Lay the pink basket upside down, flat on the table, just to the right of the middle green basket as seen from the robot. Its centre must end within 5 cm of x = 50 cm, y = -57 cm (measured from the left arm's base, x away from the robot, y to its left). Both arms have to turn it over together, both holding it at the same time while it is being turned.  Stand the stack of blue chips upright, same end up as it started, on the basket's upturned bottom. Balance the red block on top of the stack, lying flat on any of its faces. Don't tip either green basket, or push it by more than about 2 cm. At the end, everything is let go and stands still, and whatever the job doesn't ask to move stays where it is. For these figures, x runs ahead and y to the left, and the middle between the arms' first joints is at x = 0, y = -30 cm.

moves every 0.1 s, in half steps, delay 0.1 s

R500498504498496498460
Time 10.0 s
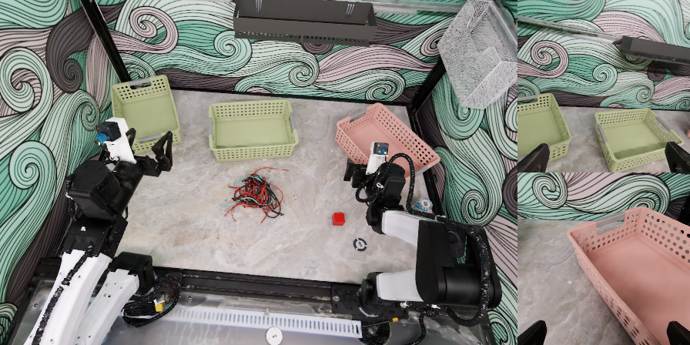C559 R586681375507535593600497494094 L441629356523501597596482477094

R501498508494492496460
R499494518488482493475
R500486530485472489495
R496484538481464485500
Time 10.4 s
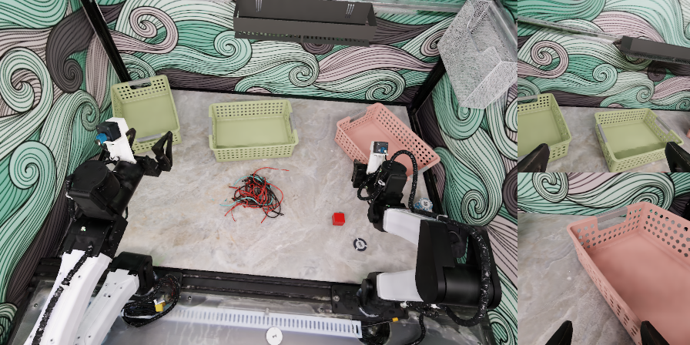C559 R586681377504539592600495497052 L441629356523501597596482477094

R490494537475458484500
R486508533469454484500
R486512529467452484500
R486516527465454484500
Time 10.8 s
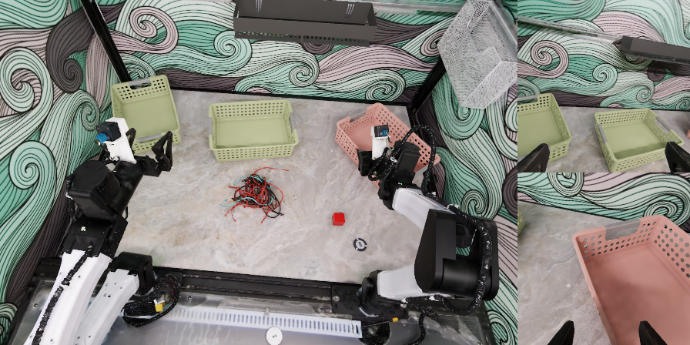C559 R587677384493547588598489514050 L441629356523501597596482477094

R485518521467456486500
R485518511473464490500
R488520503477468491500
R490516501480472493500
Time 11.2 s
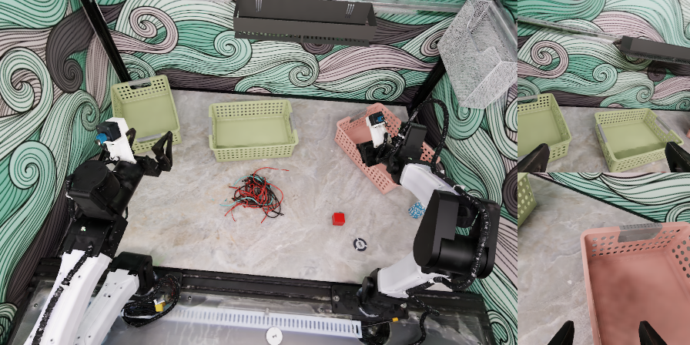C559 R587678390482559579593485533050 L441629356523501597596482477094

R492510507484476493500
R493504510486478495500
R492504507488482497500
R494506506488482497500
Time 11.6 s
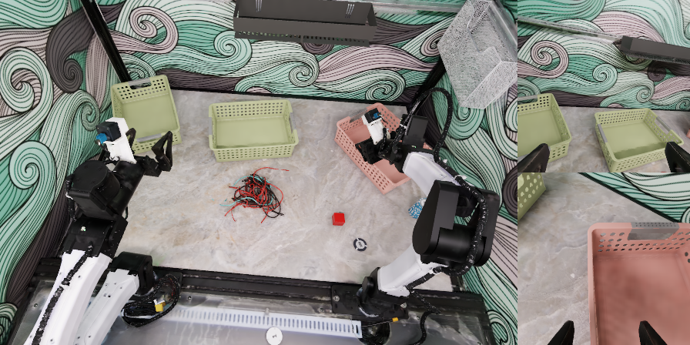C559 R587679392477565572589484543050 L441629356523501597596482477094

R494506506488482497500
R496504504492486499500
R496502500494490500500
R494502494496492502500
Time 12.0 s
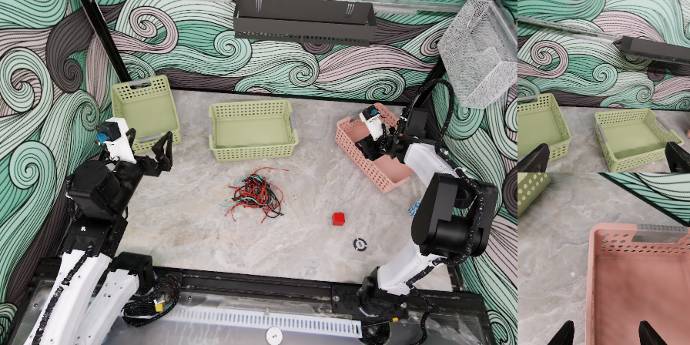C559 R587679394474569568586484549050 L441629356523501597596482477094

R496500498498494502500
R496496500
R496496502
R496496502
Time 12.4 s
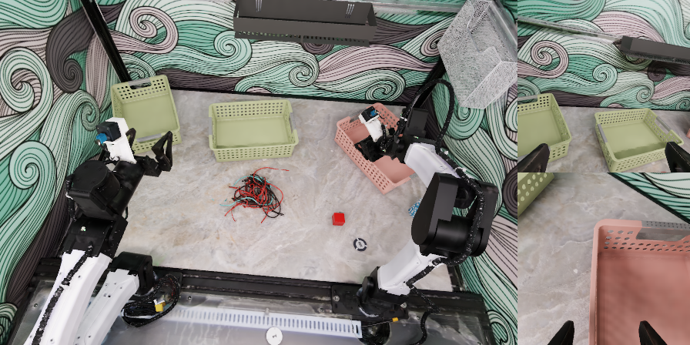C559 R586680393473570566585485550050 L441629356523501597596482477094

hold
hold
hold
hold
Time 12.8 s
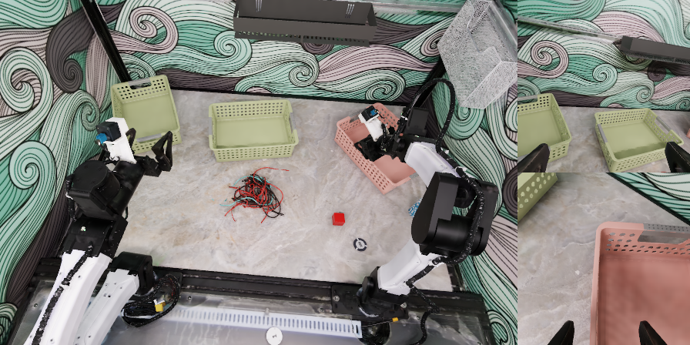C559 R586679393472570566584486552050 L441629356523501597596482477094

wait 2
R498512504
R494522506502502498500
R492540507
R492548505504504496500
R494552502502506496500
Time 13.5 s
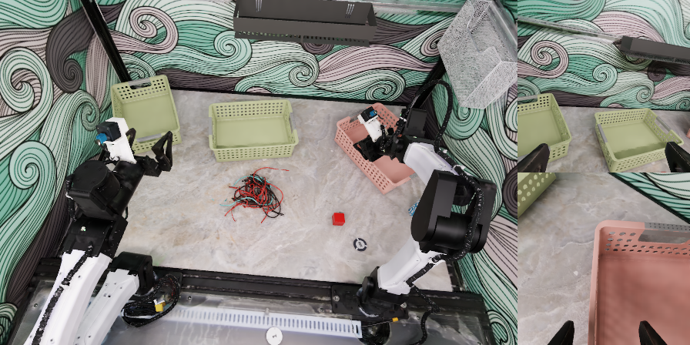C559 R586682394472569566584485552050 L441629356523501597596482477094

R494542502502506496500
R496530506504506496500
R500524504504506498500
R500526502502506498500
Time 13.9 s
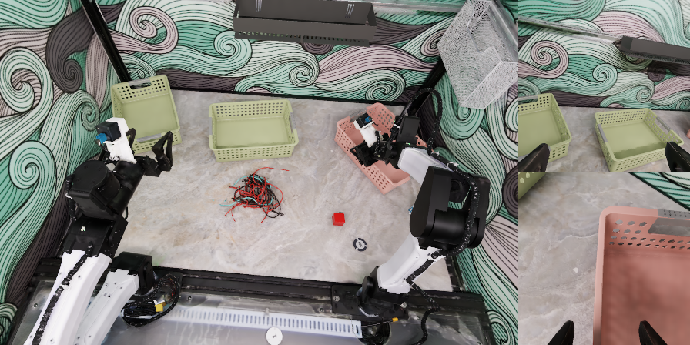C559 R585687394473569567584484551050 L441629356523501597596482477094

R498530500
R498528498
R498528498
R498526498
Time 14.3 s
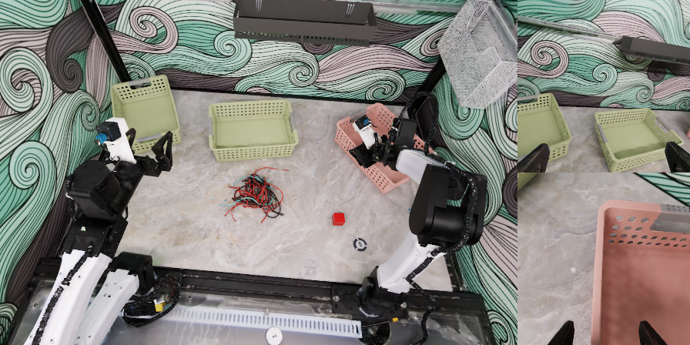C559 R585690394473569567585484551050 L441629356523501597596482477094

R498522496500504498486
R498518496500504498486
R498514496500504498492
R498512496
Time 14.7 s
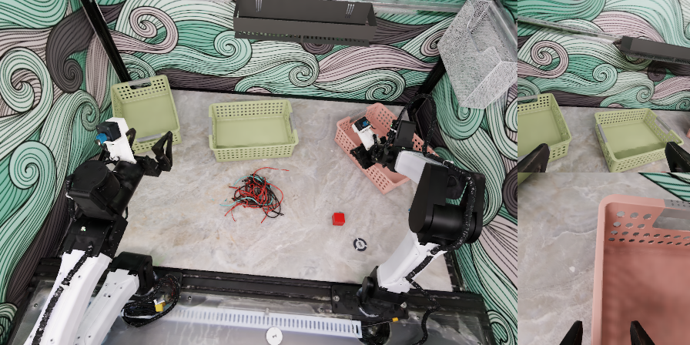C559 R585692395473569567585483551037 L441629356523501597596482477094

R498514494
R496514494
R498512496498504498464
R500504500500504500464
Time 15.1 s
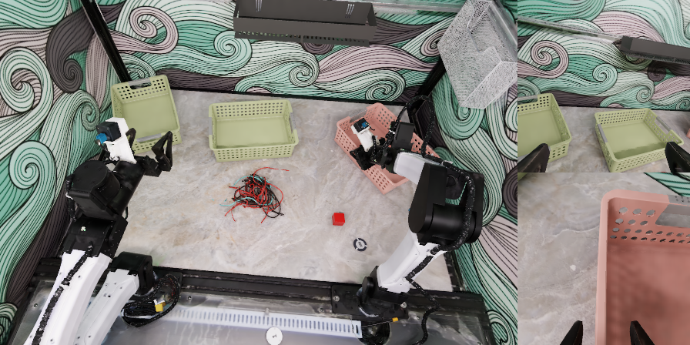C559 R585693394474569567585483550037 L441629356523501597596482477094

R500502500500502500485
R498506494496500502495
R498508494496500502495
R498506494496500502495
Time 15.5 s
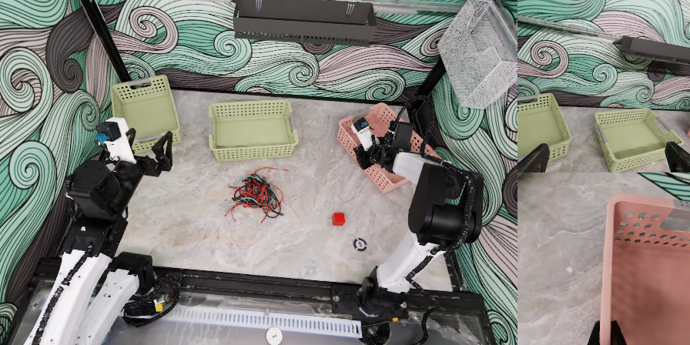C559 R585692395476569569585481549006 L441629356523501597596482477094

R498506494
R498506494
R498506494
R498506494
R498506494
R498506494
R498506494
R498506494
R498506494
R498506494
R498506494
R498506494
R498506494
R496498494 L506502504498504496500
R494490494 L512502505497506492500
R487466491494498498495 L525506510495514482500
R481444489494498496495 L537506516492522472500
R469420484493490492495 L549506515492530464500
R463396484499486492495 L555506514489534461500
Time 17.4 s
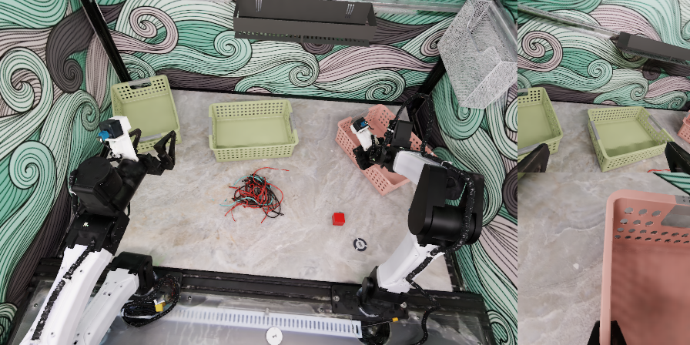C559 R584692393475571566586484549006 L443630357526504596594475475094

R474400494505486492495 L543498507494526468500
R472392496513480489495 L542492503494526470500
R466382496519476489495 L542490501496526468500
R466382502523474488495 L538492502496524472500
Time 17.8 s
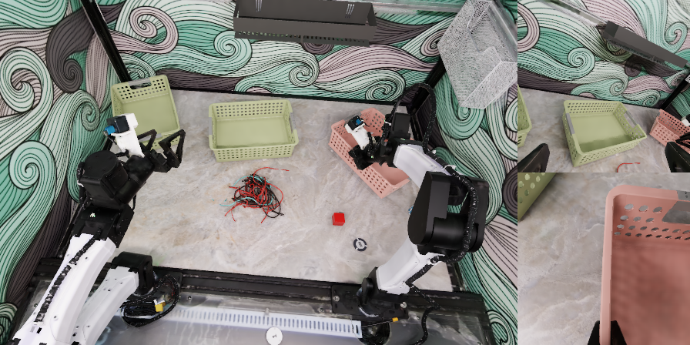C559 R578687386471578555583493555006 L450633360540505592584457466094

R456374501529468490495 L540498501492526472500
R454366503535464490495 L542498499490528471500
R461368511539466489495 L538496500492526472500
R454364507541464489495 L538498498490526473500
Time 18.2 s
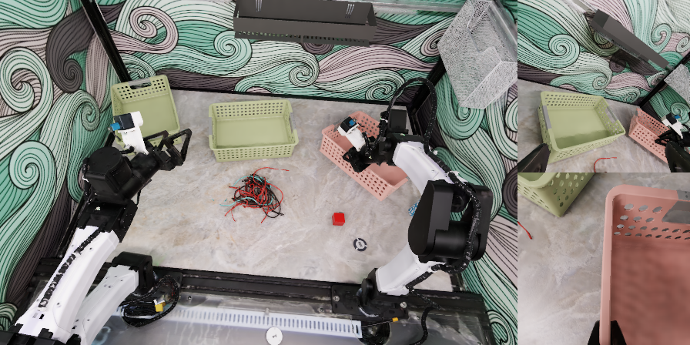C559 R570682379463581546576498564006 L455635361550505586573444461094

R448366503542462491495 L538498496488528471500
R454374507542464491495 L534496494490524475500
R450376501542462493495 L536498492488526475500
R446378497544460493495 L537500490486528473500
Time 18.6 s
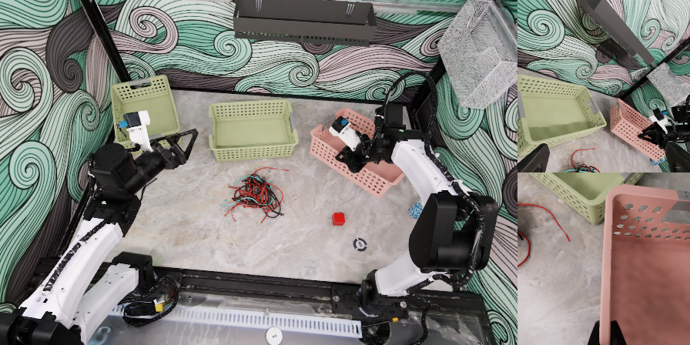C559 R562675374456580540567499574006 L459637362560506580561432459094

R454384501544464493495 L532498492488524477500
R446382495544462495495 L531500490486526475500
R443382492544460497495 L533502488484528475500
R452388499544464497495 L529498486488524477500
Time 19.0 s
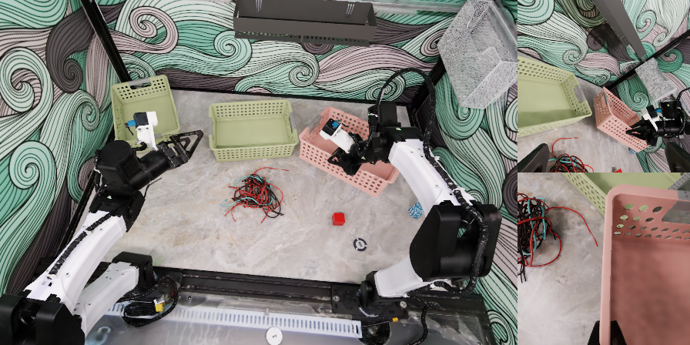C559 R554670367450580534556499583006 L464640362569506572548421461094

R447388493544462499495 L529500484484526477500
R443390490544460501495 L531500482482528475500
R452396495544464501495 L527498484485524481500
R445394488544462503495 L527504482483526479500
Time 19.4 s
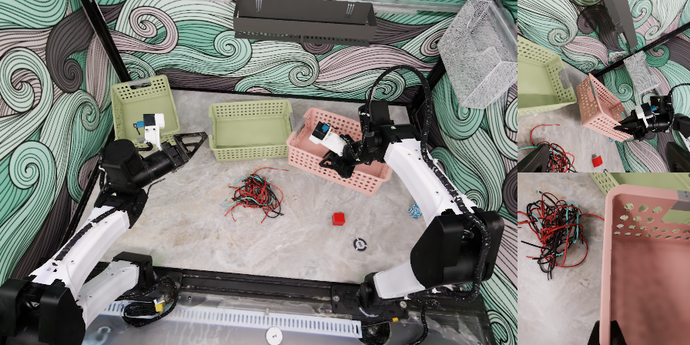C559 R545665361445579526543500590006 L468642361577505563534413466094

R443394484544460503495 L527504480481528479500
R449398491544464503495 L523504482483524481500
R443396486543460507495 L523506478481524481500
R441400480541460507495 L522506475479526481500
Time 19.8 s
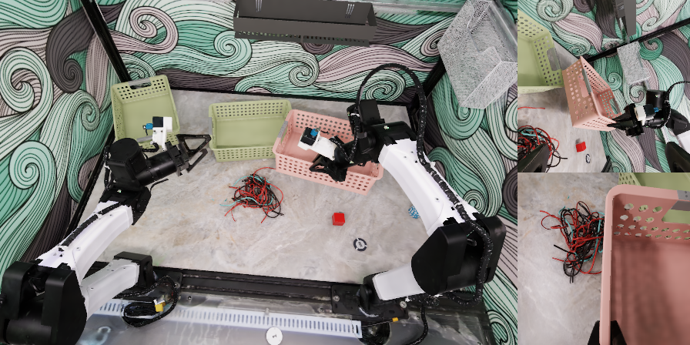C559 R538661354441579519529499596006 L471644359584505554522406474094

R451406489541464507495 L519504479483524485500
R447406483541462509495 L519506477479526485500
R449408485541464511495 L519506477479526485500
R451410487541466511495 L515506477481524485500
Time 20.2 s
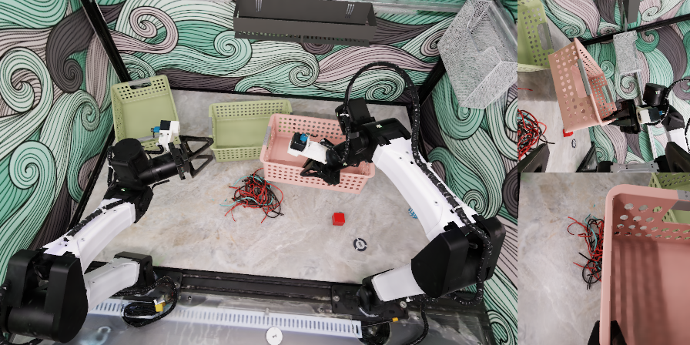C559 R530658348439578510516500599006 L474646357589504545513402483094

R451412487541466513495 L513508479481520487500
R458414495541470513495 L509504479483518489500
R462416498541472513495 L507500482487516491500
R466418504541474515495 L507502484490514493500
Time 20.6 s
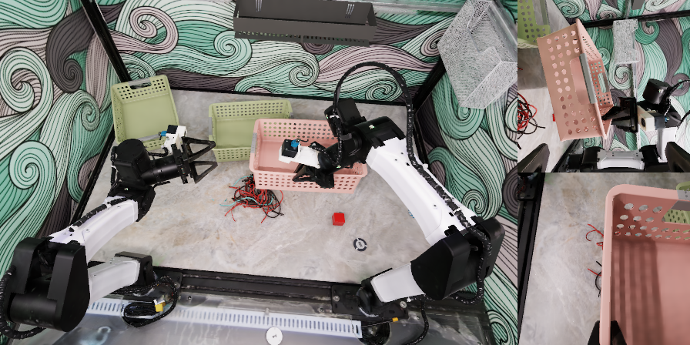C559 R525655342437578503504500600006 L476648355593503536506400493094

R468422508539478516495 L505504488492512495500
R475428512539480516495 L503502490494510496500
R473428512539482516495 L501500490496510496500
R473428512537480516495 L501500490496508496500
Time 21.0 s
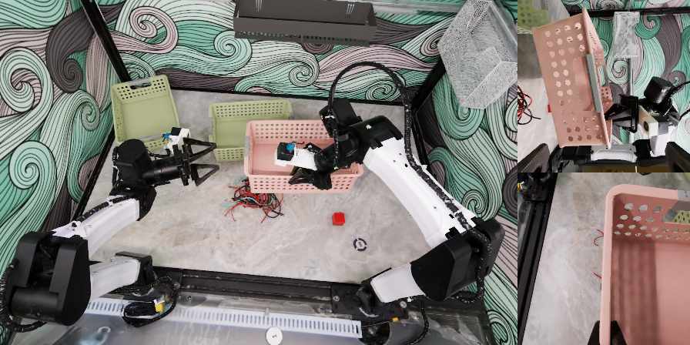C559 R522653340437577499499500600006 L477649353595502531503400499094

R471426512539480516495 L501502492494508496500
R473426514539480518495 L501504492494508496500
R477432518537484516495 L500502494496506498500
R481434521537486516495 L500500496
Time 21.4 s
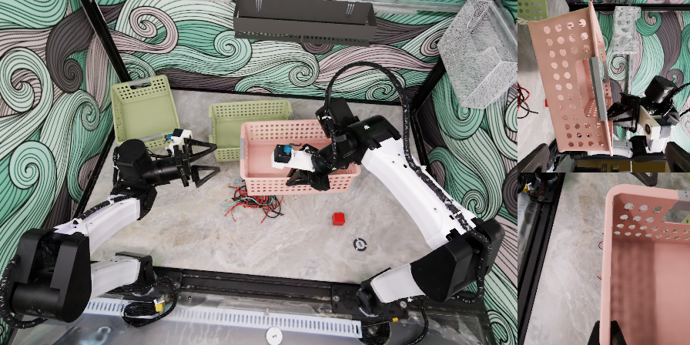C559 R520652338436577497495499600006 L477649352596502528501400502094

R481436523537488516495 L498500496
R482436525537488516495
R482436525537488516495
R482436525537488516495
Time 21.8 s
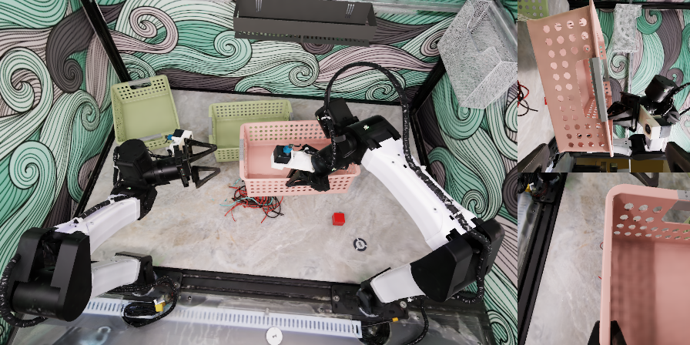C559 R520652337436577497494499600006 L477649352596502527501400503094

R483440523535490516495
R487454519529492512495
R493470512519494509495
R495484508510498505495
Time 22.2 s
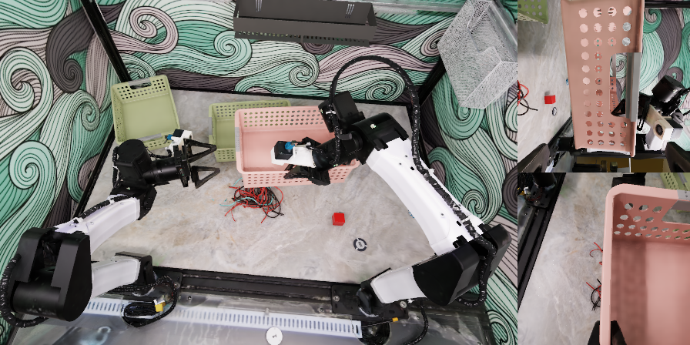C559 R519645340432574504490486599006 L477649352596502527501400502094

R498496506
hold
hold
R502504500
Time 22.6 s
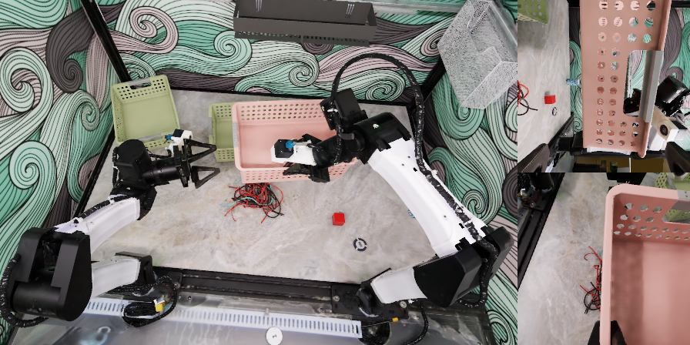C559 R518644341431572506489482598006 L477649352596502527501400502094

R502504500
R502504500
R502504498
R502504498
R502504498
R502504498
R502506500
R500504500
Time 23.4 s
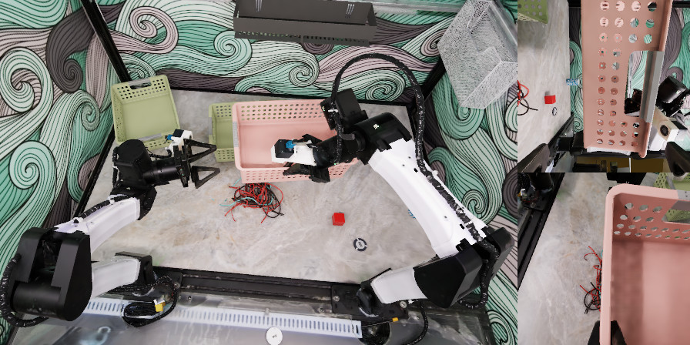C559 R518644341431572506489482598006 L477649352596502527501400502094

hold
hold
hold
L506496504502500500500
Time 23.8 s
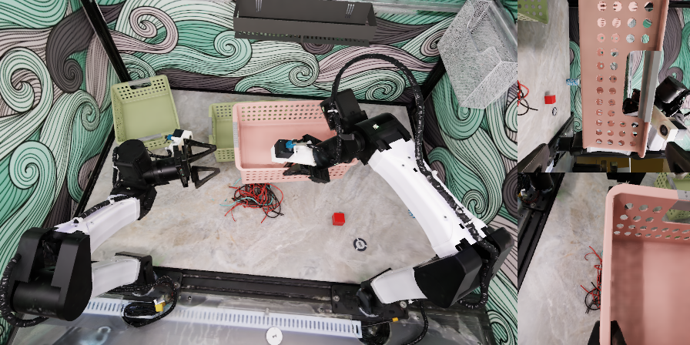C559 R518644340431572506490483598006 L477649352596502527501400502094

L512492505
L525484508506498500500
L533474514510496499500
L541464517514496499500
L542456525516494499500
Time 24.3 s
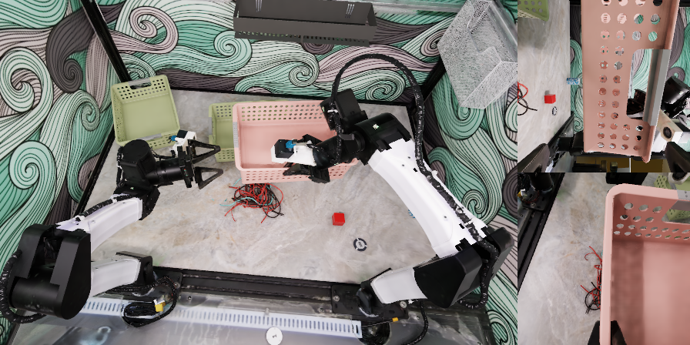C559 R518644340431572506490483598006 L480650352597502526501400503094

L542460527516494499500
L542468527514494499500
L536482524510494499500
L529488522510494499500
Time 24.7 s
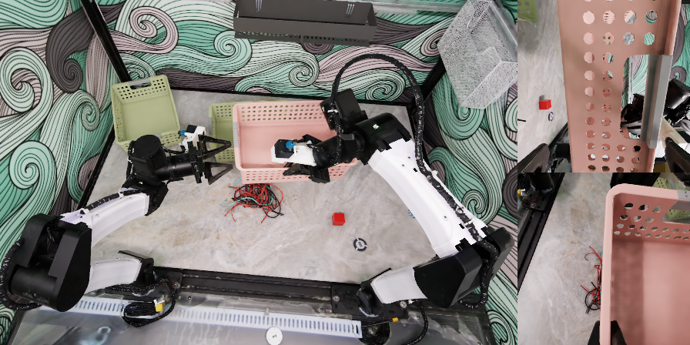C559 R518644340431572506490483598006 L486648354597502526502400501094

L523490519512494499500
L521494517512496499500
L521494515510496499500
L521494513508498499500
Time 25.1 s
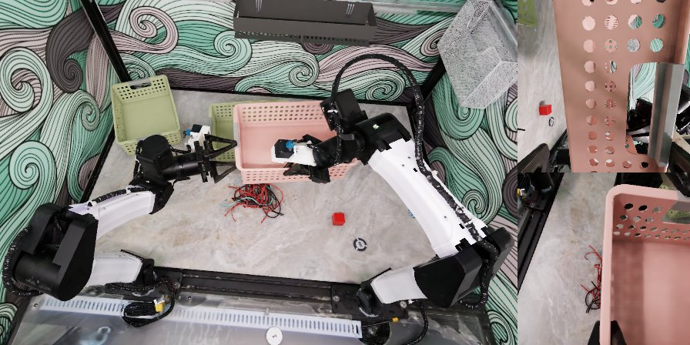C559 R518644340431572506490483598006 L489649356596501527502400499094

L525490512506498500500
L527486512
L529484512
L523484513
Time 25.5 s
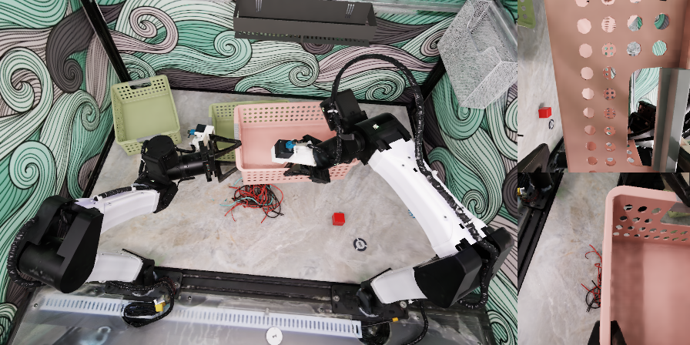C559 R518644340432573506490483598006 L491650356596501527502400499094

L521482513506498500500
L521480513506496500500
L521478511
L519478509
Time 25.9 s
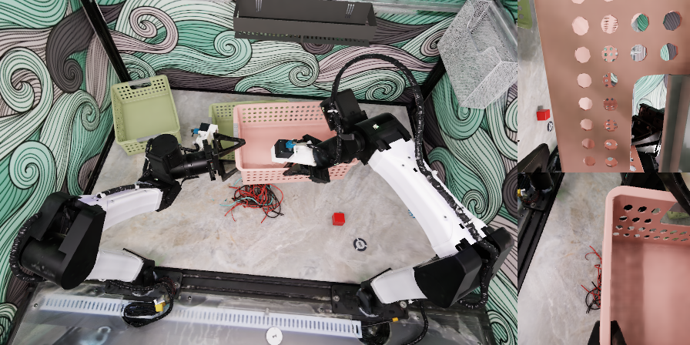C559 R518644340431572506490483598006 L494649357596501528502400498094

L513480509
L511482509504498500460
L508482507504500500460
L508486507504500500460
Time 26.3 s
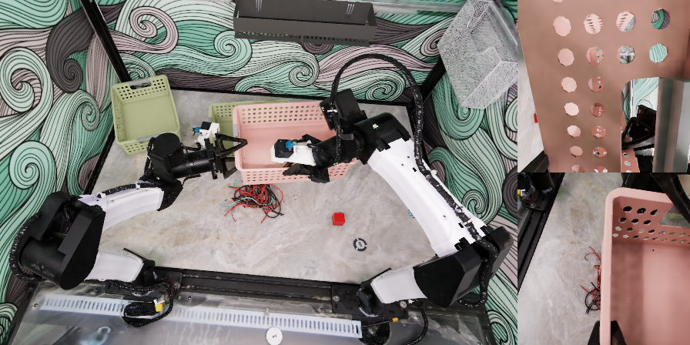C559 R518644341431572505490483598006 L495648358596501528501400498080

L508486505504500500460
L508486505504500500460
L506488504
R500500496 L506488502
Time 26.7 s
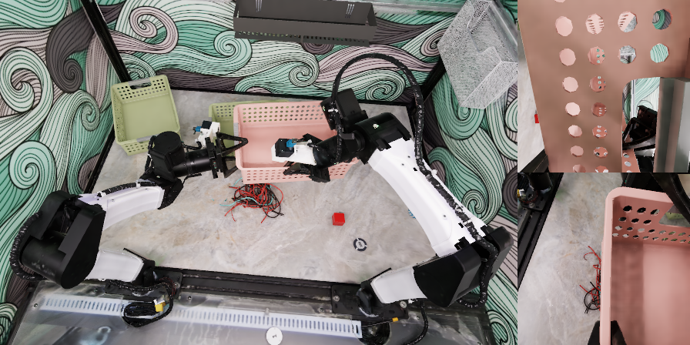C559 R518644341431572506490483598006 L495648358596502528502400498080

R500500496 L504488502
R500500494 L504488500
R498500494 L504488500
R498500494 L502488498
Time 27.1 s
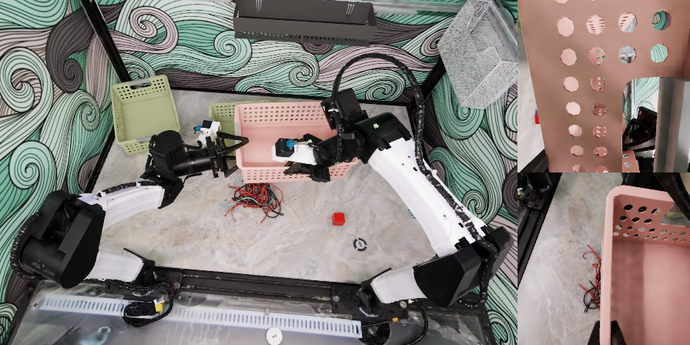C559 R518644341431572507491482598006 L496648359596502529503400499080

R498500494 L502490498
R498500494 L502490498
R498500494 L502490498
R498500494 L502492498
R498500494 L502492498
R498502494 L500492498
R498502494 L500494498
R498502494 L500494498
R498502496 L500494498
R498502496 L500494498
R498502496 L500494498
R498502496 L500494498
R498502496 L500494498
R498502496 L500494498
R498502496 L500494498
R498502496 L500494500
R498502496 L500496500
R492502501502494500495 L492492503508496499490
R486502507508492499495 L486488507512494499490
R475502520520486501495 L469480514524488500490
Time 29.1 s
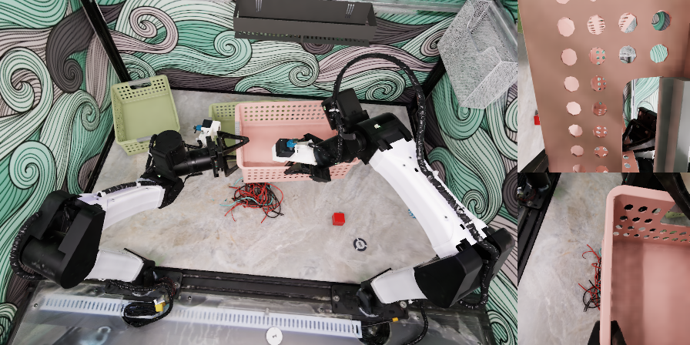C559 R519644341431572507491481598006 L496648359596501529502400497080

R462504531530480504495 L453476519534482502490
R453508541538474506495 L443472522542478505490
R451512545543472507495 L437474522547476507490
R451516549545472507495 L439476524549474509490
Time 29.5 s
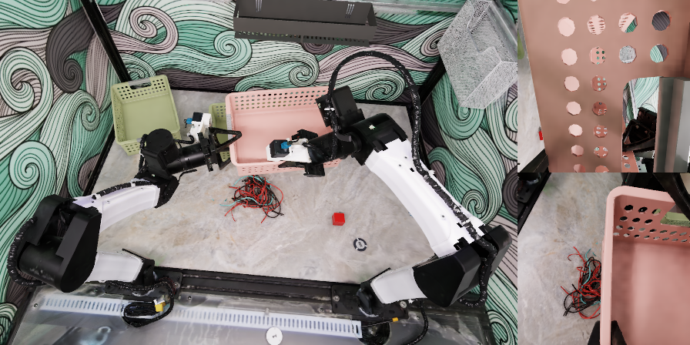C559 R515642345430570513486469594006 L491644361594498534503401484080

R451518551547472507495 L441478522549476511490
R451520555547472509495 L443478522549476513490
R451520555547474509495 L445478520549476515490
R453520555547474511495 L447480519549476515490
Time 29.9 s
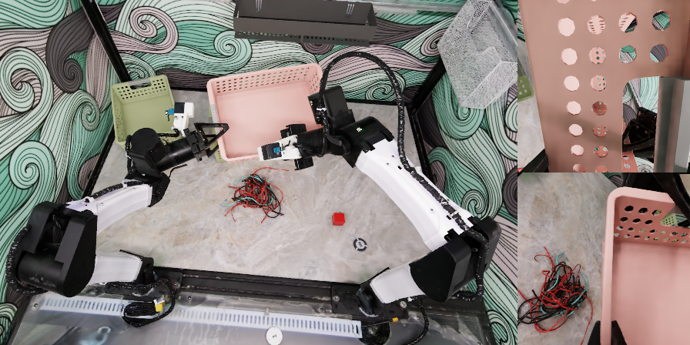C559 R507642353424562521476444579006 L482638366589491545511410459080

R453520555547476511495 L451480517549478517490
R454520557547476513495 L453480517547478519490
R454520557545478513495 L455480515547480519490
R454518557545480515495 L459480515547482521490
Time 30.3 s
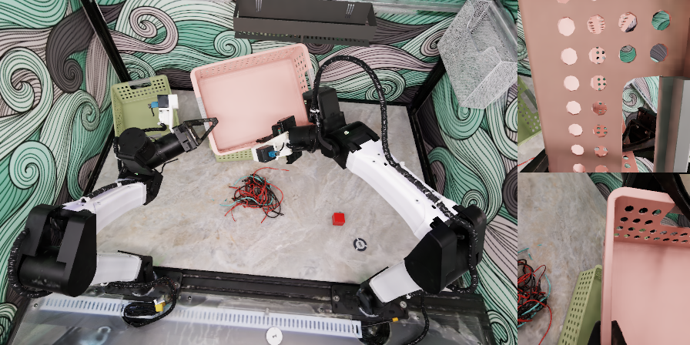C559 R502642360418552526473427563006 L476634370585486551521421442080

R456516559547480517495 L463478514548482523490
R456514559547482517495 L467478516550484525490
R458510561547484517495 L471476518550486525490
R460508561547488519495 L475476516550488527490
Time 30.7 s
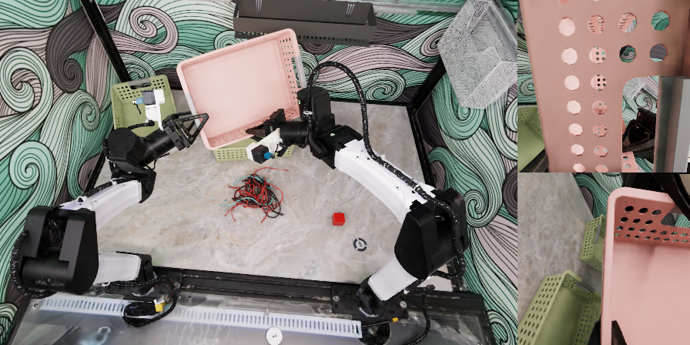C559 R495642368411538527475412541006 L469630372581480556534439429080

R462508559547488519495 L479478513548490529490
R461508555547490521495 L483480509548490529490
R463506554547492521495 L485482509546492531490
R465504552545494521495 L488484507546492531490
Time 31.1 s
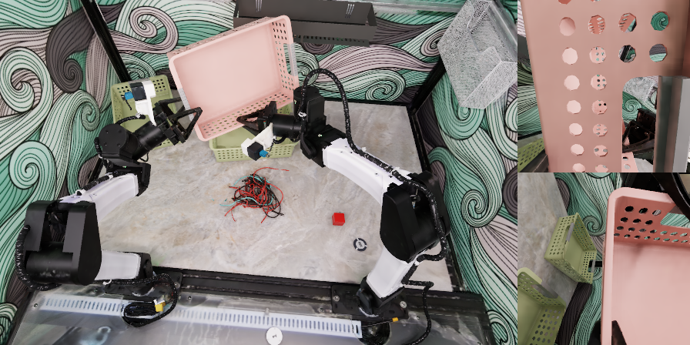C559 R488640377405518527485402513006 L464624375579474556547466419080

R467500552545494519495 L490484507544494531490
R467496550545496519495 L492482505546494531490
R469492550547498521495 L494482504546494531490
R473492546545498521495 L496486500546496531490
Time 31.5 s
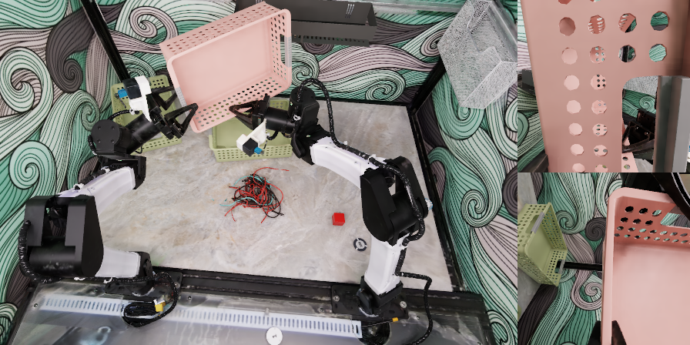C559 R483637384403499524498401488006 L461619377579471554554493416080

R475492546545500521495 L498488500544496531490
R477490542543502521495 L502488500542498531490
R480488539543502521495 L504490500542498531490
R484486537541504521495 L508492497540500531490
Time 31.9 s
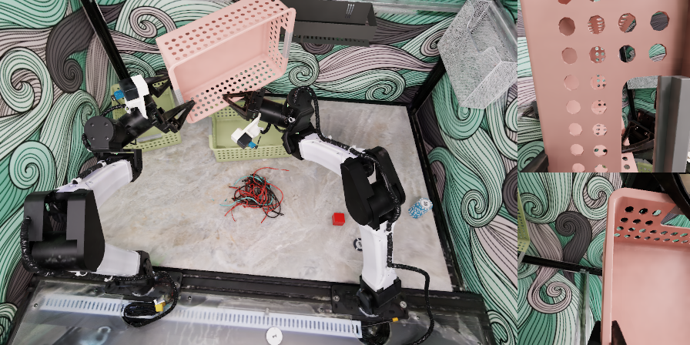C559 R479631389403481517512408463006 L460613376582468548556523420080

R486488537539506520495 L510496497538500530490
R492488535539506520495 L512498497536500530490
R496486534537508520495 L514500499536500528490
R500486532537508520495 L518502499534502526490
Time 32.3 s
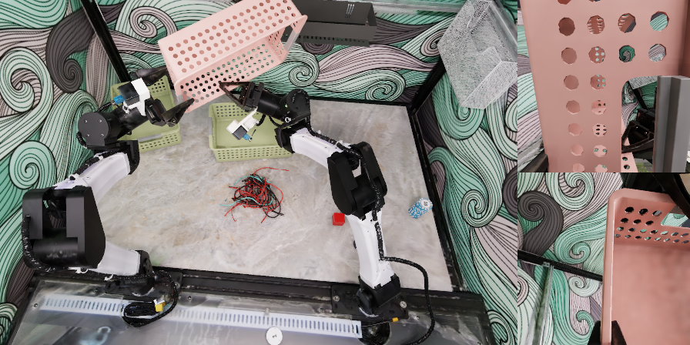C559 R477623391407465509524424440006 L461607374586468540552551431080

R504486532535510518495 L518504501532502526490
R510482529535510518495 L522504503532502524490
R516480527535510516495 L526504502531502522490
R522478525535512516495 L530504502531502520490
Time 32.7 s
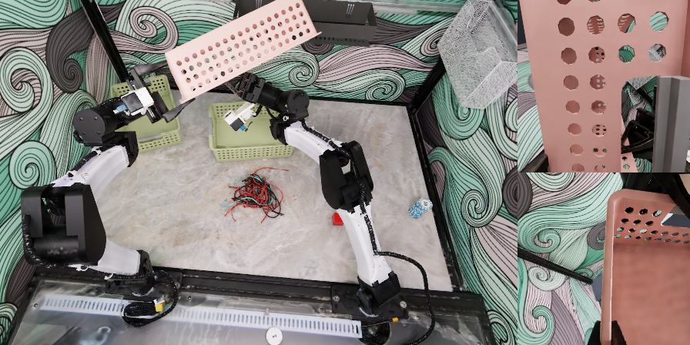C559 R478615391412453498531446422006 L463602370590469530543574448080

R525478522533512514495 L532504502529504518490
R531478520531514514495 L536504504527504516490
R535476520531514512495 L538504506527504514490
R539476518529514510495 L540506505527504512490
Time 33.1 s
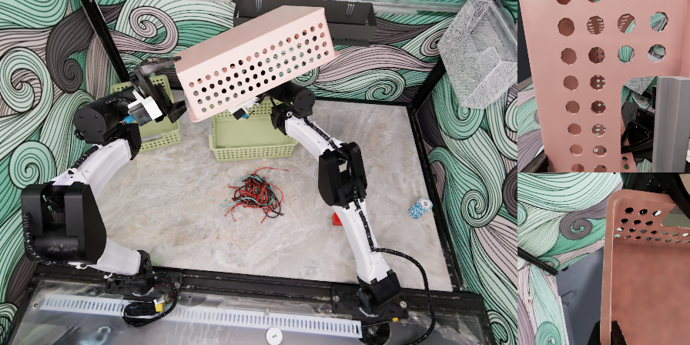C559 R483605389417446487532473409006 L468597365594472519533590470080

R537480520525514508495 L539506508523504511490
R528494526512512505495 L531512516510502507490
R524502531504510504495 L525514522502500506490
R520510535498508502495 L524516527496498502490
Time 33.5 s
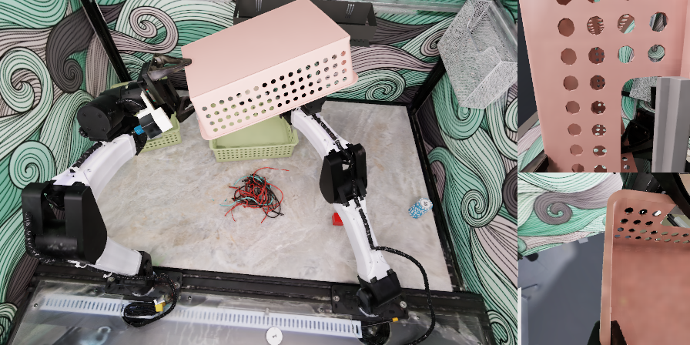C559 R489597385419446477529496404006 L474594360596474508527596491080

R519510539496508502495 L522516531492498501490
R517510539492508501495 L520514533490498501490
R513512541488506501495 L516512535486498499490
R507516546484506501495 L512512537480496497490
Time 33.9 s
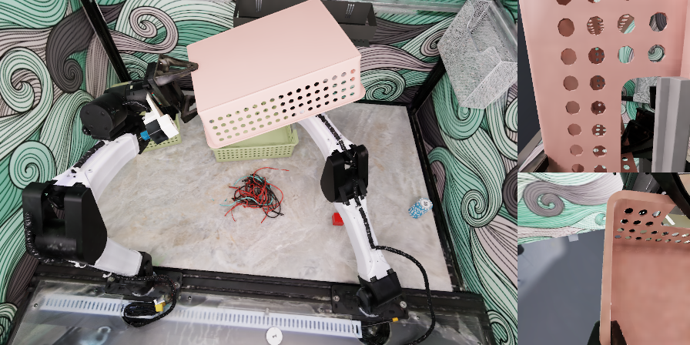C559 R493594382420447473526509404006 L477594358597477503523597503080

R509512546484506499495 L512510537480496497490
R509512546484506499495 L512510535480496497490
R509512544484506499495 L514508535480496497490
R511510541484506499495 L514508533482498495490
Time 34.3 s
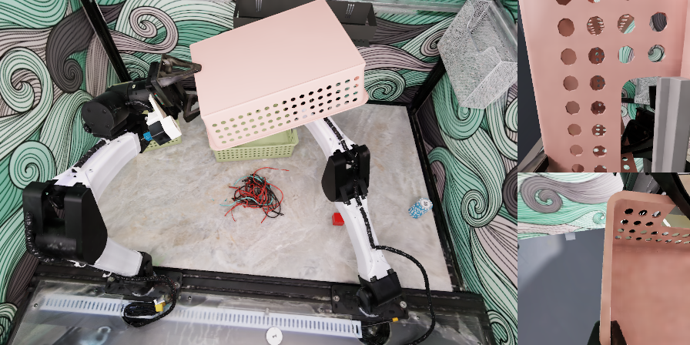C559 R495593381420447472525513404006 L479593357598478501522597507080

R507512544482504499495 L512508535478496495490
R503512546480504499495 L508508536476496496490
R501512544480504499495 L506508536476496494490
R499514548478502499495 L504508538474496494490
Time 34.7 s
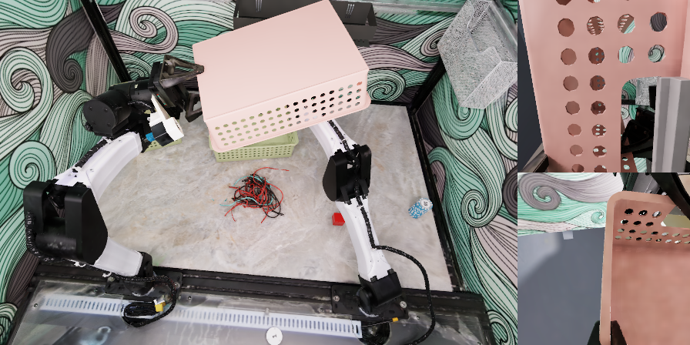C559 R496593381420448471524516404006 L480594357598479499521597510080

R499516548476502498495 L504508538472496494490
R497518550476502498495 L505510540470494494490
R497522552474502498495 L505510542470494494490
R497518546476502498495 L504510538472496496490
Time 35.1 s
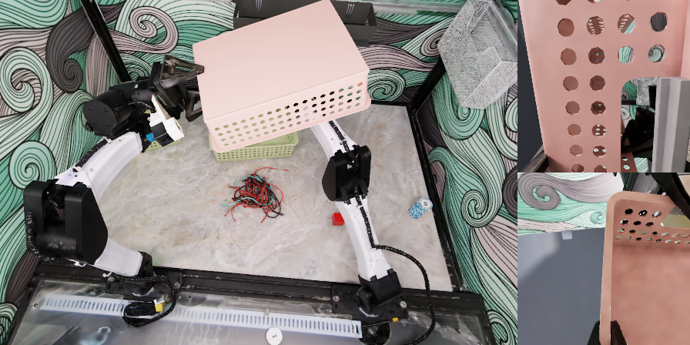C559 R496592381420448471524517404006 L480593357598478499521597511080

R497516542478502497495 L504508534474496496490
R497516540478502497495 L504508532474496496490
R496514538480502499495 L504506530476496496490
R496510536482502499495 L504506528476496496490
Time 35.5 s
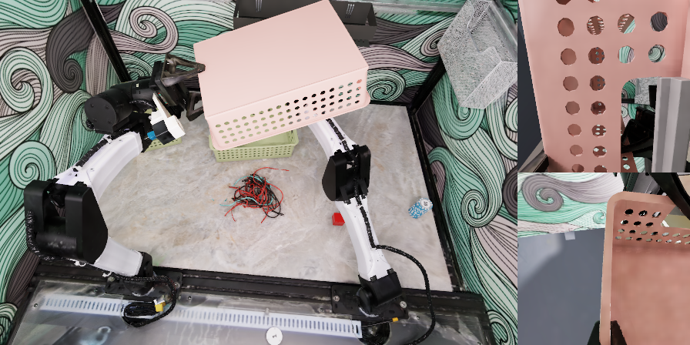C559 R496594382420448472524514404006 L480594358598479500521597508080

R498506532484502499495 L504506524478498495490
R496506530484502499495 L504504524478498495490
R496508532484502499495 L502504524480498495490
R496508532484502499495 L504506524478496495490
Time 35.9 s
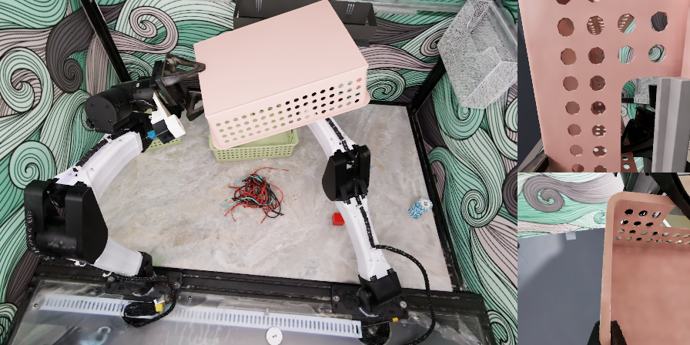C559 R496594382420448472524513404006 L480594359598478500521597508080

R496508530486502499495 L503504522480498495490
R498506528486502499495 L503506520480498495490
R498506526486502499495 L503506518482498497490
R498508526486502499495 L503506520480498497490
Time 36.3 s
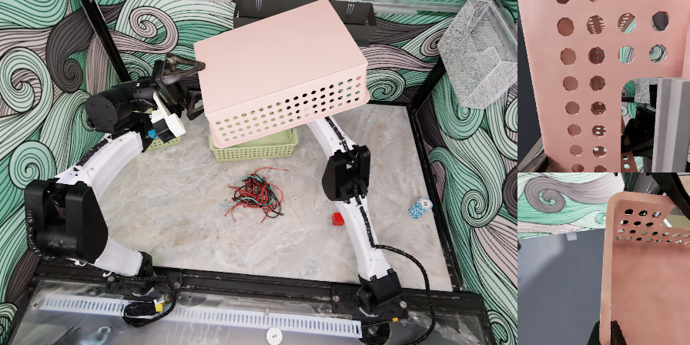C559 R496594383419448473524513404006 L480594359597478501522597507080

R498508526486502499495 L503506520480498497490
R498504524488502501495 L503506516482498497490
R497502520490504501495 L503506514484500497490
R497502520490504501495 L503506514484500497490
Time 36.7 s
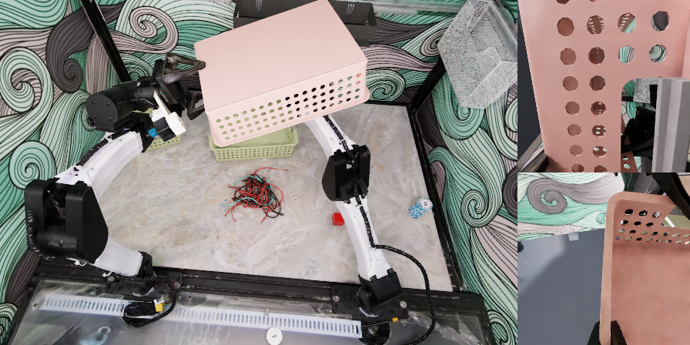C559 R496594384419447474525511404006 L480594360597477502522597505080

R497502520490504501495 L503504514484498497490
R497496516492502501495 L503502510486498497490
R497494514494502500495 L503500508488498497490
R497494514494502500495 L502500506488500497490
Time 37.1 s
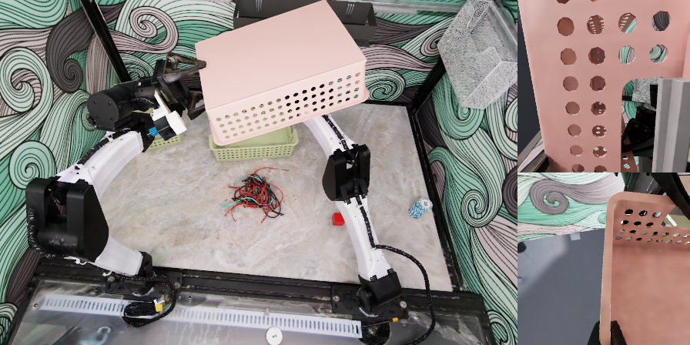C559 R496595385419447475524509403006 L480595361597477502523597504080

R497496514494502500495 L503502508488500499490
R497500516492502501495 L503502508486500499490
R497500516490502501495 L503504510484500499490
R497502516490502501495 L503504508486500499490
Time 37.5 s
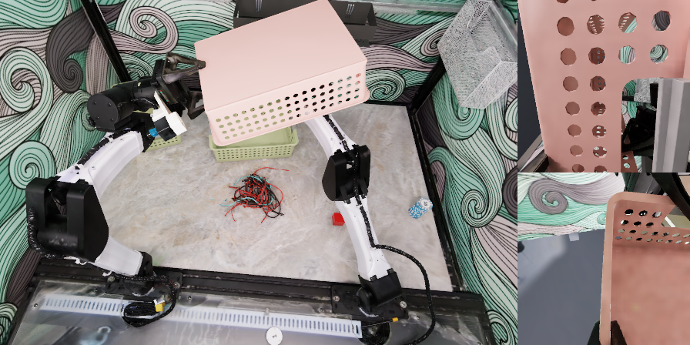C559 R496594384419448474524511404006 L480594361597477502523597505080

R497502516490502501495 L503504508486500499490
R497498512494502500495 L502504506488500499490
R497496510 L502502504490500499490
R497494510 L502502504490500501490
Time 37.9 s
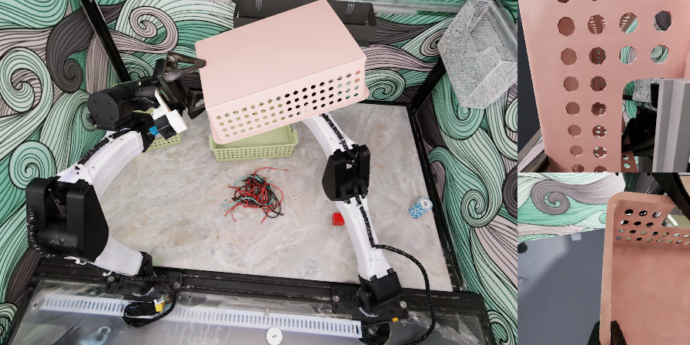C559 R496595385419447475524508403006 L480594361597477503523597503080

R499494510 L502502502490500501490
R499496510 L502502502490500501490
R499496510 L502504502492500501490
R499496510 L502504502492500501490
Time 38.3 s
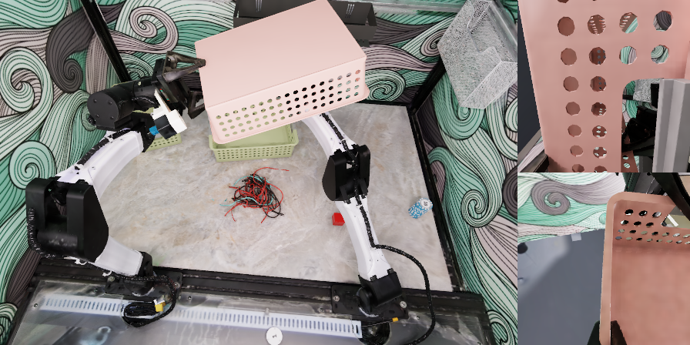C559 R496595385419447475524508403006 L480594361597476503524597503080

R499496510496502500540 L502504502492500501490
R499498510496502500540 L502504502490500501490
R503494508496502504540 L500504504490500501490
R522484505501504510516 L487504513490496501490
R530480504505506512509 L487504513490496501490
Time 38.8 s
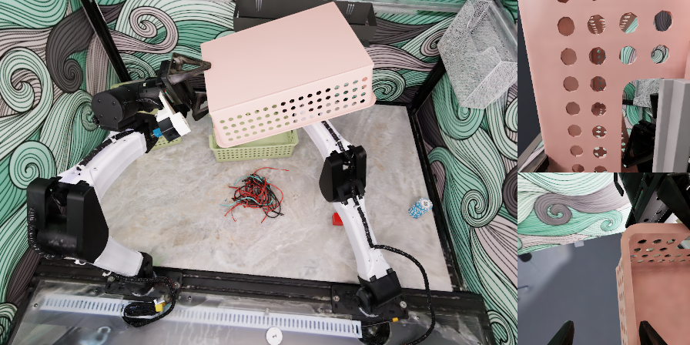C559 R491597385417450475526504404051 L482594360597476500524597503080

R530480502505504510500 L489504513490496501490
R526480500505504510500 L491504509492498501490
R518482495503502510500 L496502504
R507486492502500506500
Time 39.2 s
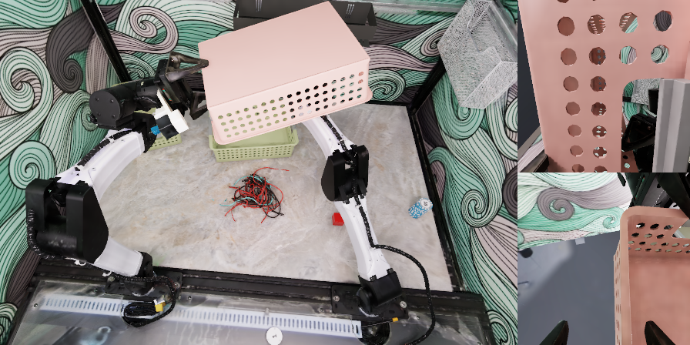C559 R494596387418448477524505403059 L481594361597477503523597500080

R506488498494500504500 L500492504500498502490
R508484503490500505500 L500482506500494504490
R517476517476502506500 L503460512501490510490
R531460520471504510500 L503436516505486514490
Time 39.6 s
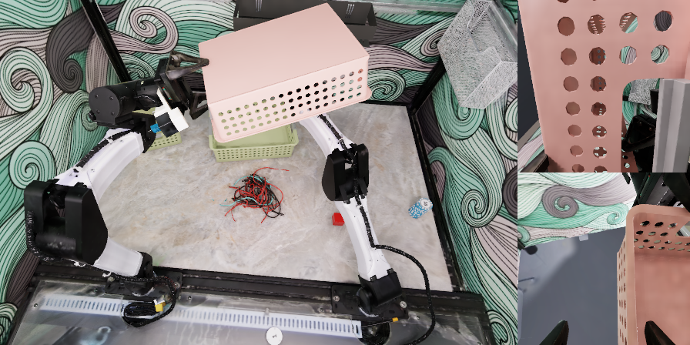C559 R494599389419445481523501403059 L481594362597478504522597496080

R545450521461506513500 L503420516507484518490
R557442518459508517500 L503424516505484520490
R563446514457508521500 L501440518499484520490
R565450510457508523500 L501454522493484520490
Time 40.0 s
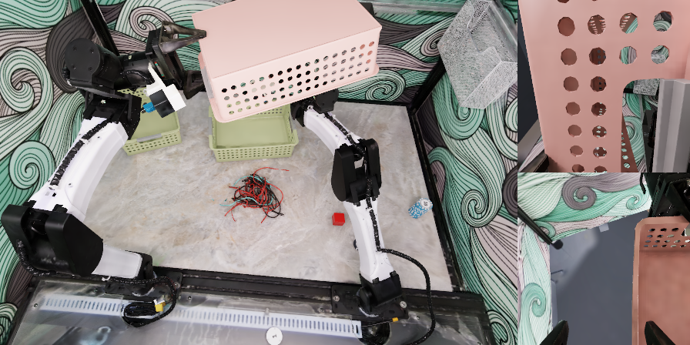C559 R500597395421439497519480404059 L481579362598484511516599502080

R569460506455510523500 L502466524491486519490
R572466501455510523500 L504474528491488517490
R580466493456510525500 L506488534491490515490
R585466486458510527500 L506496536491490515490
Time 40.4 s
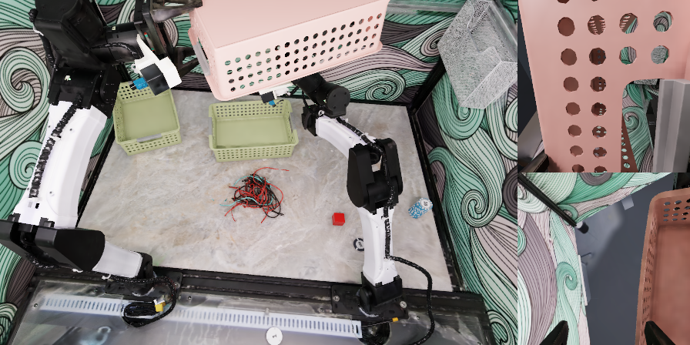C559 R509596398427434519516457411059 L480568363598491519508600503080

R591472480458510529500 L510498529493494512490
R593476476458510531500 L509496521497496512490
R594480472458510533500 L513498515499498510490
R596482468460510533500 L515500511503502510490
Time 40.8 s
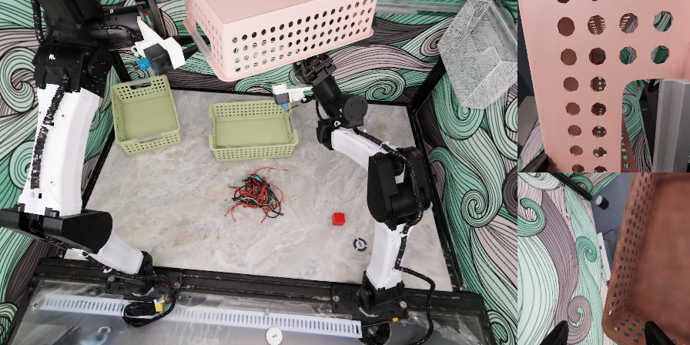C559 R523595396439432541516439422059 L480566368596498528503600497080

R570482473471506524500 L516504503504506506490
R570484471473504524500 L520506501506508506490
R572494471472504526500 L522504499506510504490
R562502474473504522500 L524498496510512503490
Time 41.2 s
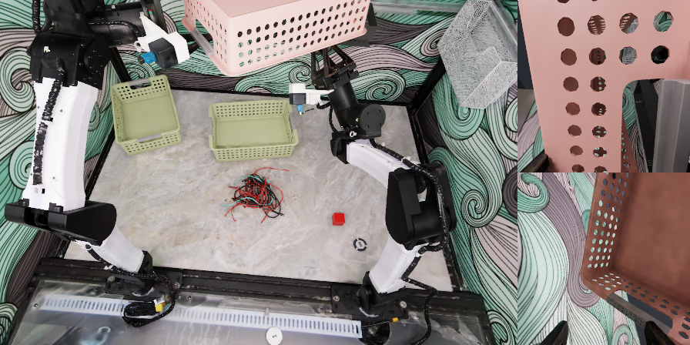C559 R535594393451433556519429432059 L480567371594502533500600493080

R566496468476504526500 L526498496512512503490
R570496463476504528500 L528498496514514503490
R562502466475504524500 L528496494514514501490
R568504464476504526500 L530498494516516501490
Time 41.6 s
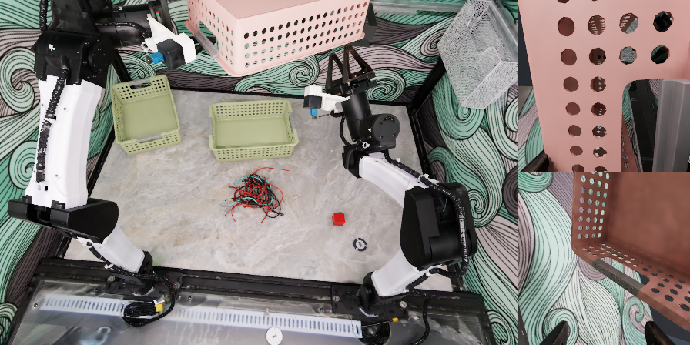C559 R545596390461437567524423441059 L481569372594505535498600491080

R570508463476506528500 L532500496516516499490
R560514468476504526500 L532502496516516499490
R564516468476504528500 L538508498516516499490
R566520466474504530500 L540504493518516499490
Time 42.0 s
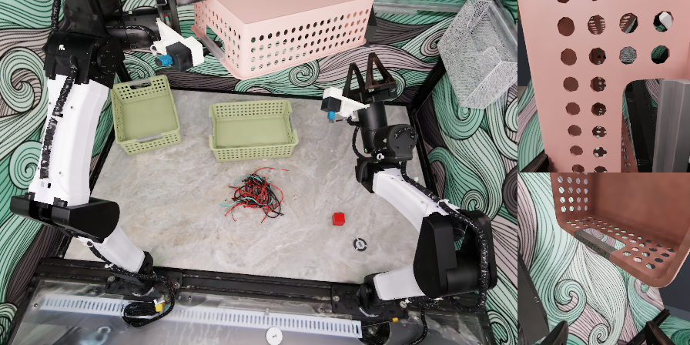C559 R557597384474441577529420448059 L484571374594507535497599489080

R556522470478504525500 L535494488522518497490
R558524466478504529500 L539494485524520496490
R558528466474504532500 L543496485526520494490
R548530473478502527500 L539488479526520494490
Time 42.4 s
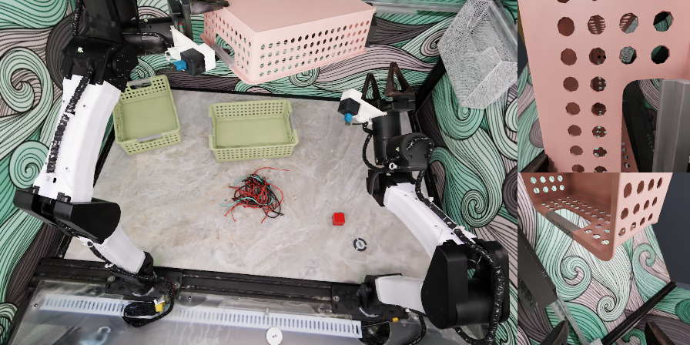C559 R568600379488449585538419456059 L488578377593509535495599486080

R552528469478504531500 L547494477528520494490
R554538470474506534500 L549494477530520492490
R543536477478504527500 L544488475530520492490
R546536473476504532500 L551494477528522492490
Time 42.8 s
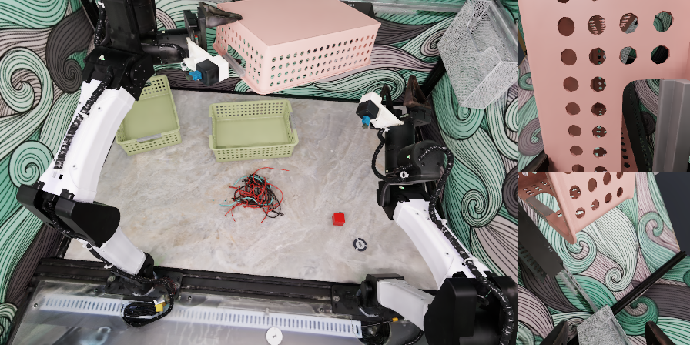C559 R579604374502458591547420462059 L493585379594510533494599485080

R548542471474504536500 L557498478529522490490
R554550466471508540500 L569514478527522490490
R552548465471508542500 L575524477525524490490
R535544476474504534500 L559502476527522488490
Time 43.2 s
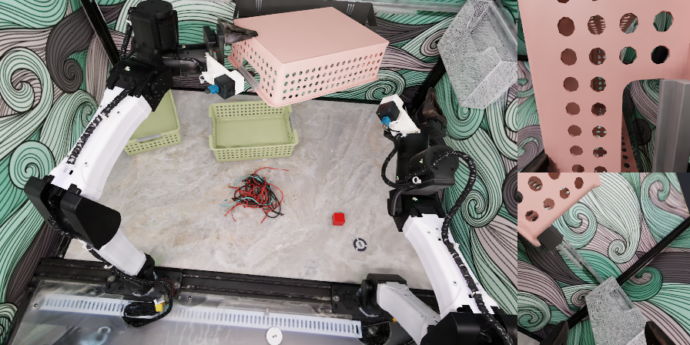C559 R588607369515470594557425466059 L501594379595511530493599485080

R531544478474504534500 L557494476529520486490
R527538476476504534500 L561500478529518486490
R524522472482504531500 L563506478525518488490
R522512469486504531500 L567516476523518488490
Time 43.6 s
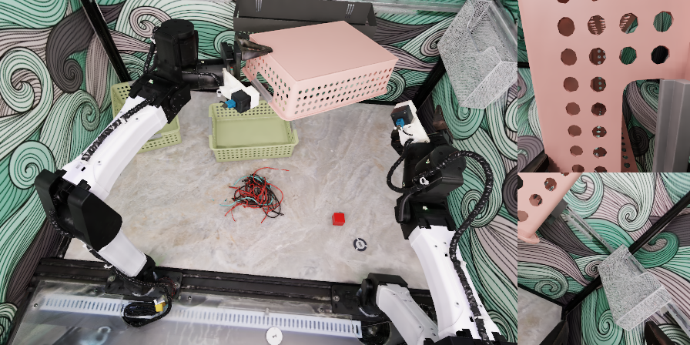C559 R595616365526488596565429473059 L508602379595510528493599487080

R520512467486504531500 L569518480523518488490
R518514469486504531500 L567522484521516487490
R516514467484506531500 L571530485519514489490
R512516467484506533500 L573532485519512487490
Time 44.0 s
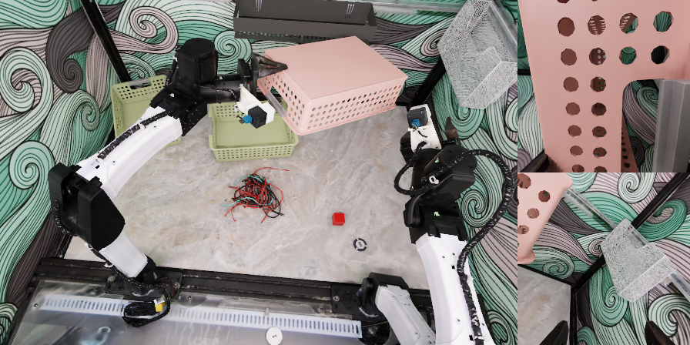C559 R601620360534501594572436475059 L516611377596511526492599488080

R510516469484506531500 L573526483521512487490
R510518467484506533500 L573524483523510486490
R508520467484506533500 L573524483523508484490
R504520468486506533500 L571520483523506484490
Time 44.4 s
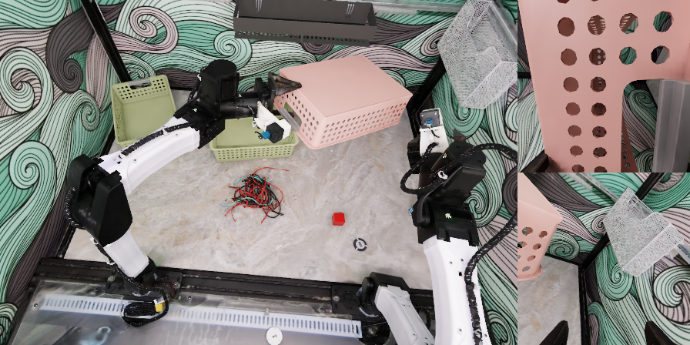C559 R604623356539514591578442475059 L524621377595513527491599487080

R500522470484506533500 L573522483523504484490
R500522472484506533500 L573522483523500484490
R500520474484506533500 L569518486523500482490
R499526478482506533500 L569518488523496482490
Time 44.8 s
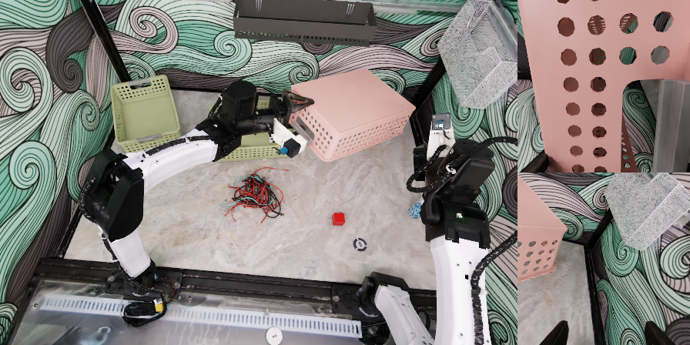C559 R607628351543531584584451475059 L534634376594514532489599488080

R493530482482506535500 L569518490523492482490
R489528485484504533500 L565510490523492482490
R489528487484504535500 L566512492523488482490
R489528489482506535500 L566514494521486481490
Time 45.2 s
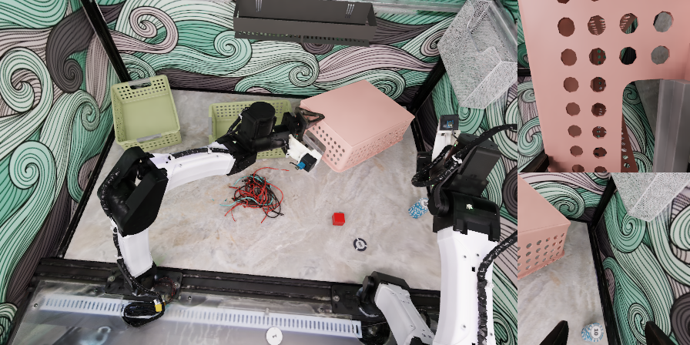C559 R609632348545545577587458474059 L542645376591517539487598488080

R486524495484504535500 L560506494521486481490
R484528497484504535500 L560512496521482481490
R484532497482506537500 L558514496519478481490
R484528497486506535500 L552502499519480479490
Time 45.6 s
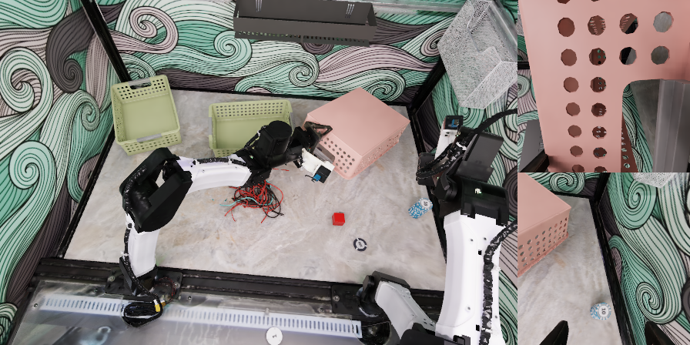C559 R611637346544560567590466472059 L549656376585519550485598488080

R484528501486506537500 L552506501517476479490
R484532501484508539500 L554502505517474477490
R482524505488506535500 L553482507518476475490
R482530507486508537500 L555482507518474473490
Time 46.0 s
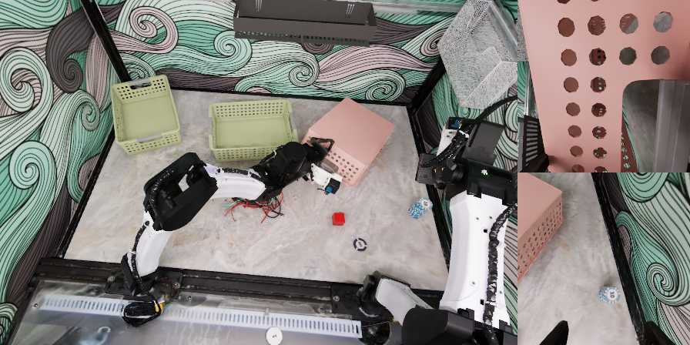C559 R612644345539575554592475469059 L554672376573524564480597486080

R480530505486508539500 L553478507516472473490
R484524505488508537500 L551472509516474471490
R482522505490508535500 L547474507514478473490
R480518505494506530500 L540476505512482473490
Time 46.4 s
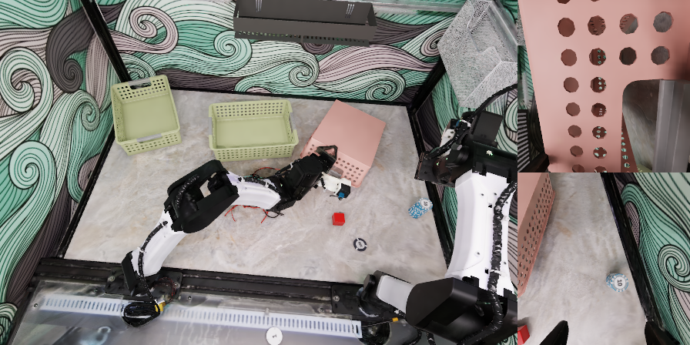C559 R613649345532585543592483465059 L558680377560523576481597485080

R480514507496506528500 L536482506510484475490
R480512507498504526500 L534486504511488477490
R481506509500504524500 L534488500509492481490
R481502509503502520500 L532486496507496482490
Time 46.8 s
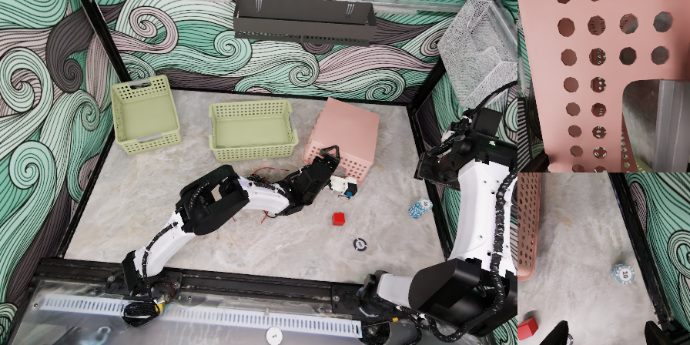C559 R613652345527589536592488462059 L560682379552521583485598485080

R481500509503502520500 L532488494507498484490
R483502509503502520500 L534492494505500486490
R485502509501502520500 L534496494505500486490
R483504511501502520500 L536500492505502488490
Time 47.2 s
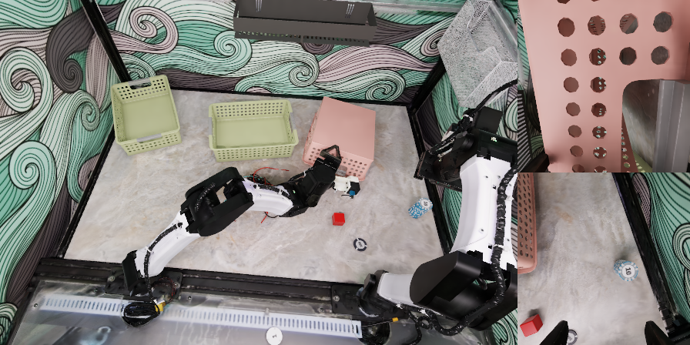C559 R614654345523591533591491460059 L560683380546519587487598485080

R483500509505500516500 L533498490505504488490
R481498509507500514500 L531496490505506488490
R481494509507500514500 L529494490503508490490
R481494509507500514500 L529494490503510490490
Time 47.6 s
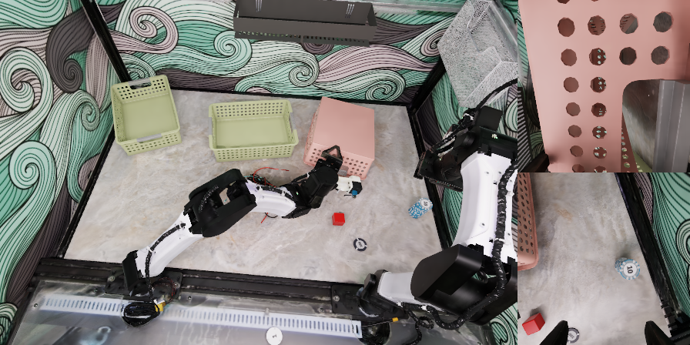C559 R614655345522593531591493459059 L561683380543518588488598485080

R481494509507498512500 L529494490505510490490
R483494509507498512500 L529496488505510490490
R485494509507498510500 L527494488505510490490
R488494507505498508500 L523490488503510492490
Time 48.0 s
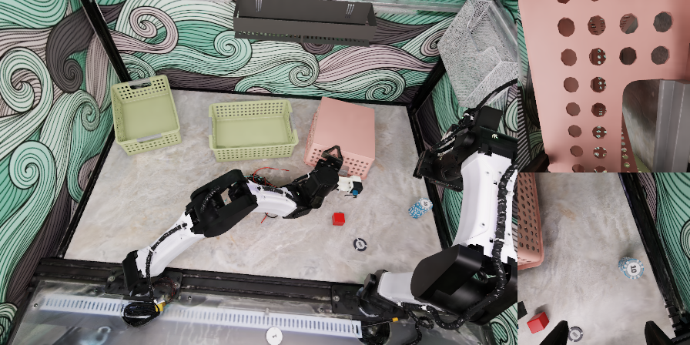C559 R613655346519593532591496458059 L562684380543517588490598486080

R492498505504500506500 L519486489504510494490
L516486493502508494490
L512486495502506496490
L506486500
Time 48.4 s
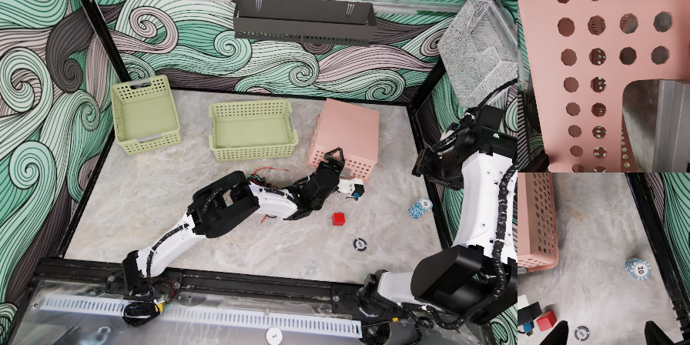C559 R611654346516593534591500459059 L564685379547517587490599486080

L500486502
L498486504
L496488504
L496488504
L496490504
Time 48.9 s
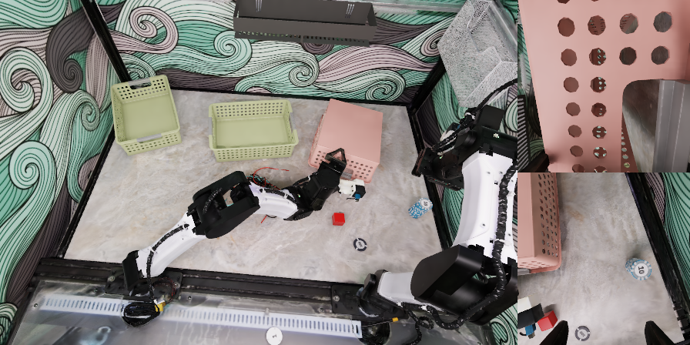C559 R611654346516593534591500458059 L565684378548516586491599487080

L496492504
L496492504
L496492504
L496494502
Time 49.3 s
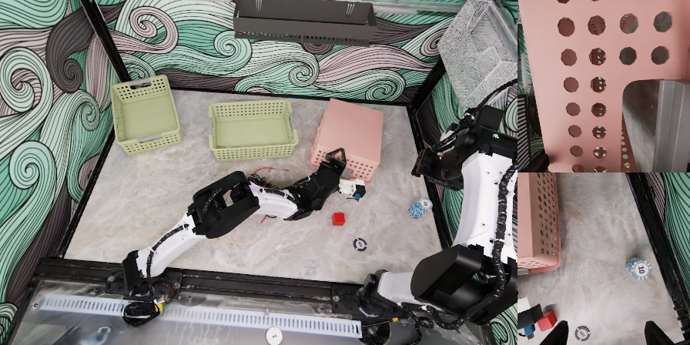C559 R611655346516593534591500458059 L565684378549516586491599487080

L498494502
L498494502
L498494502
L498494502
L500494500
L500496500
L500496500
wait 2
R493502518500496498477 L500500500
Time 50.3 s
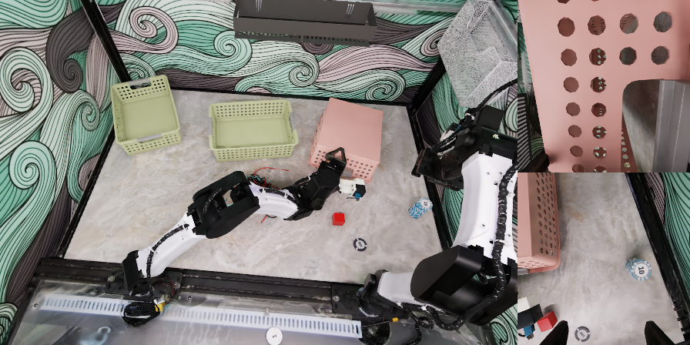C559 R611654346516592535591500458059 L565684379548515586492599487080

R486502537500494498477 L500504500
R478506562502492498487 L500508500
R473510584502492498500 L500514500
R474508596504492498500 L500518498
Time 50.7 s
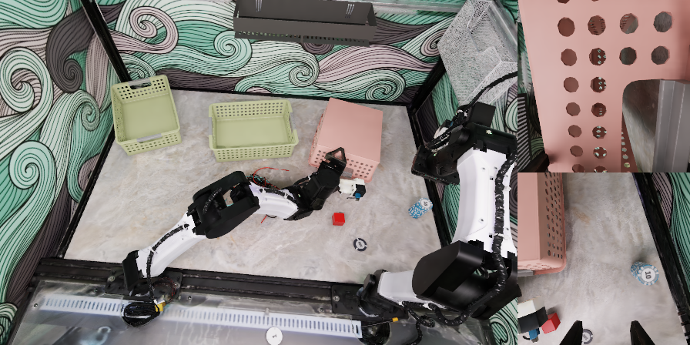C559 R608656351514593535592500462037 L565684379548515586492599487080

R485502573506496498500 L500520498
R485500571508496497500 L500526500500500500514
R481502575508496495500 L498534500500500502514
R474506594506492496500 L498540500498500502512
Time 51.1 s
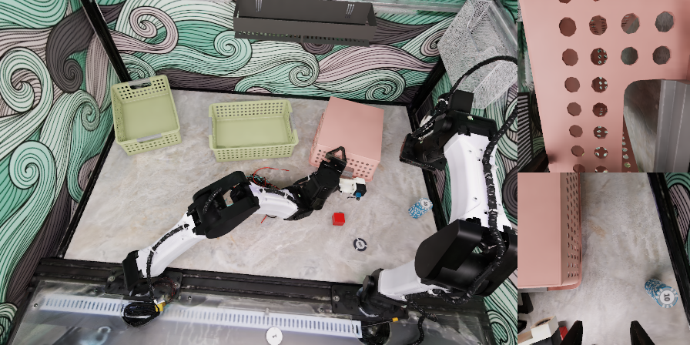C559 R604657361513592537594501466037 L565682379548513587495599488087

R479510580504494496500 L498554498497500508500
R483514577506494496500 L498568496493500512500
R481514577506492496500 L498576496493502516500
R474514592508490495500 L498582496491502517500
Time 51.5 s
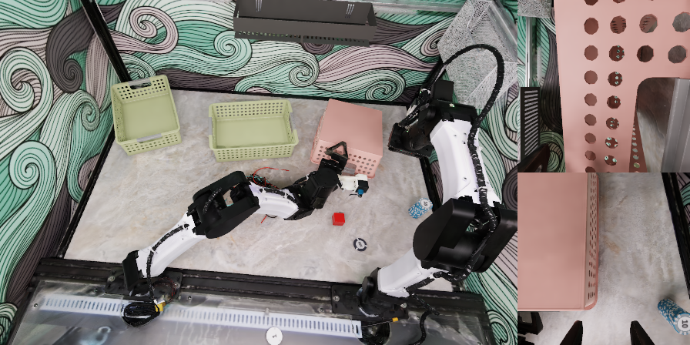C559 R600660372511592539596501470037 L565678379548508587500600491093

R479514578506492498500 L496586496491502519500
R477520576506492498500 L498588496491502519500
R477522578508490497500 L496588496489502521500
R470526592508488495500 L496588496489502521500
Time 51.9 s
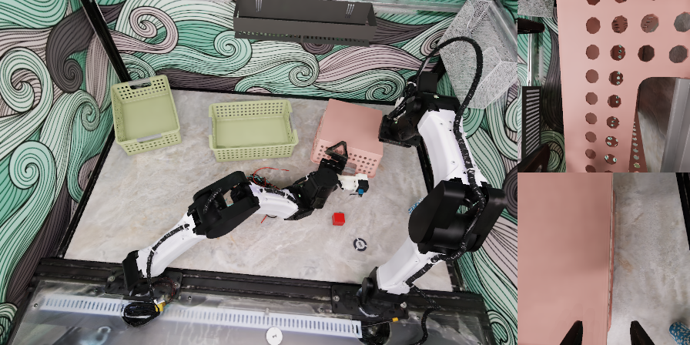C559 R597663382510591541597501475037 L565678379548507587501600492093

R475524576506488496500 L496586496489502521500
R475530574508488497500 L498588494487502521500
R475534574508486495500 L496584494487502521500
R472540588510482495500 L496568494487502519500
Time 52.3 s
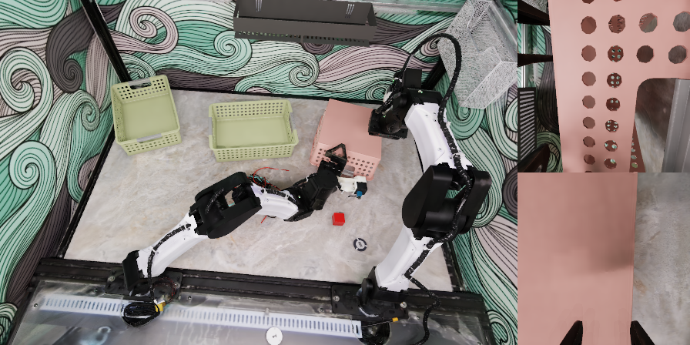C559 R593668393508590543598501480037 L565683379548510587498599490093

R473536576508484495500 L496540494491502511500
R472544570508482497500 L498522494492502507500
R472548568508480497500 L498520494490502505500
R473550572510480497500 L498518494490502507500
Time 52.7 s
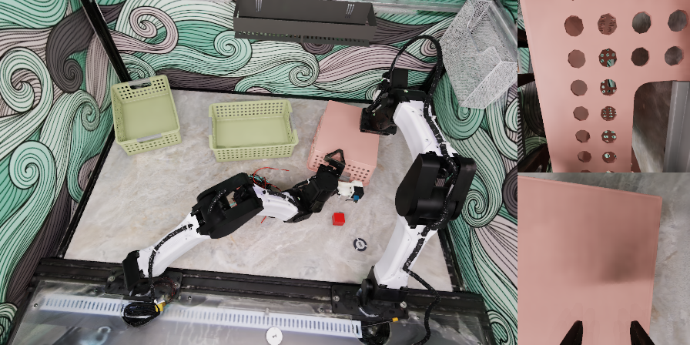C559 R590674402507589546599500486037 L565689379547516587492599487093

R474558562508482497500 L498520494488502507500
R477560548508486497500 L497518492488502507500
R482552533506488500500 L498512494488502505500
R485552521504490500500 L500508494490502505500
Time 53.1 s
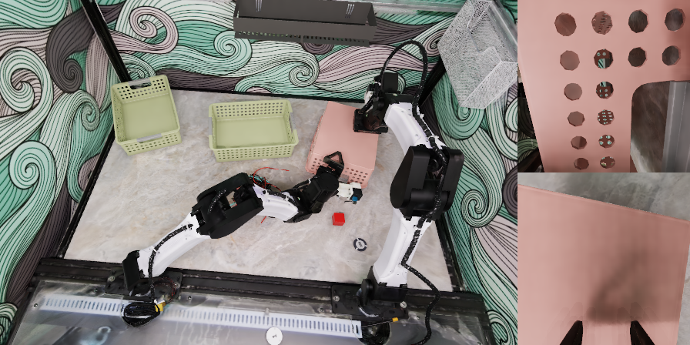C559 R588682409505587549600499491037 L564692379546521586489598482093

R487546515500492500500 L500502494492502503500
R487538513500494500500 L502494494
R488534507496494500500 L497488488
R488534505496494498500 L495484480
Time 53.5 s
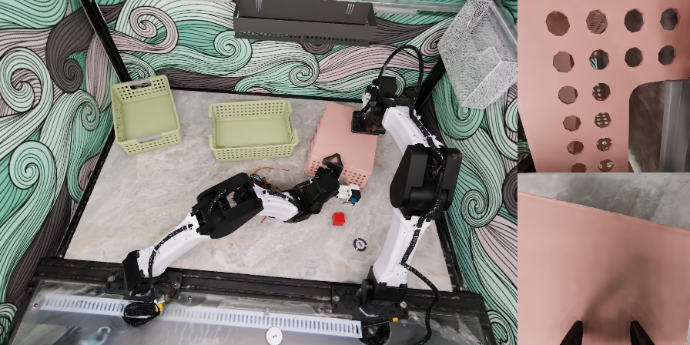C559 R588684410505585552600499492037 L564694378545524586487597479093

R488534503494494498500 L484484463
R488532503494494500500 L477484447
R490532501494496500500 L479482449
R492530497492496501500 L483482451
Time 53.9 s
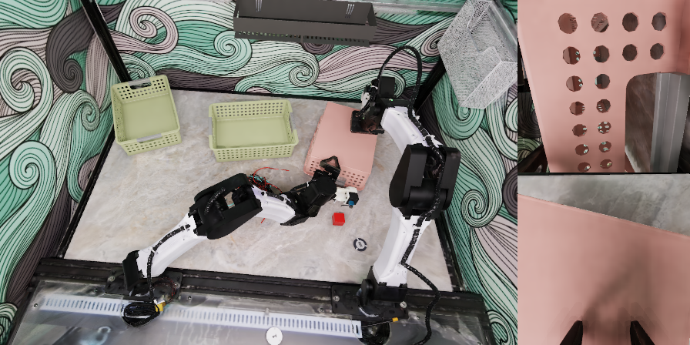C559 R588684411504585553600499493037 L562695376545524586488597479093

R493528492492498501500 L483480459
R495526490490498501500 L481480461
R497524488490498501500 L484480463
R497522486490500501500 L484480469
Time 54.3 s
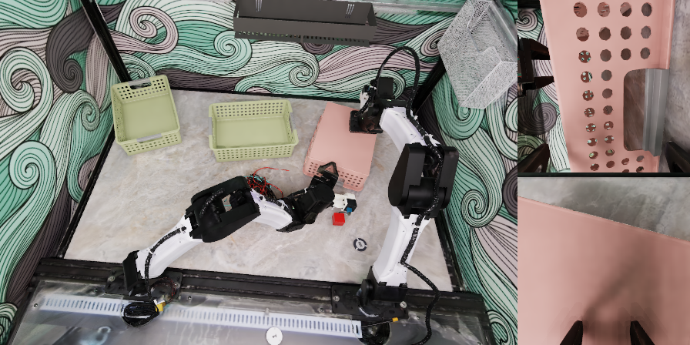C559 R587685413504584554600499494037 L559695371546525585487597479093

R499520484490500501500 L485480479
R499520486490500501500 L485480483
R499520486492500501500 L485480481
R499520486492500501500 L482480477
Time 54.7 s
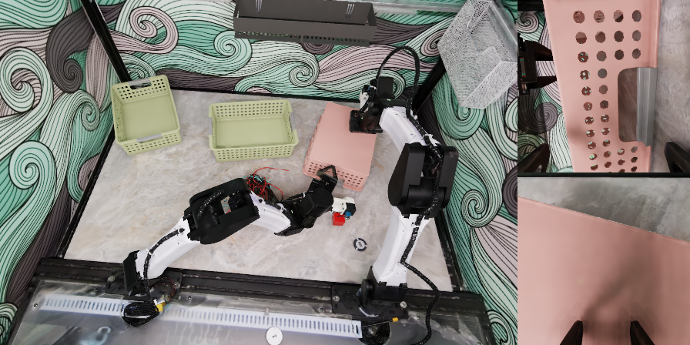C559 R587685413503584554600499495037 L558695367546525585487597479093

R499520484492500501500 L487480479
R499520484492500501500 L489478485
R499520484492500501500 L491480489
R499520484492500501500 L489480491
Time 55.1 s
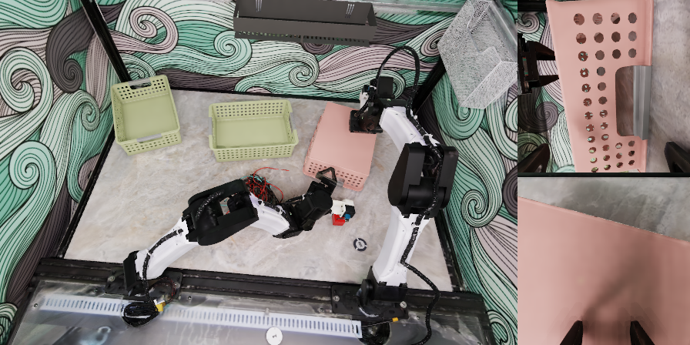C559 R587685413503584554600499495037 L558694366546525585487597479093

R499520484492500501500 L489480491
R499520484492500501500 L489480491
R499520484492500501500 L493482492
R499520484492500501500 L498490496
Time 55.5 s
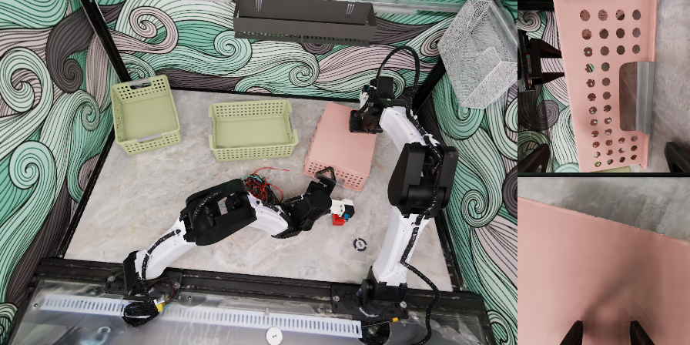C559 R587685413503584554600499495037 L557692365546524585488597479093

R499520484492500501500 L498502498
R499520484492500501500 L498510498
R499520484492500501500 L498510500
R499520484492500501500 L498508500
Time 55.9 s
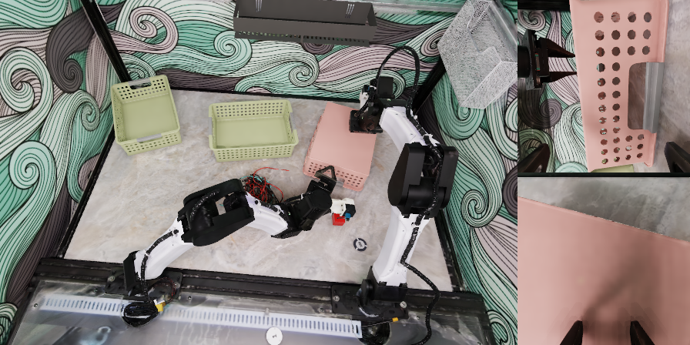C559 R587685413503584554600499495037 L557691365547523585489597479093

R499520484492500501500 L498508500
R499520484492500501500 L500508500
R499520484492500501500 L500506500
R499520484492500501500 L500504500
R499520484492500501500
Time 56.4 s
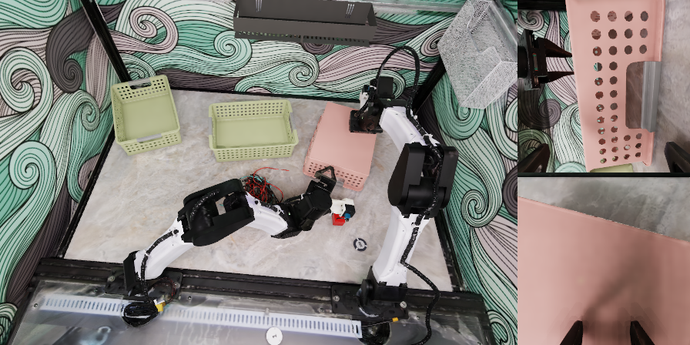C559 R587685413503584554600499495037 L556691364546524585488597479093

R499520484492500501500
R499520484492500501500
R499510484492500501500 L498492496
R499498482492500501500 L498482494
R504478466490504501529 L487458487496502496500
R509456451492506501529 L479432479492502493500
R519450427492512501516 L469416478483504485500
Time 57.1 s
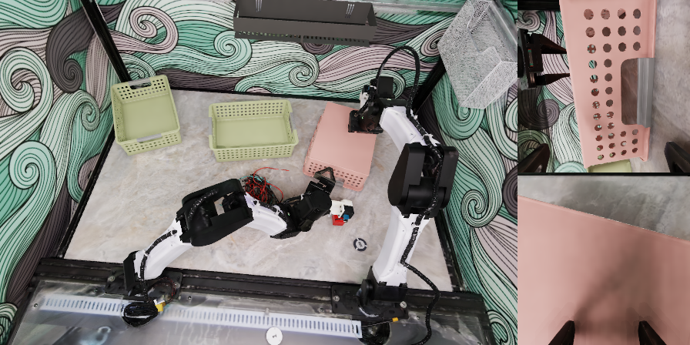C559 R587685413504585553600499495049 L555692364546526585486597478093

R528442408494518500500 L464414476478506477500
R536436405498520500500 L467438478475508480500
R542432413502524500500 L459462481471508482500
R555428420510528499500 L455476479469510484500
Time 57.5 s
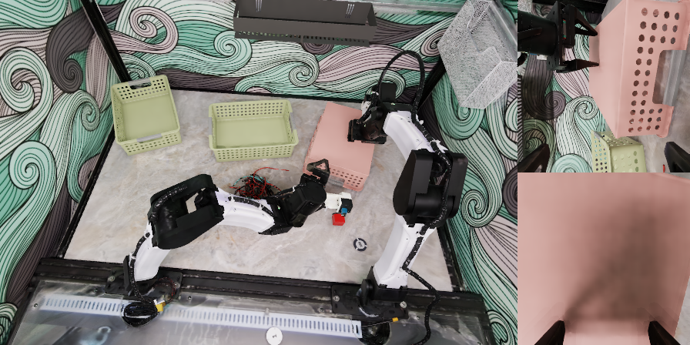C559 R587685399504590544600499492065 L549676359550528582496595470093

R559424424514530499500 L447480483467508484500
R561422426516532497500 L439472486469508482500
R562422432520532497500 L437468484469508480500
R560424436520530497500 L435472482469510480500
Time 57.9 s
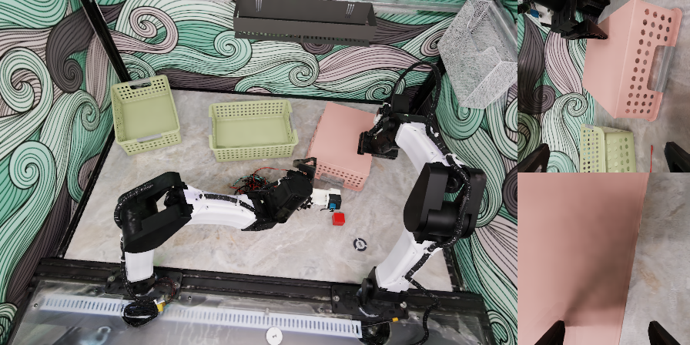C559 R594684384507592538598499482065 L540671356554535577503590457093

R564428436522530495500 L431478480467510480500
R566430438522530495500 L428482479467510480500
R564436438522530493500 L426486477467510482500
R566440440522530493500 L426488477469510482500
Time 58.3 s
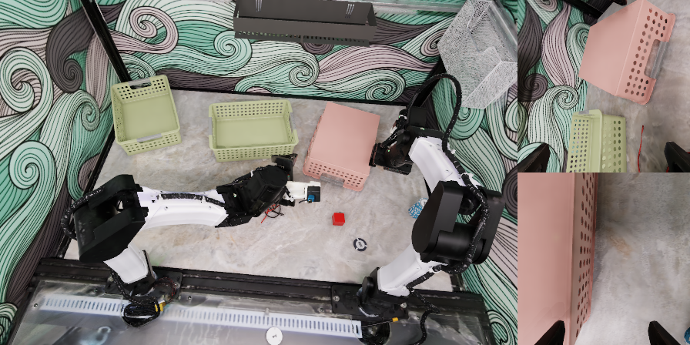C559 R601683371511593536596499471065 L527665354559539570511583445093

R566446440520528493500 L424492475469512482500
R566450442520528493500 L424496475469512484500
R568456441519528491500 L434500476471512486500
R566460442519526491500 L446500477475512488500
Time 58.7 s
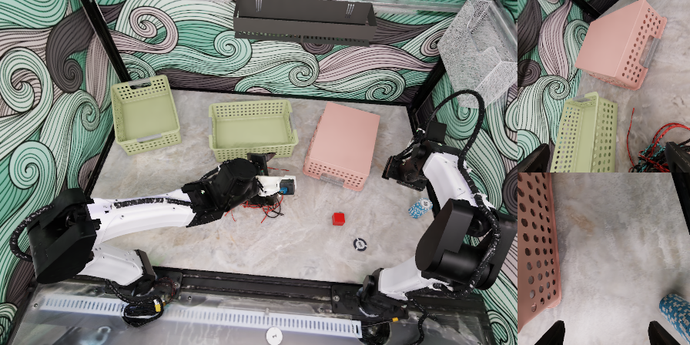C559 R609684359515593533591499459065 L513662352564542564518574435093

R567462444519524491500 L454506477477512489500
R550454471521516489500 L473512482482510495500
R547456481523512488500 L487512485488510497500
R545456485523512486500 L499510488490508499500
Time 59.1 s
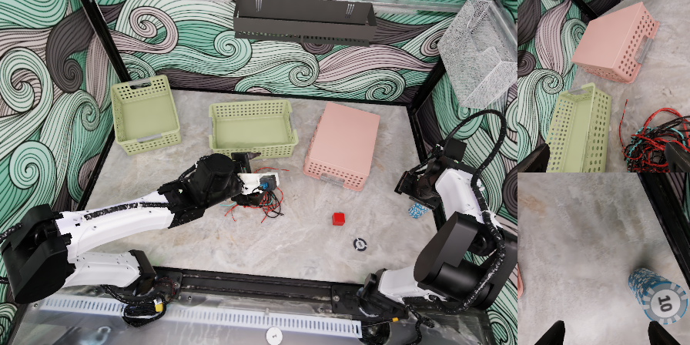C559 R616686349518594529586499449065 L506661350567543560520567429093

R545460483521512487500 L497510492492506499500
R547456487521512487500 L496504494494504498500
R542454495523510486500 L496502498
R536454500523508486500 L496502498
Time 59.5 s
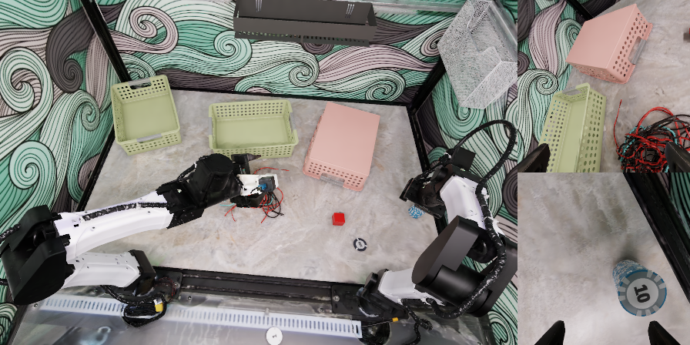C559 R620688343519594527584499445065 L506662349569545557519565426093

R532452502523506486500 L498504498
R530452506523506484500 L498504498
R532452506523506484500
R532452506523506484500
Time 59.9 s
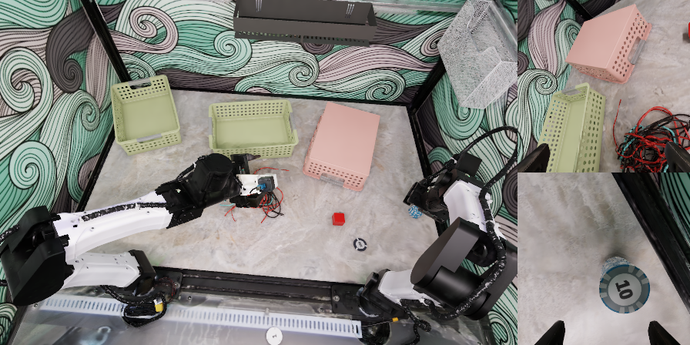C559 R622689340520594527582499443065 L505662349569545557519564426093

R534452504521506485500
R531452508521506485500
R525450512521504485500
R523450517521504485500
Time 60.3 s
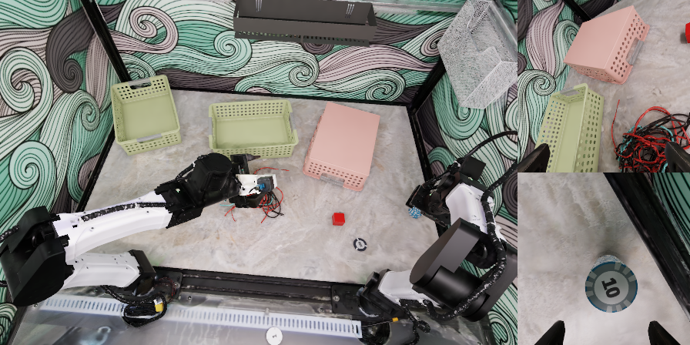C559 R624690338521594526581498442065 L505662349570545555518563425093

R523448517523504484500
R523448517523504484500
R521448517521504487500
R519452515519504487500
R513466511513502491500
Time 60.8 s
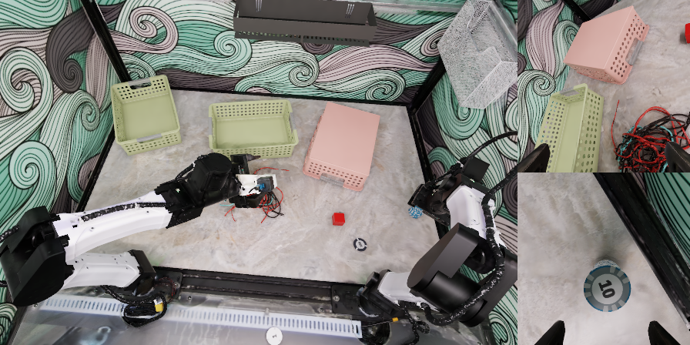C559 R625687339524592531581499441065 L505662349570545555518563425093

R509478509510502495500
R506490506
R502494504
R502496504
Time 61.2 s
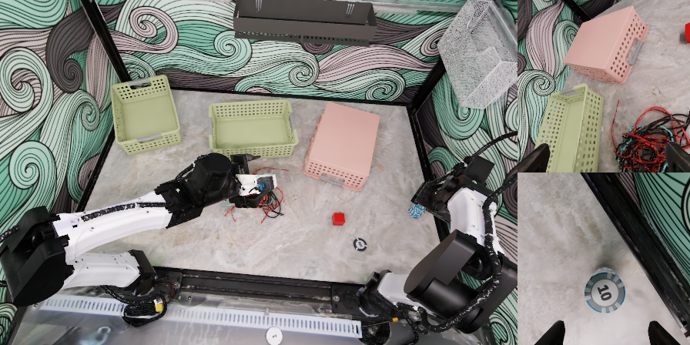C559 R627684340527590535580499441065 L505662349570546555518563425093

R500496502
R500496502
R502496502
R502496502
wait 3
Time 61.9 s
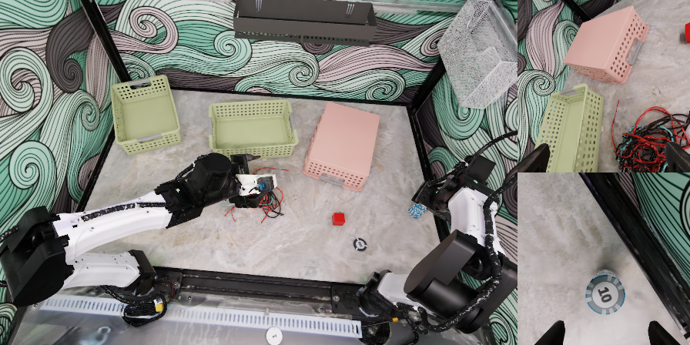C559 R627683341527590536580499441065 L505662349570546555518563425093

hold
R500516500
R502530504
R505548510
R505566510
R505572508494500502500
R505556508
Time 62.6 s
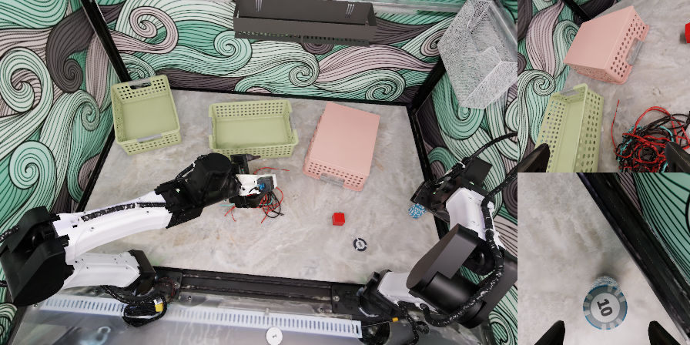C559 R628687342527589536580499441065 L505662349570546555518563425093

R505544508
R504538506
R502542502
R500542500
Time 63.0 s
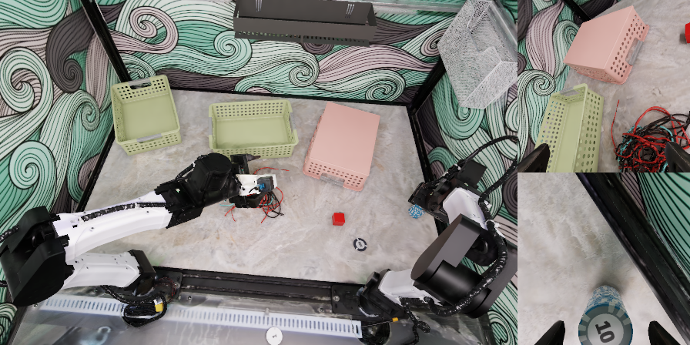C559 R630692344528589537580499441065 L505662349570546555518563425093

R498540498
R498540498
R498540496
R498538494494500502500
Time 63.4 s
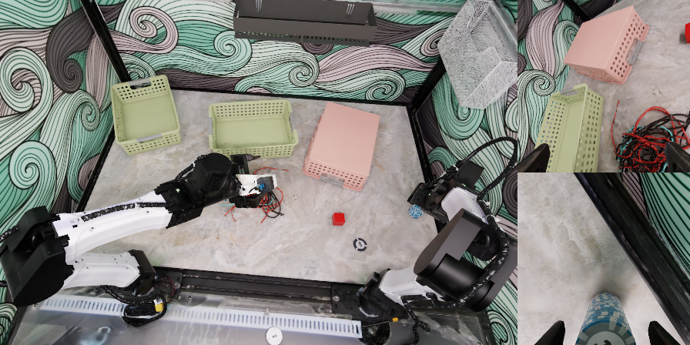C559 R631694346528588537580499441065 L505662349570546555518563425093

R495532492494500502493
R493526490494500502493
R491526491494500502495
R491526489494500504500
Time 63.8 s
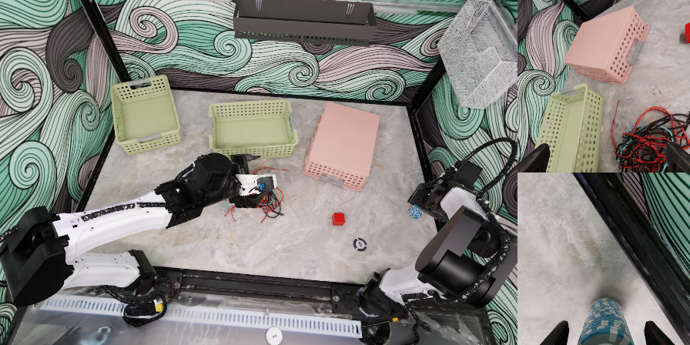C559 R631695346528588537580499441059 L505662349570545555518563425093

R491526489494500504500
R493524488494500502500
R496514494496500502460
R498504498498500500460
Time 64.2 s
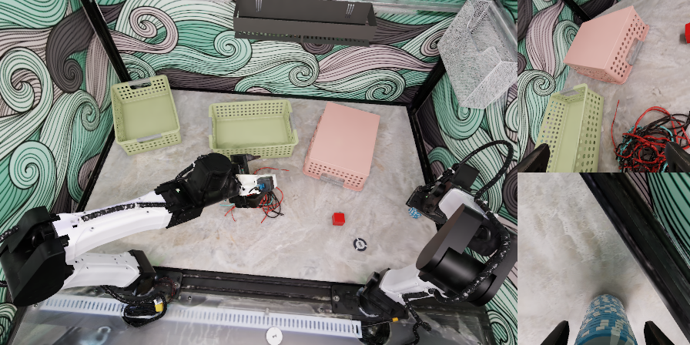C559 R630698345527590536580499441049 L505662349570545555518563425093

R500500500500500500461
R500500500500500500461
R502500500500500500461
hold
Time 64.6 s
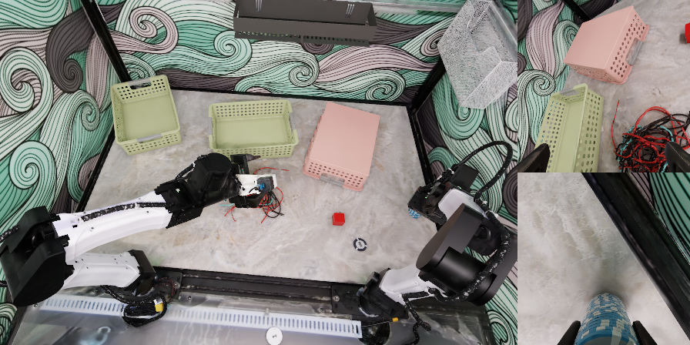C559 R630698345527590535580500441040 L505662349570545555518563425093

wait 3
R500488502
R500476502
R492442503500494500490
R486410503500490500490
R469374514504480498490
R453348523508472493490
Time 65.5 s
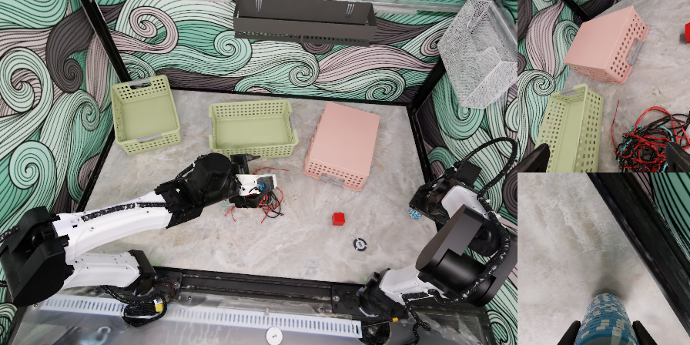C559 R629696343524592532581499441040 L505662349570545555518563425093

R426354537506462496490
R411372542504458500490
R411406544500462502490
R419430543500468502490
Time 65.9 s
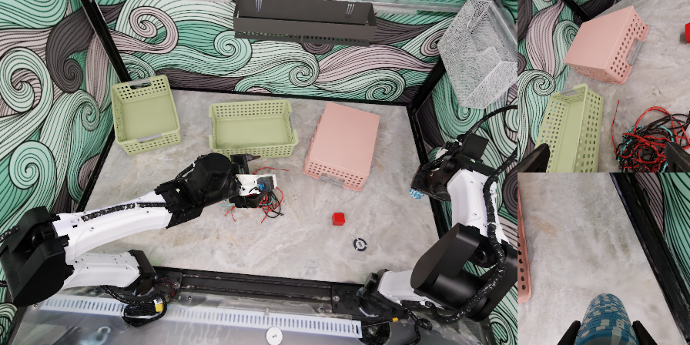C559 R619674352520590540590499457040 L505662349570545555518563425093

R429444547498472500490
R454462533500482500490
R457466541502484500490
R455468549504484500490
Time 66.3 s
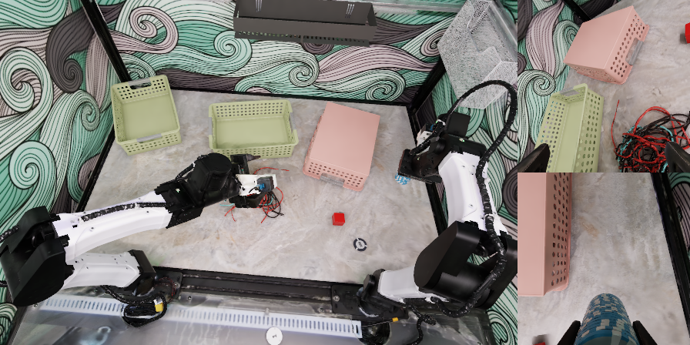C559 R608669359513591540596499471040 L505662349570545555518563425093

R446464568506482498490
R457466555508486497490
R461470553508490499490
R460472559508490499490
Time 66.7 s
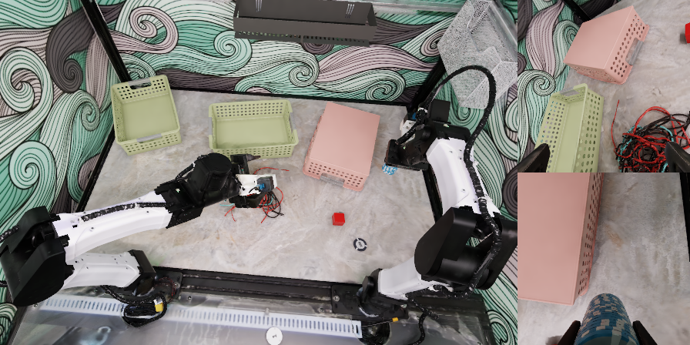C559 R601668367509591540598499481040 L505662349570545555518563425093

R453474575508488499490
R458474561508490499490
R462476559510490499490
R462478563510490497490
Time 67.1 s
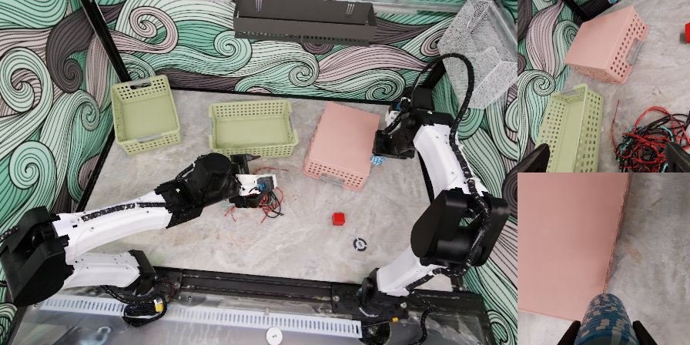C559 R593669376505592540599500488040 L505662349570546555518563425093

R455480577510488497490
R460480563510490499490
R466480556510494499490
R473476552512496499490
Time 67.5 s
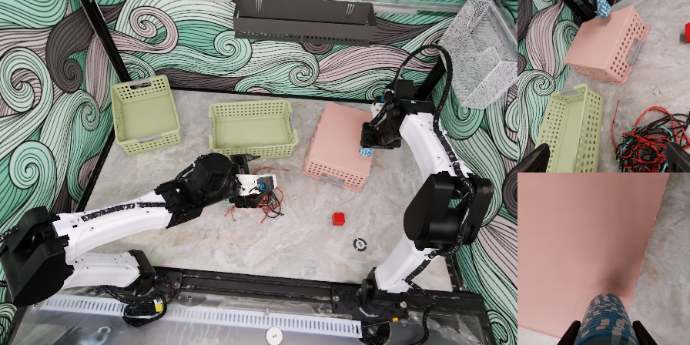C559 R586671384502592539600500495040 L505662349570546555518563425093

R474474558512496499490
R471478552512494499490
R477478546510496499490
R484474535510498499490
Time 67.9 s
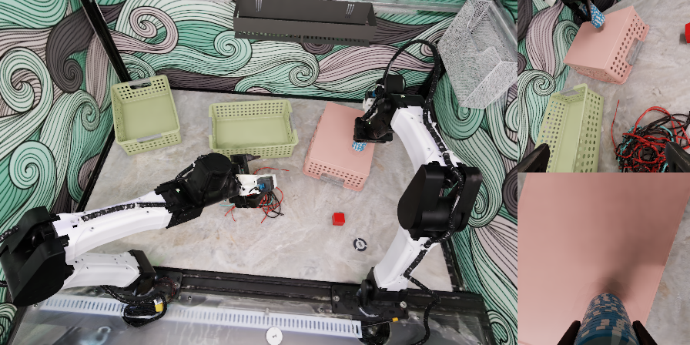C559 R582673391501592539600500498040 L505662349570546555518563425093

R486470533512498499490
R488470529512498499490
R486472529510498499490
R486474531510498499490
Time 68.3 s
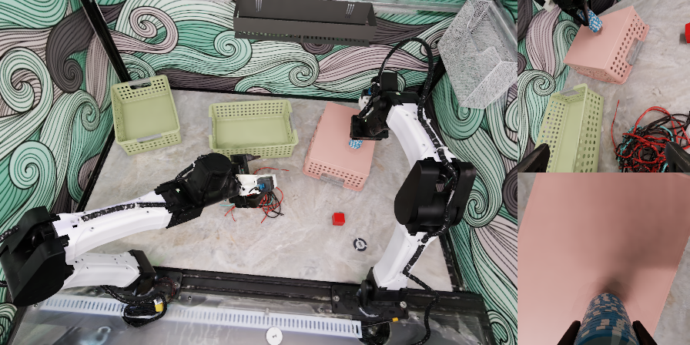C559 R581674394500592540600500500040 L505662349570546555518563425093

R486474531510498499490
R488474525510498499490
R491470519510498499490
R495468516510500499490
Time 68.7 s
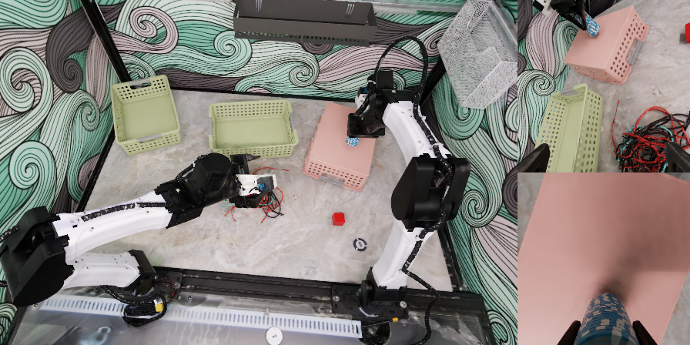C559 R579675396500592540600500501040 L505662349570546555518563425093

R497468514510500499490
R497468514510500499490
R497470514510500499490
R497472512508500499490
R497480508506500500490
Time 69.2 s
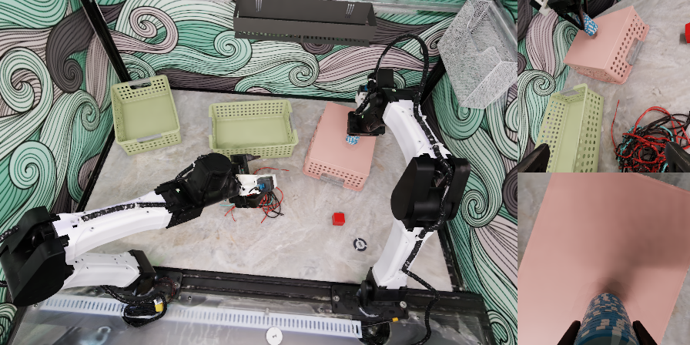C559 R579673397500591542600500501040 L505662349570546555518563425093

R498486504
R502494500
R502496498
R502496498
R502496498
R502496498
R502496498
R500496498
R500496498
R500496498
R500496498
hold
R500504498
R500510498
R500520498
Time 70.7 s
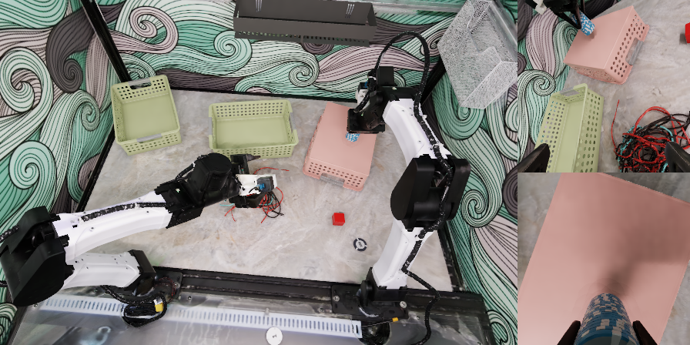C559 R579671398500590543600500501040 L505662349570546555518563425093

R500524500
R500522504
R500514506
R501512508
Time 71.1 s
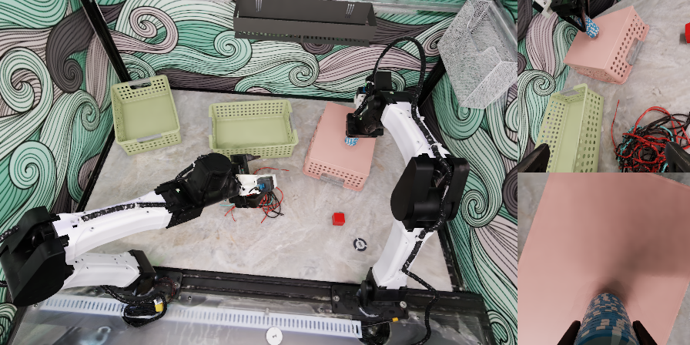C559 R579675397500591542600500501040 L505662349570546555518563425093

R500514506
R500512506
R500510506
R500508506
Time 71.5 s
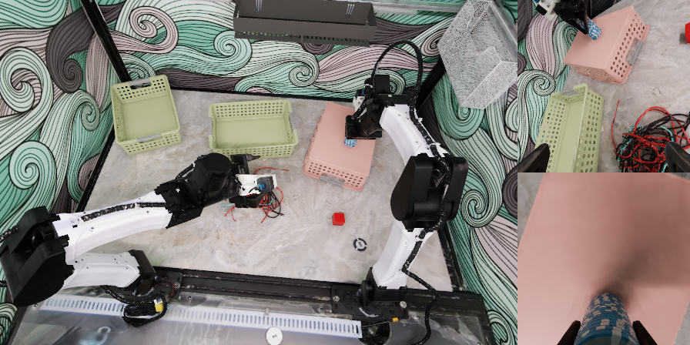C559 R579677397500591542600500501040 L505662349570546555518563425093

R500506504
R500506504
R500506502502500500527
R500506502502500500527
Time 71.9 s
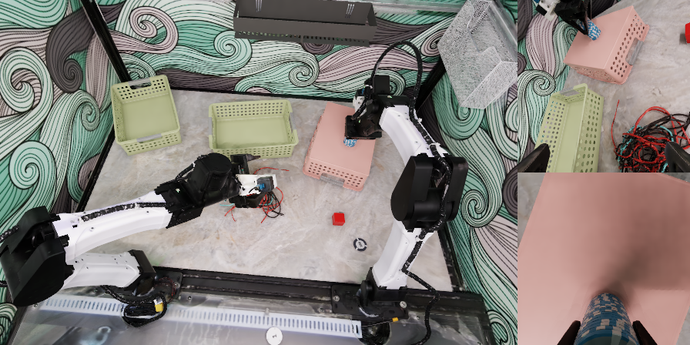C559 R579678398500590543600500501040 L505662349570546555518563425093

R500506502502500500525
R500512496
R501520492494500500500
R501520492492500501500
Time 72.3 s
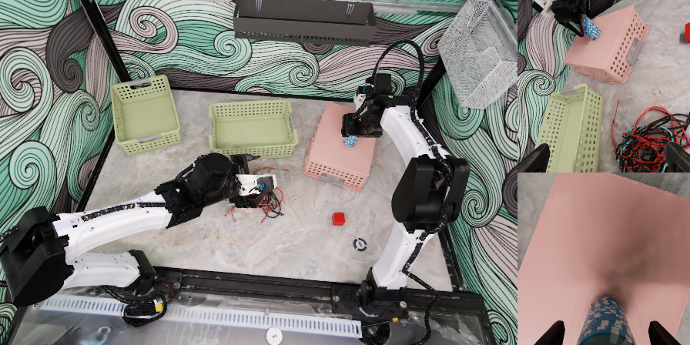C559 R579676399500589546600500501065 L505662349570546555518563425093

R500516494
R500514496
R500514496
R500514496
R500514496
R500512498
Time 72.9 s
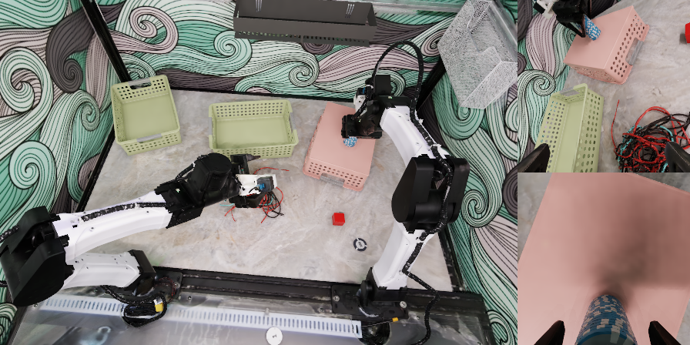C559 R579677398500589545600500501065 L505662349570546555518563425093

R500510500
R500506500
hold
R500496502
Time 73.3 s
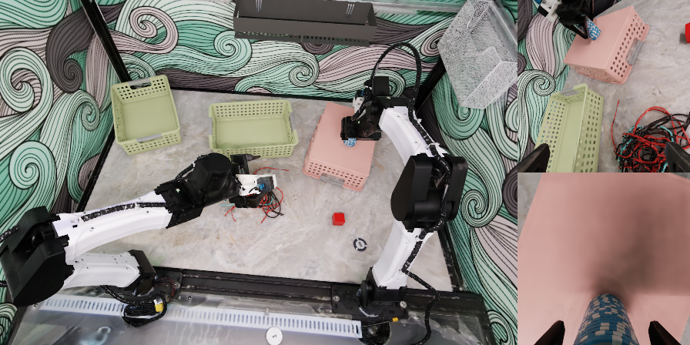C559 R579679398500590543600500501065 L505662349570546555518563425093

R500496502
R500496502
R498496502
R498496502
R500496502
R500496502
R500496502
R500488494
R499480488
R496464464
R494448442
R489444417
R484450405
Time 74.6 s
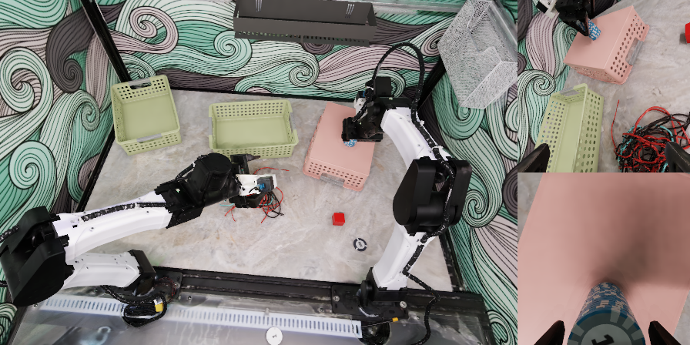C559 R579677395500590543600500501065 L505662349570546555518563425093

R482468411
R482486411
R484496409498502498500
R484502405
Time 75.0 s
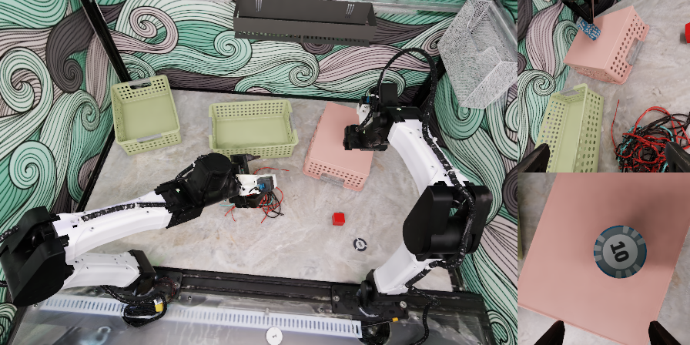C559 R576670383499589545600500501065 L505662349570546555518563425093

R484500407502504498490
R486502411502504498490
R488508413502504498494
R489514417504504498500
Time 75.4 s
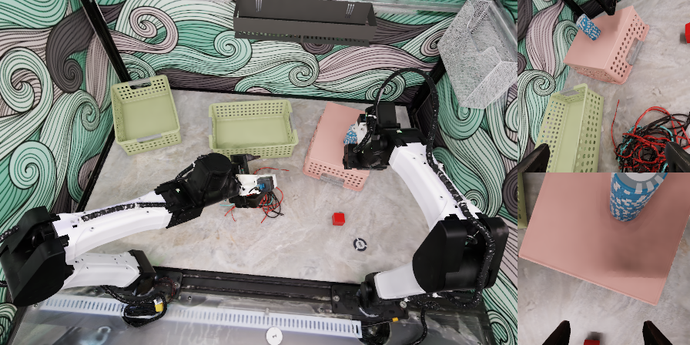C559 R573671367499590543600501501056 L505662349570546555518563425093

R489522417504506498500
R489524421504506498500
R489530427504506498500
R491538428504506498500
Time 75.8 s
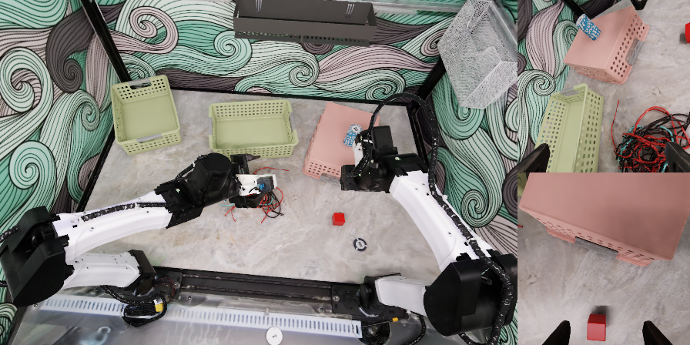C559 R570675351499591543600501500056 L505662349570546555518563425093

R494542430504506496500
R496542440504508496500
R497536454506508498500
R500532466506508498500
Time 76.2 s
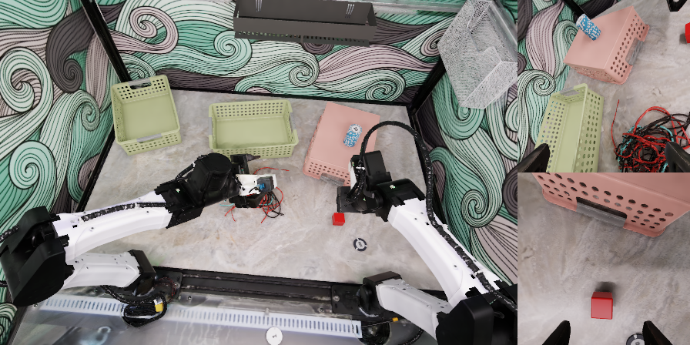C559 R567681340500591542600500500056 L505662349570546555518563425093

R502528474506506498500
R503522480506506498500
R503518486506506498500
R503514488504504498500
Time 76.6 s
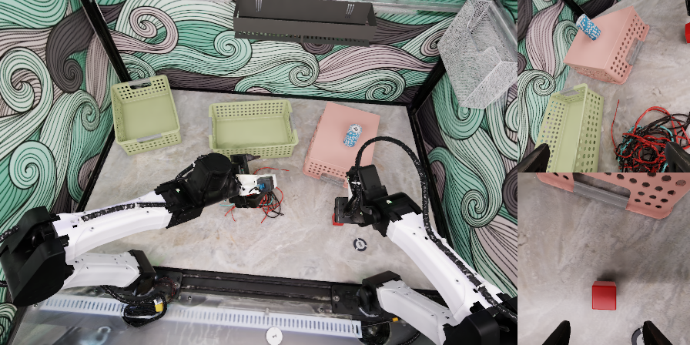C559 R566686335501591543600500498056 L505662349570546555518563425093

R503514490504504498500
R505516488
R503516486
R505516486504502496500
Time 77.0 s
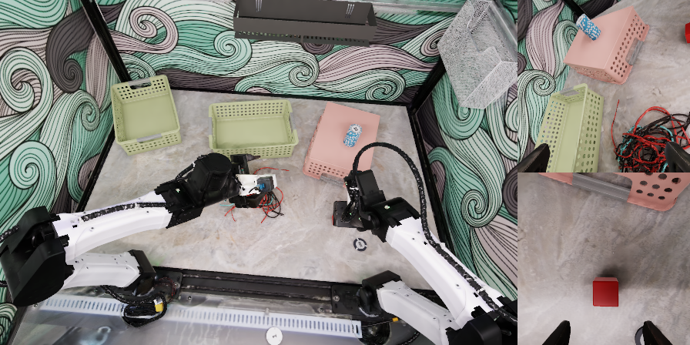C559 R566688333501590543600500497056 L505662349570546555518563425093

R503512492504502496500
R506508496504502496500
R506504500
R508504499
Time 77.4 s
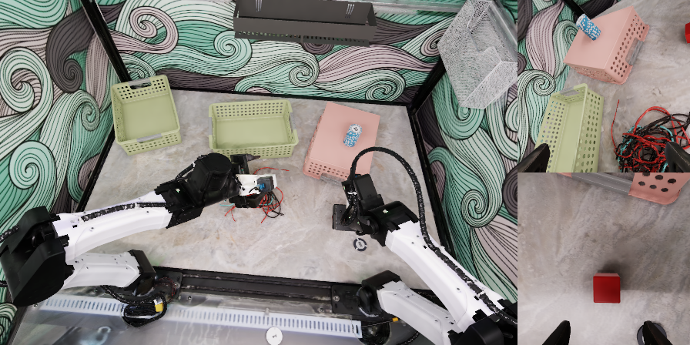C559 R566689331501590543600500497056 L505662349570546555518563425093

R508504499
R508504497
R506504498
R504502500
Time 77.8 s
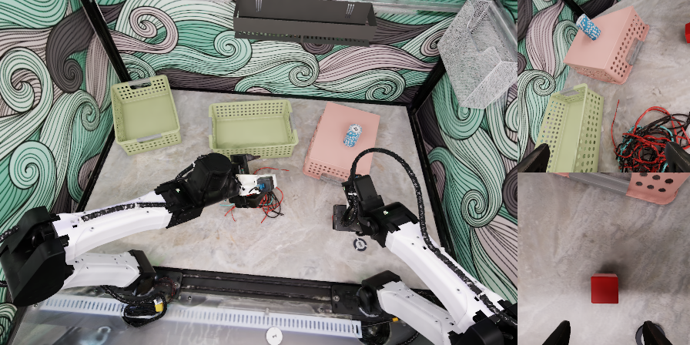C559 R566689331502590543600500496056 L505662349570546555518563425093

hold
hold
hold
hold
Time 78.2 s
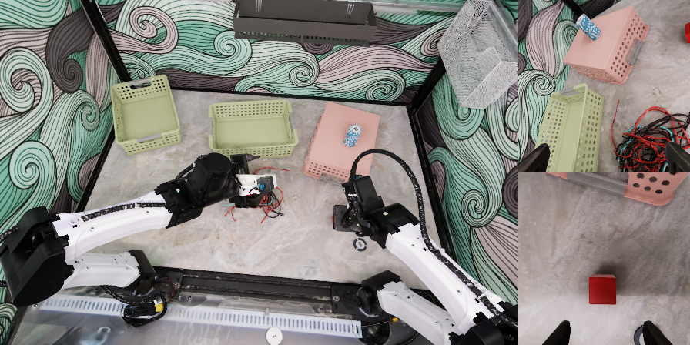C559 R567689332503590544600499496056 L505662349570546555518563425093

hold
R498516502
R496530504
R497548510
R495550518
R494544524
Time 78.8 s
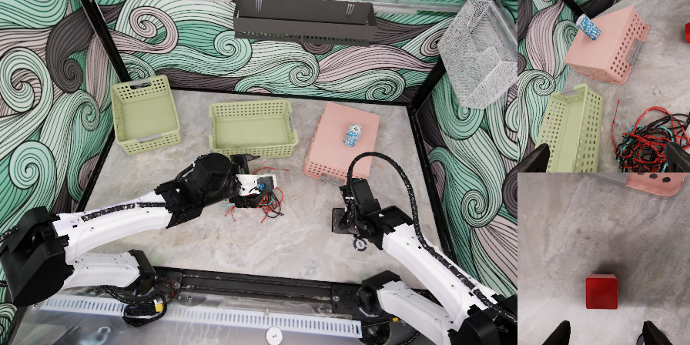C559 R567695331504590543600498496056 L505662349570546555518563425093

R494528526506498504500
R494520526506498504500
R496516524506498504500
R495518520
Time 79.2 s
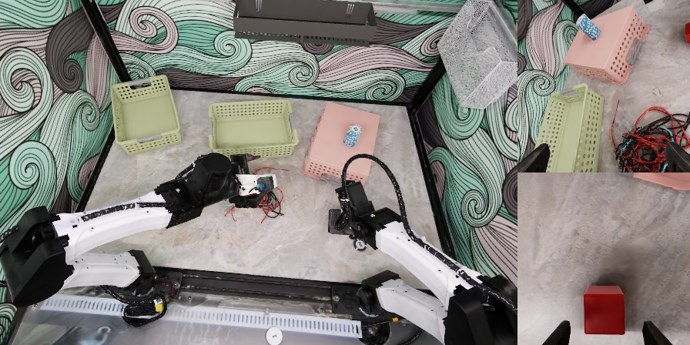C559 R566701333504590543600498496056 L505662349570546555518563425093

R497518514
R497516514
R497516512
R497516512
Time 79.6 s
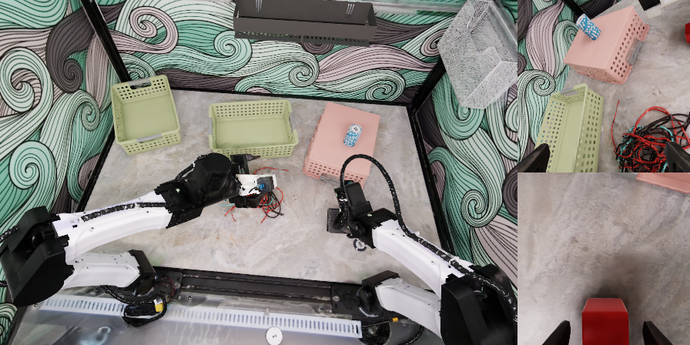C559 R566703335504589545600498496056 L505662349570546555518563425093

R497512508
R496508506500496502492
R496504504498496502492
R498504502498496502495
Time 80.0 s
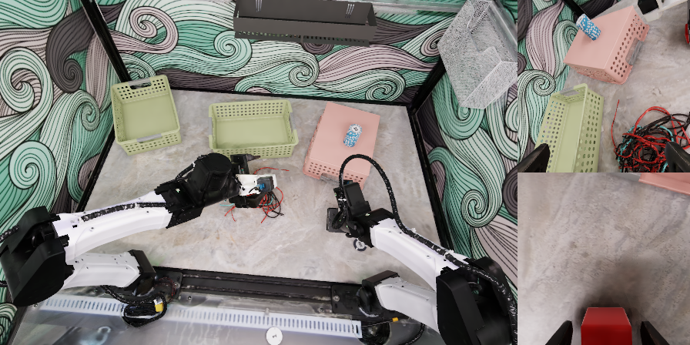C559 R566705337503589545600498496051 L505662349570546555518563425093

R498504500
R498502500
R496504500
R498502500498498500460
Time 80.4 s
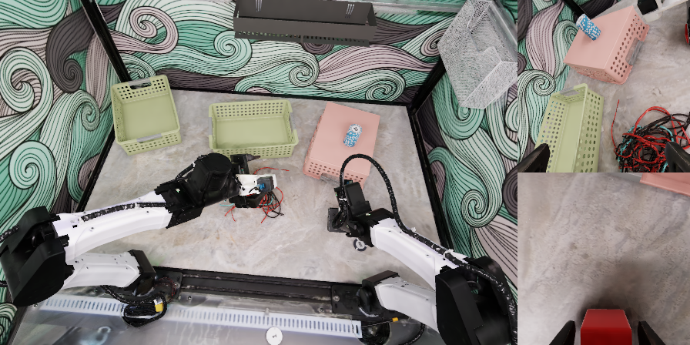C559 R566705337503589545600499497048 L505662349570546555518563425093

R498502500498498500460
R498498500500500500471
R498498500500500500471
R498498500500500500471
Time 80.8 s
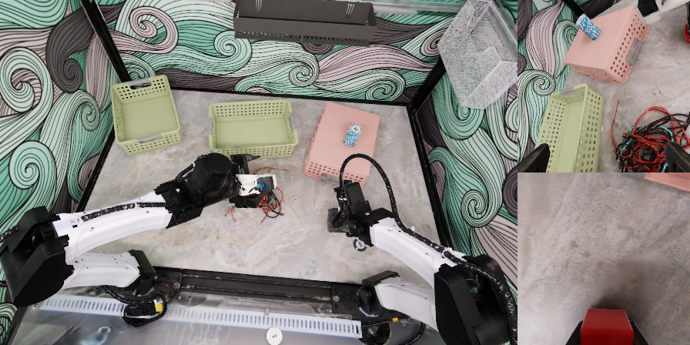C559 R566705337502590544600499498030 L505662349570546555518563425093

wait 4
R500486502
R502474502
R502440506
R501410508
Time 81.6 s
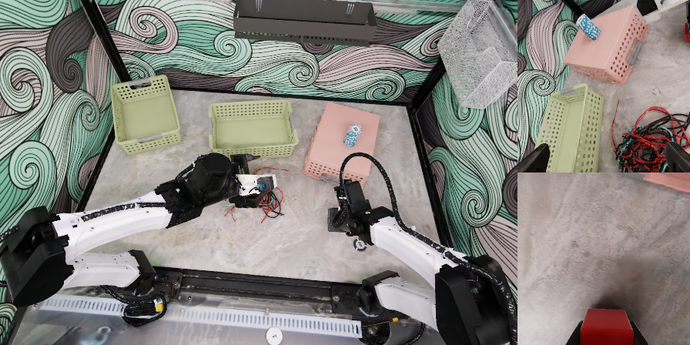C559 R566704337503590544600498498030 L505662349570546555518563425093

R503382514
R509374513
R517378515492498497490
R519382519490496497490
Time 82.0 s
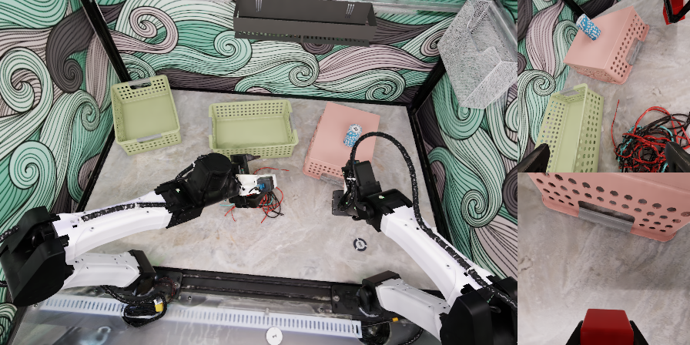C559 R565684343501587549600501497030 L505662349570546555518563425093

R522396533488494495490
R521406547486492495490
R522424567486492495490
R523434581488492497490
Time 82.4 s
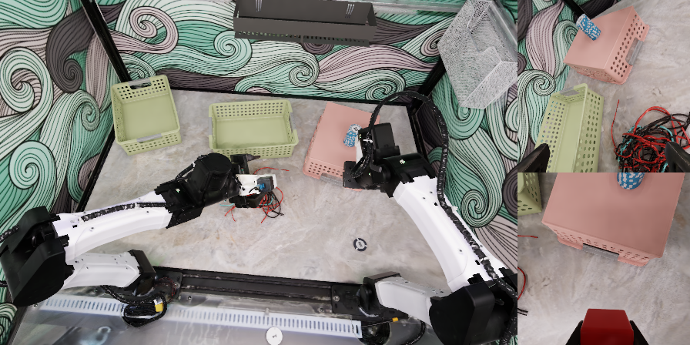C559 R568666351502587549600500496030 L505662349570546555518563425093

R523460581490492499490
R521478575492492499490
R516488569494492498490
R509492546496492498490
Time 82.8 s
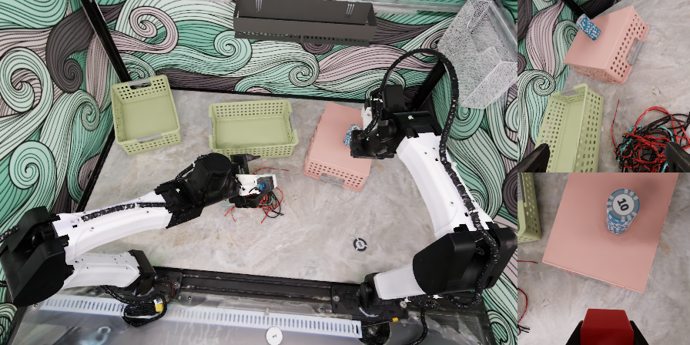C559 R572656367502589546600499497030 L505662349570546555518563425093

R509498550498492500490
R512502557498494500490
R517504579
R512506561
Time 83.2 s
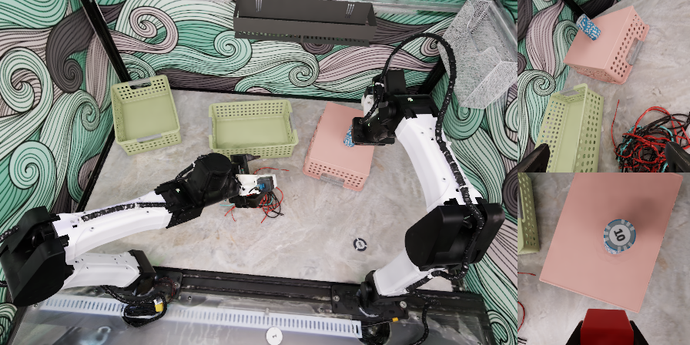C559 R574656378502589545600499499030 L505662349570546555518563425093

R511510551
R509508544
R509506550
R511512545
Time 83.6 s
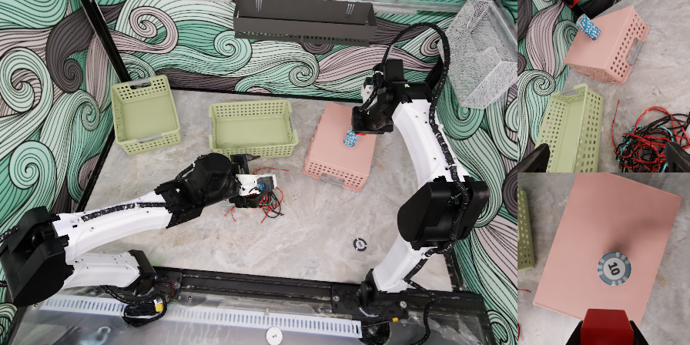C559 R576657387502590545600499499030 L505662349570546555518563425093

R508512536
R506508526
R505506520
R503506518
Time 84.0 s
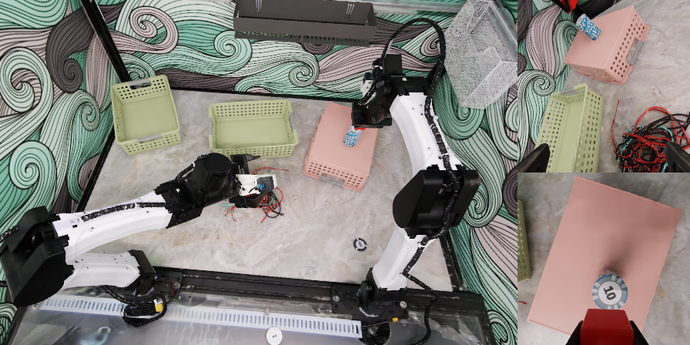C559 R577659394502589545600499499030 L505662349570546555518563425093

R505508518
R505510518
R505510518
R505508516498496500490
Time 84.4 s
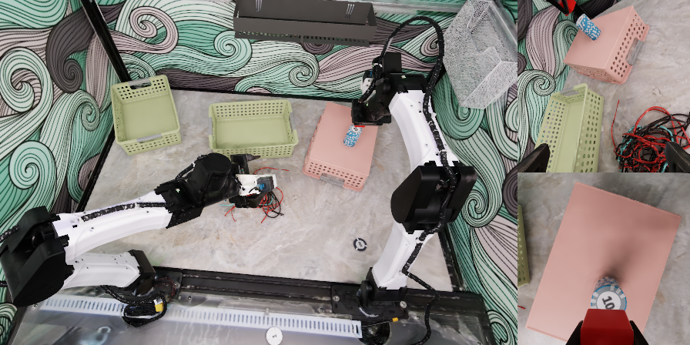C559 R578659396501589545600499499030 L505662349570546555518563425093

R503506512
R502504506
R502504502
R502504502
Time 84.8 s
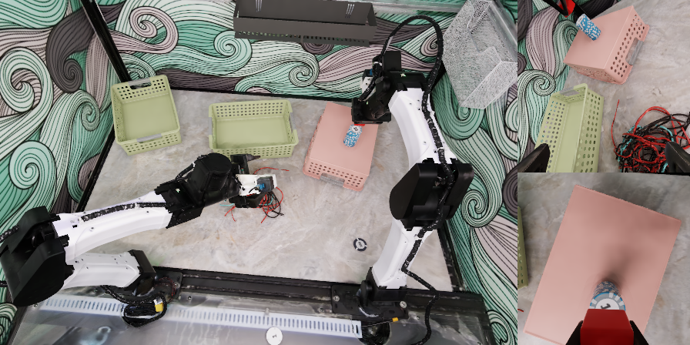C559 R578660398501589545600499500030 L505662349570546555518563425093

R502504502
R502504502
R500504502
hold
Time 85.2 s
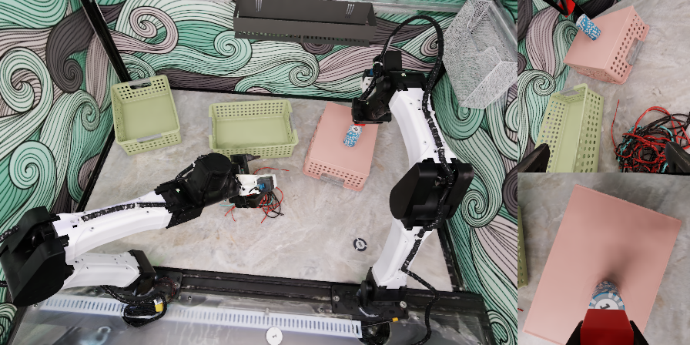C559 R578660398501590544600499501030 L505662349570545555518563425093

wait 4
R500506500
R502512498
R502522498
R502530498
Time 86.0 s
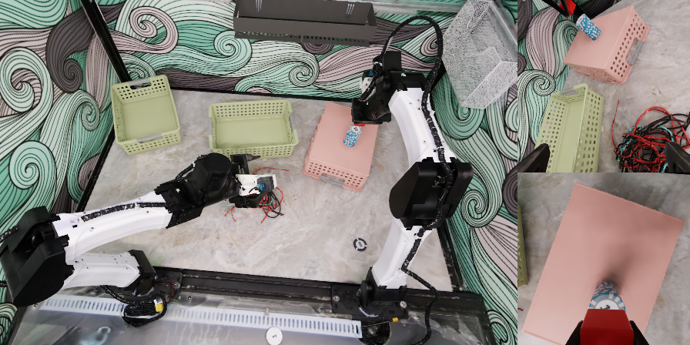C559 R578660398500590544600499501030 L505662349570545555518563425093

R502524498
R502510502
R500504504508500501490
R502502502508500501490
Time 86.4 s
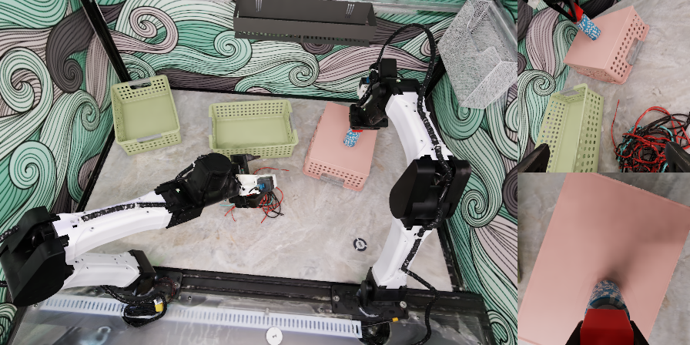C559 R578667397500591541600499501030 L505662349570545555518563425093

R502502500506500500490
R500500498
R500502496
R500502494
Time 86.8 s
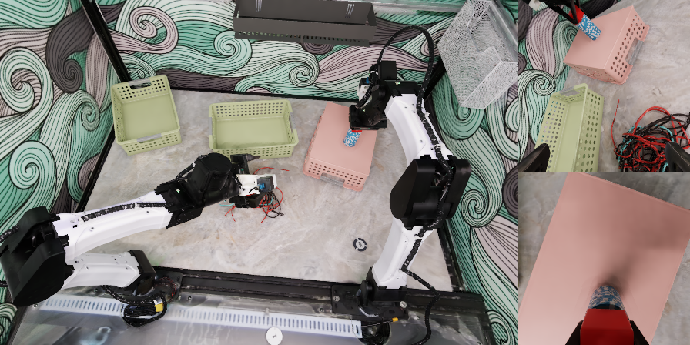C559 R578667398500590543600499501030 L505662349570545555518563425093

R499502492
R499502492502500500526
R499502490502500500526
R501502492500500500524
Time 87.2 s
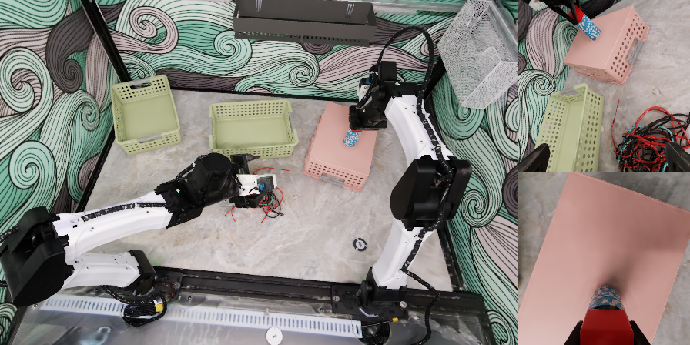C559 R578668398500590543600499501043 L505662349570545555518563425093

R500488500
R500478504508500499500
R500480504506500500500
R500482504
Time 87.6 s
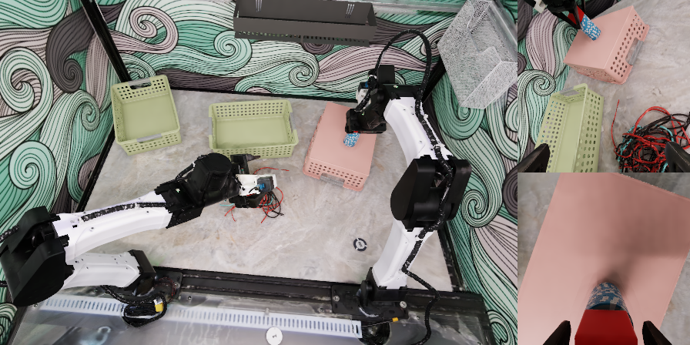C559 R578669397500591542600499501056 L505662349570545555518563425093

R500492502
hold
hold
R500490498
R499482492
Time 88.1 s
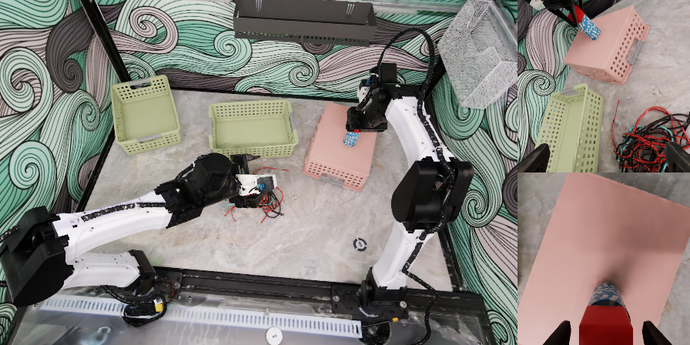C559 R578668397500590544600499501056 L505662349570545555518563425093

R500462472
R501442452
R501438430
R500440414
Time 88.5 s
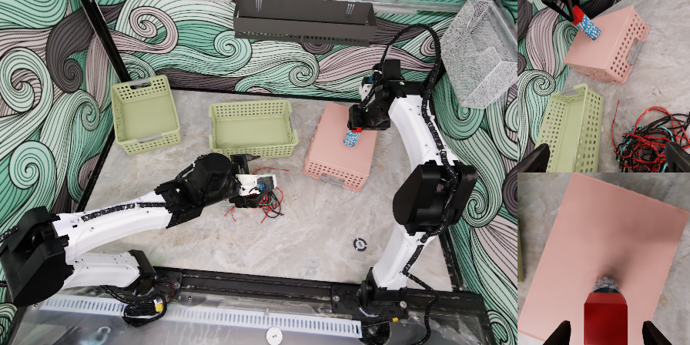C559 R578664396500590544600499501056 L505662349570545555518563425093

R500462410
R500494408490500501500
R501516418488500501500
R501526428486500501500
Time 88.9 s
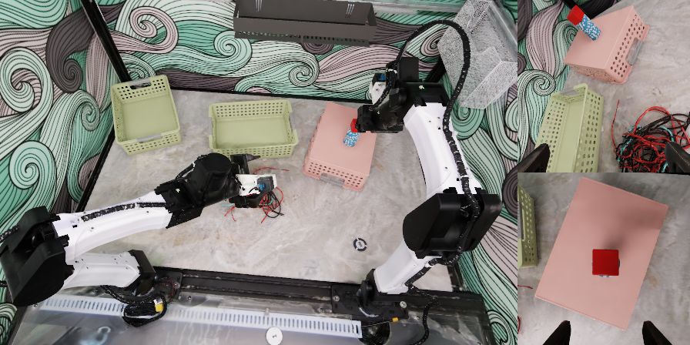C559 R579651383500587549600499502056 L505662349570545555518563425093

R500522440490502501500
R501518452492502501500
R501518460492502501500
R500516470492502501500
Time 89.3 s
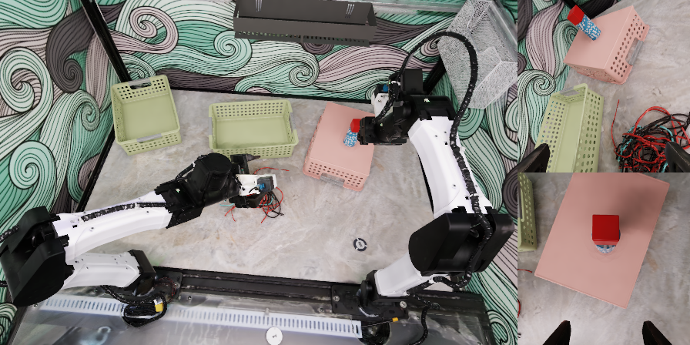C559 R579652374500588547600499502056 L505662349570545555518563425093

R500520472492500501500
R500522470490500501500
R500522468490502501500
R500520470492502501500
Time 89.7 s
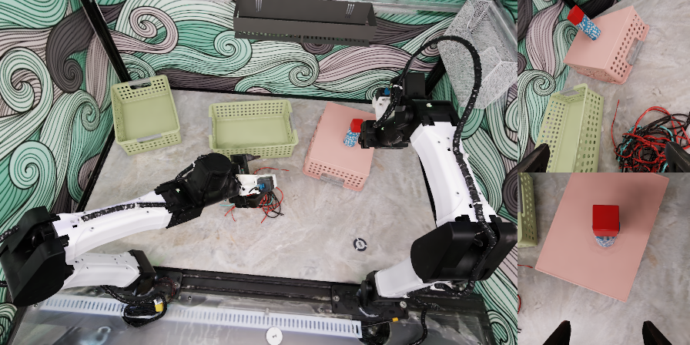C559 R579651371500588547600499502056 L505662349570545555518563425093

R500520472492502501500
R501522478492502501500
R501520484492502501500
R501522488492502501500
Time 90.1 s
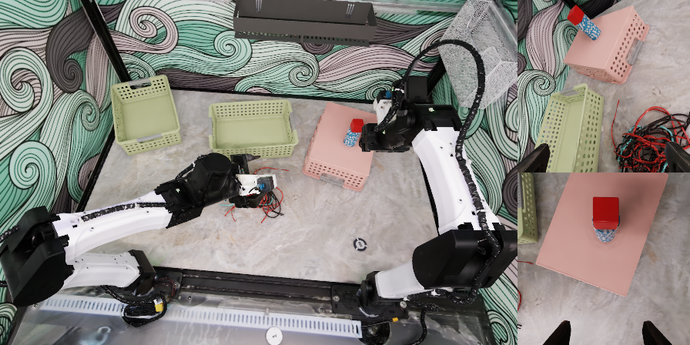C559 R579651369500588548600499502056 L505662349570545555518563425093

R499522490492500501500
R499520490492500501500
R499520490492500501500
R499516492492500501500
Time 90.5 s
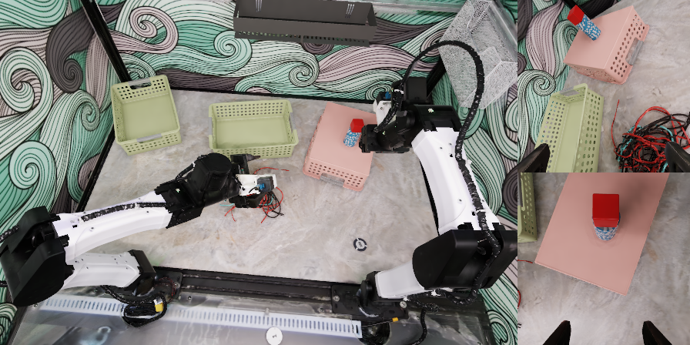C559 R579652368500588547600499502056 L505662349570545555518563425093

R499512492494500500500
R500508496
R500508498
R500506498
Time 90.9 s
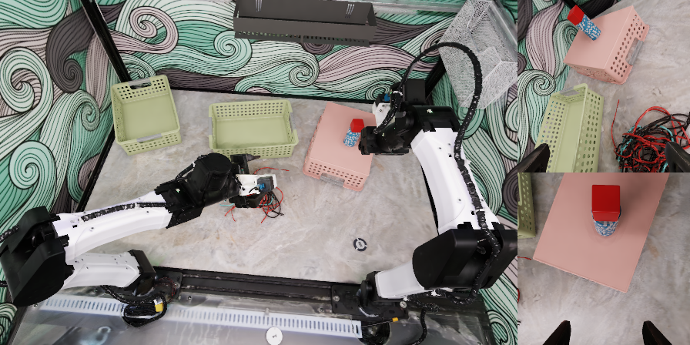C559 R579653367500589545600499502056 L505662349570545555518563425093

R500504500
hold
hold
hold
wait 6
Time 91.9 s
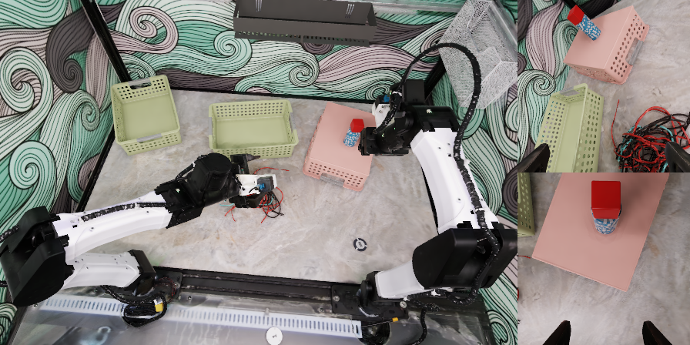C559 R579654367500590544600499502056 L505662349570545555518563425093

hold
hold
hold
hold
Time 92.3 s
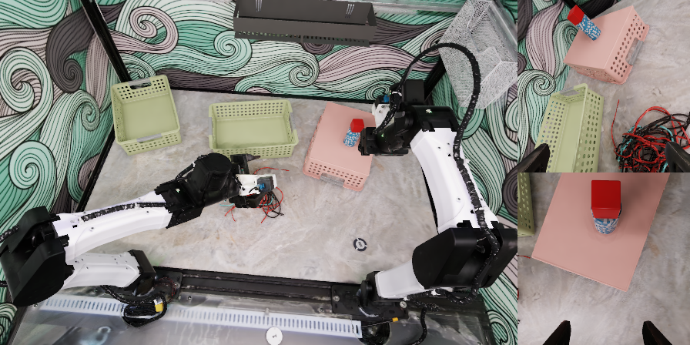C559 R579654367500590544600499502056 L505662349570545555518563425093

done
